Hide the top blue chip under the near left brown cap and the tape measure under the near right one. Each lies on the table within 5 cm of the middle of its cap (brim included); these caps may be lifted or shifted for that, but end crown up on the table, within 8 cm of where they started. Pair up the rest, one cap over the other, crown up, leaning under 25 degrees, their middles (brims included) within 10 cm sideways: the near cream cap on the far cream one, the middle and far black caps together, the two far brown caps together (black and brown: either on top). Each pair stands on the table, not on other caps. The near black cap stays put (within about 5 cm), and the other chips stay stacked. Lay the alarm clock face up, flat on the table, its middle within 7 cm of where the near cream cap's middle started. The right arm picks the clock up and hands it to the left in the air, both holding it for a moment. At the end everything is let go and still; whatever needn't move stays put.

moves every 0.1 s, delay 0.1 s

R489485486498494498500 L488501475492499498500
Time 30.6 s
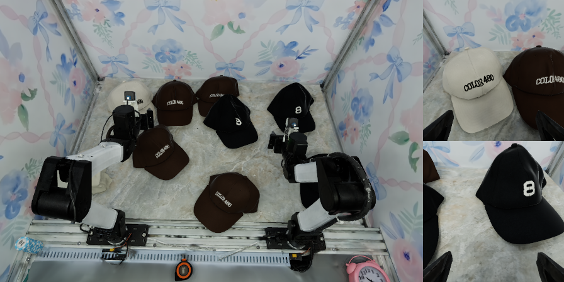C557 R578703392509541591600494492093 L429683405490538592599508507092

R478471471496488496500 L476503450484498497500
R467463454495481493500 L467503429479497495500
R458468444492476491500 L466507421475497494500
R454492434485473489500 L469520417469499493500
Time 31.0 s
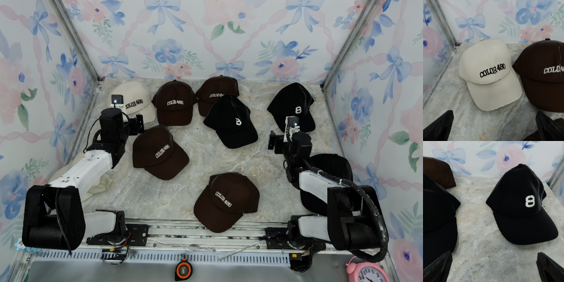C557 R570686383498536593599490506093 L418677389486546587599506513092

R453510428480472487500 L471531412464501492500
R452516425478471485500 L473529409463502492500
R453513423479470484500 L477519409465503491500
R454507424482471484500 L481514410467505491500
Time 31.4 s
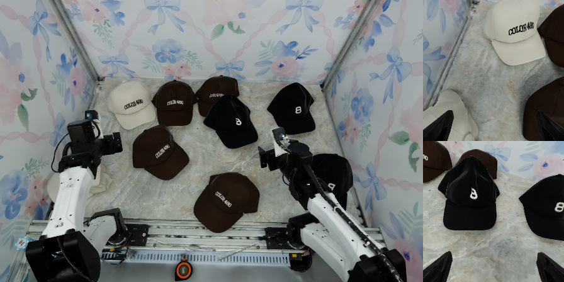C557 R552685362473549583590483539093 L403682363483572568598504520092

R458503424484472484500 L483513409467507489500
R463504426486475483495 L486512409468508488500
R469504430487478483495 L488509411469510488500
R472504434489481484500 L503506442479513489500
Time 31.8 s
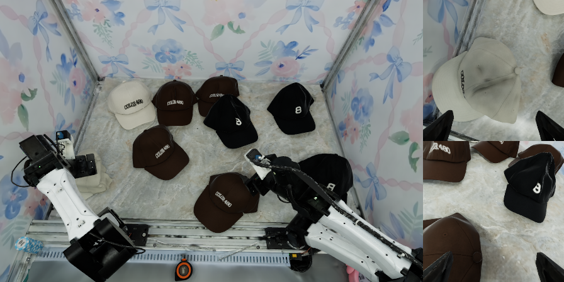C557 R532683337451563560564480574089 L388684335484590541596505528092

R472503438490482485500 L515504470489514492500
R470502440491483486500 L521500492496514494500
R467500441492482488500 L516496498500509497500
R463500441492482490500 L511496500501506497500
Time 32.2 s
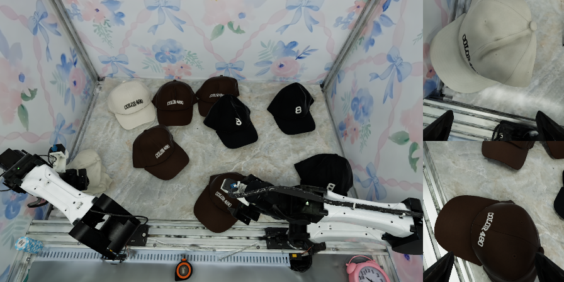C557 R518686314449578536534480592089 L390687327493595531598501520092

R460500440492480492500 L509495501501504498500
R457503438491479492500 L506495501501502498500
R455505434489476493500 L504496501
R452511432488475494500 L502498501
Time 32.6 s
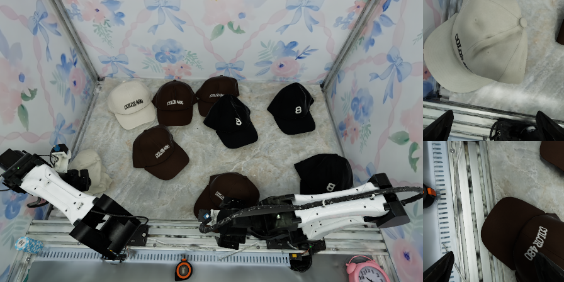C557 R505690294455587517508485599089 L391686327496595532599499517092

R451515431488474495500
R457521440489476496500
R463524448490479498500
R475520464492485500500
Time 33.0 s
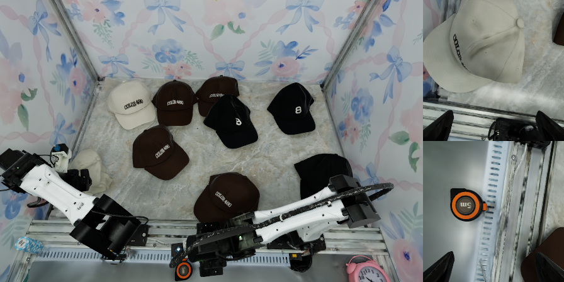C557 R492700277462593498484496599089 L392686327496595532599498516092

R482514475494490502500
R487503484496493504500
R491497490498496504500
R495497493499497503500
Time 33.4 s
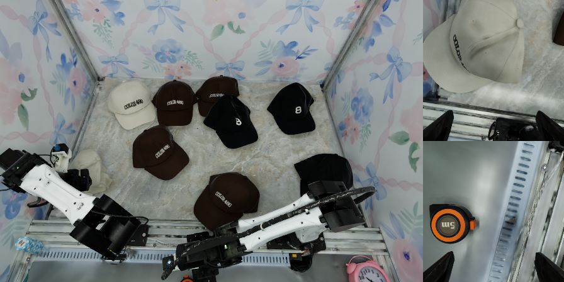C557 R488704272462592492478499597089 L392685327496595532599498516092

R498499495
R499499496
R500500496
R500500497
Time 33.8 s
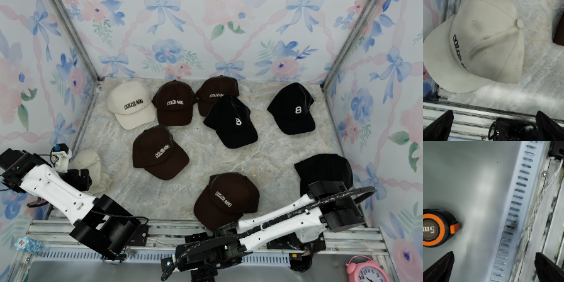C557 R487704271460591491477499597089 L392685327496595532599498516092

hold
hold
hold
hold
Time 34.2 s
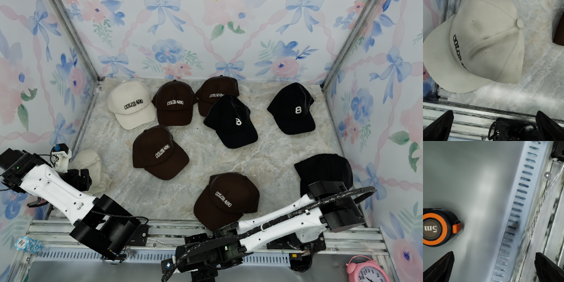C557 R487704271460591491476499597089 L392686327497595532599498516092

R502500488500486499500
R504500477500472499500
R505499467500460500500
R505497462499454500500
R506495461499452500500
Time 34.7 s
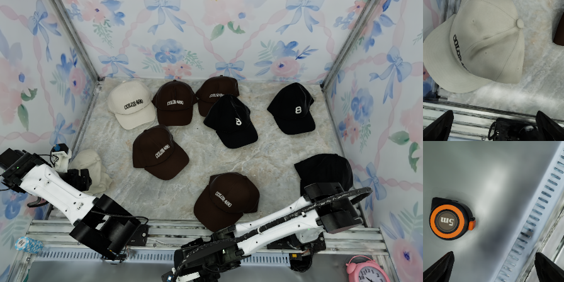C557 R488705263466592479447500585089 L392686327496595532599498516092

R508496461499451500500
R509497473499464500500
R509497485499478499500
R508497495500489498500
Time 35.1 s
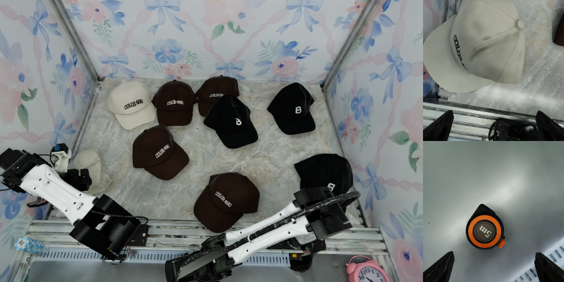C557 R488705254475591467419499559089 L392686327496595532599498516092

R506497498500495498500
R504497499499497498500
R504498499
R503498499
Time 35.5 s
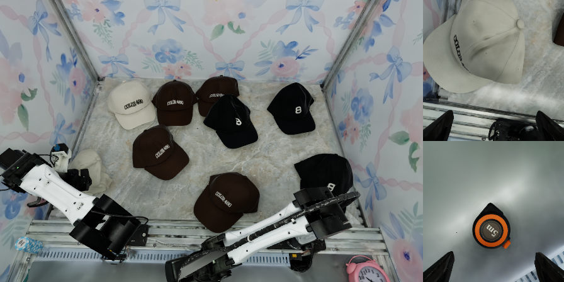C557 R490704253478591466417500555089 L392686327496595532599498516092

R501498500
hold
hold
hold
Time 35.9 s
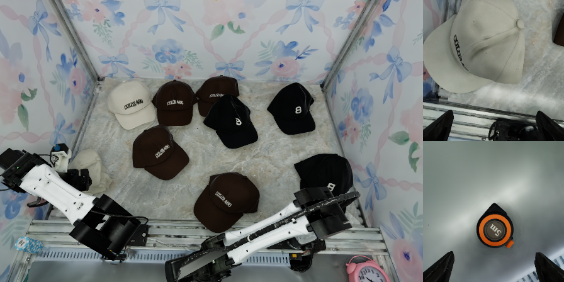C557 R490704253479591465416502554089 L392686327496595532599498516092

hold
hold
R497510496 L493503501498507503500
R495520492 L486506503495514506500
R493526490 L481506504493519509500
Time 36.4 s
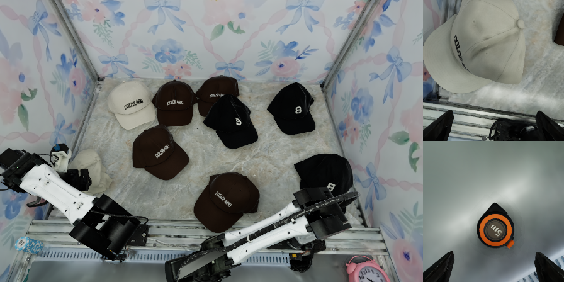C557 R490706252480592465416502554089 L391686328496595531599500513092

R494527489 L478505505492523510500
R495526490 L476504504492524511500
R495524491 L476503503492524512500
R495521493 L477507503492525512500
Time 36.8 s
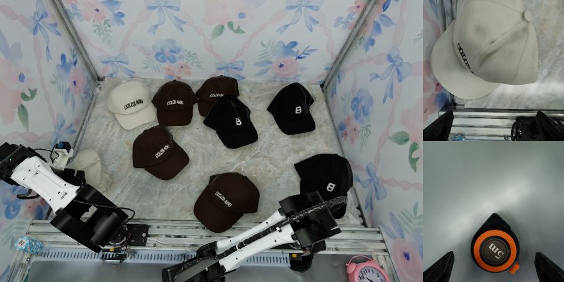C557 R488713249480591465416503554089 L384688330495597524599508491092

R496518494 L477512503491525512500
R498512497501502502460 L479518502491523511500
R500508499501502501460 L480521502492522510500
R502506501501502501471 L485522501493518508500
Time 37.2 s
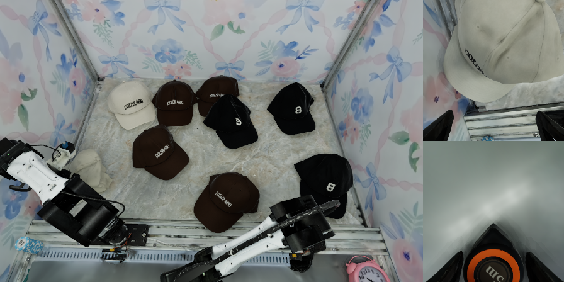C557 R486716247480591464416502553054 L377691332489597519594517469092

R502506502502502501487 L490524499494514505500
R502506502502502501487 L496530499495510503500
R502506502502502501487 L499536499497507501500
R502506502 L503538501498505500500
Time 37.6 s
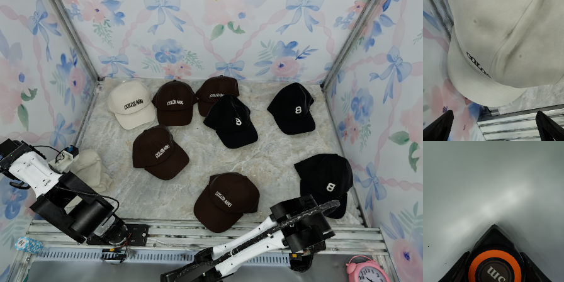C557 R486716247479591464416502554054 L374699332486598517589519458092

R502506502 L504536504498503500500
R502506502 L505526509
R503506502 L506519511
R503506502 L510512519
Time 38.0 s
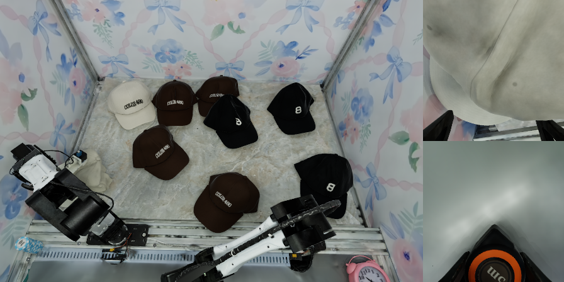C557 R486716247478591464416502555054 L376706335486598516587520454092

R503506503 L514510525
R503506503 L517509531499497499500
R503506503 L514506533499496499500
R503506503 L509502537500494500500
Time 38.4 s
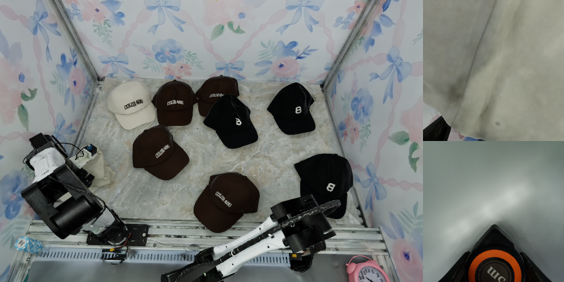C557 R486716247478591464416502555054 L382709345488598515585518451092

R503506503 L506500539501494501500
R503506503 L508500538501490501500
R503506503 L510501537500487500500
R503506503 L512501534500481500500
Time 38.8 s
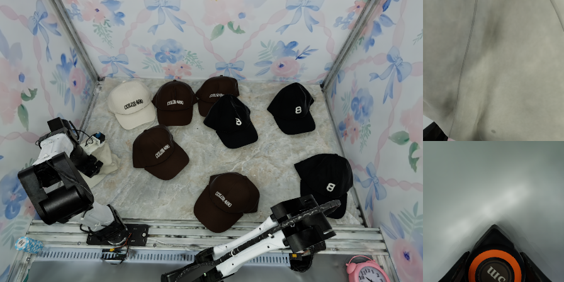C557 R486716247478591464416502555054 L385709359486598515587520454092

R503506503 L512502532500476500500
R503506503 L513503528499471500500
R503506503 L513503525499469500500
R503506503 L511503522498468499500
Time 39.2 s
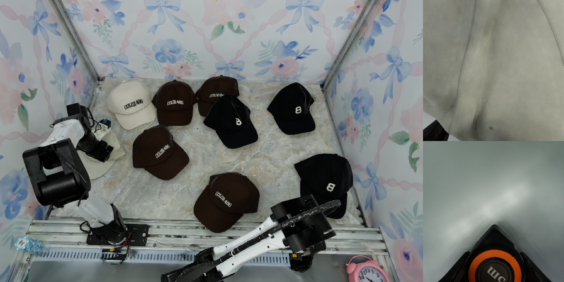C557 R486716247478591464416502555054 L391708372483598514594520473092

R503506503 L511503518498468499500
R503506503 L505501505497475500500
R503506503 L501500492496483500500
R503506503 L497488479496490500500
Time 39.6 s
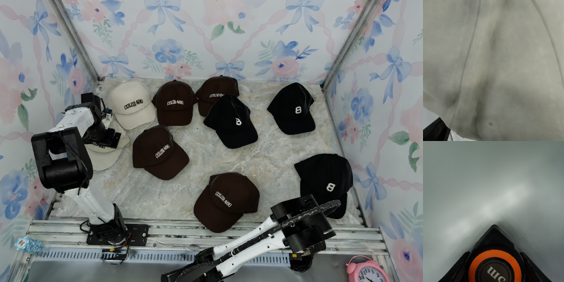C557 R486716247478591464416502555054 L394708379481597512598520495092

R503506503 L496478475496494501500
R503506503 L496474478497496501500
R503506503 L495470482499497502500
R503506503 L495474484498498501500
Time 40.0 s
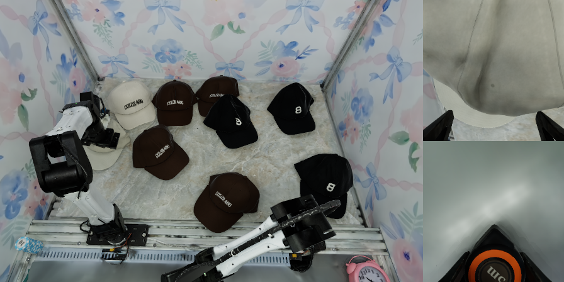C557 R486716247478591464416502555054 L395702375481598510598519498092

R503506503 L495479483497498501500
R503506503 L495482483497498501500
R503506503 L496485484497498501500
R503506503 L496486485497499501500
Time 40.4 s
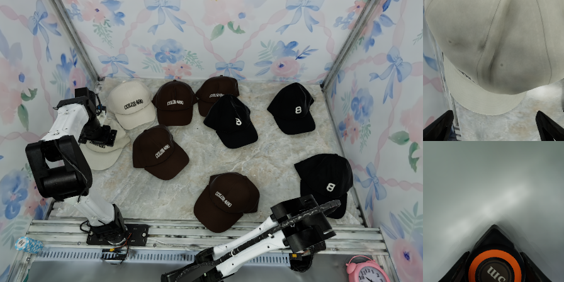C557 R486716247478591464416502555054 L394697373481598509598519498092

R503506503 L496486487
R503506503 L495486488
R503506503 L495486488
R503506503 L495488488
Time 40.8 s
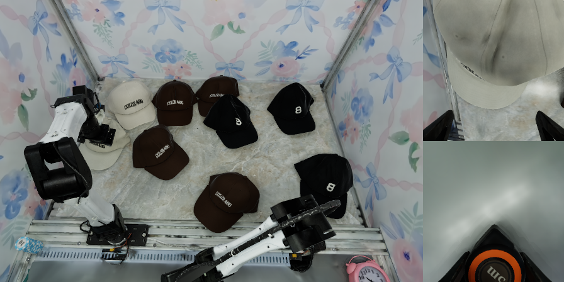C557 R486716247478591464416502555054 L394694372481598509598519499092

R503506503 L496491489
R503506503 L496493490
R503506503 L496495491
R503506503 L495495492
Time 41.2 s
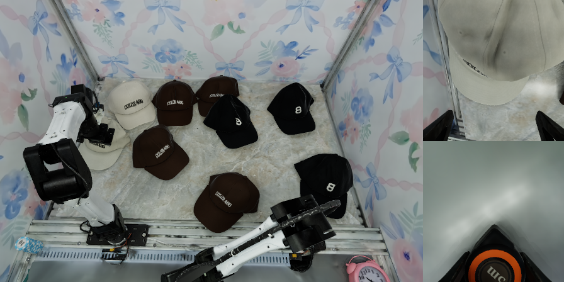C557 R486716247478591464416502555054 L394693372481598508598519499092

R503506503 L495495492
R503506503 L495495492
R503506503 L496495493
R503506503 L498497495
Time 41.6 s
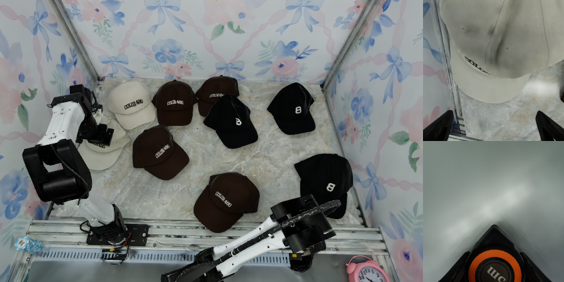C557 R486716247478591464416502555054 L393692370480598508598520499092

R503506503 L499499498
R503506503
R503506503
R503506503
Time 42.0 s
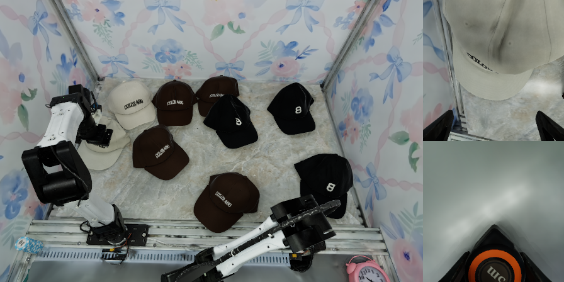C557 R486716247478591464416502555054 L393691370480598507598520499092

R503506503
R512484516502509499490
R522463529502518499490
R535453546502528499490 L526505502501513504500
R538446555501535501490 L553508503502526509500
R538456562500541501490 L575511500504537512494
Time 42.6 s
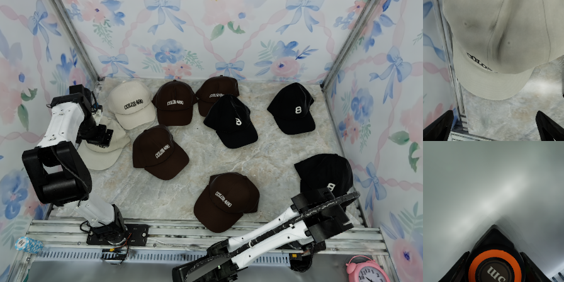C557 R495705256472591470428501570054 L399692369477597509597524490092

R541470565501543499490 L580509499506540514494
R543481565501543497490 L572507496509539514490
R544485564501543497490 L568506494510538515493
R544485564501544498490 L566505488512538514489
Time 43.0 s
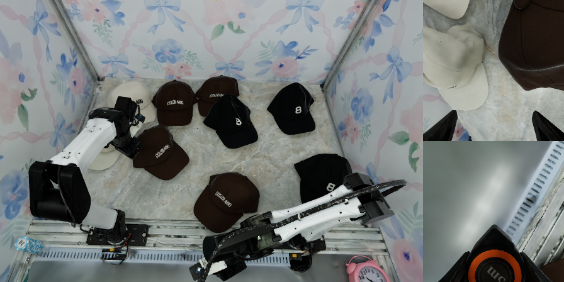C557 R508697274462591483462501593054 L426694366474593526578537449081

R545486564501543498490 L565503485513538513492
R546488564501543498490 L563501480515537512489
R548490564502543498490 L562499478516537511493
R549492562502542497490 L560499473517537509490
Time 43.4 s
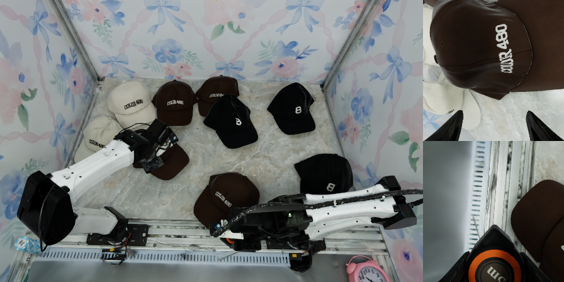C557 R521692293457590500505502600054 L449695358481585549543552426067

R550493561501541497490 L559498469518537508493
R551493559501540497490 L557498463519537506490
R551493557501538497490 L556497460519537504493
R549491553501535497490 L553497454520536501492
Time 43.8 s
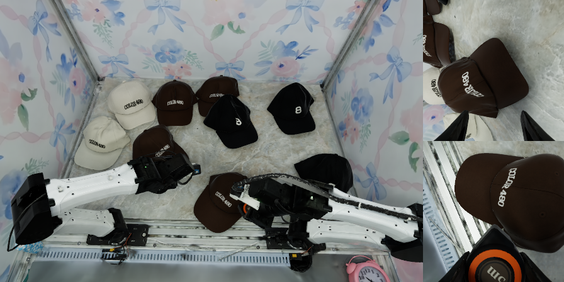C557 R536690314464591521552501585054 L469694344502575566503566425055

R545488550501532498490 L552497450520536499495
R541484549501529500490 L549499443520536497500
R538480551503529501490 L546501439519535495500
R537479553503529502490 L540506439518533492500
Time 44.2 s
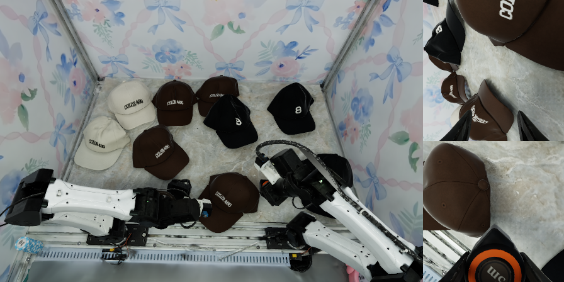C557 R553688331480593531584500554054 L485694324534563570472577443050

R536478555504529502490 L535511439516530490500
R536474559506530502490 L525520453513522491500
R536471561508531501490 L519524465509515491500
R524475545508521501490 L513515483505507491500
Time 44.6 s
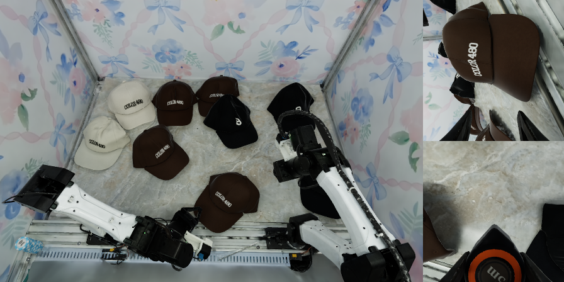C557 R566686346492594532597501522054 L492701306556553563460585465050

R513479527509512501490 L509504492502503492500
R506485512507505500490 L507496496500500492500
R504487506506503500490 L504497498500500494500
R504487506506503500490 L502499498500500496500
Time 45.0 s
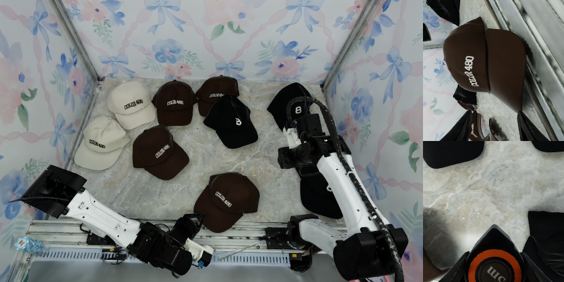C557 R568684352493593535599501515054 L494702305560550563463587467050

R504487506506503500490 L501500498500500497500
R504487506506502499490 L499502499
R503490505505502499490 L498503500
R502494504503501499490 L498503500
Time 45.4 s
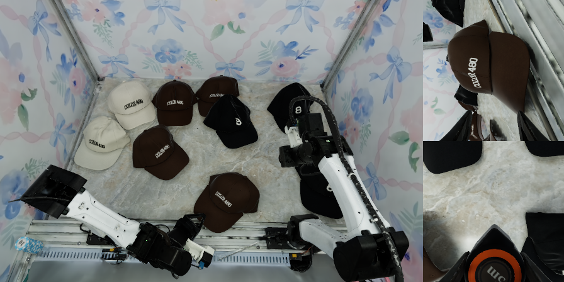C557 R569681353494592539599501513054 L495702304562548563465588467050

R501499502
hold
hold
hold
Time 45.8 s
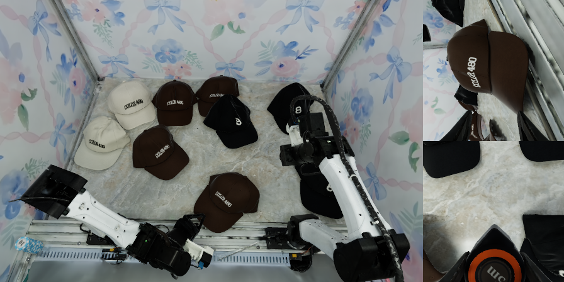C557 R569680353495591540599500512054 L494702304562548563465588467050

hold
hold
L501511499
L503522498
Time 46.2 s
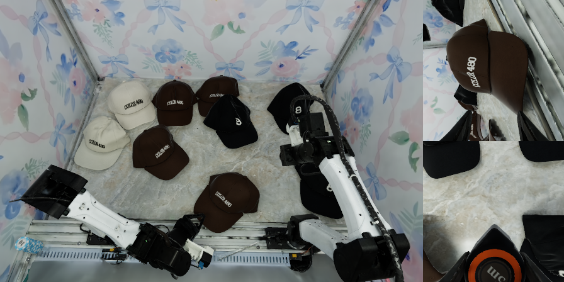C557 R569680353495591541599500512054 L495703304561548563466588467050

L503531497
L505531496500499498500
L513516501499499495500
L520503508498499494500
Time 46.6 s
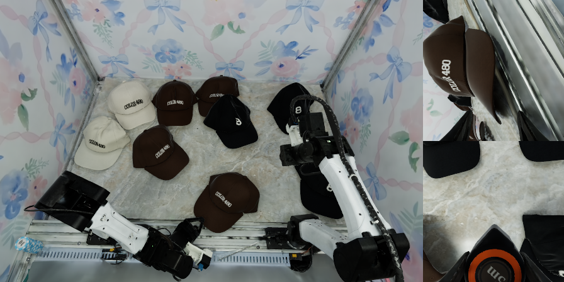C557 R569681353495591540599500512054 L495714304559548565463588469050

L521498513497500495500
L521498515498502498500
L521499513498504499500
L522500512498504500500
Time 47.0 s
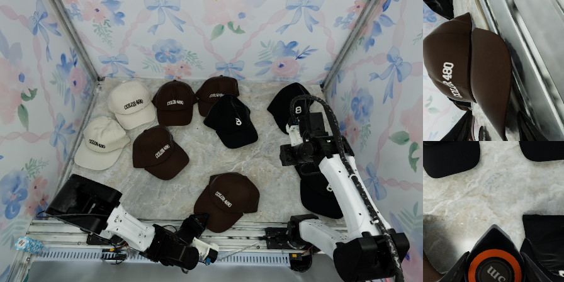C557 R569681353495591540599500512054 L499713309559547566467588467050

L516499505500504499484
L511497498502505497485
L508491494503505496474
L505485494503504495481
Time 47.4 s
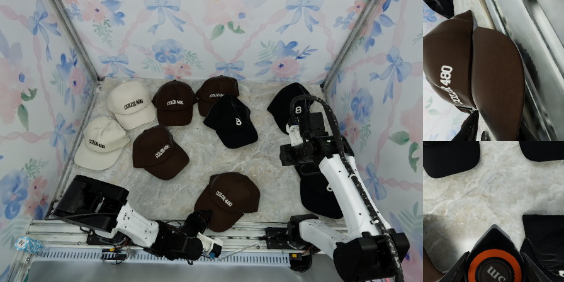C557 R569681353495591540599500512054 L501714312560545566468589468027

L505480496504502495472
L502487495504505500480
L500496495503507506487
L498509494499508511494
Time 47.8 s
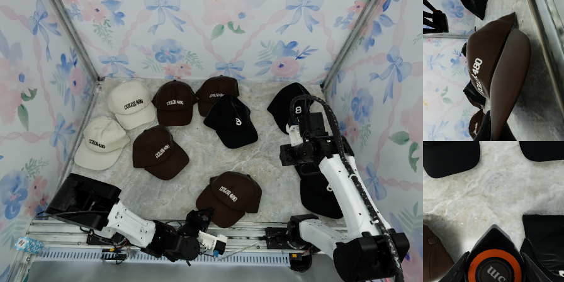C557 R569681353495591540599500512054 L504701313563531572484595473005

L498496494499508512495
L498481494499508512495
L500467495500507511495
L502458496500505508495
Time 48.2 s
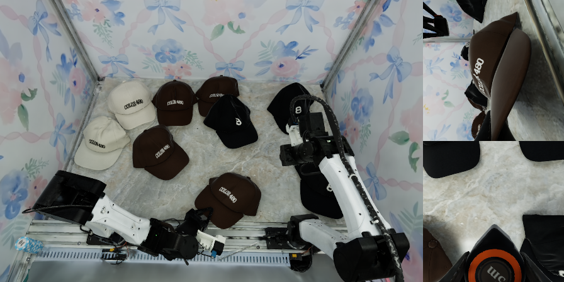C557 R569681353495591540599500512054 L503696312564535568478594473005

L502453497500504506495
L500453498500503505495
L499452498500503505495
L499451498500502504495
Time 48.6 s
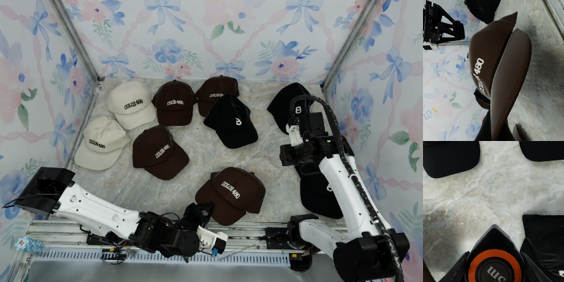C557 R569681353495591540599500512054 L504681312564536568475593473005

L499466498500502504495
L498481498500502503495
L497494499500502503495
L499495499
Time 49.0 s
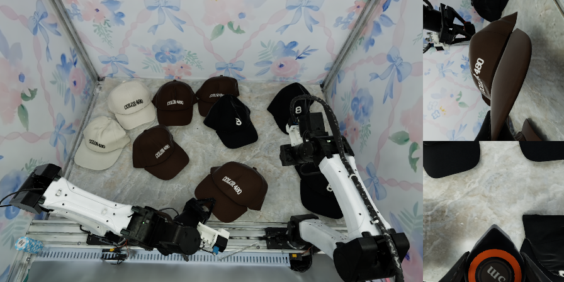C557 R569681353495591540599500512054 L503675312562538568471592475005

L501492498
L503491498498502497495
L503490498498502497495
L503491498498501497495
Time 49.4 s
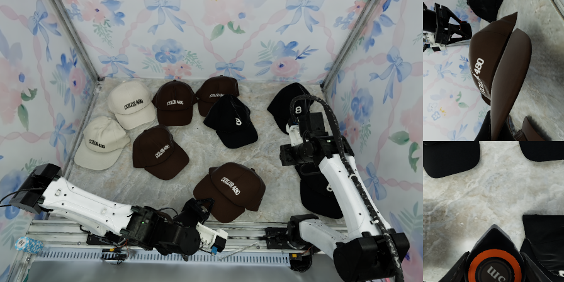C557 R569681353495591540599500512054 L503674311563539567470592474005

L503492499
L502496500
hold
hold
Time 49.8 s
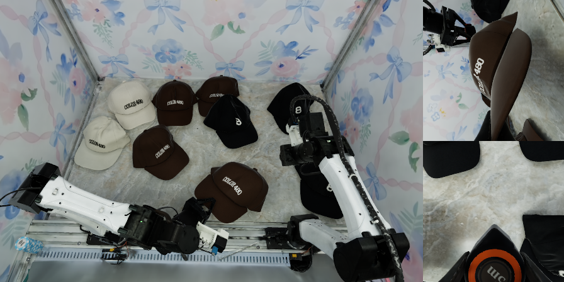C557 R569681353495591540599500512054 L504672311564539566472592473005

hold
L494495514500496500495
L489489527500493500495
L484482537500490500495
L488484529500492500495
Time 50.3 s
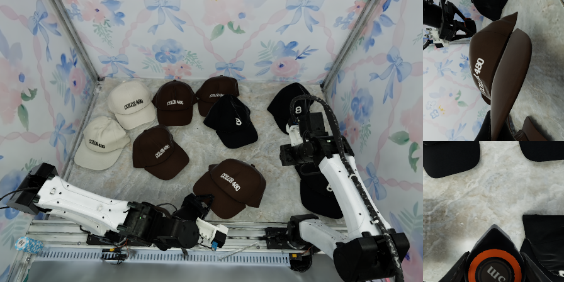C557 R569681353495591540599500512054 L501670317560539570474592471005

L486486526500493501495
L483490527500493503495
L478489533499492503495
L483490526500493502495
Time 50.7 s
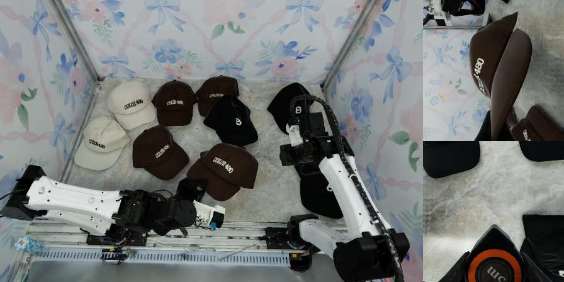C557 R569681353495591540599500512054 L495664329552539576479592468005

R489505495500495500490 L482491524500494501495
R479511490500490500490 L479493524500493502495
R471516486500486500490 L473491530499491502495
R479516486499490500490 L479492523500493501495
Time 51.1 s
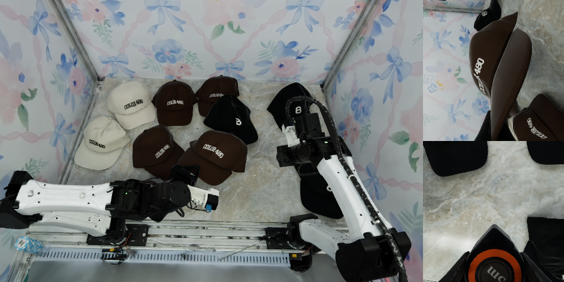C557 R564682352491591540598500521054 L489662336545539580481592466005

R480514487499490500490 L478491521500494501495
R477513488500489500490 L476493521500493501495
R471516485500486500490 L469492526499491501495
R480513487500490500490 L477493519500493501495
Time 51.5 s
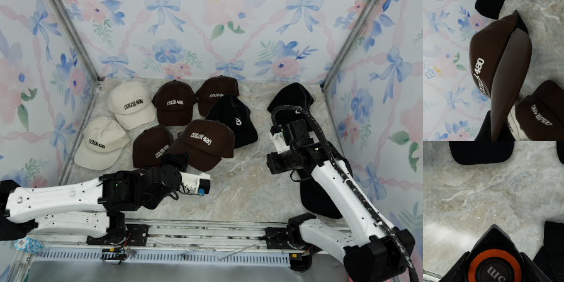C557 R555686348486592538594500535054 L481659344537540584485592464005

R481513488500491500490 L476493516500494501495
R479512488501490500490 L473495515500493501495
R472515484501487500490 L465494520500491501495
R480512488500491500490 L473494515500493500495
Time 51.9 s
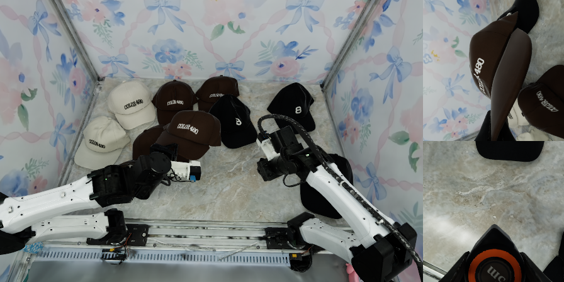C557 R547689344480591535588501548054 L471656351528539588489592462005

R481512489500492499490 L473496512500494501495
R479513490501490499490 L471496510500493501495
R473517486500487499490 L463495513500491501495
R482516489499491499490 L472496509500493501495
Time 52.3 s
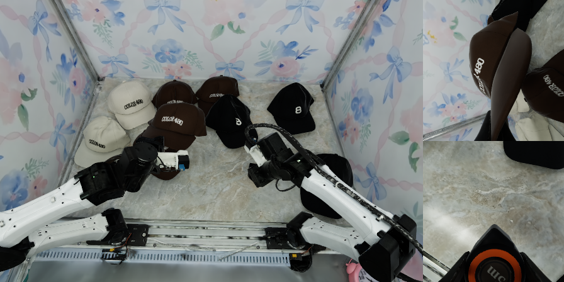C557 R539691341475591533581501559054 L460654355518539590493592462005

R482517489500491499490 L472498506500493501495
R478517489500490499490 L471498504500493501495
R472521485500486499490 L461496505501490500495
R480518489500490499490 L471498505501492501495
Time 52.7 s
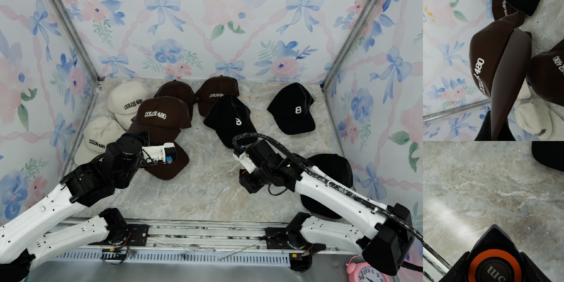C557 R531695337471591529572501569054 L448652357508537592499593463005

R481520490500491499490 L472499501500493501495
R478522489500489499490 L471500499500493502495
R473528486500486499490 L461500497500490502495
R481523489500489499490 L471500497501493502495
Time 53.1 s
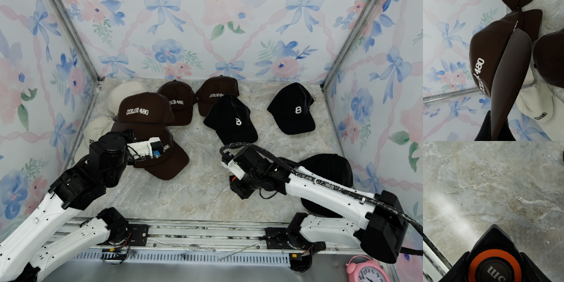C557 R523701334469592525564501577054 L436650357497535594503594465005

R485522492501491500490 L476501495500494502495
R488519494501493501490 L480503494500495502495
R489522493501493500490 L477503493500494502495
R492522493500493499490 L478502494500494501495
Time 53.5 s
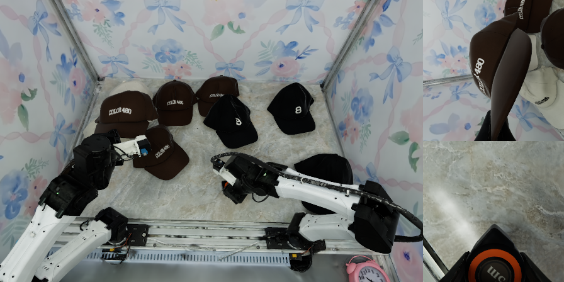C557 R518706332467591524558500581054 L426648354487533594506594468005

R494518494500494500490 L484504496499496502495
R495515495500495500490 L489505498498498501495
R497512495500495500490 L496504499
R498513494500496499490 L500503500
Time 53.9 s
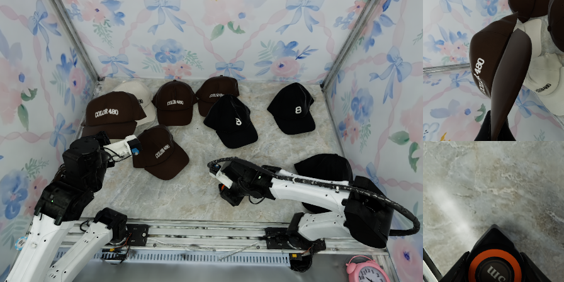C557 R516709332466591523556500583054 L420649353480533592507594467005

R500514493499496499490 L503502502
R502516493499496498490 L503501502
R502517493499497498490 L503500502
R502517493499496498490 L502500502
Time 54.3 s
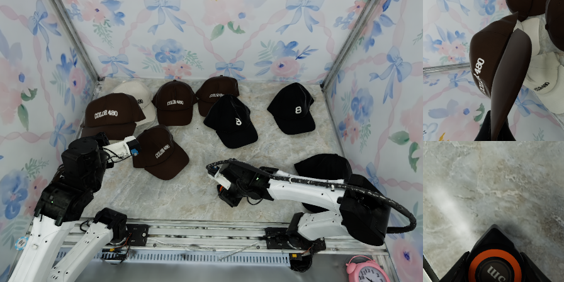C557 R515712332465591523555500584054 L420649353482534592506594467005

R502515494499497499490 L502500502
R503511495499497499527 L501500502
R503508495499497499527
R503508494499497499519
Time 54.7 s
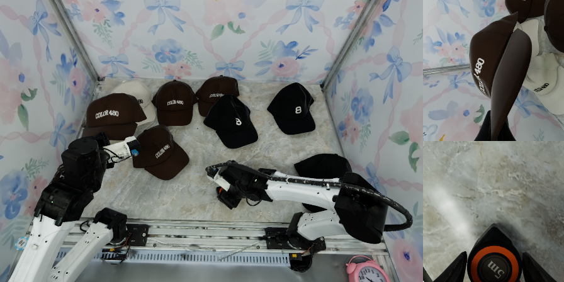C557 R514713332464590523554500584079 L421649353483534592506594466005

R505509493498498498500
R506509493498498497500
R507509493498498497500
R505507494499498497500
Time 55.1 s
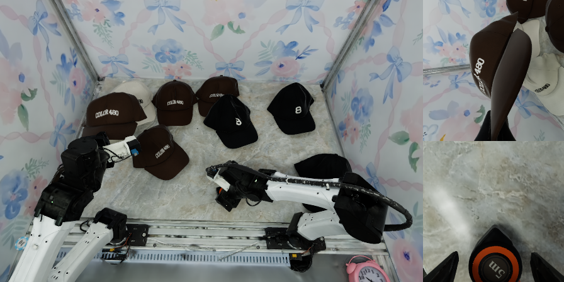C557 R515714331464591523553500585079 L421649353483533593506594467005

R504505496
R502502498
R502501499
R502501499
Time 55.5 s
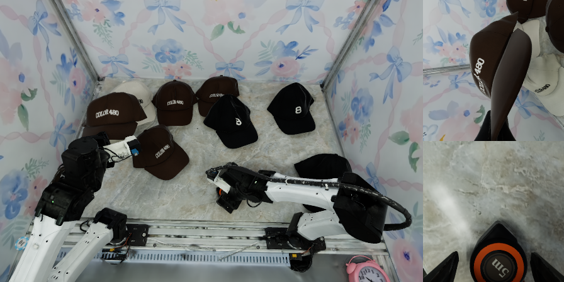C557 R515715330465591522552499585079 L421649353483534593506594467005

R502501499
hold
hold
hold
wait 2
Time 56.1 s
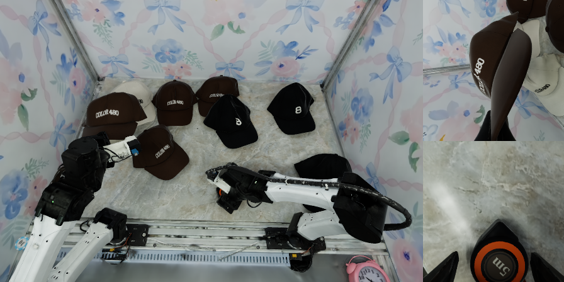C557 R516715330466592521552499586079 L421649353483534593506594467005

R503493499
R505486497
R510472495
R511459494
R503444515509494504500
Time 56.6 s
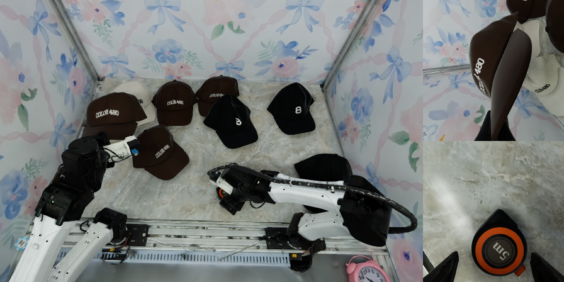C557 R519711328467592521552499586079 L421649353483534593506594467005

R495437537516487505500
R496449560526480502492
R499462572534475500492
R506477574539472495487
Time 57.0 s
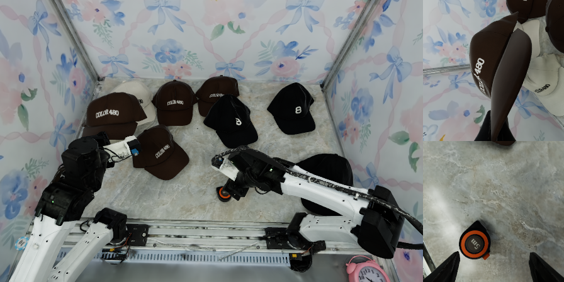C557 R520696343461586534542484589072 L421649353483534593506594467005

R507481576543471493492
R513485575546472489489
R518487573548474486492
R523489567547477483489
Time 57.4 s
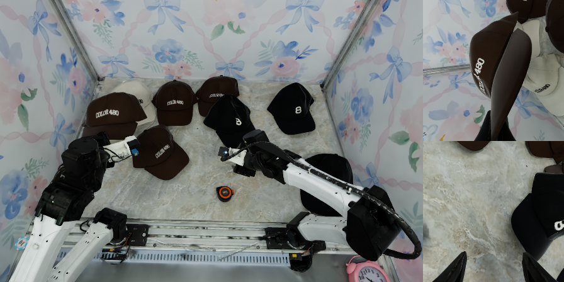C557 R528696363461575553517449584058 L421649353483534593506594467005

R525488562546479481493
R523490553542483482500
R521492546538485483500
R514497535531489487500
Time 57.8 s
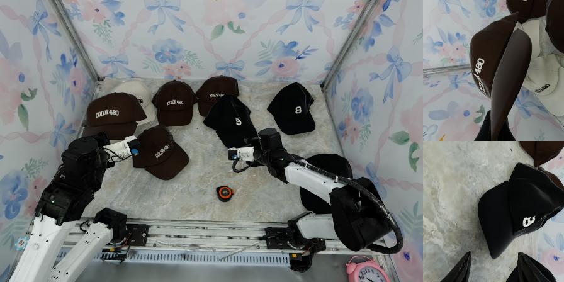C557 R538702377466563570491424565051 L421649353483534593506594467005

R510501529527491491500
R503493521521494496500
R500484517516496499500
R497475515514497502500
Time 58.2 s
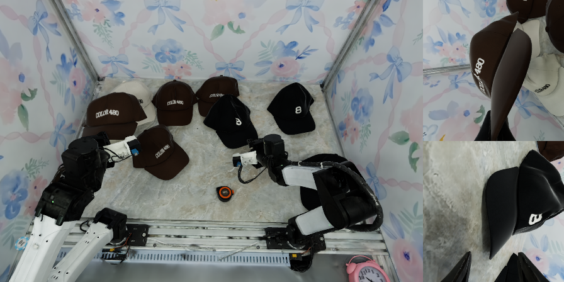C557 R542708381467557575479418553051 L421649353483534593506594467005

R497477513511498503500
R498481511508499503500
R499485509506500503500
R500488507505500502500
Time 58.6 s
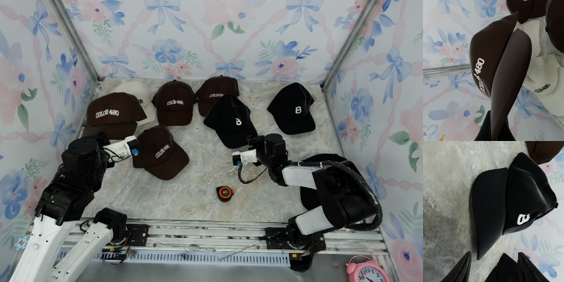C557 R541705383465552578479415548051 L421649353483534593506594467005

R499490505504500502500
R499493504
R499495502
R500497502
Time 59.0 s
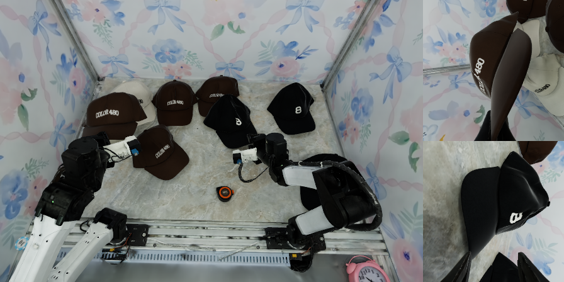C557 R541703384464549579480413545051 L421649353483534593506594467005

R500498501
R500498501
hold
hold
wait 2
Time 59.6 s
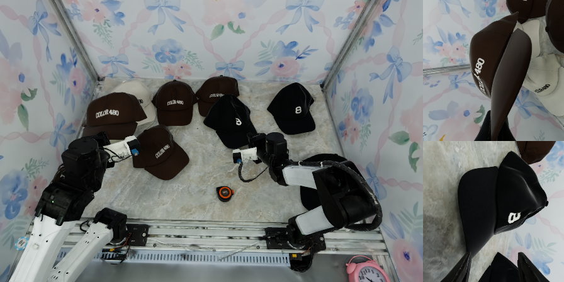C557 R541702384464549580480413544051 L421649353483534593506594467005

hold
R500511500
R500522499
R500533499
R501543495498499499500
R498531501
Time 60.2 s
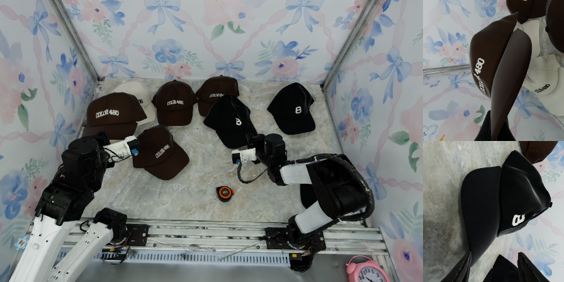C557 R540709385464550579480413545051 L421649353483534593506594467005

R494514511
R490501519
R488499522
R489505520
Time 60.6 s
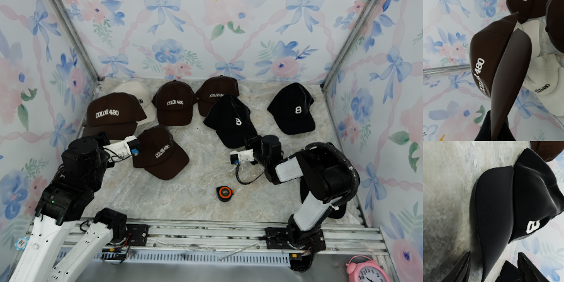C557 R538711390464547580480412543051 L421649353483534593506594467005

R490510517
R494511508499500500484
R498510499500500500484
R501505492501500501474
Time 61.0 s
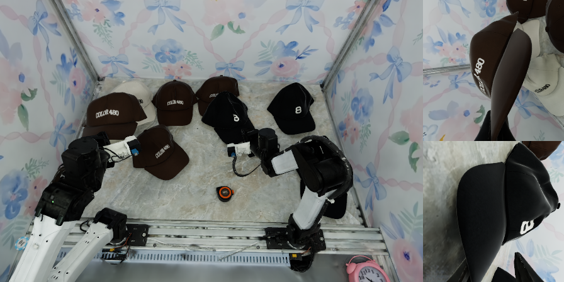C557 R537710396464545581481411541036 L421649353483534593506594467005

R501500491502500501481
R501496492503500502473
R500490494505500503482
R500489495502500502489
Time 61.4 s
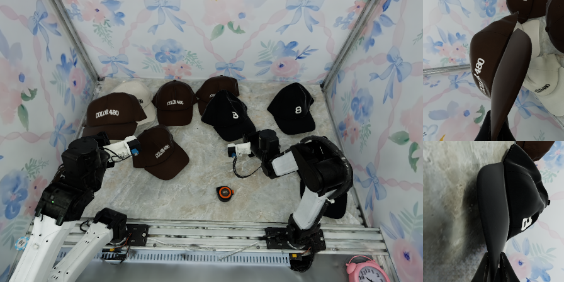C557 R536701397461533586485406530006 L421649353483534593506594467005

R501511490493500498495
R504506485491500496500
R506494482491500496500
R508484479492500497500
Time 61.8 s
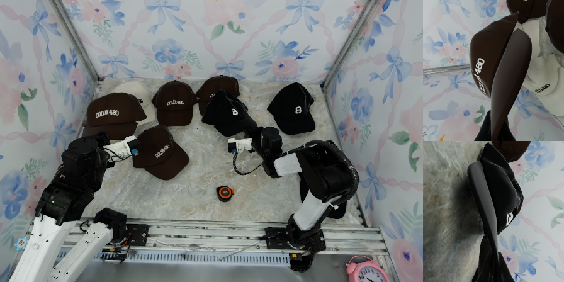C557 R537698395462535585485406532005 L421649353483534593506594467005

R509477479494500498496
R508476480495500498496
R507478481495499498496
R508477483495499498496
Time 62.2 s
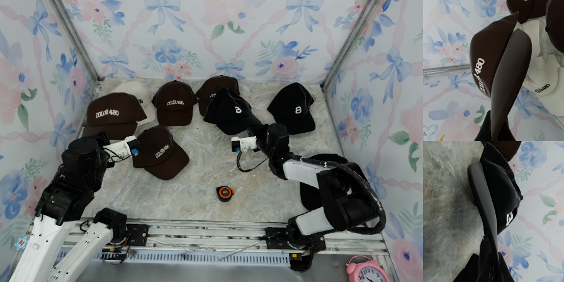C557 R539687390462536585485407533005 L421649353483534593506594467005

R508473485496499498496
R505482490497500498496
R502493494497499498496
R500505497496499498496
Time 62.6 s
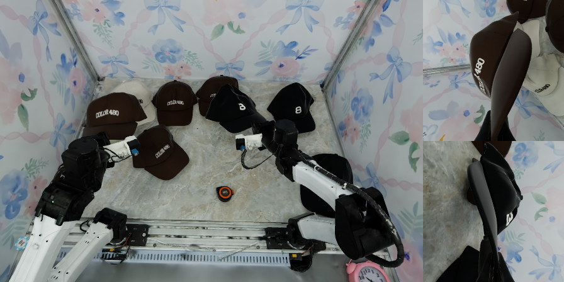C557 R541677386462537585485407533005 L421649353483534593506594467005

R499508498496499498496
R499503500
R499500502
R498498502
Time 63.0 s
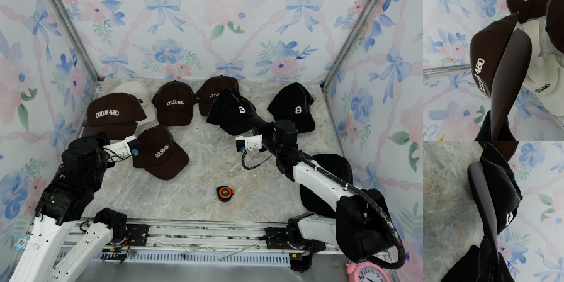C557 R541680385462541583483409537005 L421649353483534593506594467005

R499498502
R499500502
hold
hold
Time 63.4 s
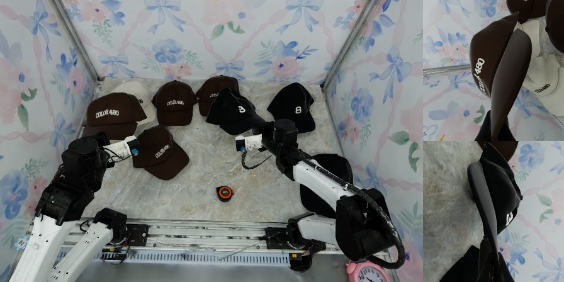C557 R541680386462541583483409537005 L421649353483534593506594467005

R500498501
R500497501
R500497501
R500497501
R500497501
R500498501
hold
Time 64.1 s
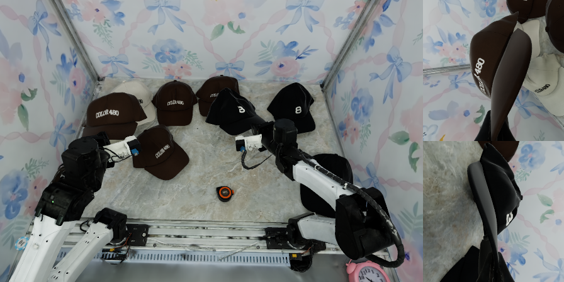C557 R540680386462541583483409537005 L421649353483534593506594467005

hold
hold
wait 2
R519488508502502500496 L515504494500504500495
R538477517503505500496 L529507488500509500495
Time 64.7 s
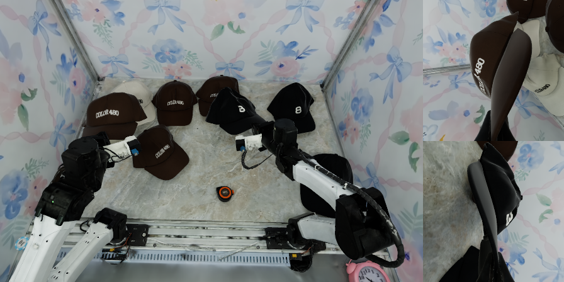C557 R541679387462540583483408536005 L422649353483533593506594467005

R554468524504507500496 L539510483500512500495
R554466523503505500496 L532512480500508500495
R551473520502503500496 L528512478500504501495
R549482519500501500496 L529514479500504501495
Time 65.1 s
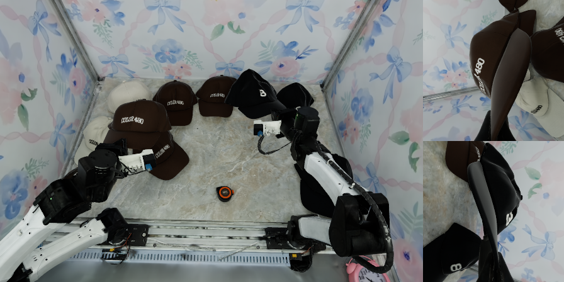C557 R563664397473531591489405529005 L440652346509535593499594465005

R550492521498501500496 L534514478501505502495
R551495522498502501496 L536510479502505500495
R551499523499502501496 L538507478504507498495
R552501523500502501496 L542505479504509496495
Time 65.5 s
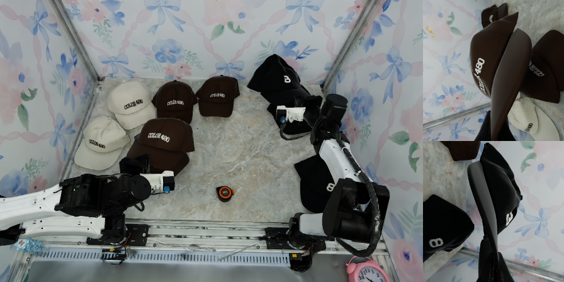C557 R584659405480528594491404527005 L458660337523539589487592463005

R550515524501502501496 L544506480504511495495
R548526524502502501496 L549510480504512496495
R534538518502501501496 L553517479503514497495
R521542513503500500496 L557519478503516497495
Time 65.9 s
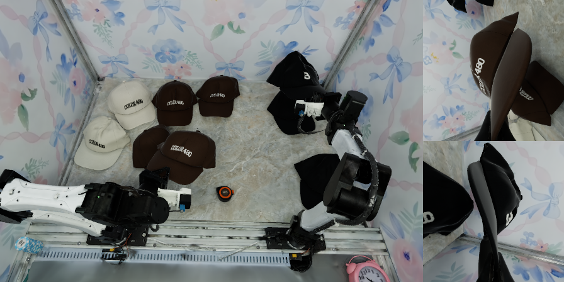C557 R602667413486528595494404528005 L474665330537539584483592465005

R507533507503498500496 L557523477502517496495
R500529502503498500496 L559526476501518496495
R497519499 L556532476501518495495
R497513497 L553536477500517494495
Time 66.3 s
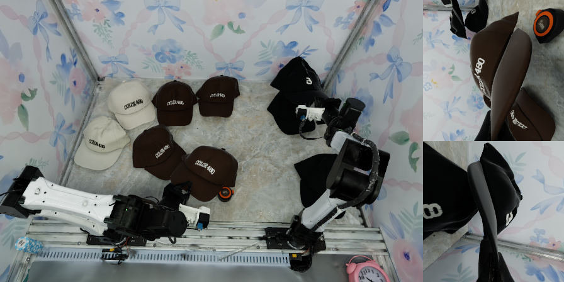C557 R605674415485525596493403524005 L490679323549540577475592469005

R497510496 L542534481500514493495
R497512496 L534530484500511493495
R497515495496499502496 L525518489500508492495
R497516495496500502496 L518511492500505492495
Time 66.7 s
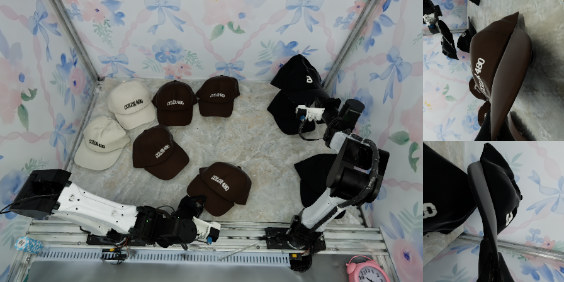C557 R605673415485522596492403521005 L499694319558541570471591471005

R498515495496500502496 L510510491497503495514
R498511497497500502496 L503515490494502501513
R499505499 L497524489490502506525
R500503500 L493533487488502511515
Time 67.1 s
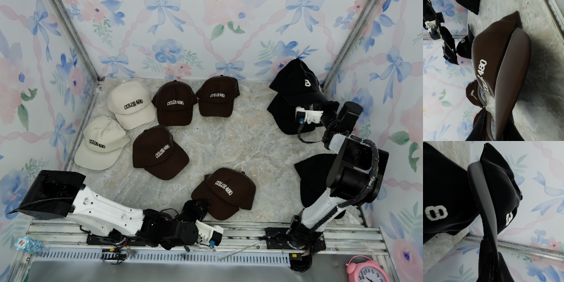C557 R604676414485524596493403523005 L500699317560544567471590466027

R500502500 L492538487487502514520
L492539488487501515512
L493535489488501513513
L493531491489500512507
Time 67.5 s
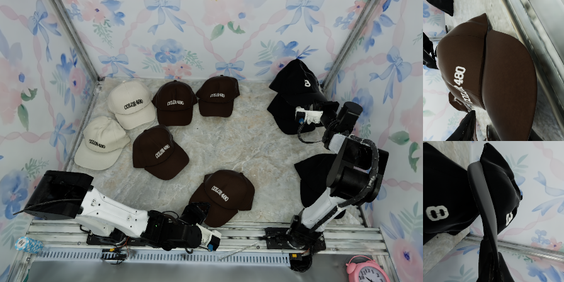C557 R604676414485524596493403524005 L498709314555558561461582458046

L494520493492500508500
L496510496495500505500
L498504498498500503500
L499502499
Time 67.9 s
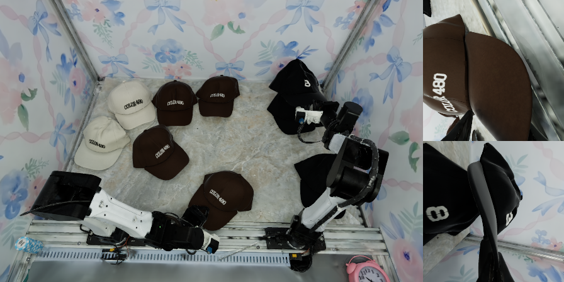C557 R604676414484524596494403524005 L497713312552564557457577453049

L498501500
hold
hold
hold
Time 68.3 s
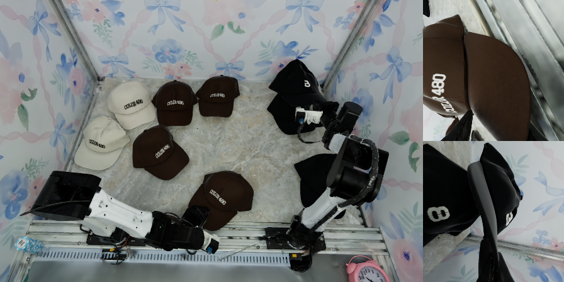C557 R604677414484525596494403524005 L497713312551565556456576452049

hold
hold
hold
hold
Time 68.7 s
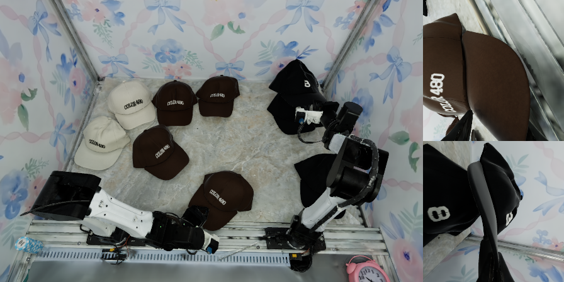C557 R604677414484525596494403524005 L497714312550565557455576453049

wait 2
R500511500 L491498489
R500524500 L481497478
R500534500 L478490476
R499537499 L478483483
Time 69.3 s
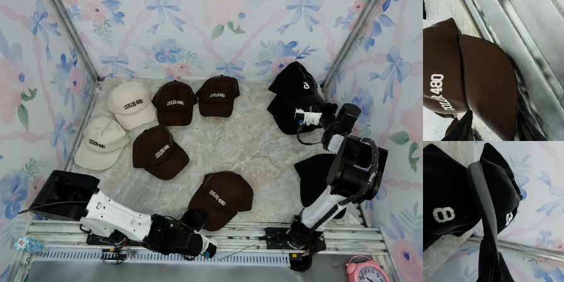C557 R604684414484527595495404527005 L494713306552566554454575453049

R500525500503500498496 L481470496502496500500
R500512502505500497496 L486457500502496500500
R501509500502500497514 L480448524500486500500
R501512497497500496512 L471446545497477500500
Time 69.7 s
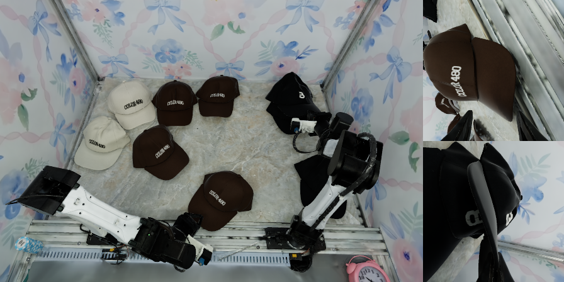C557 R604693414484528595496404527007 L492700304553565554459576450049

R500519495493500496517 L453459566494466501500
R500527493489500496508 L441471572492461501500
R501533493486500496513 L433485564489460500500
R502536493485501496509 L431490556488460497500
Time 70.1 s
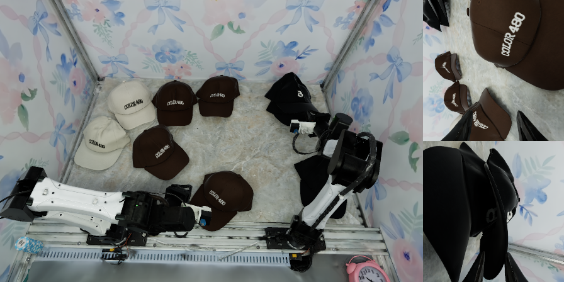C557 R604696413483533593493406532028 L479686328530567568489573433049

R502529495488501497505 L430492545489460493500
R502520497491501497500 L431492538490460491500
R502513498494501497500 L431493529491460489500
R502507500496501497500 L431493524493460487500
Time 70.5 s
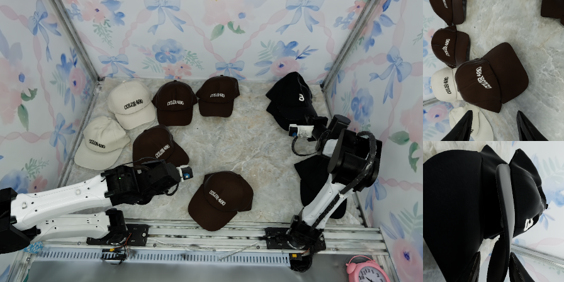C557 R604702412483541590493409540032 L456682345502572569530566431049

R502506501497501497500 L432494516495460486500
R502505501498501497500 L433495510497460485500
R501504501 L434495503499461485500
R500504500 L435496499500460485500
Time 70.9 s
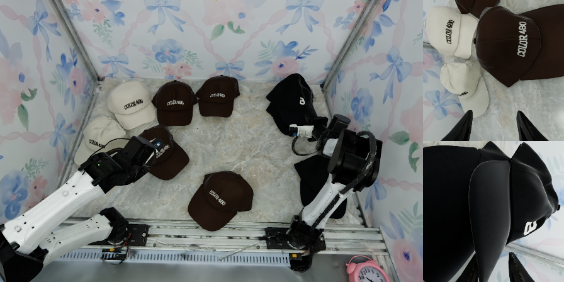C557 R605703412485542589491409541032 L431680351479575562569557455049

R500502500 L436495493503461485500
L438495490505461485500
L441496483507461486500
L443496480509461486500
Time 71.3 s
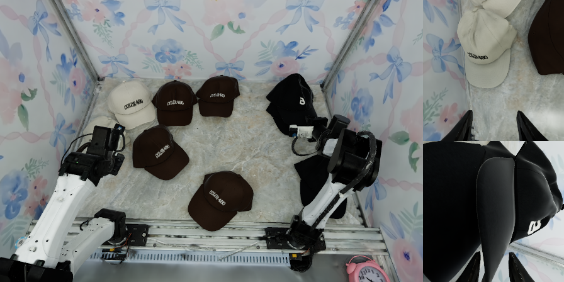C557 R605704412486543589491410542032 L407679348461578549588547497049

L445495476511461488500
L446495473513461489500
L449494469515462491500
L450494467517462493500
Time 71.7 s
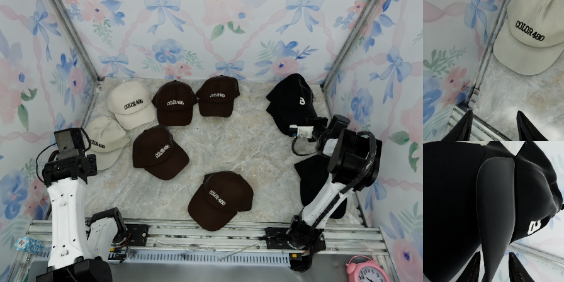C557 R605704412486543589490410542032 L387679336448579533582535545049

L452494462518462496500
L454496459518462498500
L457498452518462500500
L460502448518462502500
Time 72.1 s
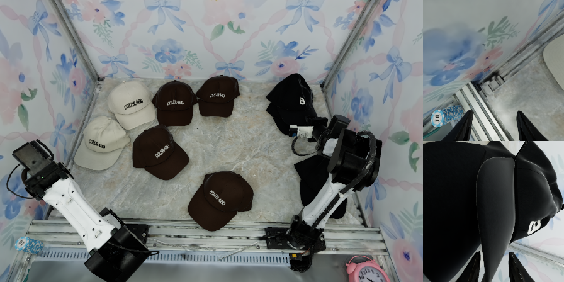C557 R605704412486543589490410542032 L371677320439577517550522583049

L465508441517462503500
L469511438516463504500
L476514442515467506500
L480516448513472508500
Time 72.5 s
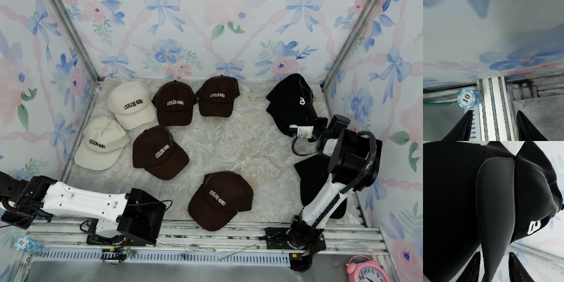C557 R605704412486543589490410542032 L361681293435575493499508600049

L486516465509481508500
L488515478507489507500
L490508491504496507500
L492503498502500506500
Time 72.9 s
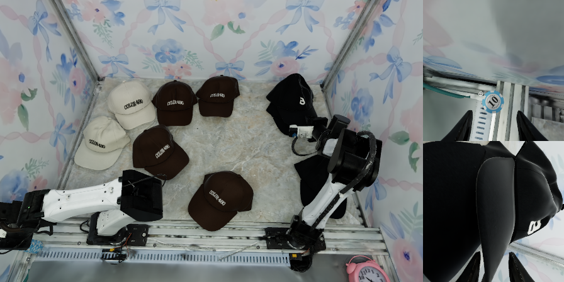C557 R605704412486543589490410542032 L359686285434574488484502599049

L493500502501501505500
L495500503501502504500
L496501502500502503500
L497502502
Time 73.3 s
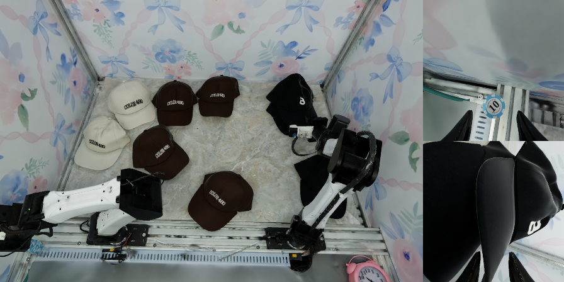C557 R605704412486543589490410542032 L358685285432573489484500599049

L498503502
L498501501
hold
hold
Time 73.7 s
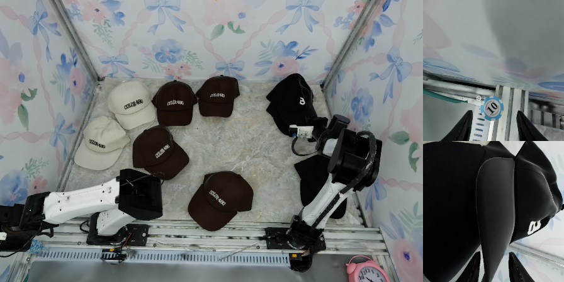C557 R605704412486543589490410542032 L357686286432572489484500599049

hold
hold
hold
L500510499
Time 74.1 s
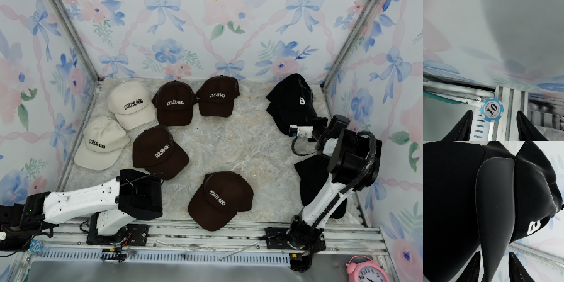C557 R605703412486543589490410542032 L357686286431572489485500599049

L499519498500499499500
L499518498
L497514497
L494509496500498503500
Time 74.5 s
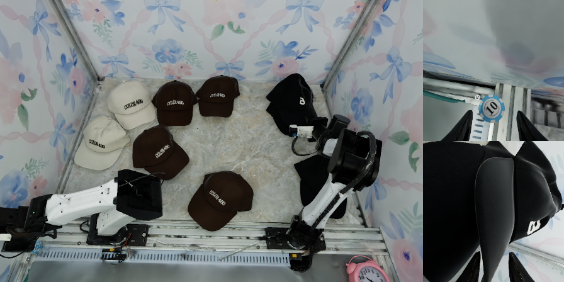C557 R605703412486543589491410542032 L358691286432573490485500599049

L495512495500498502500
L497509496
L497506497
L497504498
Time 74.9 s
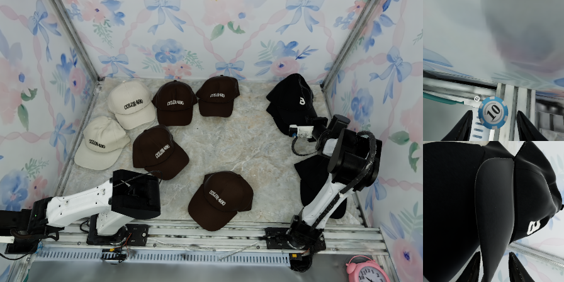C557 R605703412486543589491410542032 L357696285433573489484500599049

L498506498
L498507498
L498507498
L499507498
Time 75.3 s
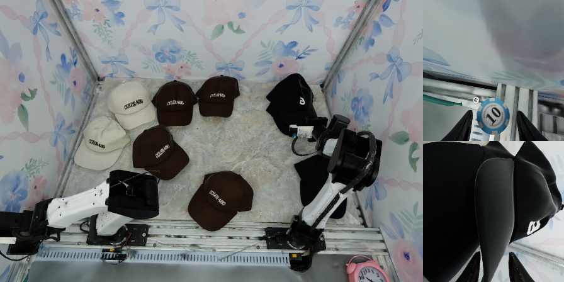C557 R605703412486543589491410542032 L357699285433573489484500599049

L499504498
L499501498
hold
hold
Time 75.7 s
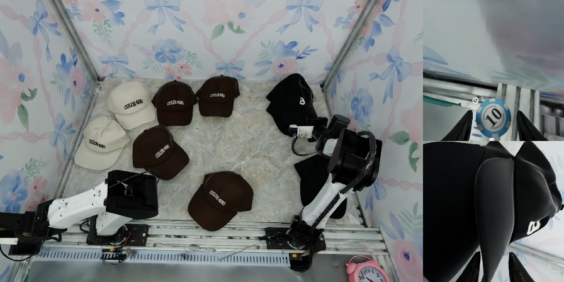C557 R605703412486543589491410542032 L356700285432573489484500599049

hold
hold
hold
hold
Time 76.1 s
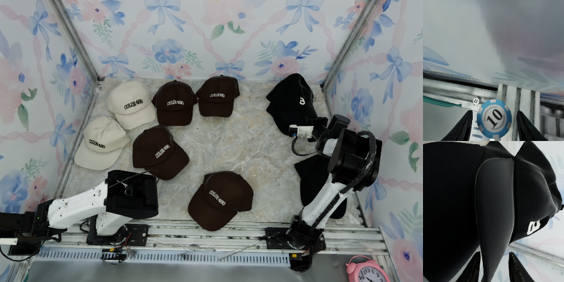C557 R605703412486543589491410542032 L356699284432572489484500599049

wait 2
L500501500500500500495
L500501500500500500495
L500500500500500500495
L500499500500500500495
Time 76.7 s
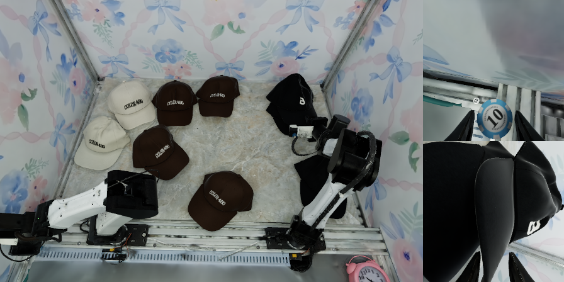C557 R605703412486543589491410542032 L357700284432573489483500599044

L500499500500500500495
L500499500500500500495
L500499500500500500495
L500499500500500500495
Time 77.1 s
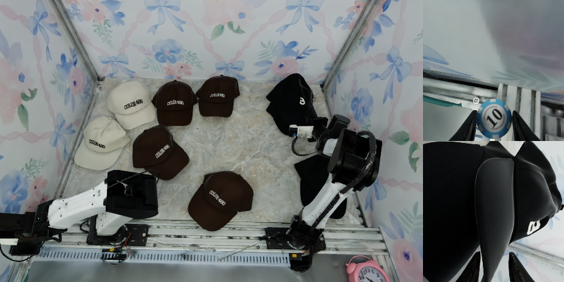C557 R605703412486543589491410542032 L357700284432573489483500599038

L500499500500500500495
L500499500500500500495
L500495500500500500508
L500491500
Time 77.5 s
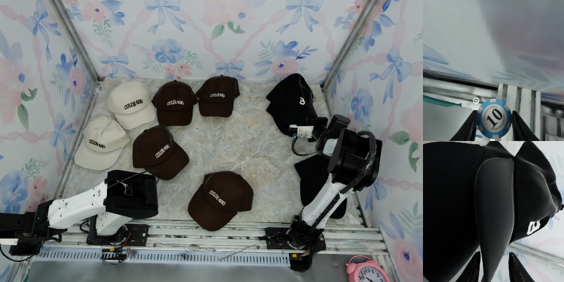C557 R605703412486543589491410542032 L357700284432573489483500599038

L501482501
L502473501
L511469502
L521472504
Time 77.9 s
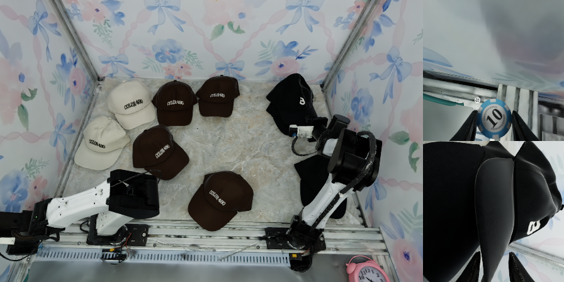C557 R605703412486543589491410542032 L357694284431571488483500599038

L526483505
L524492505501500497500
L519497504501500496500
L515499503501500496500
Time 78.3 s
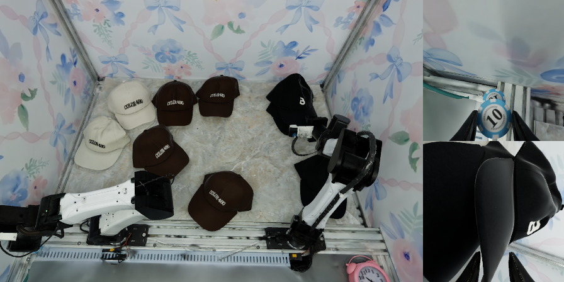C557 R605703412486543589491410542032 L363689286430570488484500599038

L513496503
L511493502
L510492502
L509492502
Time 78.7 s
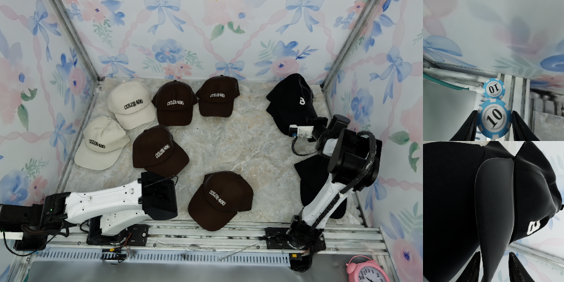C557 R605703412486543589491410542032 L366689286431572488483500599038

L507493501
L504493501
L502493501
L501493501
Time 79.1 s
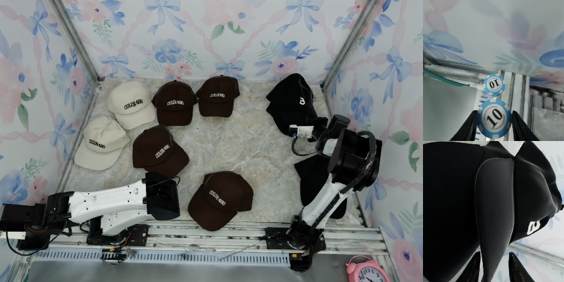C557 R605703412486543589491410542032 L368689286432572489483500599038

L500493500
L500493500
L500494501
L500496500
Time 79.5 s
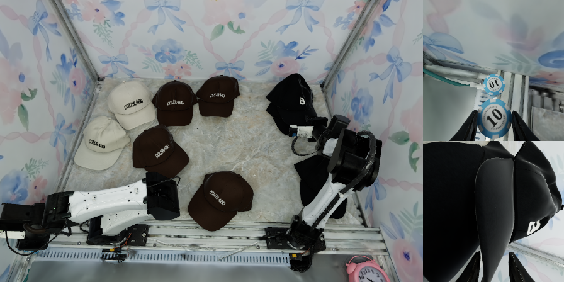C557 R605703412486543589491410542032 L368687286431572488483500599038

L501499500
hold
hold
hold
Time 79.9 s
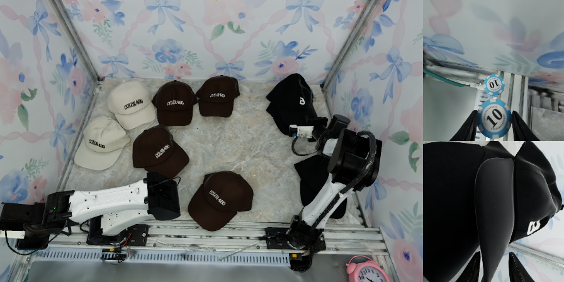C557 R605703412486543589491410542032 L368687286431572489483500599038

hold
L487504498
L475508496
L475507496
L473508495
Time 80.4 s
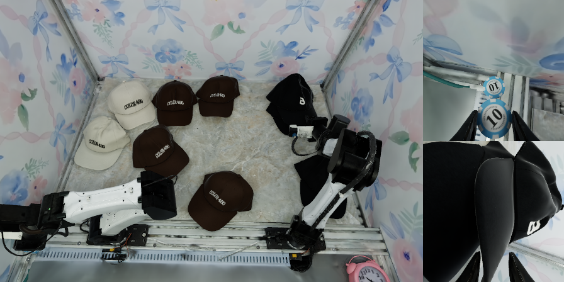C557 R605703412486543589491410542032 L365690286434575489484500599038

L475507495499499505500
L476509495499499504500
L483515496499499503500
L489517498
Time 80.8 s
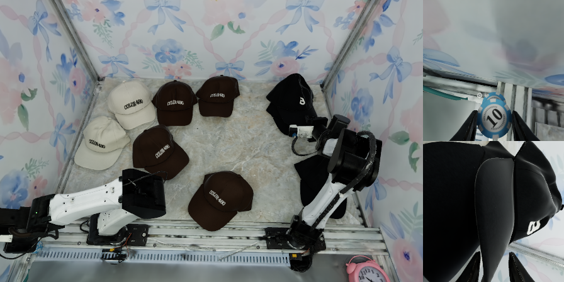C557 R605703412486543589491410542032 L358691285433573489484500599038

L494517499
L495513499
L495513500
L496512500
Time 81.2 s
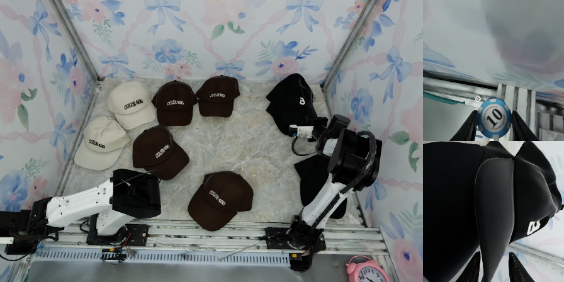C557 R605703412486543589491410542032 L357695284432572489484499599038

L498513500
L499513500
L500513500
L500511500
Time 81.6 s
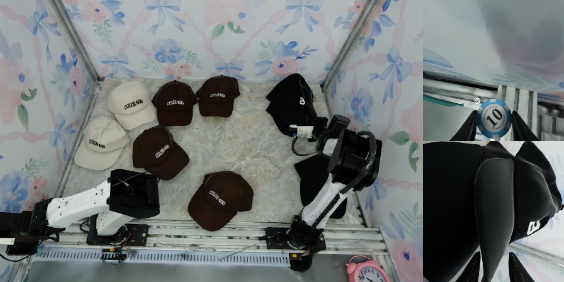C557 R605703412486543589491410542032 L357697284432572489484499599038

L499509500500499500516
L500509500500499500516
L500509500500499499509
L501508500
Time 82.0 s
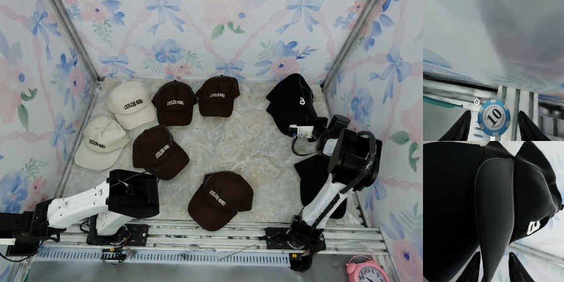C557 R605703412486543589491410542032 L356698284432572489484499599053

L500504500
hold
hold
hold
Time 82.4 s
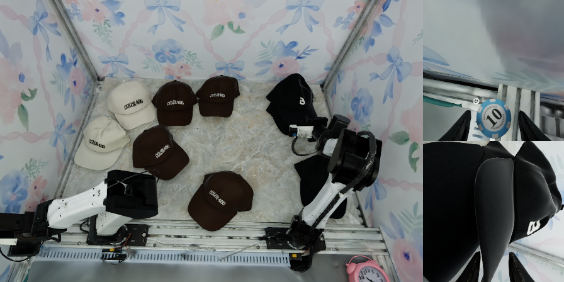C557 R605703412486543589491410542032 L356699284432572489483500599053

hold
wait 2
L501500501500501500495
L501500501500501500495
L501495501500501500495
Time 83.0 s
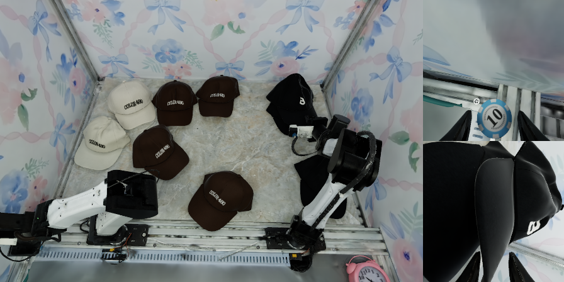C557 R605703412486543589491410542032 L356699284432572488483500599049

L500491501500500500495
L502482501500500500495
L503473501500500500495
L511468501500500501495
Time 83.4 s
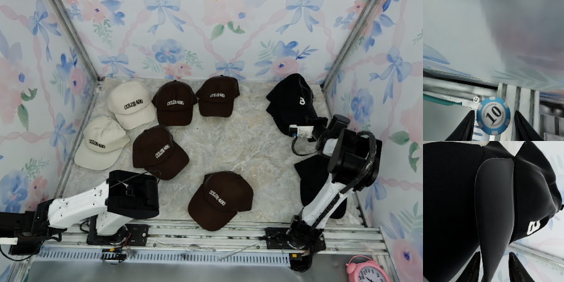C557 R605703412486543589491410542032 L357697285432572489483500599042

L520470503500500500495
L525482504501500498495
L524491504501500496495
L519496503501500495495
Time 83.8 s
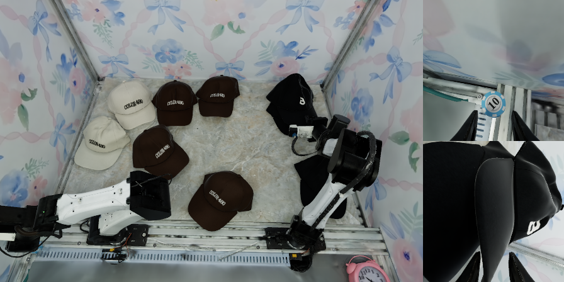C557 R605703412486543589491410542032 L362688285428569488483500599035

L516497502501500496500
L513494502
L511491502
L510491501
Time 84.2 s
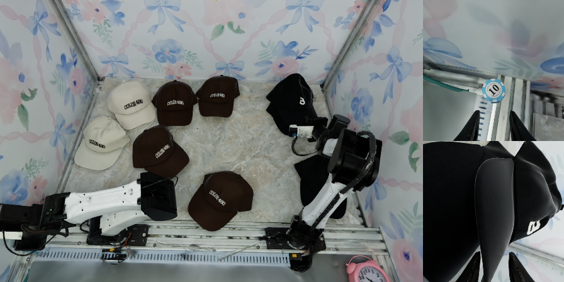C557 R605703412486543589491410542032 L366689286431571488483500599033

L509490501
L507491501
L504491501
L502492500
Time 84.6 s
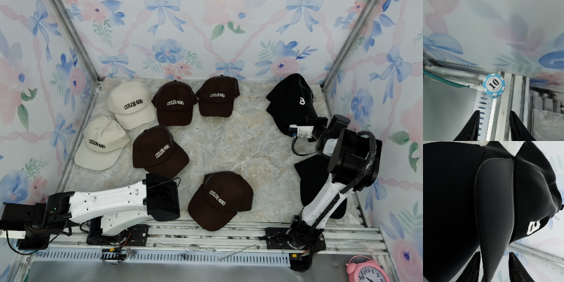C557 R605703412486543589491410542032 L368689286431571488483500599033

L501492499
L501491499
L501491500
L500493500
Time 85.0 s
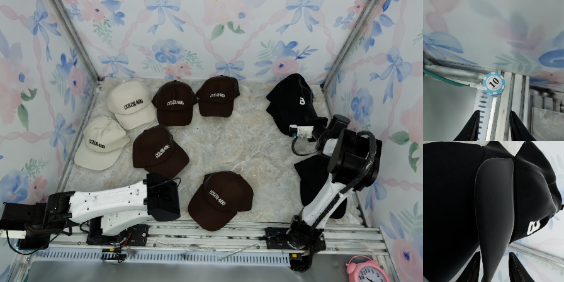C557 R605703412486543589491410542032 L368687286431571488483500599033

L501497500
hold
hold
hold
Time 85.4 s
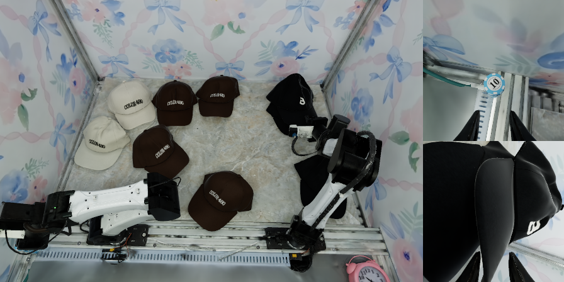C557 R605703412486543589491410542032 L368687286431572488483500599033

hold
hold
hold
L486504497500500500521
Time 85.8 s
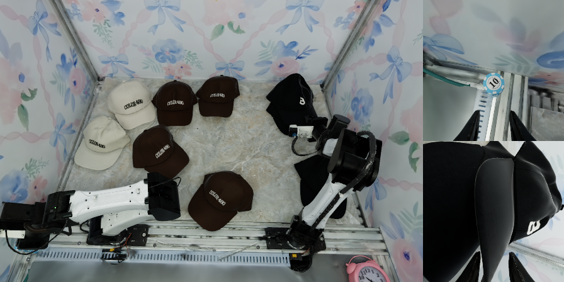C557 R605703412486543589491410542032 L368687286431572488483500599033

L474508495500500500521
L475508495500500500511
L473509495
L475507495499500505500
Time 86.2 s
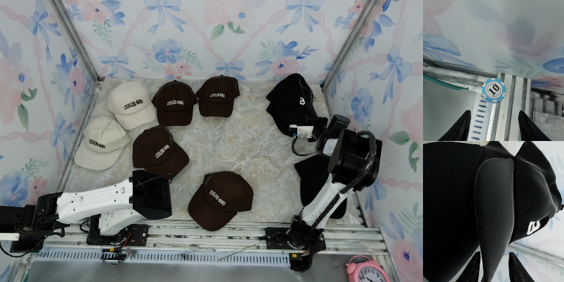C557 R605703412486543589491410542032 L363691286435575489483499599053

L476508496499500505500
L483515497499500503500
L490519498
L494518499
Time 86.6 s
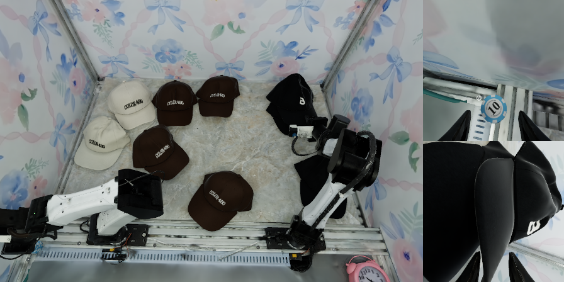C557 R605703412486543589491410542032 L357693285432573489483499599053

L496517499
L496514499
L498515500
L499517500
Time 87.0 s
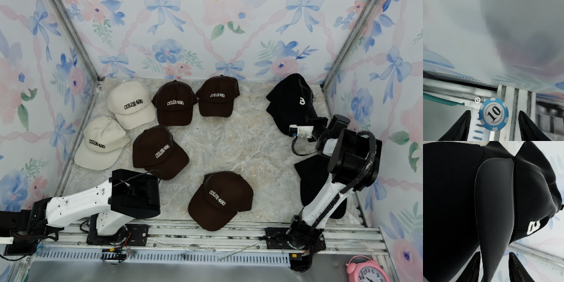C557 R605703412486543589491410542032 L356696284432572489483499599053

L500515500
L500514500
L500510500
L500510500
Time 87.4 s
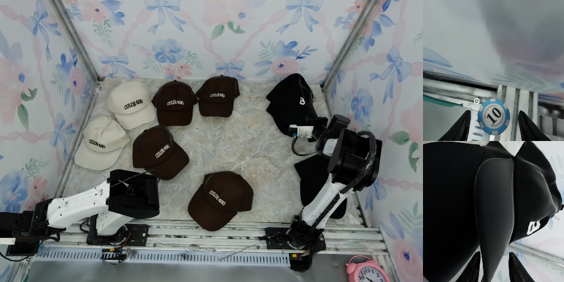C557 R605703412486543589491410542032 L356697284431572489483499599053

L501510499
L501510500
L502510500
L502511500
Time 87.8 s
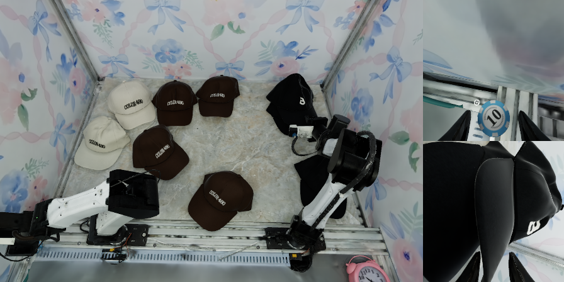C557 R605703412486543589491410542032 L356697284431572489483499599053

L502509499
L500504500
L499500500
hold
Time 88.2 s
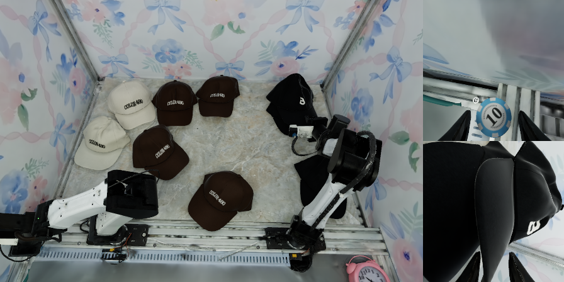C557 R605703412486543589491410542032 L356700284432572489483499599053

hold
hold
hold
L501501500500500500495
L501501500500500499495
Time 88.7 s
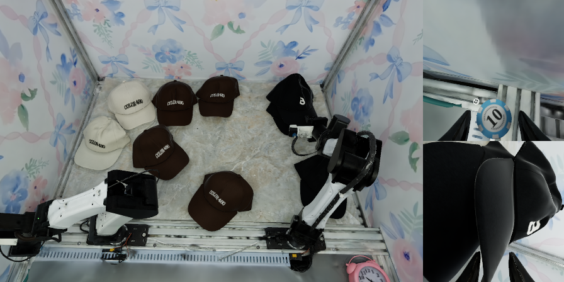C557 R605703412486543589491410542032 L356700284432572489483499599050

L501497500500500500495
L500492500500500500495
L502483500500500500495
L503473501500500500495
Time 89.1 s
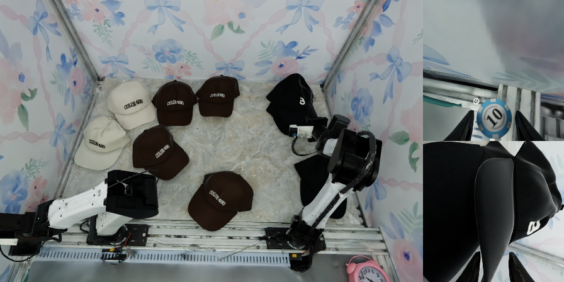C557 R605703412486543589491410542032 L357700284432573489483499599044

L511467502500500500495
L520469504500500500495
L526482505500500498495
L525492505501500496495
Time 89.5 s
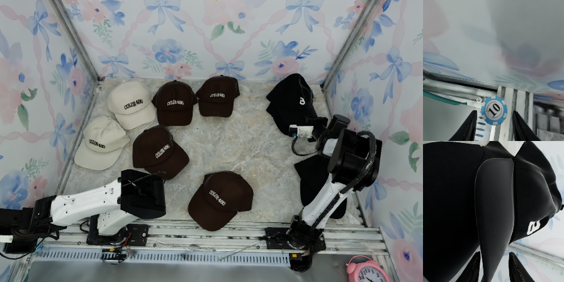C557 R605703412486543589491410542032 L360689285429569488483500599037

L520497504501500495495
L516497503501500496500
L514494503
L512491502
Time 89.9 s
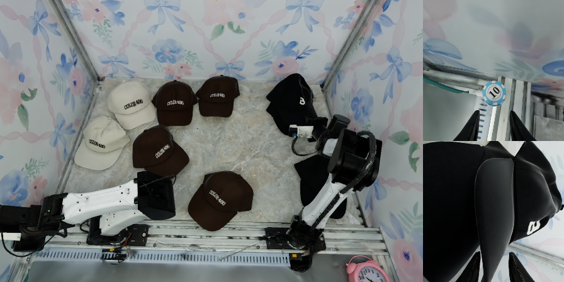C557 R605703412486543589491410542032 L365689286431571488483500599033

L511491502
L510491502
L507491501
L504492501
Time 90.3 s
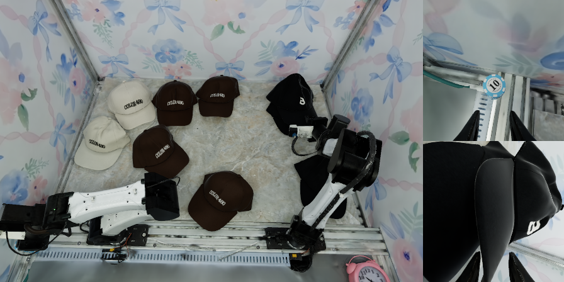C557 R605703412486543589491410542032 L368689286431572488483500598033

L502492501
L502492501
L501491500
L501491500
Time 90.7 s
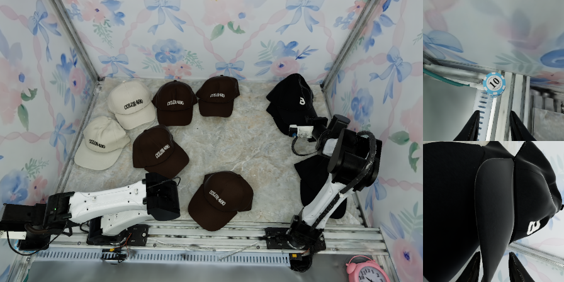C557 R605703412486543589491410542032 L368689286432572488483500598033

L501492500
L501496501
hold
hold
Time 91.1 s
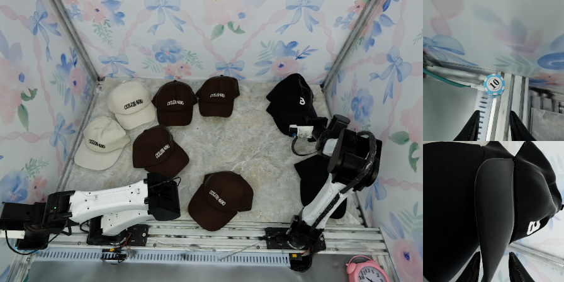C557 R605703412486543589491410542032 L368687286431571488483500598033

hold
hold
hold
L486504497500500500516
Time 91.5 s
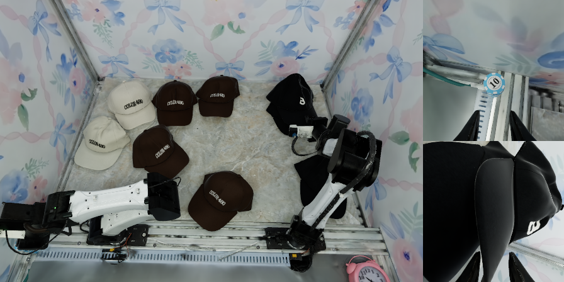C557 R605703412486543589491410542032 L368687286431572488483500598033

L474507495500500500516
L475507495500500501510
L473507495499500503500
L475505495499500505500
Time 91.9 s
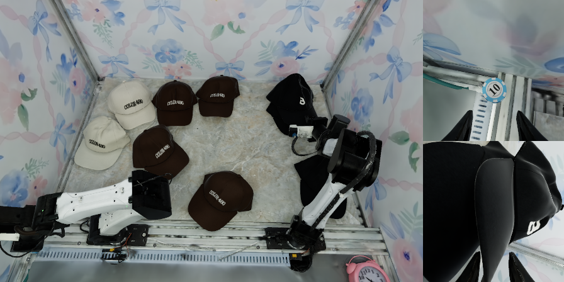C557 R605703412486543589491410542032 L363691285435575489483500598049

L476508496499500505500
L483515497
L490518498
L494518499
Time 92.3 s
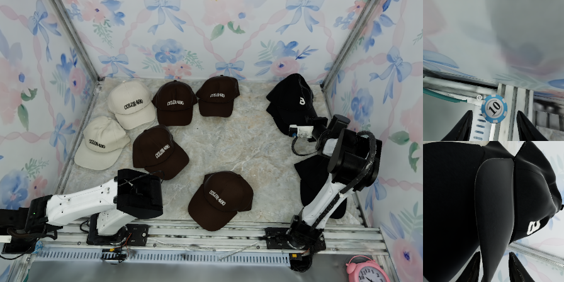C557 R605703412486543589491410542032 L358693284433573489483500599049

L495515500
L496514500
L497515500
L498516500
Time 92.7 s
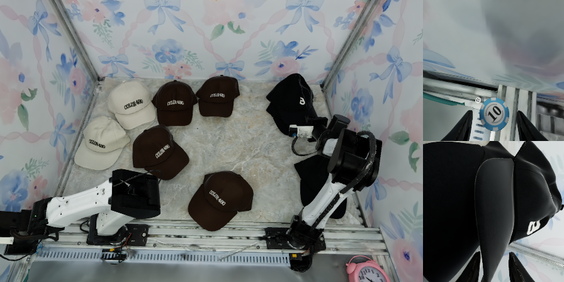C557 R605703412486543589491410542032 L357696284432572488483499599049

L499514500
L500512500
L500510500
L500509500
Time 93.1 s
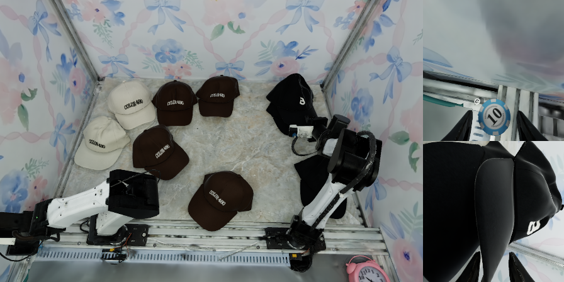C557 R605703412486543589491410542032 L356697284431572488483499599049

L501509500
L501509500
L501509501
L501508501
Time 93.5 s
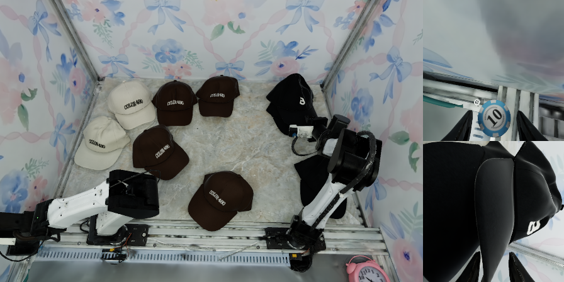C557 R605703412486543589491410542032 L356699284432572488483499599049

L501504500
hold
hold
hold
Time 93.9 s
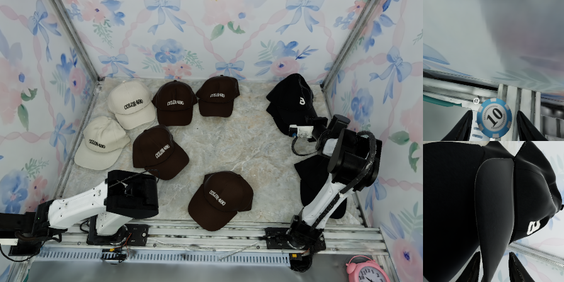C557 R605703412486543589491410542032 L356700284432572489483499599049

hold
L500500500500500500495
L500500500500500500495
L500500500500500500495
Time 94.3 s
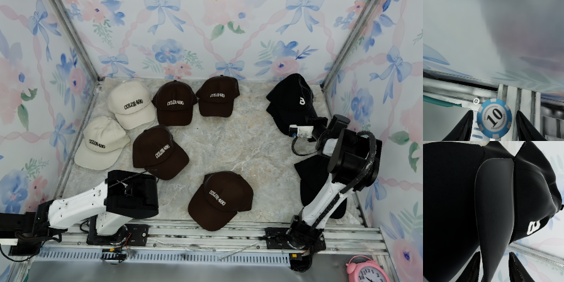C557 R605703412486543589491410542032 L356700284432572489483499599045

L500500500500500500495
L500500500500500499495
L500500500500500500495
L500500500500500500495
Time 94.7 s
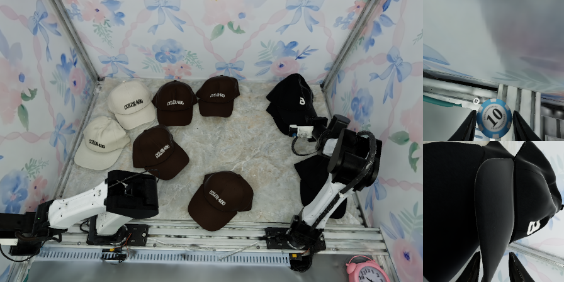C557 R605703412486543589491410542032 L356700284432572489483499599039

L500500500500500500495
L500500500500500500495
L500500500500500500495
L500496500500500500508
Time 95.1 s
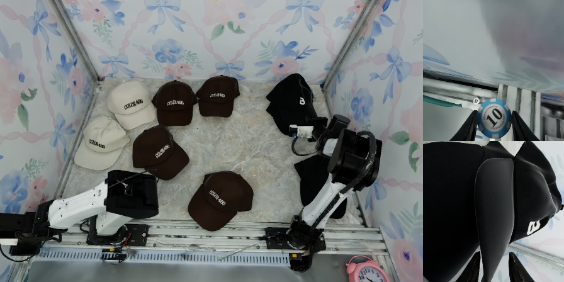C557 R605703412486543589491410542032 L356700284432572489483499599038

L500492500
L502482500
L503473501
L511468502
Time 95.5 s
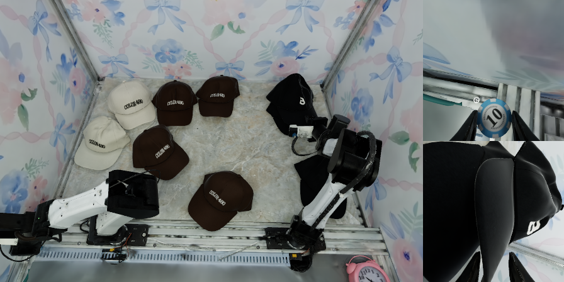C557 R605703412486543589491410542032 L357697284432572488483499599038

L520471504
L525483505
L524492505501500496500
L519496504501500495500
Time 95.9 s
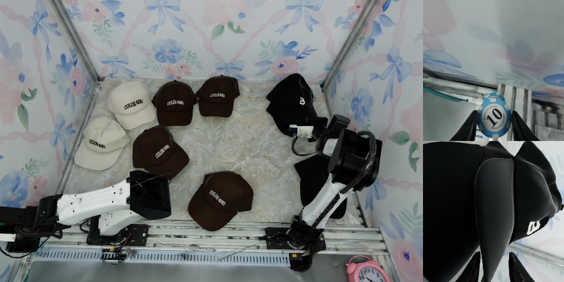C557 R605703412486543589491410542032 L362689285428569488483500599038

L516497503501500495500
L513494502
L511492502
L511491502
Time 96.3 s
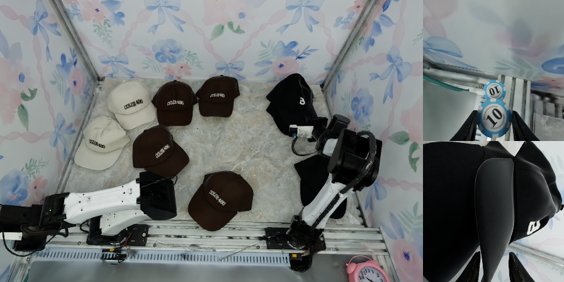C557 R605703412486543589491410542032 L366689286431571488483500599038

L510491502
L507492501
L504493501
L502493501
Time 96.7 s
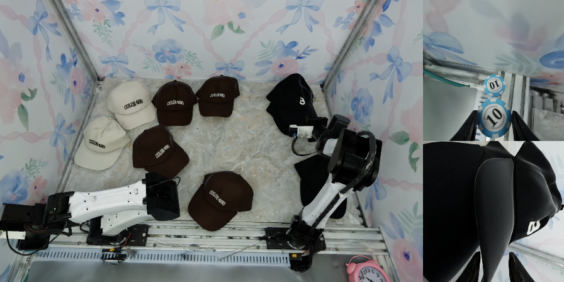C557 R605703412486543589491410542032 L368689286432572488483500598038

L501492500
L501492500
L500492500
L500493501
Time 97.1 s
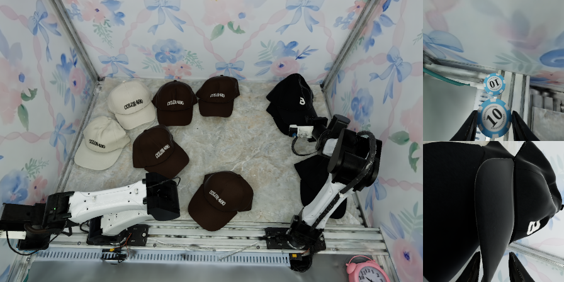C557 R605703412486543589491410542032 L368688286432572488483500599038

L500496500
hold
hold
hold
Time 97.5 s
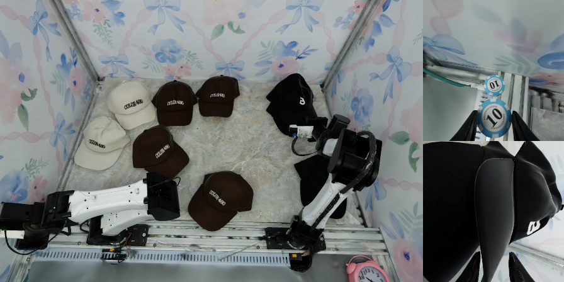C557 R605703412486543589491410542032 L368687286431572488483500599038

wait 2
R502501490496500500500 L505478514500508501500
R504502480492500499500 L511455528500515501500
R505497468489500498500 L518452548500526501500
R507489460489500498500 L526467562501533499500
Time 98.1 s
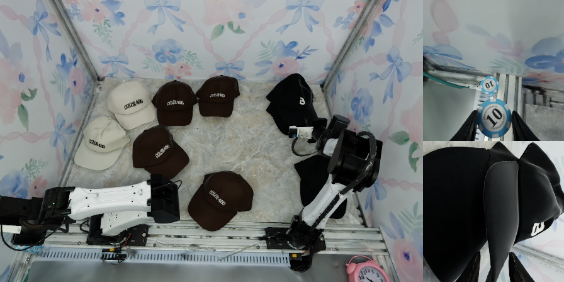C557 R605704408485548587490412547032 L369673293426568496495501600038

R508476461490501499500 L534496566501536494500
R505468464489501502500 L536509563500534492500
R472480464490497502500 L533510559499532494500
R443492465491493502500 L530507557499529497500
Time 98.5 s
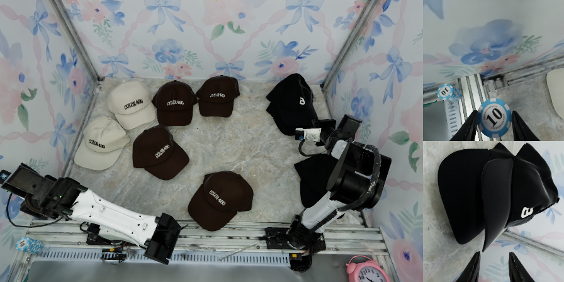C557 R607693399488553584490415552032 L380671317436571530542500591038

R421504462492490501505 L526505555500527498500
R414512461491491501505 L523506556500527499500
R421509463492494500506 L519505559500527500500
R427504466493496499500 L519502564501529501500
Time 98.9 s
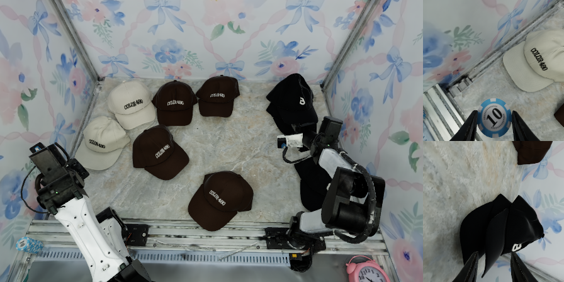C557 R576693388474557578480418554038 L391673335454573550573500568038

R430502468494498499500 L521498568503531501500
R432503468493499499500 L523494571504534501500
R433505468493500498506 L516489552506525502500
R435505469493501498506 L509487533507515503500
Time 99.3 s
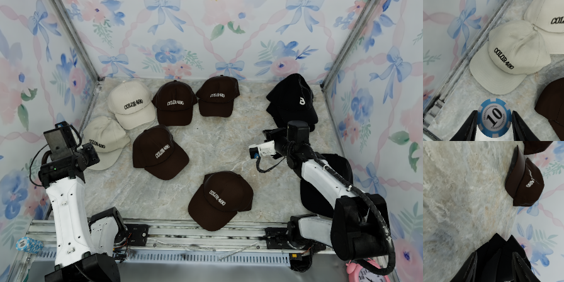C557 R547691378465560572472420553042 L398675354473576559591500542038

R437504471494502498506 L504490515506507502500
R437500474496502498500 L503491508505504502500
R435496479497502498500 L502493507504503501500
R433496481498502498500 L502495506504502501500
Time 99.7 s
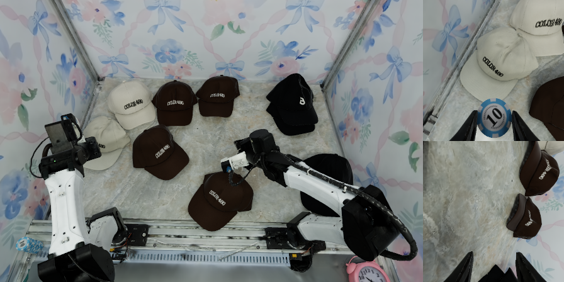C557 R520693366459565563463424554047 L398674356475574562593500538038

R432498481498502498500 L502495505503502501500
R431500481498501499500 L501497503
R430505481498500499500
R430508481498500499500
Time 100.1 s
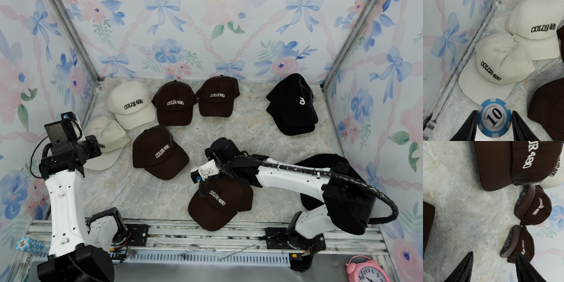C557 R494694358455568558457427553047 L399673358475572565593500536038

R439515483499500499500
R448520486499500499500
R468522494 L500502499
R478519500501503501500 L500502499
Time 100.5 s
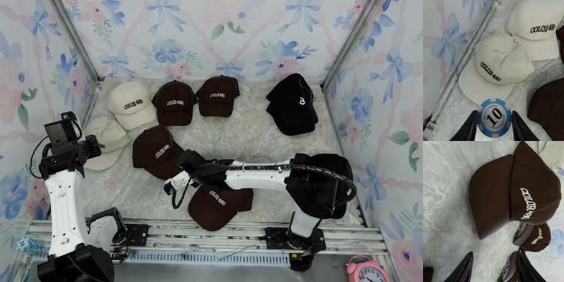C557 R475702351454572553451430553047 L399673358475572565593500536038

R489507504502504502500
R492498506502503503500
R494492506502503504500
R494492506502503504500
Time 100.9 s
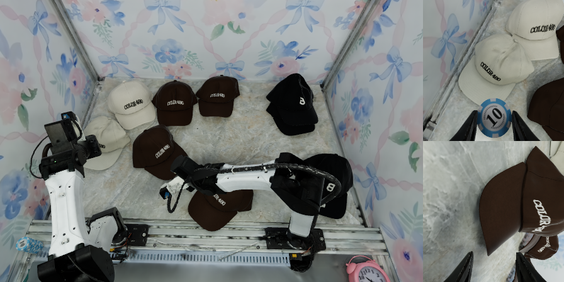C557 R473705350455572553451431553047 L399673358475572565593500536038

R495493506502503503500
R496494506502503502500
R497495505502502502500
R498498503
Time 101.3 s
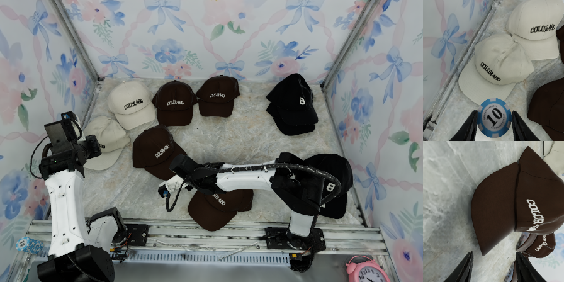C557 R472703351454570555454429553047 L399673358475572565593500536038

R500501501
R501503501
R501502500
hold
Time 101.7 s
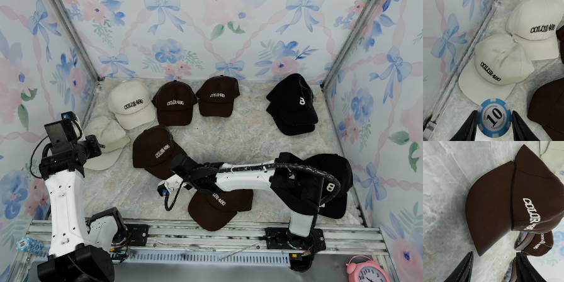C557 R472703352455570555455428553047 L399673358475572565593500536038

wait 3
R500512499
R499523498
R500535496
R502542494
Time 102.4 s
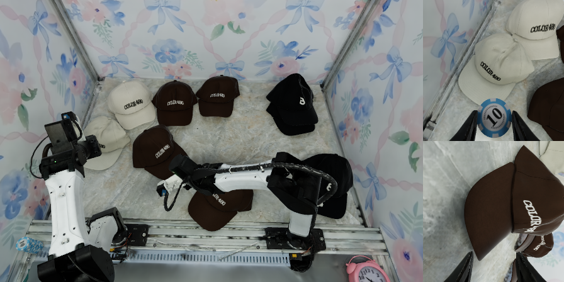C557 R471708352454569556455428553047 L399673358475572565593500536038

R497529500
R491513508
R486500514
R485500516
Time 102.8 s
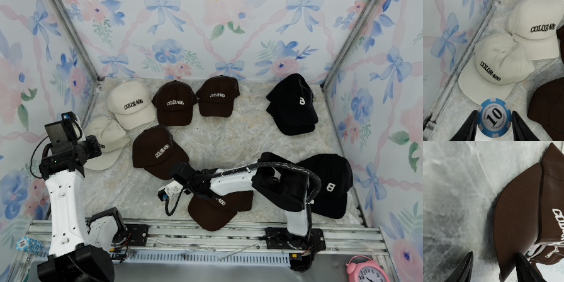C557 R469715352455570556455428553047 L399673358475572565593500536038

R486500519
R487501519
R495500510504499503488
R502500500509498506488
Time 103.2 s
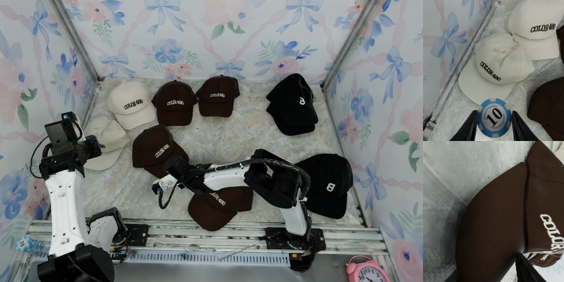C557 R464714358454567558458426552043 L399673358475572565593500536038

R506494494514498510475
R509488493516499511480
R507483494516499513469
R511492495514499510478
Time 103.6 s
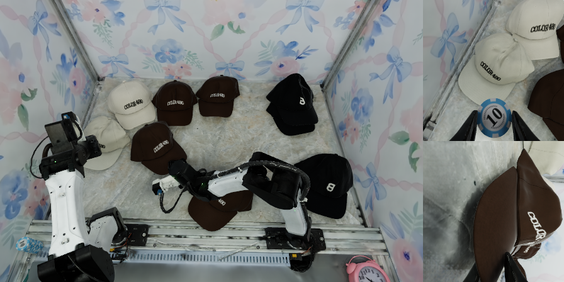C557 R463707359444545569472411535017 L399673358475572565593500536038

R509496497508499504484
R511508496501500496490
R512507495496499491494
R512498494495499489494
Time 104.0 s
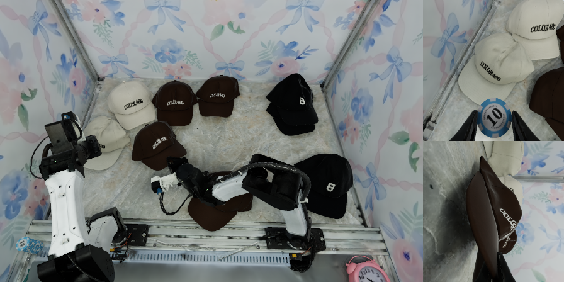C557 R463699359440532573481405526007 L399673358475572565593500536038

R512487494495499490494
R509477495495499492495
R505467496496499496495
R502458498
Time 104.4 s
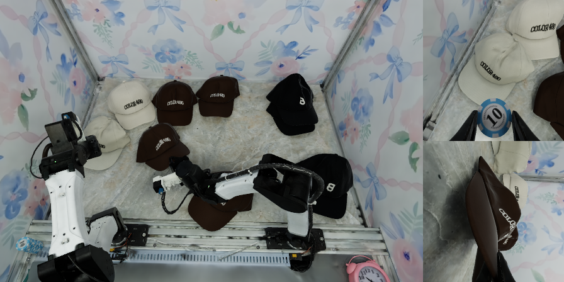C557 R465697358443540572472408529006 L399673358475572564593500536038

R500449498
R499445498
R499457499500499503495
R500470498
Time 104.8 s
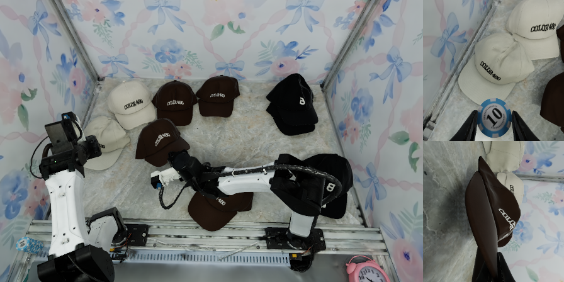C557 R465685359443541572472409530006 L399673358475572564593500536038

R501482498
R501486497
R499483498501499503495
R498481498501499505495
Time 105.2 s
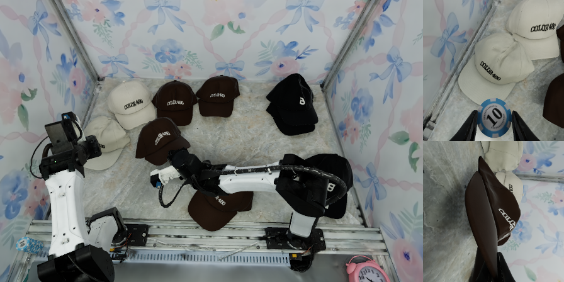C557 R466685358444543571470410531006 L399673358475572564593500536038

R498481499501499505495
R498482499501499505495
R497488499501499503495
R498495500
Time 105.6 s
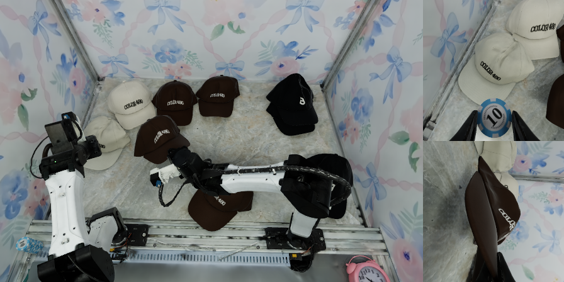C557 R466681358442540571473408530006 L399673358475572564593500536038

hold
R499502500
R499502500
R500502500
R500502500
R499502500
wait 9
R514496500500502500495 L511508504500504500500
R528490500500504500495 L523516507500509500500
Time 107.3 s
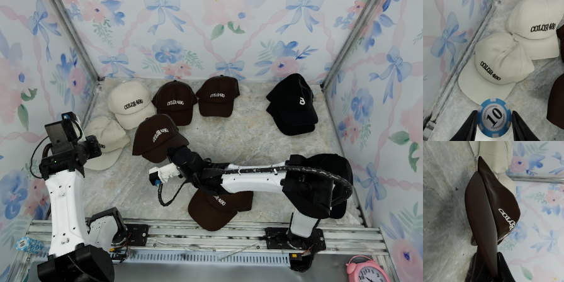C557 R465680358442540571474408530006 L400674358476573564594500535038

R541485500500506500495 L532522510501512500500
R538485501501506500495 L520513509502508500500
R541484502501507500495 L518508512504507501500
R546491504500508498495 L521506515505508501500
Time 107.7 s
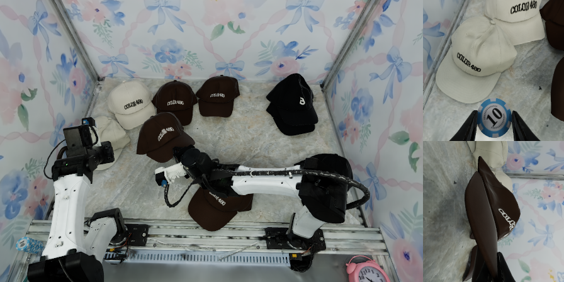C557 R472674356441536572477407528006 L409682359486575564598499522038

R556495505499510497495 L531511517505512501500
R545497505499509497495 L521507513504508501500
R545496505499509497495 L519505514505507501500
R547499503498509497495 L522506516505508501500
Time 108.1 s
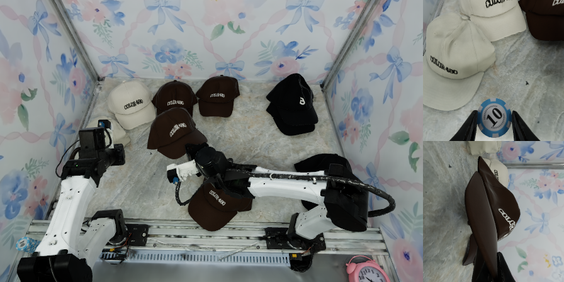C557 R483669356445535576479406528006 L419686361495575566600499509038

R557501503498510496495 L531512517504512501500
R546502503498508497495 L522507514504508500500
R545501503498508497495 L520508515504507500500
R547505502498508496495 L523509517505508500500
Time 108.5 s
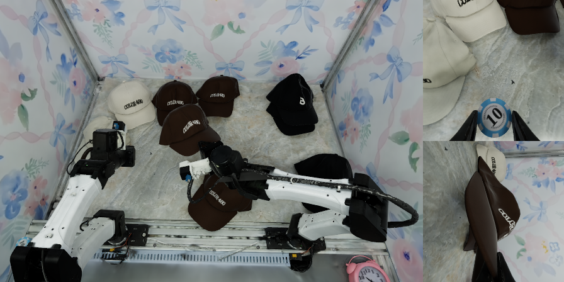C557 R494665356449534579482406529006 L428692363503575566600499496038

R556507501497509496495 L531514518505511500500
R545507501498508496495 L522508516505508500500
R544506501498508497495 L519509516505506499500
R545509500497508496495 L519509517506507499500
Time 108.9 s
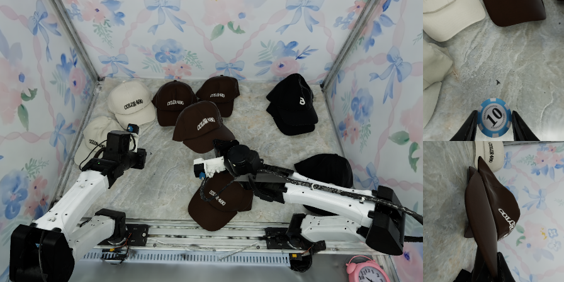C557 R506662356453533582484406529006 L436698365511575565599499484038

R555511500497509495495 L525517516505509499500
R543509500497507496495 L519511513505507499500
R542510499497507496495 L516508514506506499500
R542513498496506495495 L514507515507505499500
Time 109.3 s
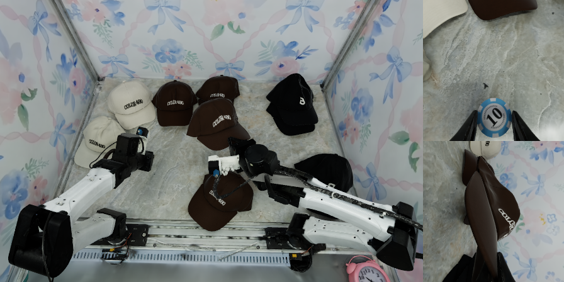C557 R518659357459532585488405529006 L442705367515576563597499477038

R550514498496507494495 L516514514506506499500
R539513497497505495495 L512510510505505499500
R537514496496504495495 L510507511505504499500
R539517496495503494495 L510506512506504499500
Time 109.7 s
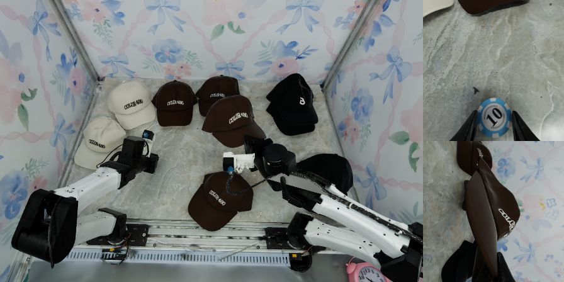C557 R530657357465531588491405529006 L445711368518575563596500473038

R548517496495505493495 L511513511505504499500
R536515495496503494495 L508511508504503499500
R532516494496502495495 L506506508505502499500
R533517494495502495495 L506502510506502498500
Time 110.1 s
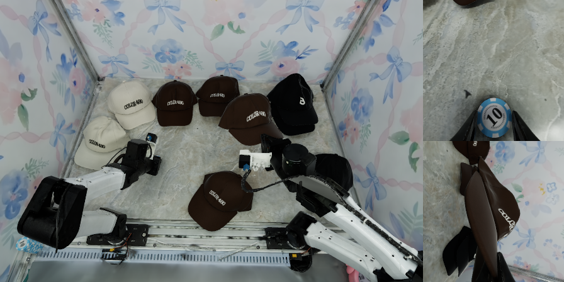C557 R544655357472530591493405529006 L447716368519575563596500471038

R542518496494503495495 L506505509505502498500
R544515494495503495495 L504505507504502499516
R541512492495501496495 L504500507504502499516
R529512491495498497495 L504497505503502499510
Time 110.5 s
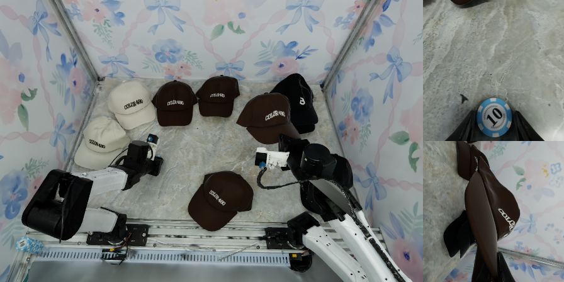C557 R560654357483529594495404529006 L448718369520574564596500471053

R524512492494496498495 L503497504502502499500
R518507492496495499495 L503498503
R517502492497495500495 L502498503
R505499492499493500495 L502499503
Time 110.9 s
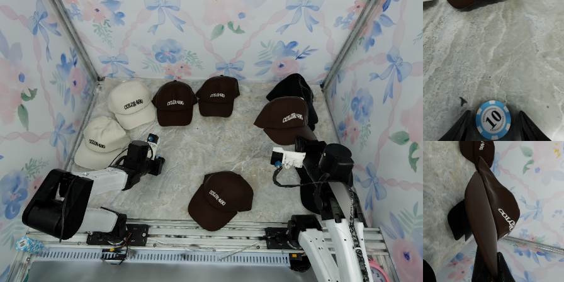C557 R572656357489533594495406533006 L448718370521573565595499470053

R501499492499493500495 L501499503
R500501493498493501495 L500499502
R505502494498496501495 L500499502
R506502495498497501495 L499499501
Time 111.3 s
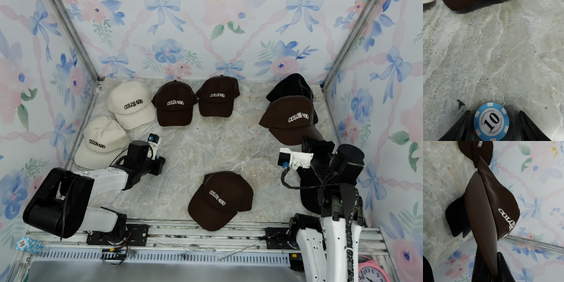C557 R576654356488532594495405532006 L449718370522573565595499468053

R502504495498496501495
R501504495497496501495
R501504496497497502495
R502503496497497502495
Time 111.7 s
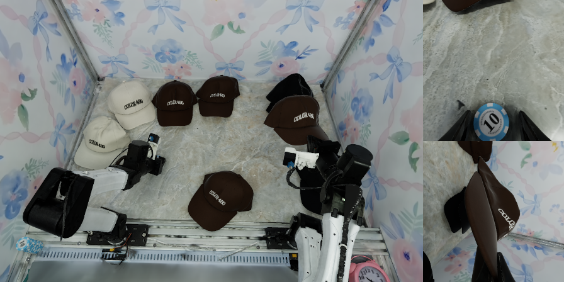C557 R579653356488532594494405532006 L449718370522573565595499468053

R501504496498497502495
R499505495498497502495
R495505495498497502495
R495505496497497502495
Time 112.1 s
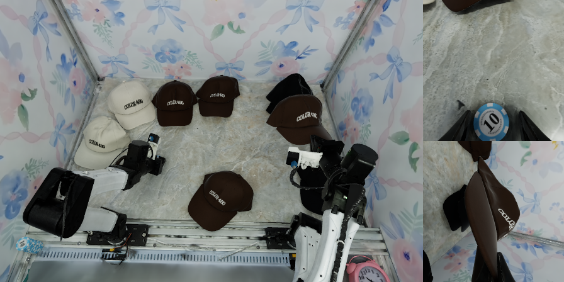C557 R580653356488532594494405531006 L449718370522573565595499468053

R496506496497498502495
R496506496497498502495
R497505496498498502495
R498504497
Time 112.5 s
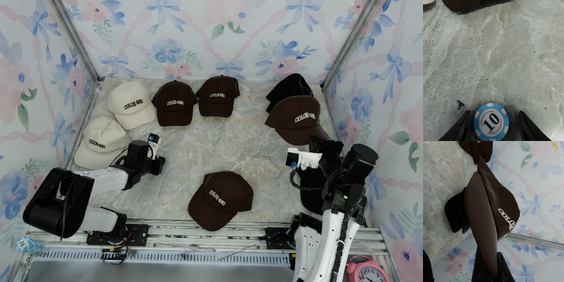C557 R579654355486533593495406533006 L449718370522573565595499468053

R499502498
R498501499
hold
hold
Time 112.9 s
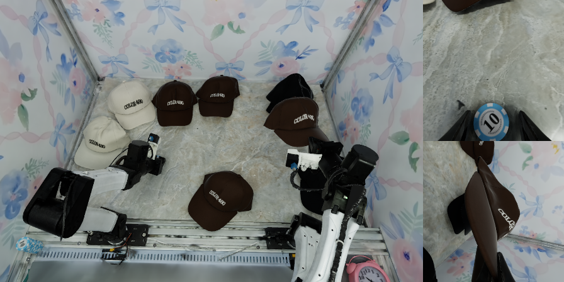C557 R579654354485533593495406533006 L449718370522573565595499468053

hold
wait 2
L500487501
L500474501
L503473511501490489500
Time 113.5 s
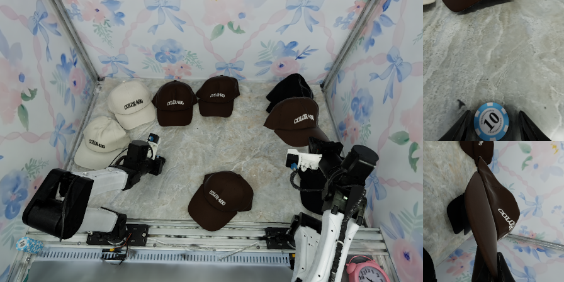C557 R579654354485533593495406533006 L449715370522572566595499468053

L505481520500480479500
L506496523496473470500
L507498528497468465500
L508488535501465462500
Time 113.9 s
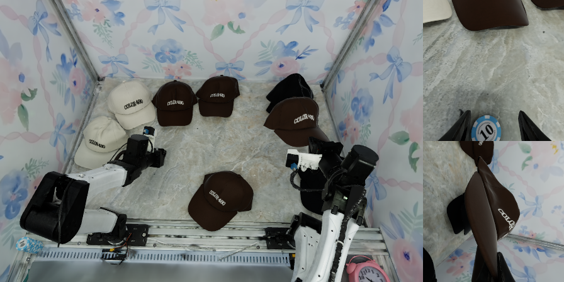C557 R579654354485533593495406533006 L450712375523569568597479489053

L508481540504464461500
R501502500 L509479541505463460500
L509480540504463460500
L508482539504462460500
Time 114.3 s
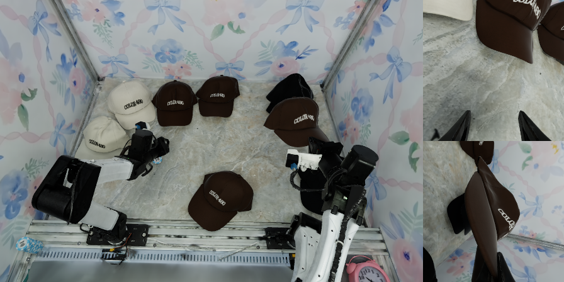C557 R579654354485533593496406533006 L454709387521560577578442524053

L506483539504462460500
L505485538504462460500
L504486537503461461500
L504487535502461461500
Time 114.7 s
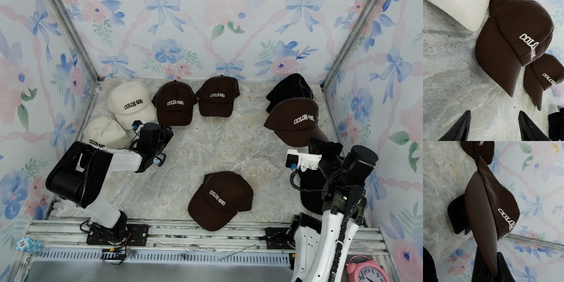C557 R579654354485534593496406533006 L457706397514553583545422542053

L503488534502461461500
L499494522501471472500
L495503510499481483500
L493509500498489493500
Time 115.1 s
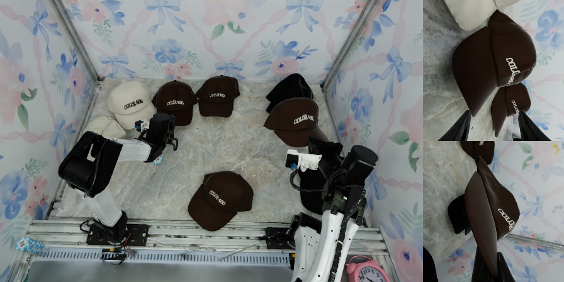C557 R579654354485534593496406533006 L459700406506547588506412547053

L495510498497494497500
L496510498497496500500
L497511498497497501500
L498510498497498501500
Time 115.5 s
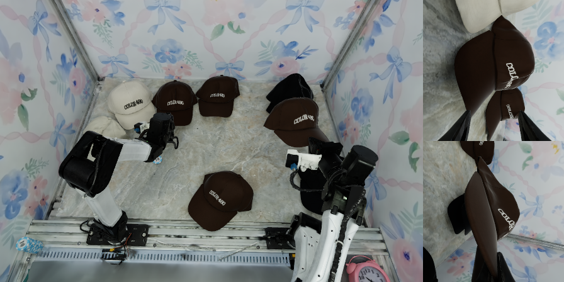C557 R579654354485533593495406533006 L457701406503548588500412548053

L499507498
L501502499
hold
hold
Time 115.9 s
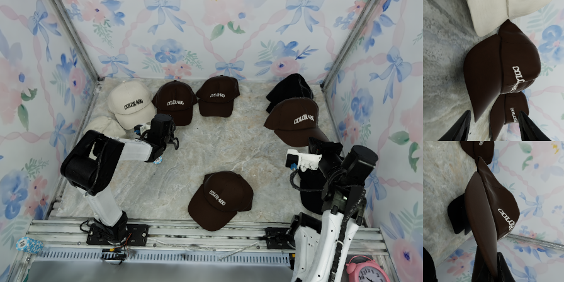C557 R579654354485533593495406533006 L457703405502550587501413550053

hold
L500498501
L500498501
L502509501
L503520502
L505529502
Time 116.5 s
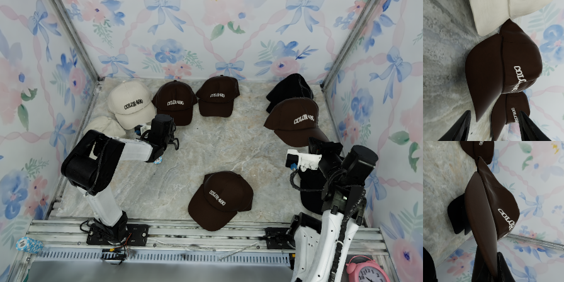C557 R579654354485533593496406533006 L458705406502551586501414551053

L505531501
L504518507503500499500
L501506514504500499500
L500500518
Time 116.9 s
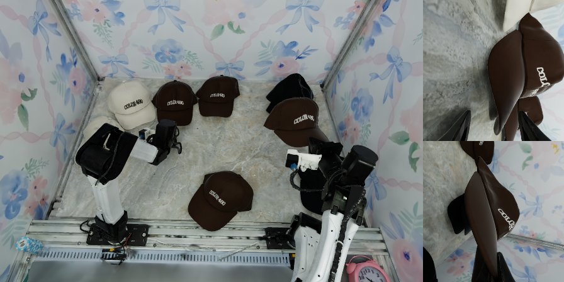C557 R579654354485533593496406533006 L460713408502550587501413550053

L499501521
L498501521
L496502521
L496502512501501501481
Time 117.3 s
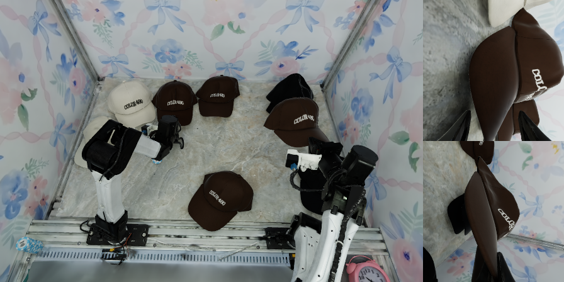C557 R579654354485533593496406533006 L460712414502548588500412548053

L497502502502502501481
L498497496504502501472
L498491495506502500482
L498486497507501500473
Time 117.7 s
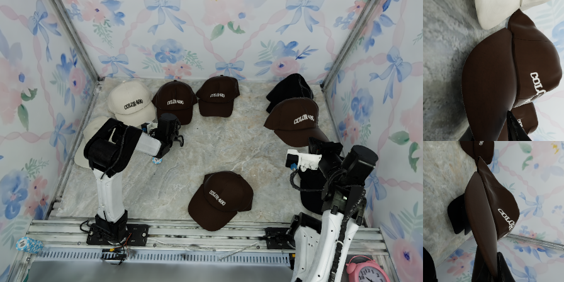C557 R579654354485533593496406533006 L460710417501543590499410543020

L497490494504502502480
L496499492498502503488
L496518489490502504495
L500500485491502504495
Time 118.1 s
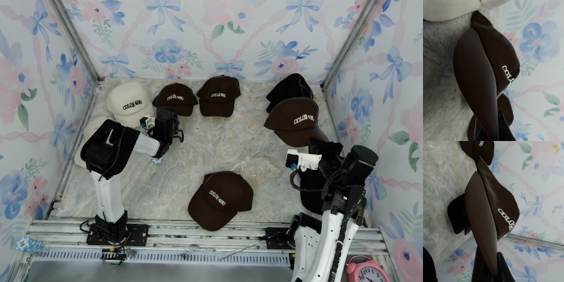C557 R579654354485533593496406533006 L460701419502532595497405532005

L503486480491502504495
L506473476492502504495
L507462476495502503495
L506454479
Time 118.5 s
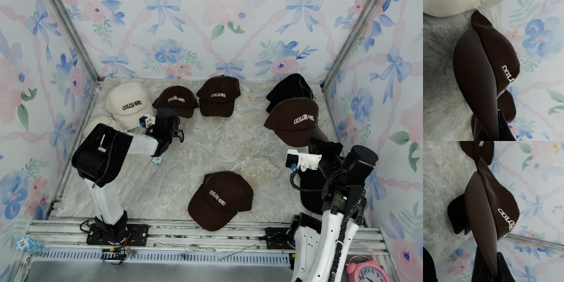C557 R579654354485533593496406533006 L463695413503540592502408540005

L505448482
L505445484
L506444484
L502460488
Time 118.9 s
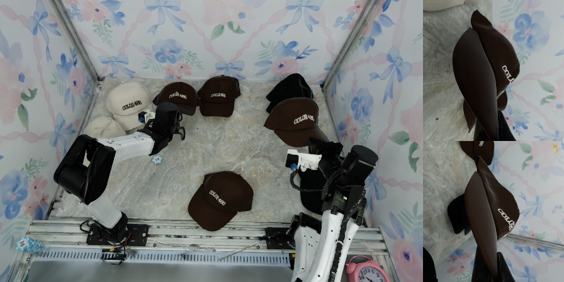C557 R579654354485533593496406533006 L466679407504540591503409540005

L498477493
L495491497
L495494498
L497490500502498498495
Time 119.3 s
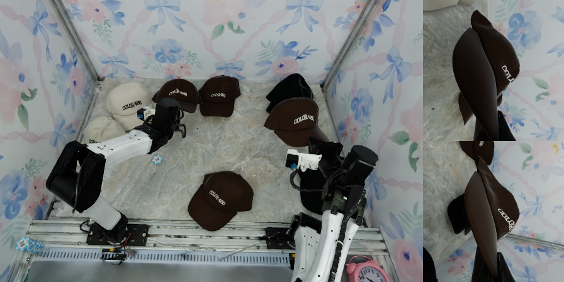C557 R579654354485533593496406533006 L466678406503543590504410542005

L497488501503499498495
L498488501504499498495
L498487501504499498495
L498489501503499498495
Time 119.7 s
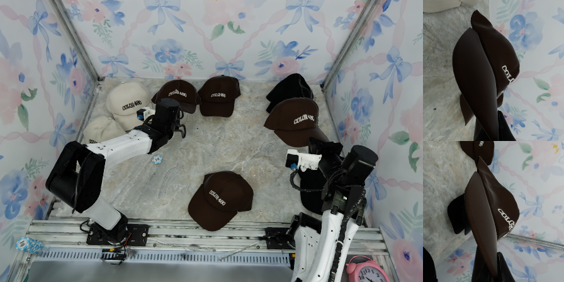C557 R579654354485533593496406533006 L466677406502542591503409542005

L499492502503500498495
L500495502
L501497502
L501499501
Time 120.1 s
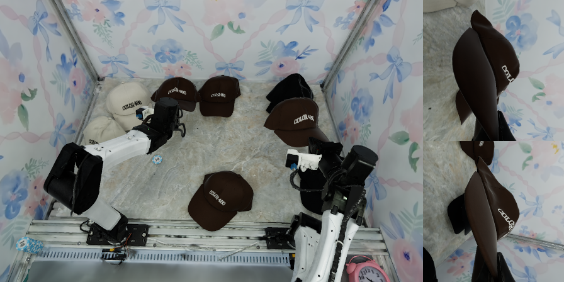C557 R579654354485533593496406533006 L465675406502540592502408540005

hold
hold
L501502500
L501502499
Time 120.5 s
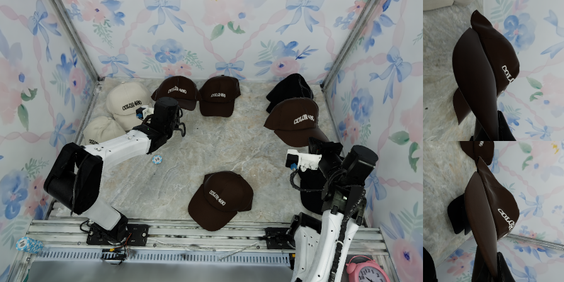C557 R579654354485533593496406533006 L466674406503539592501408539005

L501503499
L501503499
L501503499
L500502499
L500502499
L500502499
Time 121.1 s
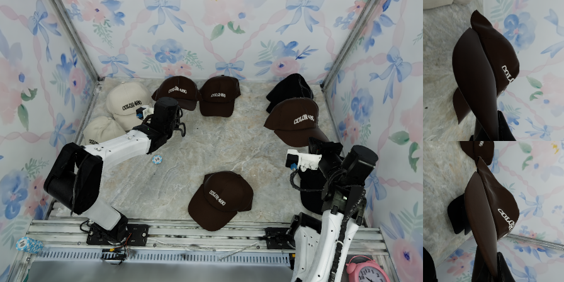C557 R579654354485533593496406533006 L466674406503539592501408539005

L499502499
L499502499
L519497512505503500495
L538491524510506500495
L555486536515508499495
L566481540519509498495
L566481541521509497495
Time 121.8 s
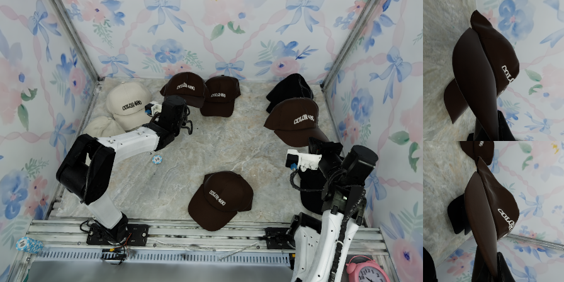C557 R579654354485533593496406533006 L479675414510532594504405531005

L563485541523509496495
L556505537521508497495
L551523531519508497495
L541540522515507497495
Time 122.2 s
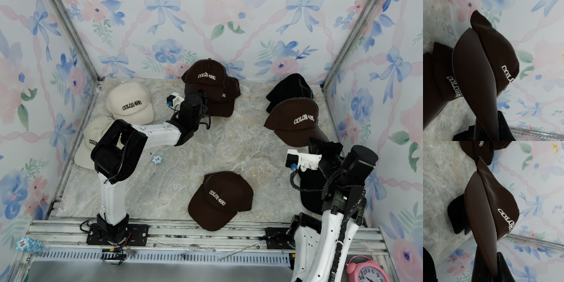C557 R579654354485533593496406533006 L496678426518515597504401514005

L533547515513506497495
L523539509511504497495
L517529505510503496495
L511521503507502497495
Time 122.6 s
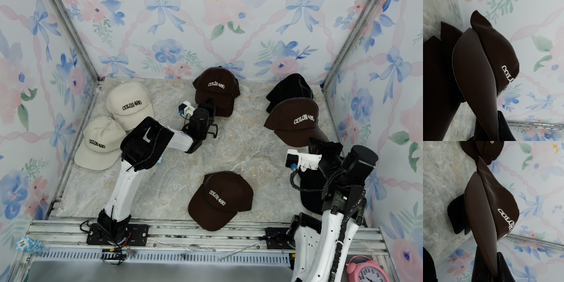C557 R579654354485533593496406533006 L503696429523508597503400507005

L508518503506501498495
L506517501501501500515
L506519500496501501515
L505521499492501502524
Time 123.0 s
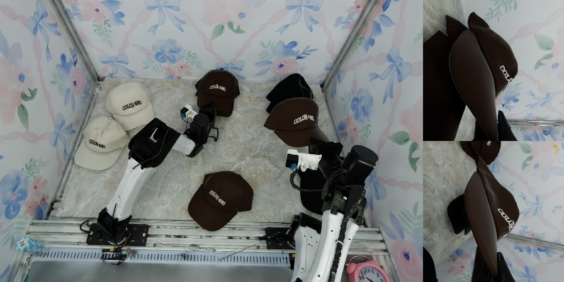C557 R579654354485533593496406533006 L503699429523504597502400503019

L504526499489500503513
L504524499490500503507
L504518499492500502500
L505512500495501501500
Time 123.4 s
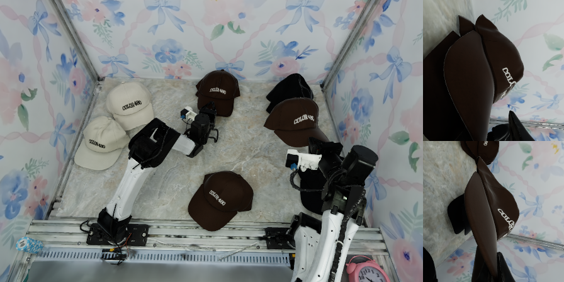C557 R579654354485533593496406533006 L503703429523510597504401510031

L505509500496501501500
L505507500497501500500
L505507500
L504505500
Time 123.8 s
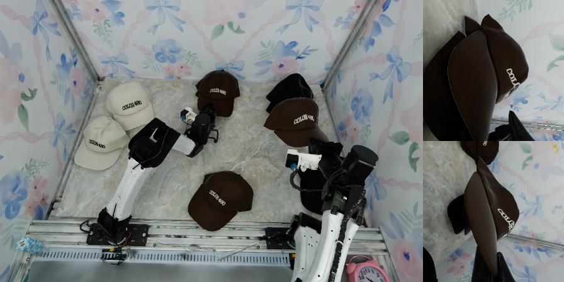C557 R579654354485533593496406533006 L503704429523512597504401512031

L504505499
L503505499
L503504499
L502504499
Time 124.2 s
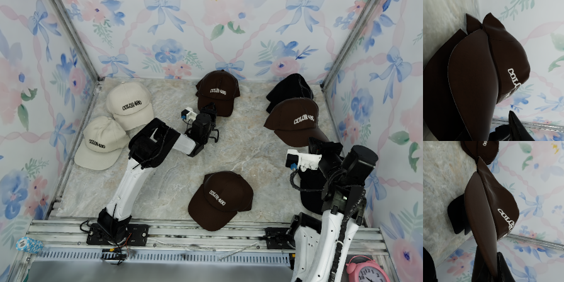C557 R579654354485533593496406533006 L504704429523513596504401513031

L500504499
L499504500
L499504500
L499504500
L499504500
L499504500
L499503500
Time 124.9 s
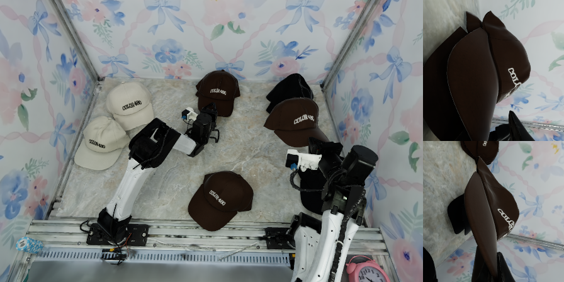C557 R579654354485533593496406533006 L504705429524513596504401513031

hold
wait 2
L498500495496500501500
L497499490492500502500
L495500480493500502500
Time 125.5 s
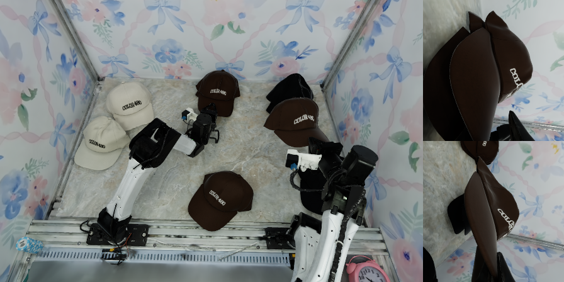C557 R579654354485533593496406533006 L504706429523515596504401515031

L493497472494500502500
L493491464494500502500
L492483462493500502500
L492468465492499502500
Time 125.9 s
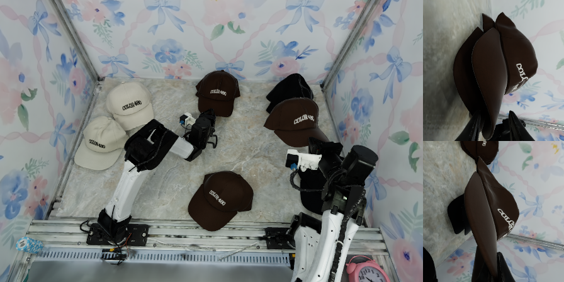C557 R579654354485533593496406533006 L502707419525523594507403522031

L492454471493498501500
L467461470495495500500
L441480464494494501500
L421501459492492503505
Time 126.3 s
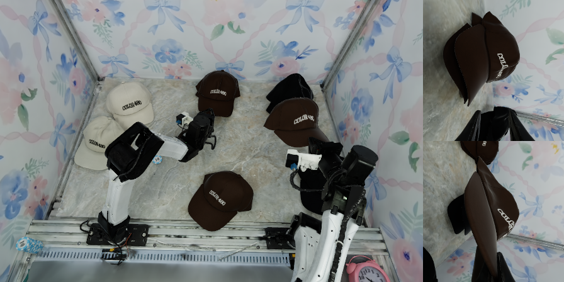C557 R579654354485533593496406533006 L497694409525526593506404526031

L415505462492491503505
L418495464495492501506
L423488462496494499500
L426488461497495499505
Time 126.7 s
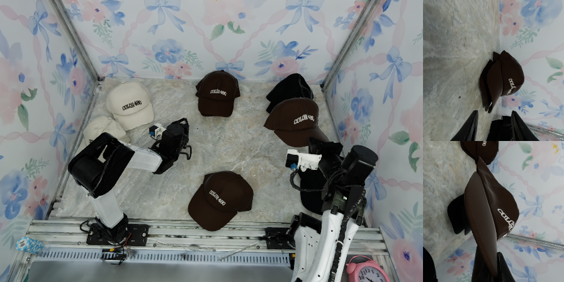C557 R579654354485533593496406533006 L466694395514534593505406534039

L426492460495495499500
L427498459494496501500
L428502457493497502500
L430507455491498503506
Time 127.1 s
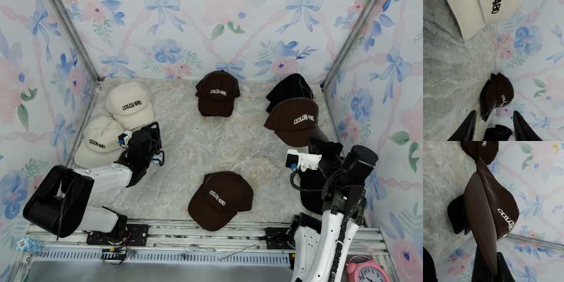C557 R579654354485533593496406533006 L442689386506533594499406533041

L432511454490500503506
L437516454488502502506
L443522454487503502500
L452526455486506500500
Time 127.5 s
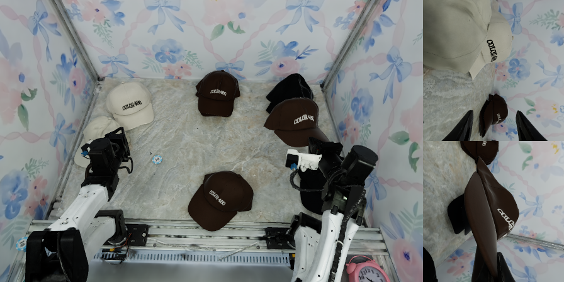C557 R579654354485533593496406533006 L413685375493535593496406535049

L458527457487507499500
L460527459489508498500
L460522462492509498500
L466521470496510500500
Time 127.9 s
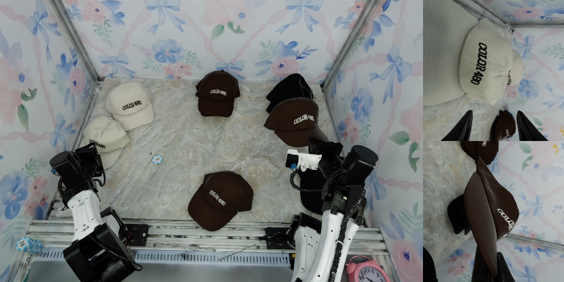C557 R579654354485533593496406533006 L391694360488548587490412547049

L472519477500511502500
L490515488502512504500
L497506496504510506500
L501494503506508508500
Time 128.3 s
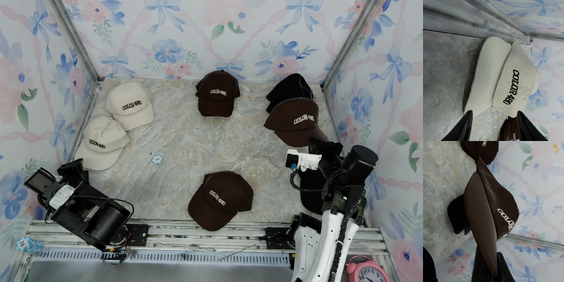C557 R579654354485533593496406533006 L383704353494553585487415552049

L501492503505506507500
L502493502504504505500
L502495500503503503500
L502496500502502502500
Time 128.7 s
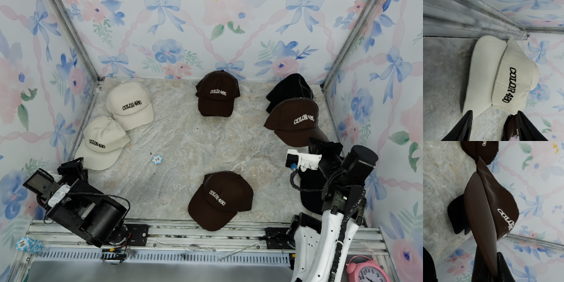C557 R579654354485533593496406533006 L383703355495550587493413549049

L502496499
L502497500
L502497500
L502499499
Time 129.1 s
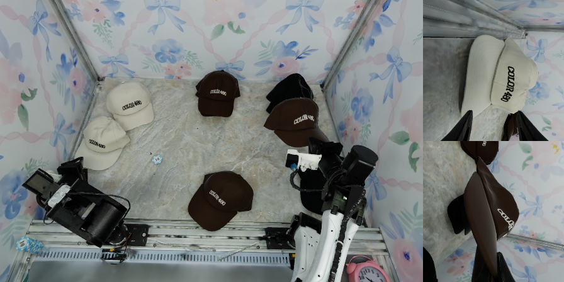C557 R579654354485533593496406533006 L383702355495549587495413548049

hold
L501502499
L502502499
L502503499
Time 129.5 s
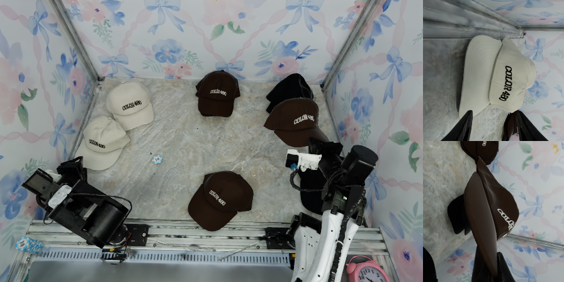C557 R579654354485533593496406533006 L383701355495548588496412548049

L502502499
L502503499
hold
hold
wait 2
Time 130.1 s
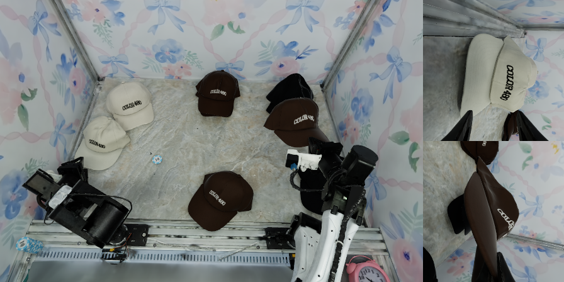C557 R579654354485533593496406533006 L384702354495548587495412548049

hold
L500511500
L500522499
L500531499
L498531499501499502500
L492514509503499506500
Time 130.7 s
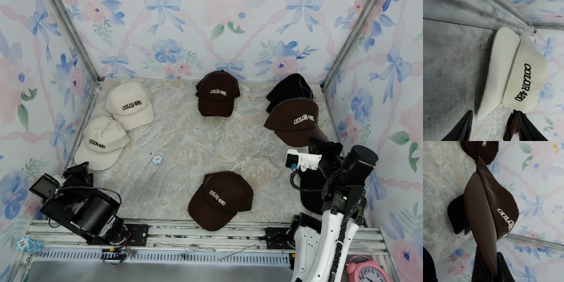C557 R579654354485533593496406533006 L387713353499552586488415551049

L487500517504499508500
L488497521502498507500
L489498522501497504500
L488498523500496503500
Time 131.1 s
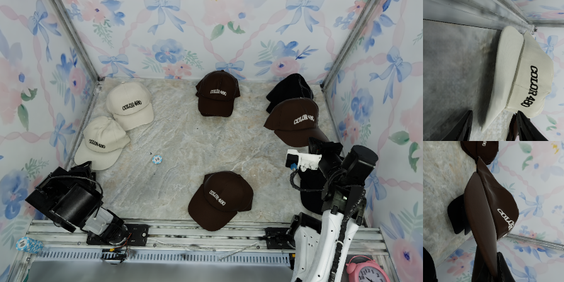C557 R579654354485533593496406533006 L386713358499548588494413548049

L487498523500496502500
L487497515501495502485
L488496506503495502485
L489489501506496503474
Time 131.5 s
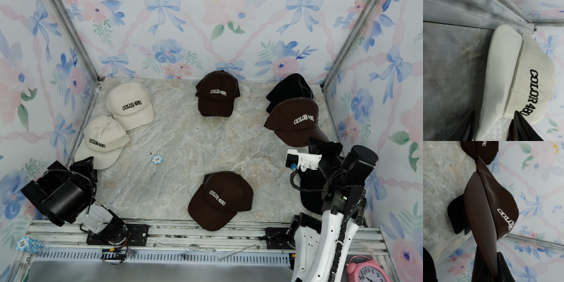C557 R579654354485533593496406533006 L386713362498548588493413548035

L491484500507497503482
L493480501508498503473
L495475503509499503482
L496479504506499501488
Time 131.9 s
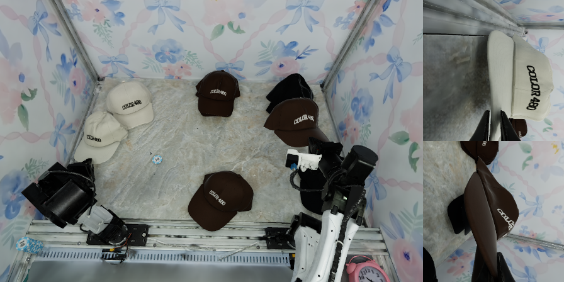C557 R579654354485533593496406533006 L384706363495539592500408539009

L499490501500498496491
L499486495498497494493
L498477490497497494493
L498472485497497493494
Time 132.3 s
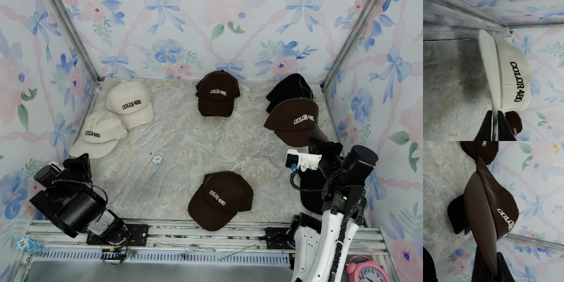C557 R579654354485533593496406533006 L384698363494534594502406535005

L499474482495497492495
L502473483496500492500
L503465486498502495500
L503461487499503497496
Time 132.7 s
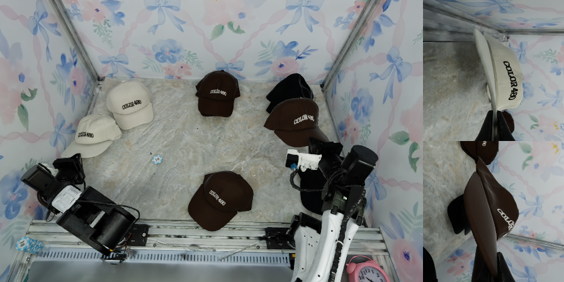C557 R579654354485533593496406533006 L382690357491539592495408538004

L505459487500503498496
L506471491500504499496
L506482496500504499496
L505492500501504499496
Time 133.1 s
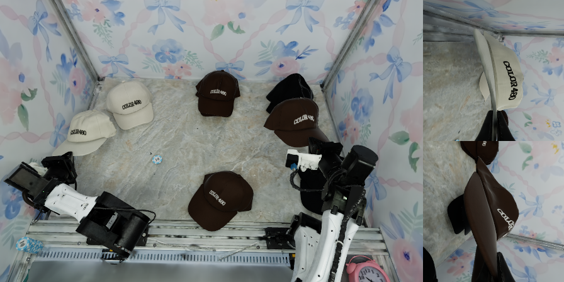C557 R579654354485533593496406533006 L382681353492540591494408540004

L502492501501503500496
L499489502502502502496
L498488503503502503496
L497488503503501503496
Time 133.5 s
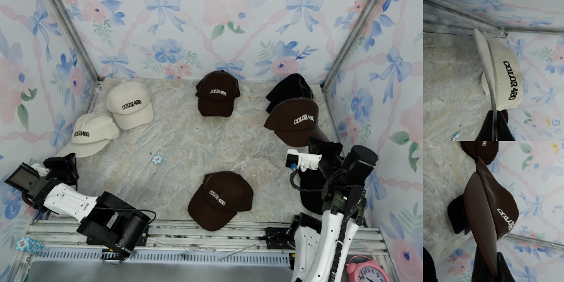C557 R579654354485533593496406533006 L384681353494541591492409540004

L497491502502501503496
L497494502
L498496501
L498498501
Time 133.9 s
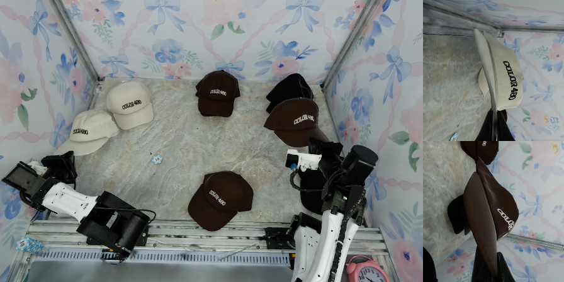C557 R579654354485533593496406533006 L383679354494540592494408539004

hold
hold
hold
hold
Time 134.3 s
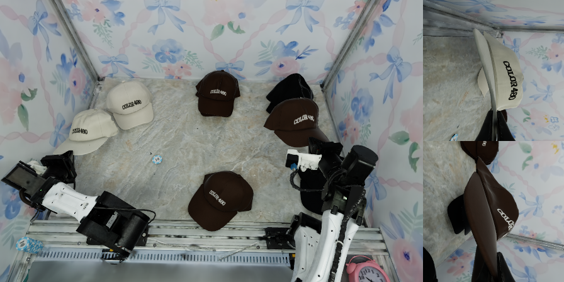C557 R579654354485533593496406533006 L383679354494539592495408539004

hold
hold
L510497515502496502496
L521493531505492503496
L528490541507488505496
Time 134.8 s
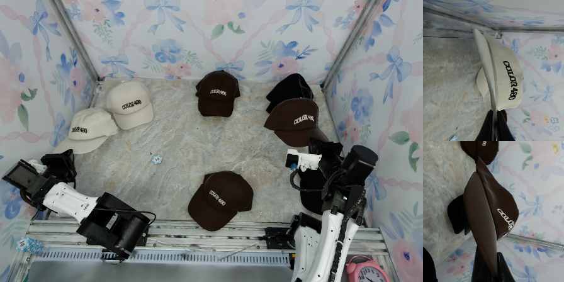C557 R579654354485533593496406533006 L387677358495537593499407537004

L520491540507482503496
L506490538507475502496
L501488537508472503496
L501489539509470504496
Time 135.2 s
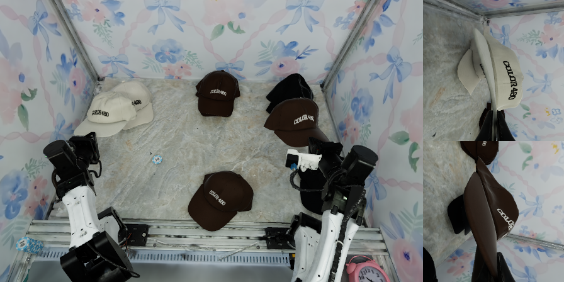C557 R579654354485533593496406533006 L402673373491531595503405531004

L502488540511469505496
L503483544513467506496
L504475547517466508496
L506469550522466509496
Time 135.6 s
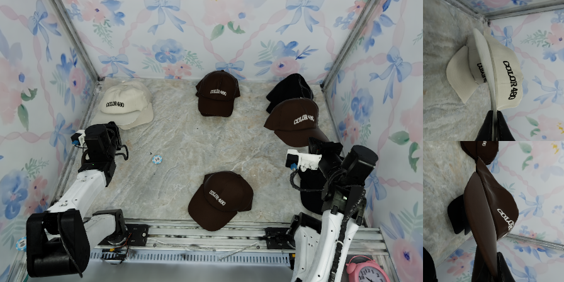C557 R579654354485533593496406533006 L414679390476532592505406534004

L507471549524466508496
L507488543523468506496
L507502537521471506496
L504519525518475505496
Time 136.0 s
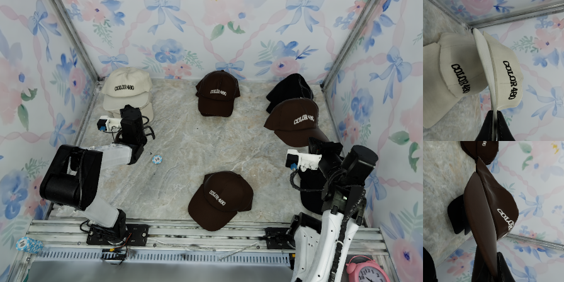C557 R579654354485533593496406533006 L423681409455515588509403521004

L502531516515479503496
L497529505513483501496
L495525499511486500496
L494516494509490500496
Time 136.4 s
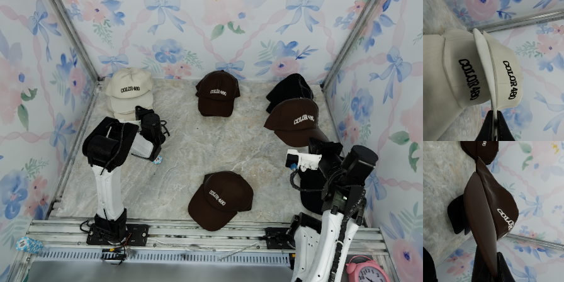C557 R579654354485533593496406533006 L425695416444505582511402514004

L496514493506493500496
L497514492501495498516
L498516493496495496516
L498519493493496494525
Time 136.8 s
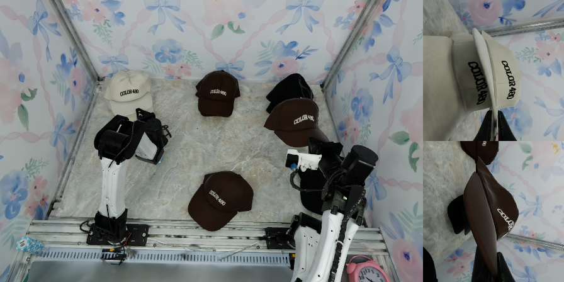C557 R579654354485533593496406533006 L425697416441502581509401508018

L498524493489496493513
L497520491490496496507
L497513491492496498500
L497509491494496499500
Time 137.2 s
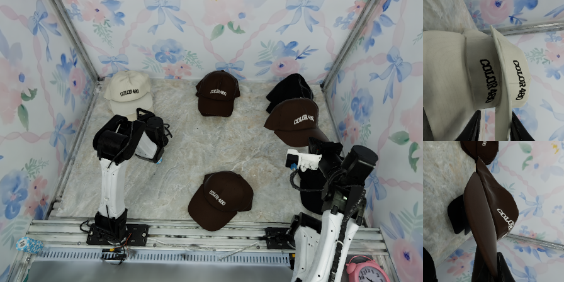C557 R579654354485533593496406533006 L425701417441509580503401514031

L497507492495497500500
L497505492496497500500
L497503492497497501500
L497503492497497501500
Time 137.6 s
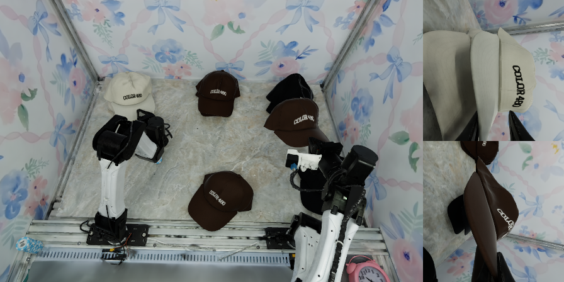C557 R579654354485533593496406533006 L425702416441511580502401515031

L497504493497497501500
L498505494497498501500
L498504496
L499503497
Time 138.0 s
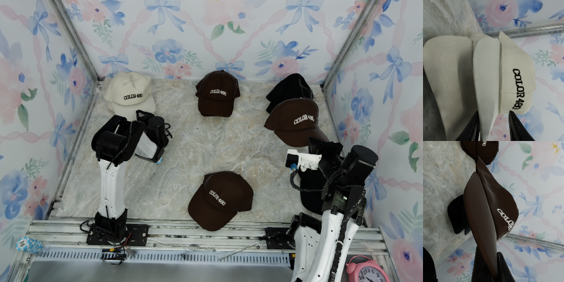C557 R579654354485533593496406533006 L424703415439512578503402518031

hold
hold
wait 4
R477503503500493499495 L506499494498500497500
R454506505500486499495 L512499487495500495500
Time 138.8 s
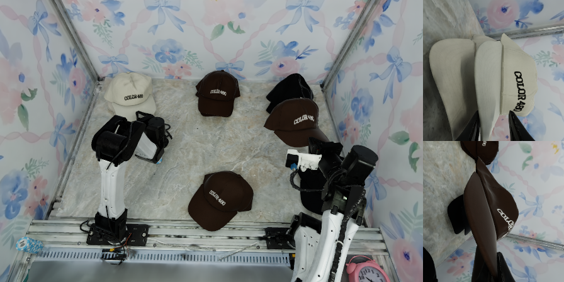C557 R578654355485534593495406533006 L424704414439513578503402519031

R436508507500481499495 L518495479493500494500
R440509508500485499495 L519494475492499494500
R447507512501489499495 L515490474491498495500
R448506516502490499495 L511488475490497497500
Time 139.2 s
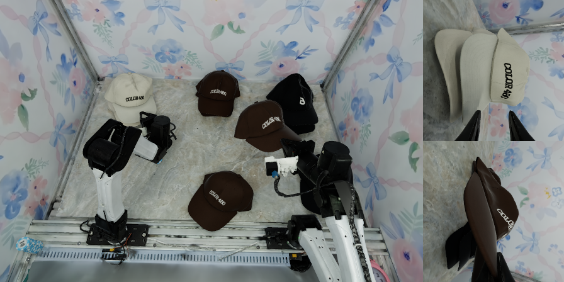C557 R552658354456536583482407531006 L432697408442520579496402521031

R446506518502490500495 L500478475489500499500
R443504518503488500495 L491469476489502501500
R440501517505487501495 L479463475488508502500
R438499516506485502495 L472464473486513503500
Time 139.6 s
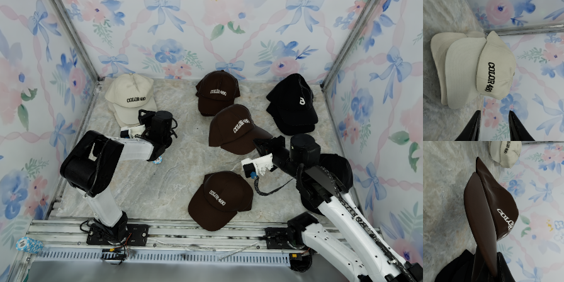C557 R532664358443541571473409531006 L432682401445524580493403524031

R436497514506484503495 L465472471483518505500
R434493513507482504495 L465478470482522506500
R431489513508481505495 L470486471481526507500
R427486512509478507495 L475491472480528506500
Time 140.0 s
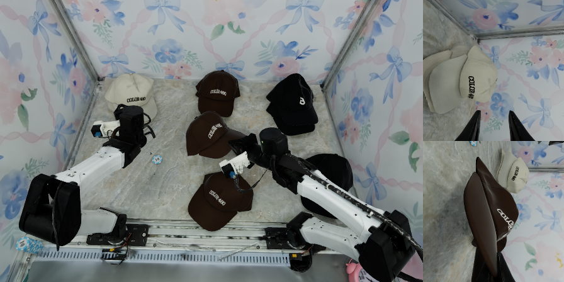C557 R512673362432546558465411529006 L417665391455527585497404529031

R426489510509477507495 L480496474479529506500
R426494508508476506495 L484498476480529505500
R428500506508476506495 L488491479482529503500
R429505505507477506495 L490484480486529502500
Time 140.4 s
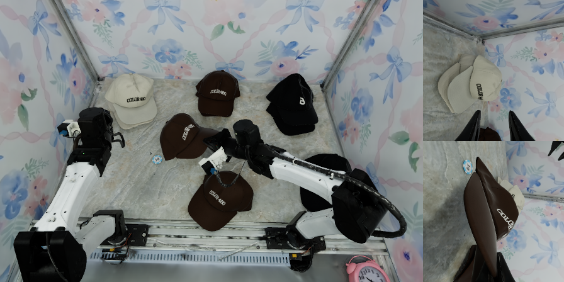C557 R490677366421544542461410520006 L404660381469538587507410542031

R434515503507478505495 L492480480488529501500
R437522502506478505495 L493478479489529501500
R450525500506482505495 L503486487491524500500
R461526500505485505495 L512495495494519499500
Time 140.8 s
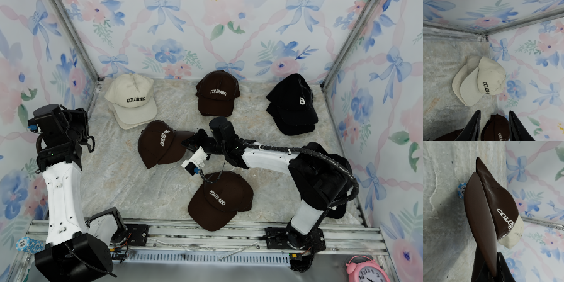C557 R472689368414543526459410512006 L395651374482546587516414548031

R474518498505490505495 L517505501496515498500
R481511499505492505495 L511505502497510499500
R490511498503495500514 L505500503499506500500
R496517496500496494513 L502499504500504500500
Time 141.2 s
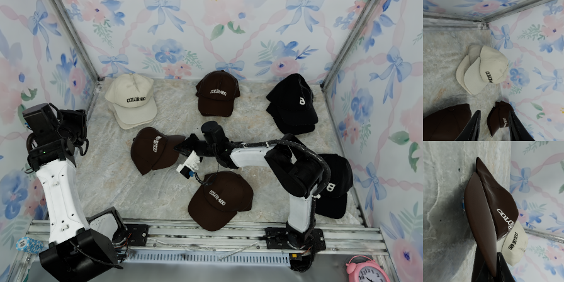C557 R468696368411541522460409507008 L399654373493550587520416550031

R501527495497498488524 L500496503
R505538494494499483514 L499494503
R508548494493500480520 L498494501
R511554494492500478513 L498496501
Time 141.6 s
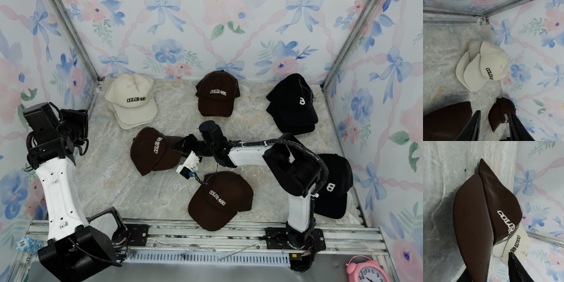C557 R468700368414548520453412508037 L400653374496550587521416549031

R512552494492501479513 L498498501
R511547494493501481507 L498498501
R509535494495500485500 L498498501
R506525495496500489500 L498499500
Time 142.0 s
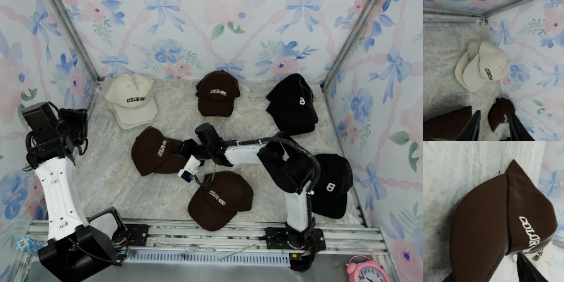C557 R470710367422561517441420513050 L400653374495549587521416549031

R505518496497500492500
R503515496498500494500
R503515496498499494500
R503514496498499495500
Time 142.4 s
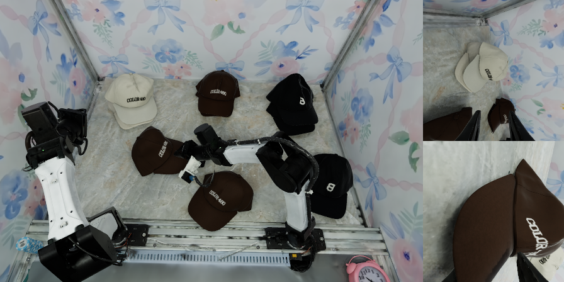C557 R471711367424563517439422514050 L400653374495549587521416549031

R502513496498499496500
R502509497498500497500
R501504498
hold
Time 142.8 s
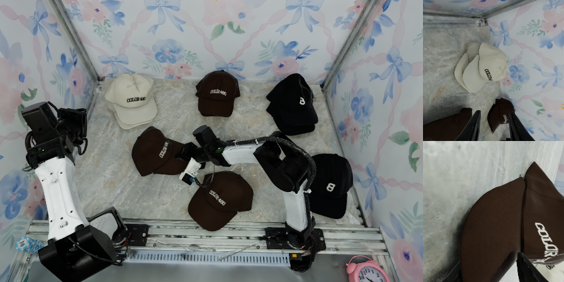C557 R471715366426566516436425515050 L400653374495549587521415549031

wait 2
R515499497
R530498494
R535492492
R535485492
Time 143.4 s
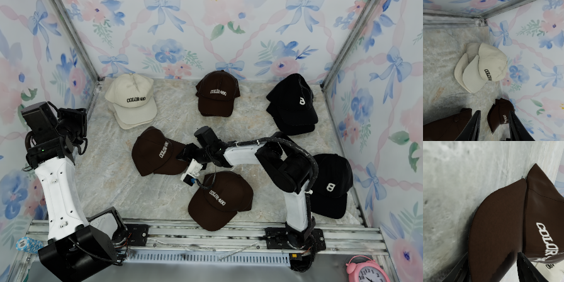C557 R476715364427566516435425515050 L400653374495549587521415549031

R523467495
R514451495
R528440506497506502500
R545435520495515503500
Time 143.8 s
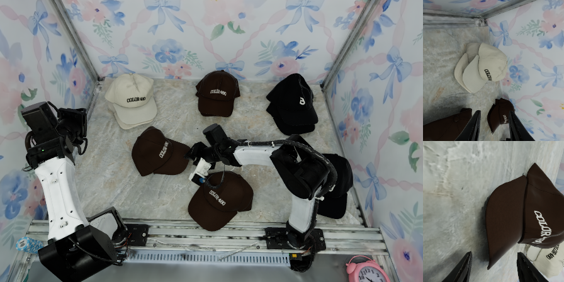C557 R482705364428568517434427516050 L400653374495549587521415549031

R567444530491525502500
R579456530487531502500
R585470524485534502500
R588479519484537502500
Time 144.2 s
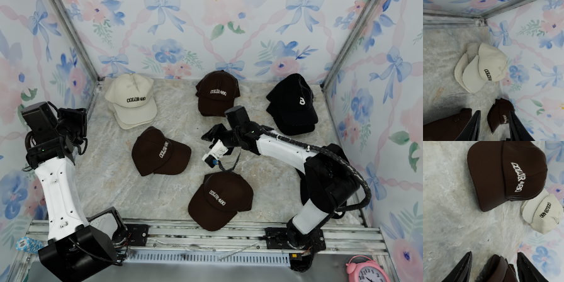C557 R504689376434567533444426538050 L400652374495549587521415549031

R591486512483539503500
R593491506483540504500
R594495499483542506500
R594496493483544507500
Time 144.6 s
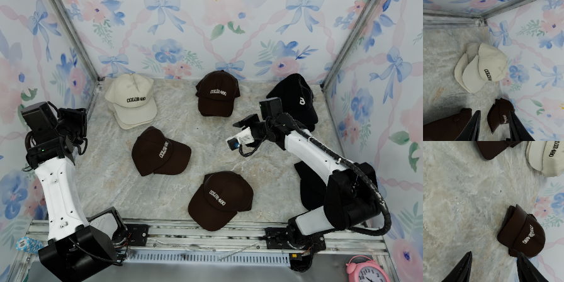C557 R537682382451571550473432569050 L400652374495549587521415549031

R592497486484545508500
R590497481485546509500
R586499474486547511500
R582501469487547512500
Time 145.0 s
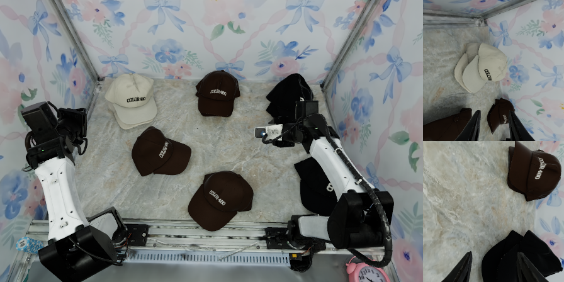C557 R563680379470574560509440579050 L400652374495549587521415549031

R576503463488547513505
R572504459490547513505
R566505455491548513500
R562505452492548514500
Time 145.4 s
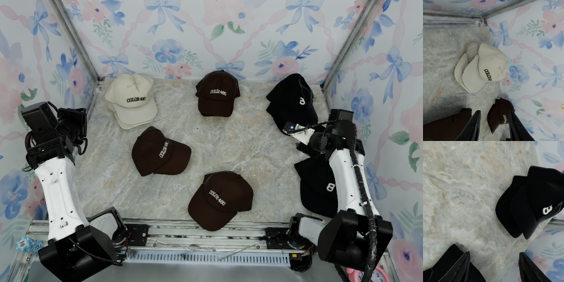C557 R589679369493577563553449568054 L400652374495549587521415549031

R556505450494548514500
R552506447495548514500
R545507445496548514500
R542508444498548514500
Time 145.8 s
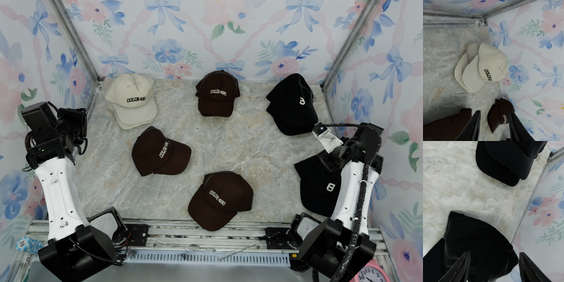C557 R608678354515580558584459535054 L400652374495549587521415549031

R536508443499548514500
R533509442500549513500
R527508442501548513505
R524508442502549512505
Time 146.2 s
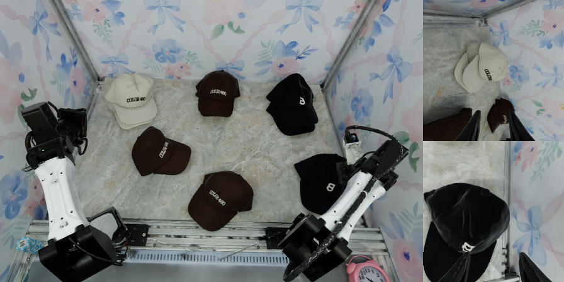C557 R620679336532583545595470489056 L400653374495549587521415549031

R519508442503549511500
R515508442504549510500
R512508442505549509500
R509508442506549509500
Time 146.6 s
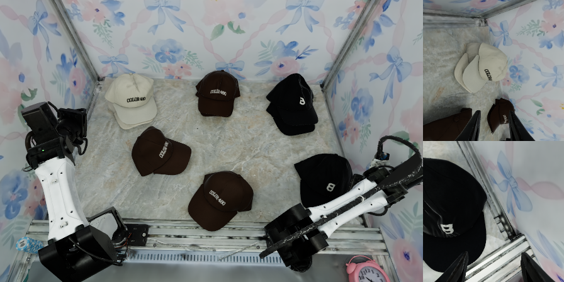C557 R627680318543586528579479443058 L400653374495549587521415549031

R505508443506549508500
R503508443506550507500
R499507444507549506500
R497507444507550504500
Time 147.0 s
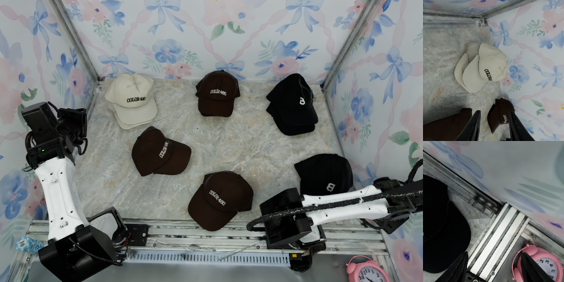C557 R630681300546588510543488411058 L400653374495549587521415549031

R494506444507550503500
R492506446507549503500
R489506445507550503500
R487505446506550502500
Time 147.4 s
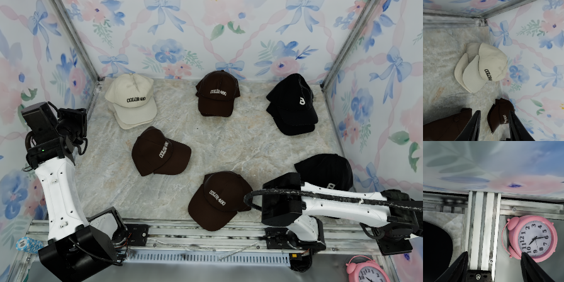C557 R628683282542590492493495400058 L400653374495549587521415549031

R484501446506550500500
R482498446505550498500
R487495462503535497500
R494495480501520497500
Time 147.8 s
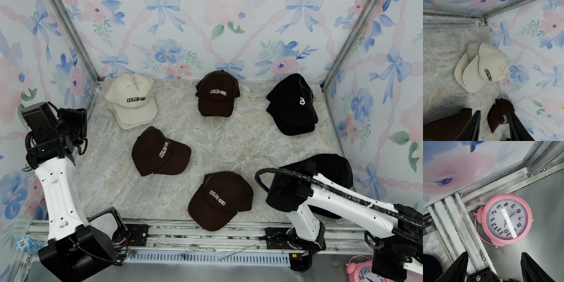C557 R622684266532592479447499415058 L400653374495549587521415549031

R499495493499509497500
R500495496499505497500
R500495496498504497500
R500495497498503498500
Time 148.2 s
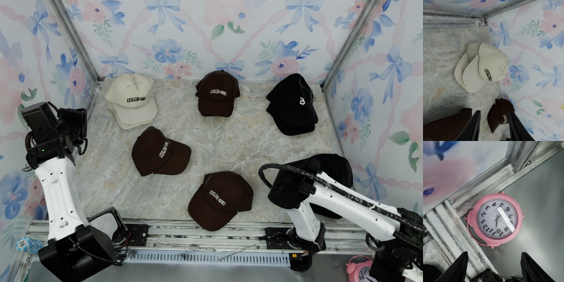C557 R622684265531592478443500418058 L400653374495549587521415549031

R500495497498502498500
R500495498498502498500
R500496499
R501498499
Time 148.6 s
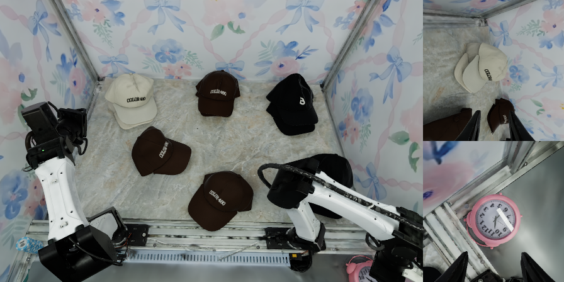C557 R622683264532592476440500420058 L400653374495549587521415549031

hold
hold
hold
R495512507499500502493
R488523514497501503493
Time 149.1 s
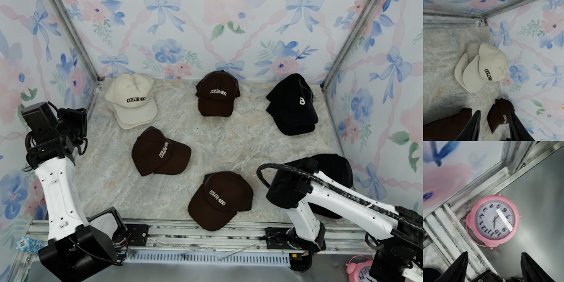C557 R622683264532591475440499420056 L400653374495549587521415549031

R487523513498502503495
R481529513497504505490
R480532513496506506491
R482530511497505507495
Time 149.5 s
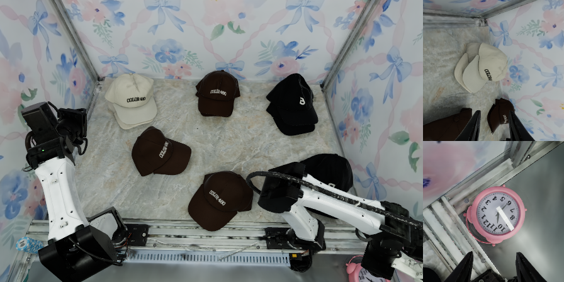C557 R619690270531591472442495419044 L400653374495549587521415549031

R480529509497507506490
R481525506496508506490
R480529510496506506495
R483521505497506505500
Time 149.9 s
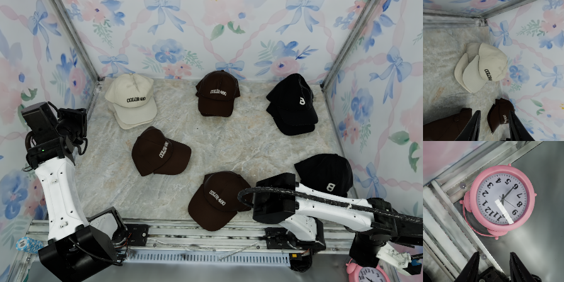C557 R615697275527591469441490420034 L400653374495549587521415549031

R483519502497507505494
R483517501497507505494
R483519503497505506500
R483518501497505506500
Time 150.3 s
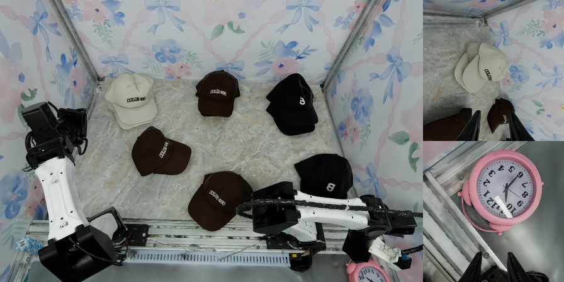C557 R614700277525591467439489422029 L400653374495549587521415549031

R483516500497505506500
R485513498497504506500
R484513498497503506500
R484514498497503506500
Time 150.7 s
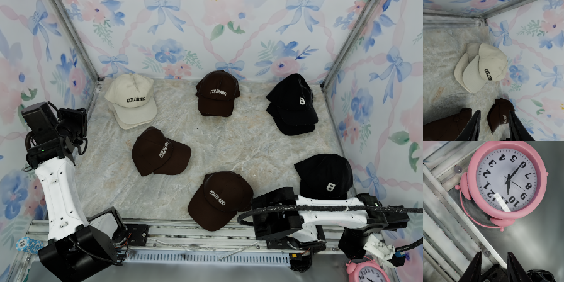C557 R613702279524591466437488423029 L400653374495549587521415549031

R483515499497503507500
R484514498497503506500
R486510496497502506500
R487509495497502506500
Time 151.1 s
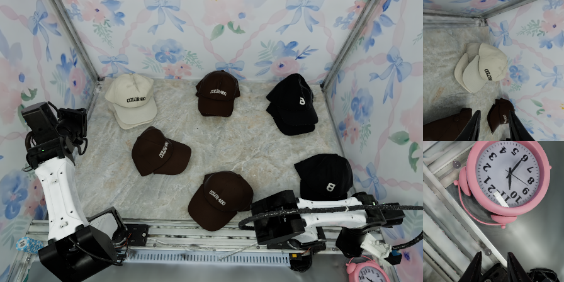C557 R612704280523591465436487424029 L400653374495549587521415549031

R487508495497502506500
R487508495497501506500
R487508495497501506500
R489507496498501505500
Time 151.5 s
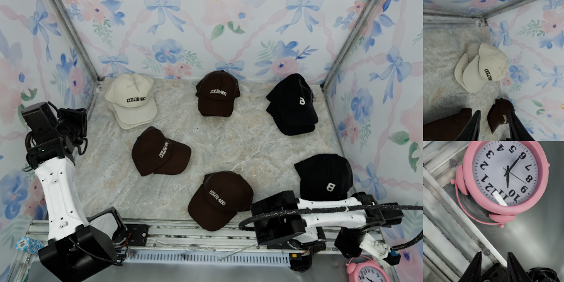C557 R610705279521591464436485425029 L400653374495549587521415549031

R493505497498500504500
R497502498
R498501499
hold
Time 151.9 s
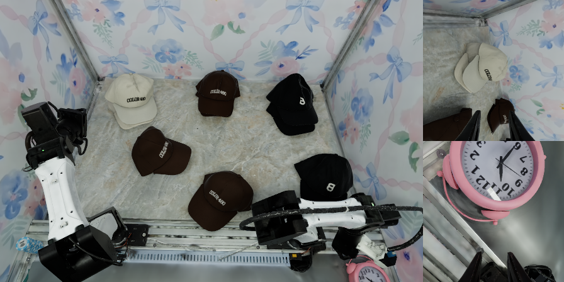C557 R609706278518591462436482425029 L400653374495549587521415549031

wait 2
R502510497
R503520494
R504528492
R509529492501499497500
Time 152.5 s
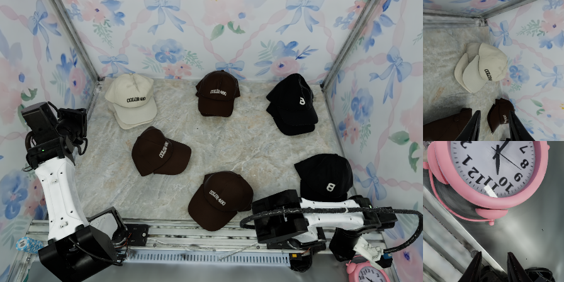C557 R606713276514591461435479427029 L400653374495549587521415549031

R514521494502498496500
R516515496502497495500
R518507498502497495500
R517504499503497495500
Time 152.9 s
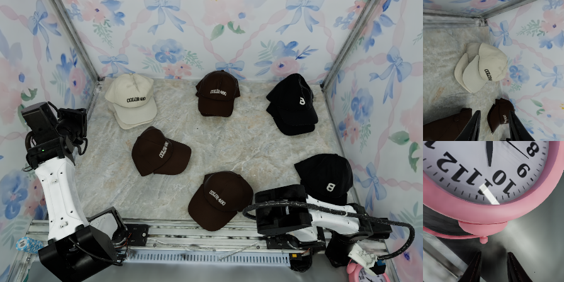C557 R607718274515590460435479427029 L400653374495549587521415549031

R515503499503497497494
R514503498503497498494
R513503499503497498491
R512502499504498499494
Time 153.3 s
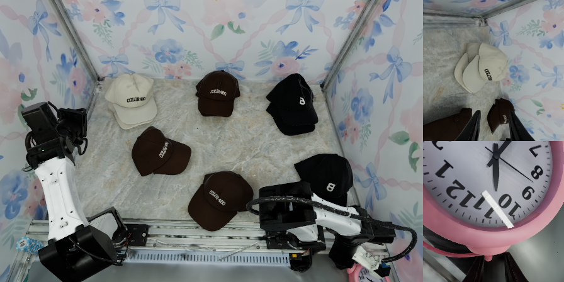C557 R611718272517590459435479427021 L400653374495549587521415549031

R509502501504498499492
R507502502504498499494
R506502504504497499485
R505501503504498499487
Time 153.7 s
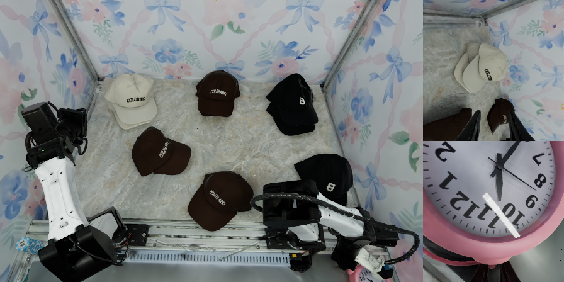C557 R612718271517590460435480426006 L400653374495549587521415549031

R505501503503498499495
R505501504503498499494
R504501504503499499494
R504495504503499499494
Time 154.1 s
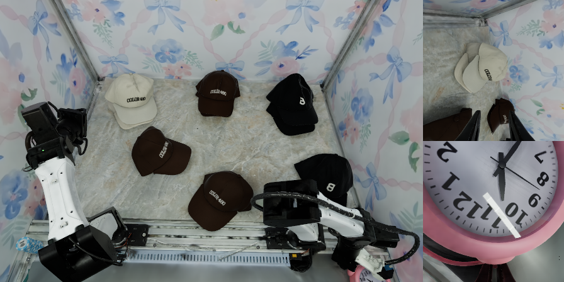C557 R612718271517590460436480426007 L400653374495549587521415549031

R504489504503499499494
R503478505503499499494
R501469505503499499494
R499459504
R498452503500500496494
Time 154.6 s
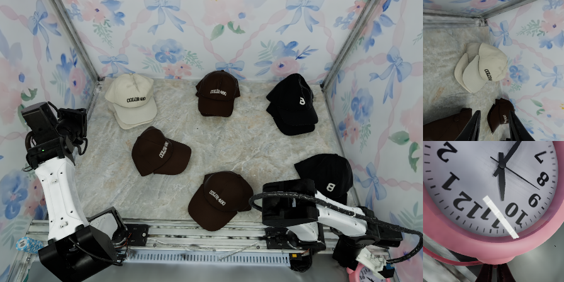C557 R611713273515592464437481425007 L400653374495549587521415549031

R499463502499500497494
R499477501
R500489500
R503491499498501497494
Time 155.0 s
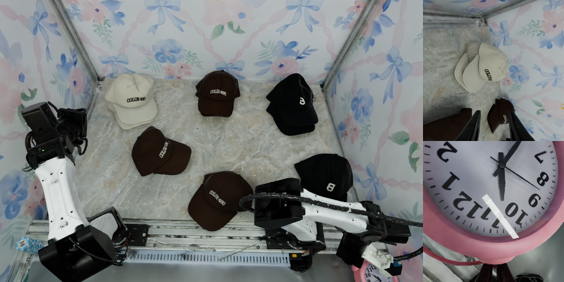C557 R609706274515592465438481424007 L400653374495549587521415549031

R507490498498502495494
R509489498498502494494
R508489497498502494494
R508490497498501495494
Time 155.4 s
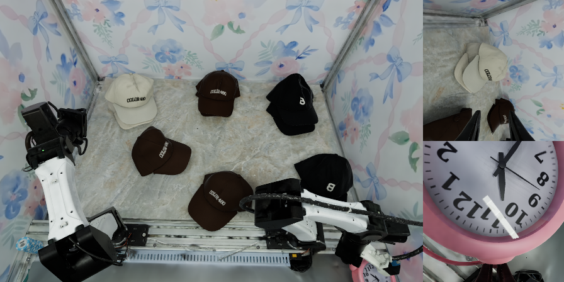C557 R609705274515592465437481424007 L400653374495549587521415549031

R505494497498501497494
R502497497
R501499497
R501499498
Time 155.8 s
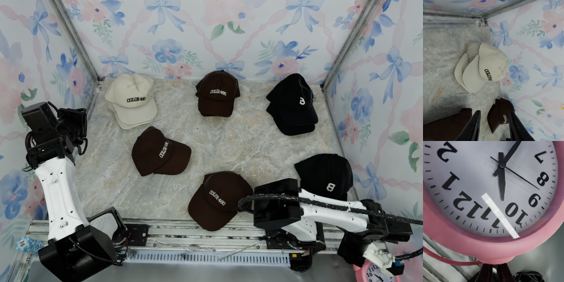C557 R610704273517592464436482425007 L400653374495549587521415549031

R501500499
R502500499
hold
hold
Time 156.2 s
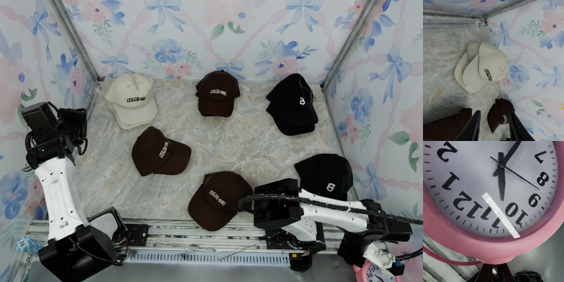C557 R610704273517591463436482425007 L400653374495549587521415549031

hold
hold
hold
hold
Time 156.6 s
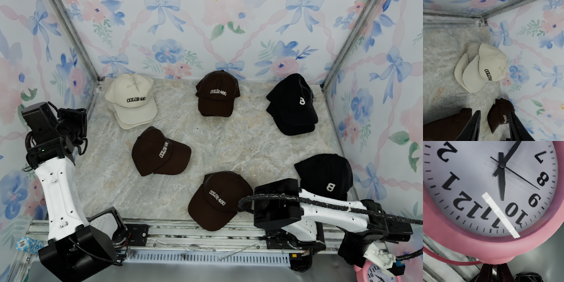C557 R610704273518591463436482425007 L400653374495549587521415549031

hold
hold
hold
R499494516502488500494 L519501500499511498500
R498488531503475500494 L537502499499522496500
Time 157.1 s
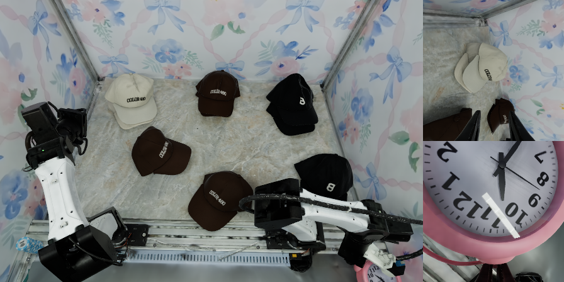C557 R611703275520591464440482422007 L401653374498549587522415548031

R495483542504465500494 L553503499498532495511
R490484544505462502494 L562503499498537494511
R484488543506462505494 L567501499498540493515
R481490541505462506494 L568498497499541493509
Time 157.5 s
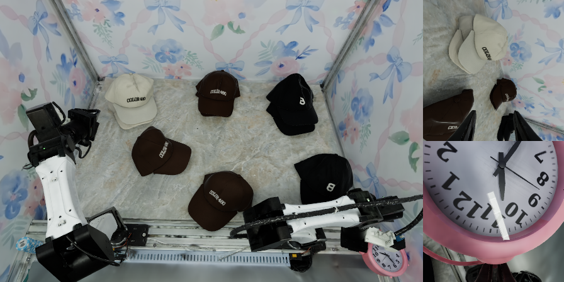C557 R612696286537590476470486406007 L414656374524552582530416544046

R480491540505461507494 L568496495500541492513
R480490539505460506494 L567496494501541492509
R481489538505460505494 L566496493500541492513
R480489539505459505494 L565495492500541492509
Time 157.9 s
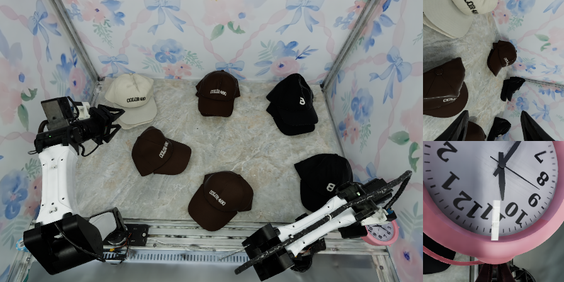C557 R609691298541591494510489401007 L433657373556551565539414533062

R480489540505458504494 L564494491501540492513
R479489540505458504494 L563494490501540491509
R478488540505458504494 L562495489500539490507
R477488541505457503494 L561494489500539490500
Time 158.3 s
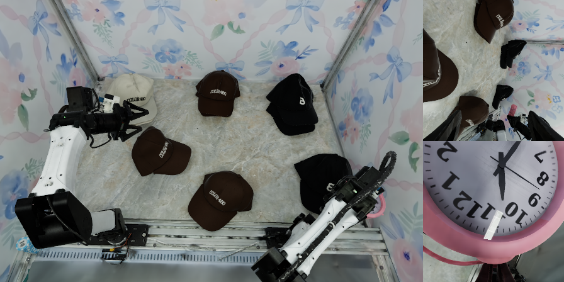C557 R605687309540591513549491413007 L451658373579548537544412519075

R475488542506457503494 L560494487499539490500
R473488543506456504494 L559494487499539489500
R471487545507456503494 L558494486498538489500
R469485547508456503494 L557495484497538488500
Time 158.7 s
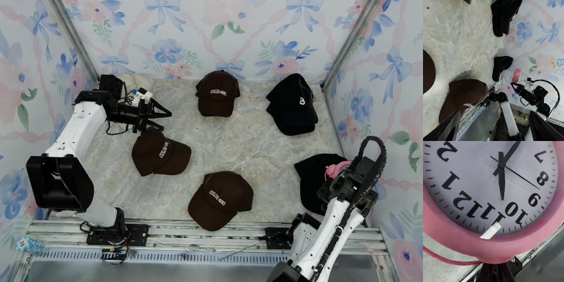C557 R599682321529591531583493444007 L472660372590543499543410501076

R465485549509455502494 L539493484497526490500
R463484550510456503494 L520491484497515492500
R458483550511456503494 L506489484496506494500
R455482549511456503494 L503488489497503494500
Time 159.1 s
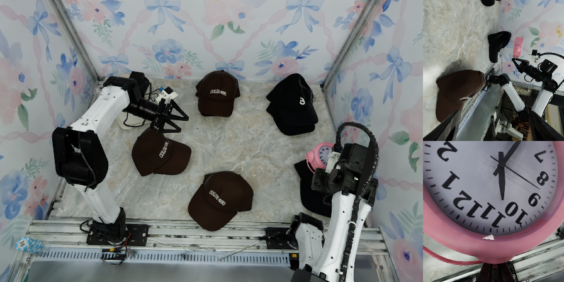C557 R590679334513590542598493484007 L479661370590540483539408494076

R449482548512456504495 L503488493497502494500
R445481546512456505494 L503488494497501495500
R439482544513456506494 L502490496497501496500
R434481542513456506494 L502493497498501497500
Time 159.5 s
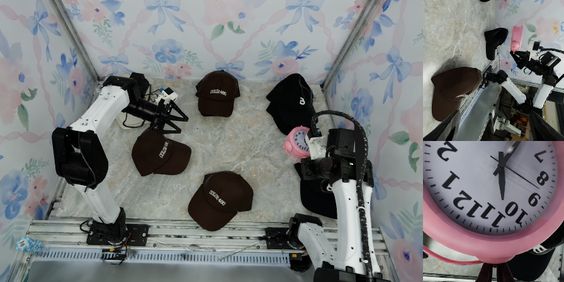C557 R578676345497588547598493520007 L479659369591537482536407494076

R428482538513455507494 L501497499
R424481535514455508494
R418482530514455509495 L500503501
R413483526513455510494 L500503502
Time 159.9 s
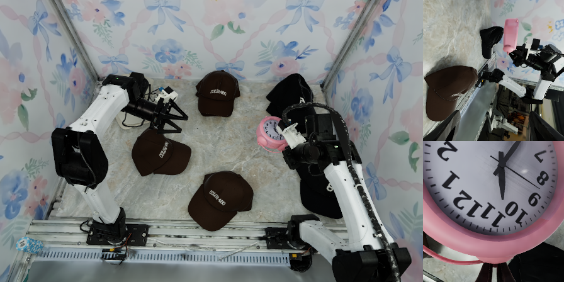C557 R560675355476585546581491558007 L480657368592534481534406495076

R408486519513455511495 L500503502
R405487514513456512495 L500503501
R406498507512458512494
R408506501511460513494
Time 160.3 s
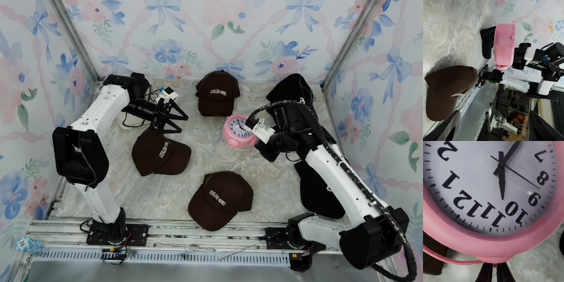C557 R534676361457582538551487585007 L480658368592534480534406495076

R434502500509471512494
R459497498506481512495
R479493496503489511495
R486495494501492509495
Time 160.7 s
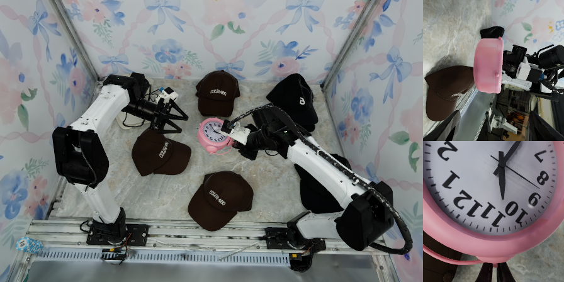C557 R521677363447577535534482592007 L480658368592534480534406495076

R487497492499492508494
R488498491498493508495
R489498491498493507494
R491497492498494506494
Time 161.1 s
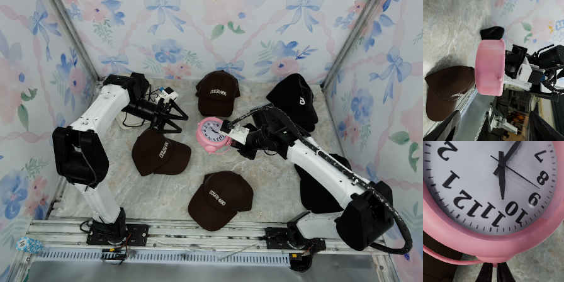C557 R519678362444576534532483593007 L480658368592534481534406495076

R493495494499496505495
R495496496499497504494
R498497497
R500498498
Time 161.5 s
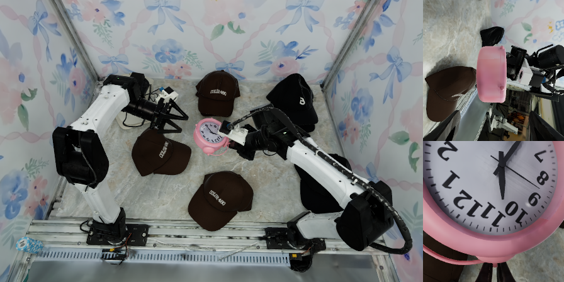C557 R517677361440574530529485594007 L480658369592534481534406495076

hold
hold
hold
hold
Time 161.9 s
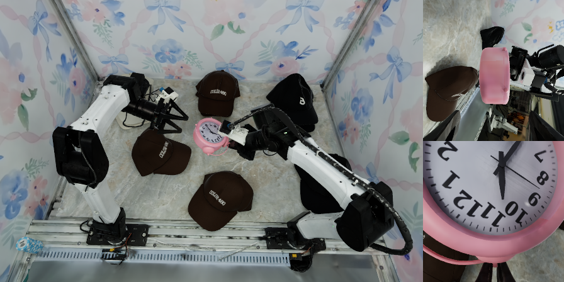C557 R517676361439573530529485595007 L480658368592535481535406495076

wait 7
L510503498
L520506496
L526507495
L527502497
L523500501503498499500
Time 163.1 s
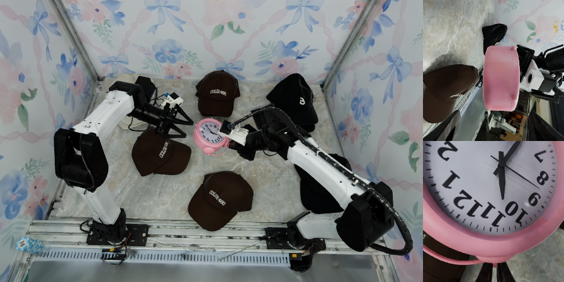C557 R518677361439573530529485595007 L486662365591535478536407498077

L515498504504498499500
L513498504503498499500
L512497504504499499500
L512498501503499500500
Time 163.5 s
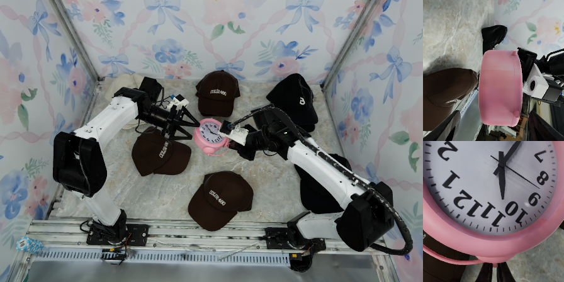C557 R518677361439573530529485595007 L489663366591535480536407499077

L512498500503500500500
L512497500503500499500
L512497500504500499500
L510498500504500499500
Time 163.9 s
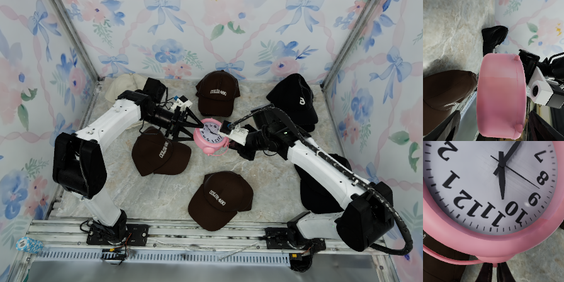C557 R518677361439573530529485595007 L492664365591536480537407499077

L508496501504500499460
L505494502504500499460
L504494501504500499471
L503495501503500499483
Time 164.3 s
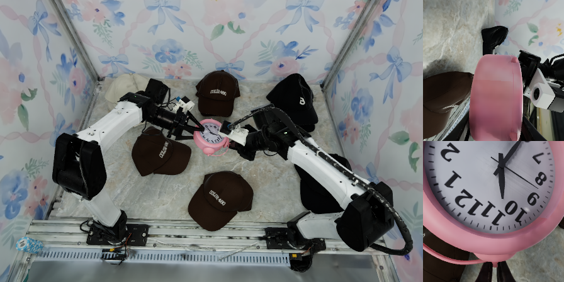C557 R518677361440574530529485595007 L494664365591536481536407499047

L503495501503500499483
L503495501503500499483
L502496501503500499490
L502497500
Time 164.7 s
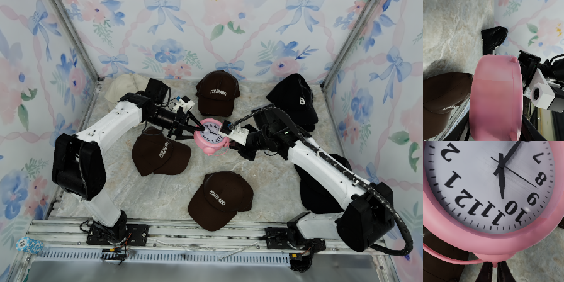C557 R518676361439573531529485594007 L494664365591536482536407498047

L502497500
L502498500
L502498500
L501498500
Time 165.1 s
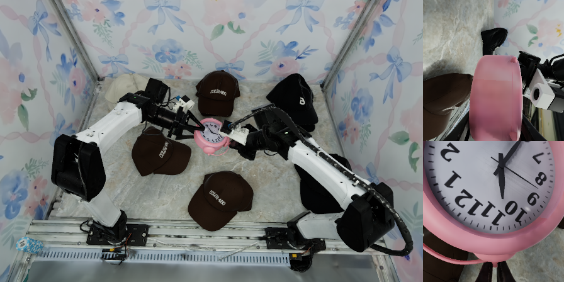C557 R518676361439573531529484594007 L494664365592536482536407497047

L501498499
L501498499
L501498499
L501498499
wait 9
R499501500500500500524
R499501500500500500524
R499501499500500500518
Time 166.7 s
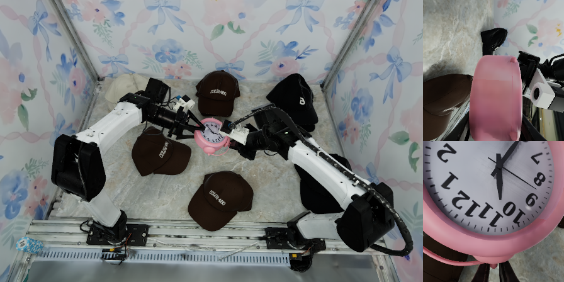C557 R518676361440574532531485594029 L494663365592536482536407495046

R499501499
L498502501
L498502501
L498502501
L499502501
R510498496 L499502501
R522495493 L499502500
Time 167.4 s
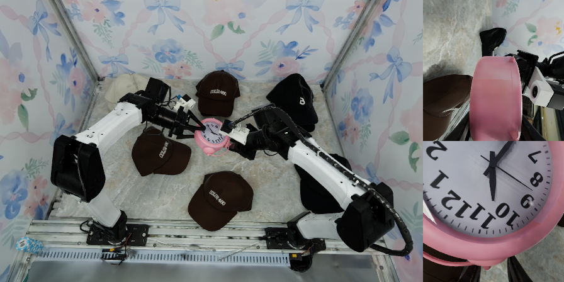C557 R518676361439573531531485594029 L495663365592536482536407494046

R538491489 L478507496496488501490
R553489485 L457512492495476502490
R571489476498499497500 L439513489494466503490
R582491468495498496500 L434505496498460504490
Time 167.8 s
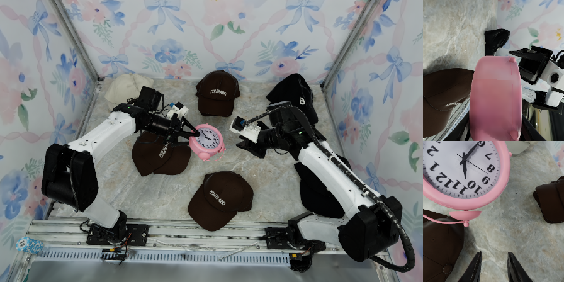C557 R531670362438569537533481592029 L484668359593537494537408508046

R560497468493496496500 L435502503501458504490
R528500470493494497500 L435507503499458505490
R502504471493491498500 L433511503496457506490
R501505477493495498500 L431512502495457506490
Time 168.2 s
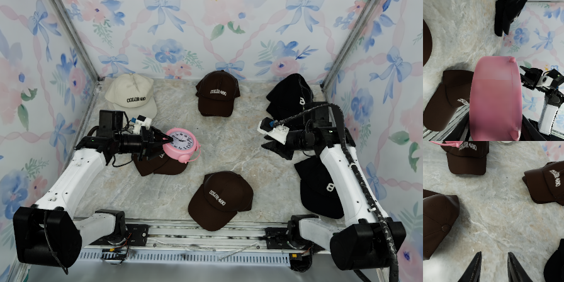C557 R546668358439570536532481593029 L464669356587539532533408522046

R502504482494497498500 L429514498493457506490
R503503485494499499500 L428517494491457505490
R503502487495500499500 L429520491490457504490
R503501490496500499500 L429522489489458504490
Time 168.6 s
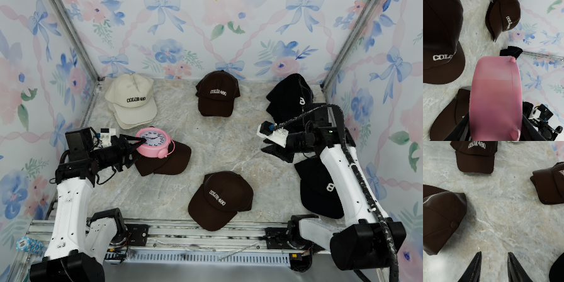C557 R545669355438572532529483594029 L441670355563542565523410536046

R502501493497501499500 L429523487489459503490
R502501497 L429522486490460504490
R501501499 L429525484490461504490
R502501501 L430525483491461505490
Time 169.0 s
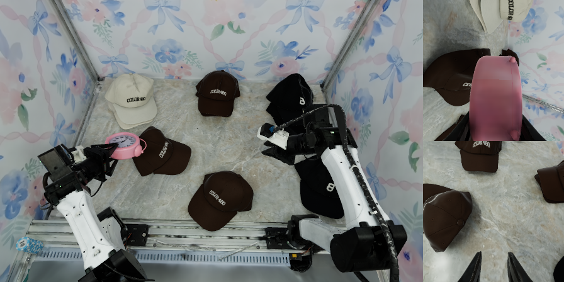C557 R545669353438573530529485595029 L419674351529548583505413549046

R501501502 L429525482491461505490
R501501502 L428525482492461506490
R501501502 L424528483492459506490
R501501502 L420529483493458508490
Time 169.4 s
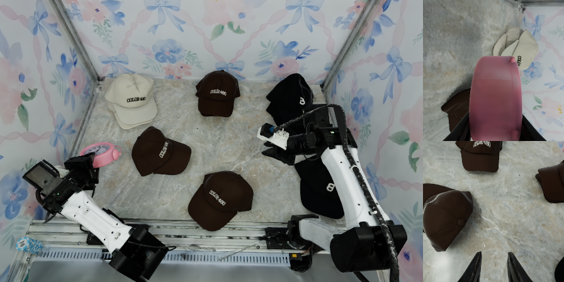C557 R545669353438573530529485595029 L400682346497555583486417554046

R501501502 L426531485494462508490
R501501502 L432529486495466509490
R501501502 L447521490497474509490
R501500502 L458512493499481510490
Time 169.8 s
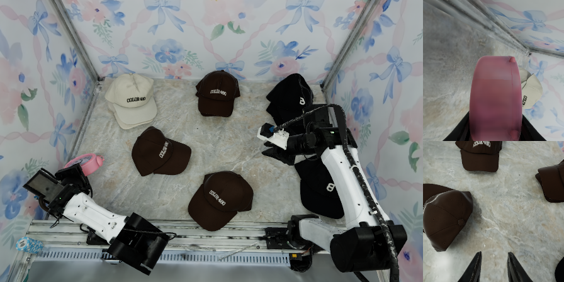C557 R546669353439573530529486594029 L386696343476562575470422555046

L467500495501486510490
L473494496501489510490
L477492496500491509490
L480493496500492508490
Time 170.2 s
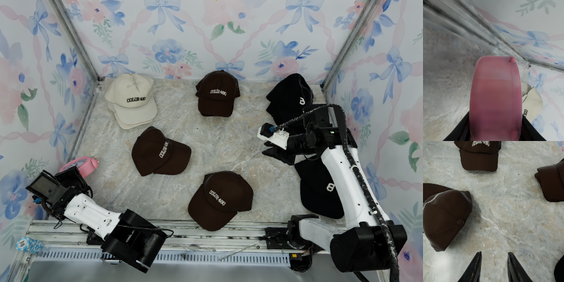C557 R546669353439573531530485594029 L383697343470560574470420552046

L482494495499492506490
L483495495499492506490
L485496496499493505490
L488496497500495504490
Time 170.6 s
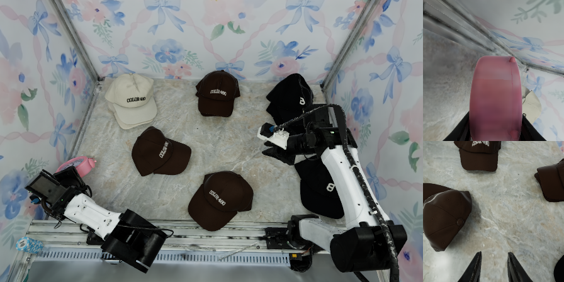C557 R546669353439573531530485594029 L380696342465559572470420551046

L493498498500497503490
L497499499
hold
hold
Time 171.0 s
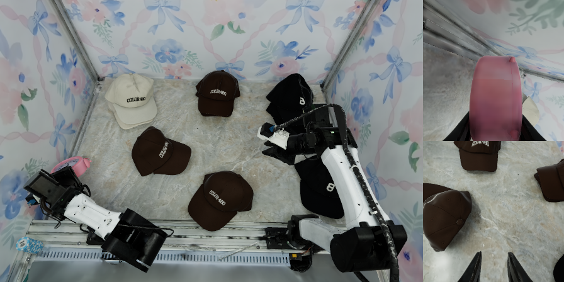C557 R546669354439573531530485594029 L378695342460558571471419550046

L502501500
hold
hold
hold
hold
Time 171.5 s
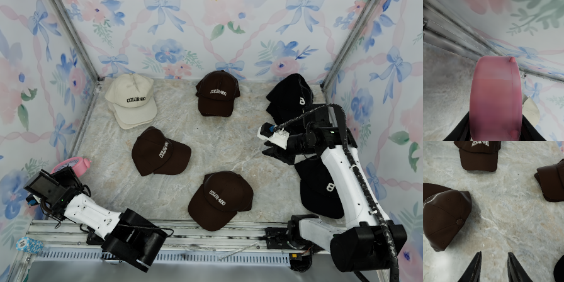C557 R546669354439573531530485594029 L378696342461559571470419551046

L505507505500506500490
L509514509500511499490
L508518509500511500490
L506517507501508501490
L502514505502505503507
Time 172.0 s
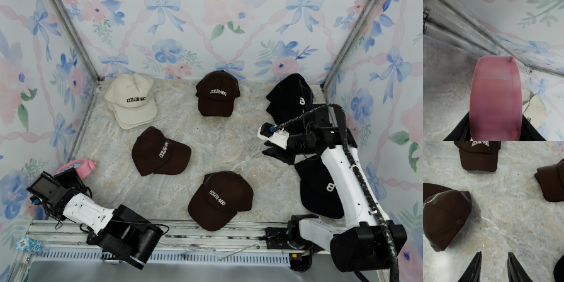C557 R546669354439573531530485594029 L380702343467560573472420553046

L502517502501503502500
L502520501500502500514
L503523500
L504525500498501498500
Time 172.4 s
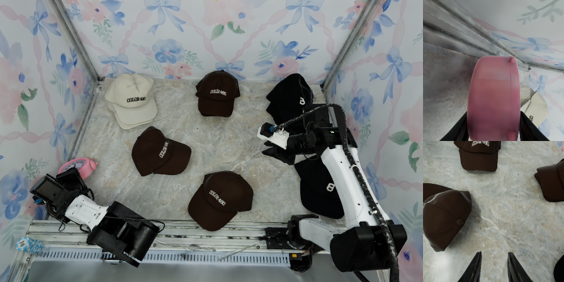C557 R546669354439573531530485594029 L379706344467557575475418552059

L502520501499501499491
L499514502500500501495
L498510502
L501511500498500499504
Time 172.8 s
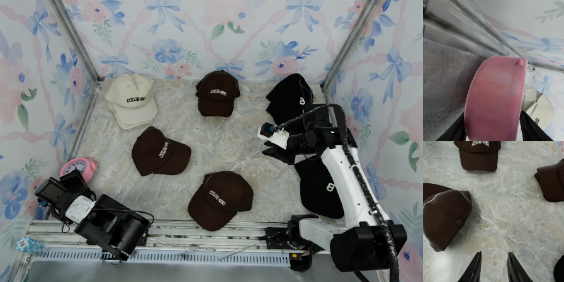C557 R546669354439573531530485594029 L379710345467556576477417551056

L503511499497500498500
L505508498497500497513
L504503498498500498510
L505501495498499498513
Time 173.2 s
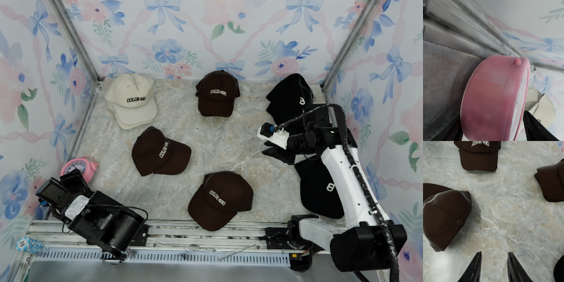C557 R546669354439573531530485594029 L379711345467557576476418551069

L507501491497499498509
L510502487497499496507
L512504483496500495500
L514498482496501494500
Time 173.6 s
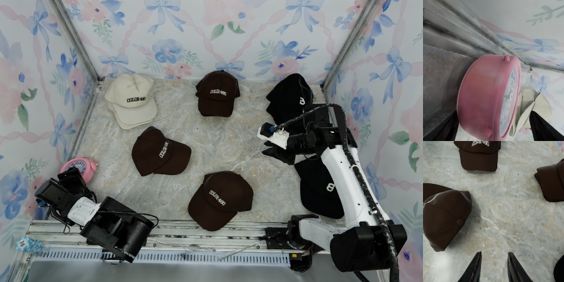C557 R546669354439573531530485594029 L379708342463555575478416550079

L517489483496502493500
L517472488497503492500
L517460492496503491500
L517460495496503490500
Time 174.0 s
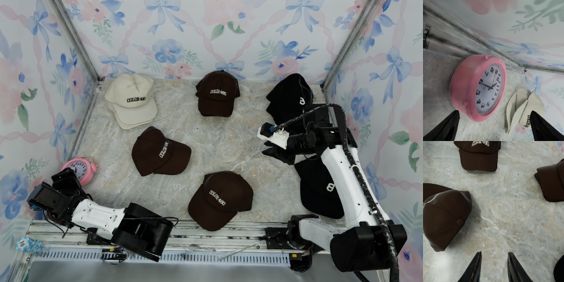C557 R546669354439573531530485594029 L378695339460552576483415549079

L518468495496502488500
L518489495496502487500
L516504495496501488500
L514513495496501489500
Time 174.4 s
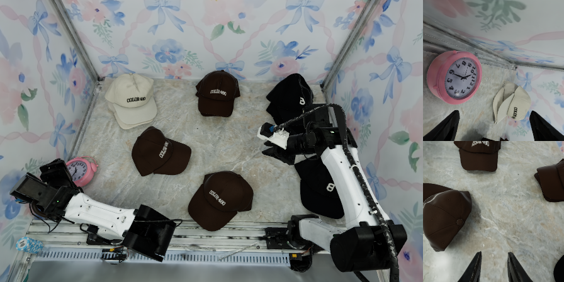C557 R546669354439573531530485594029 L380684339463553576482415550079

L512512496496500490500
L510509497497500492500
L508508497497500493500
L506506497498500494500
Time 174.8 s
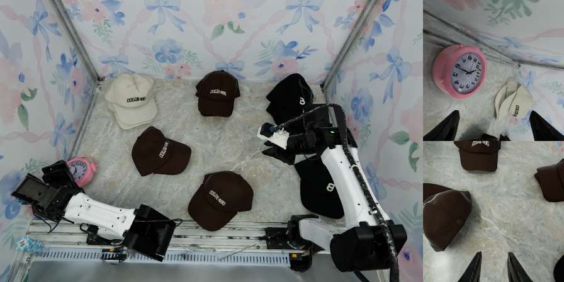C557 R546669354439573531530485594029 L381686338466556576478417551079

L504504498498500496500
L503502499
hold
hold
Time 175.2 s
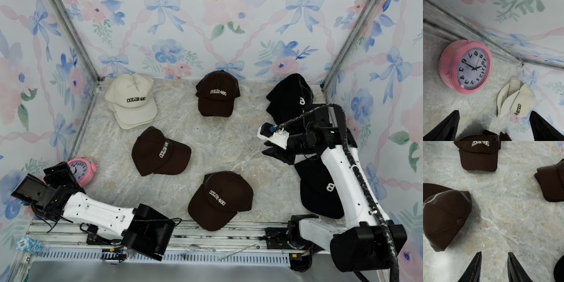C557 R546669354439573531530485594029 L383687338468558575475419553079

hold
hold
hold
hold
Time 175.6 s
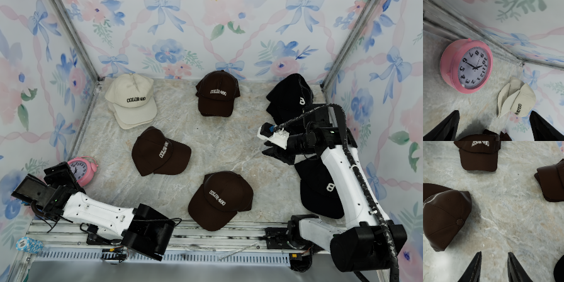C557 R546669354439573531530485594029 L383687338468559575475419553079

hold
hold
hold
hold
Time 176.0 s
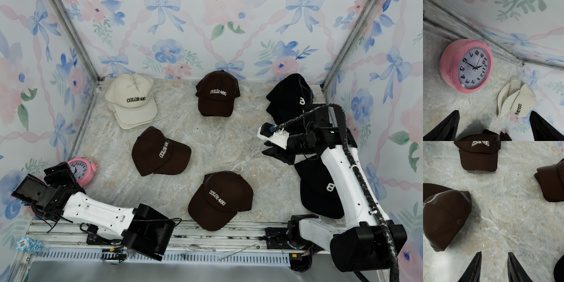C557 R546669354439573531530485594029 L383687338468559575475419553079

hold
hold
hold
hold
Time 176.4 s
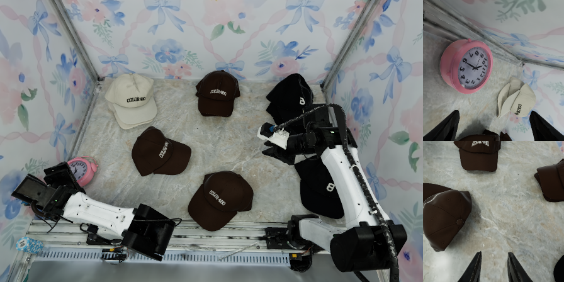C557 R546669354439573531530485594029 L383687338468559574475419553079

hold
hold
hold
hold
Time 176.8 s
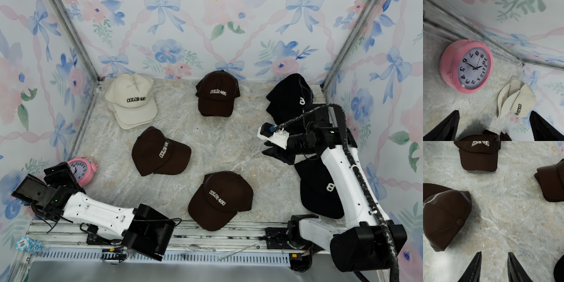C557 R546669354439573531530485594029 L383687338468559574475419553079

done
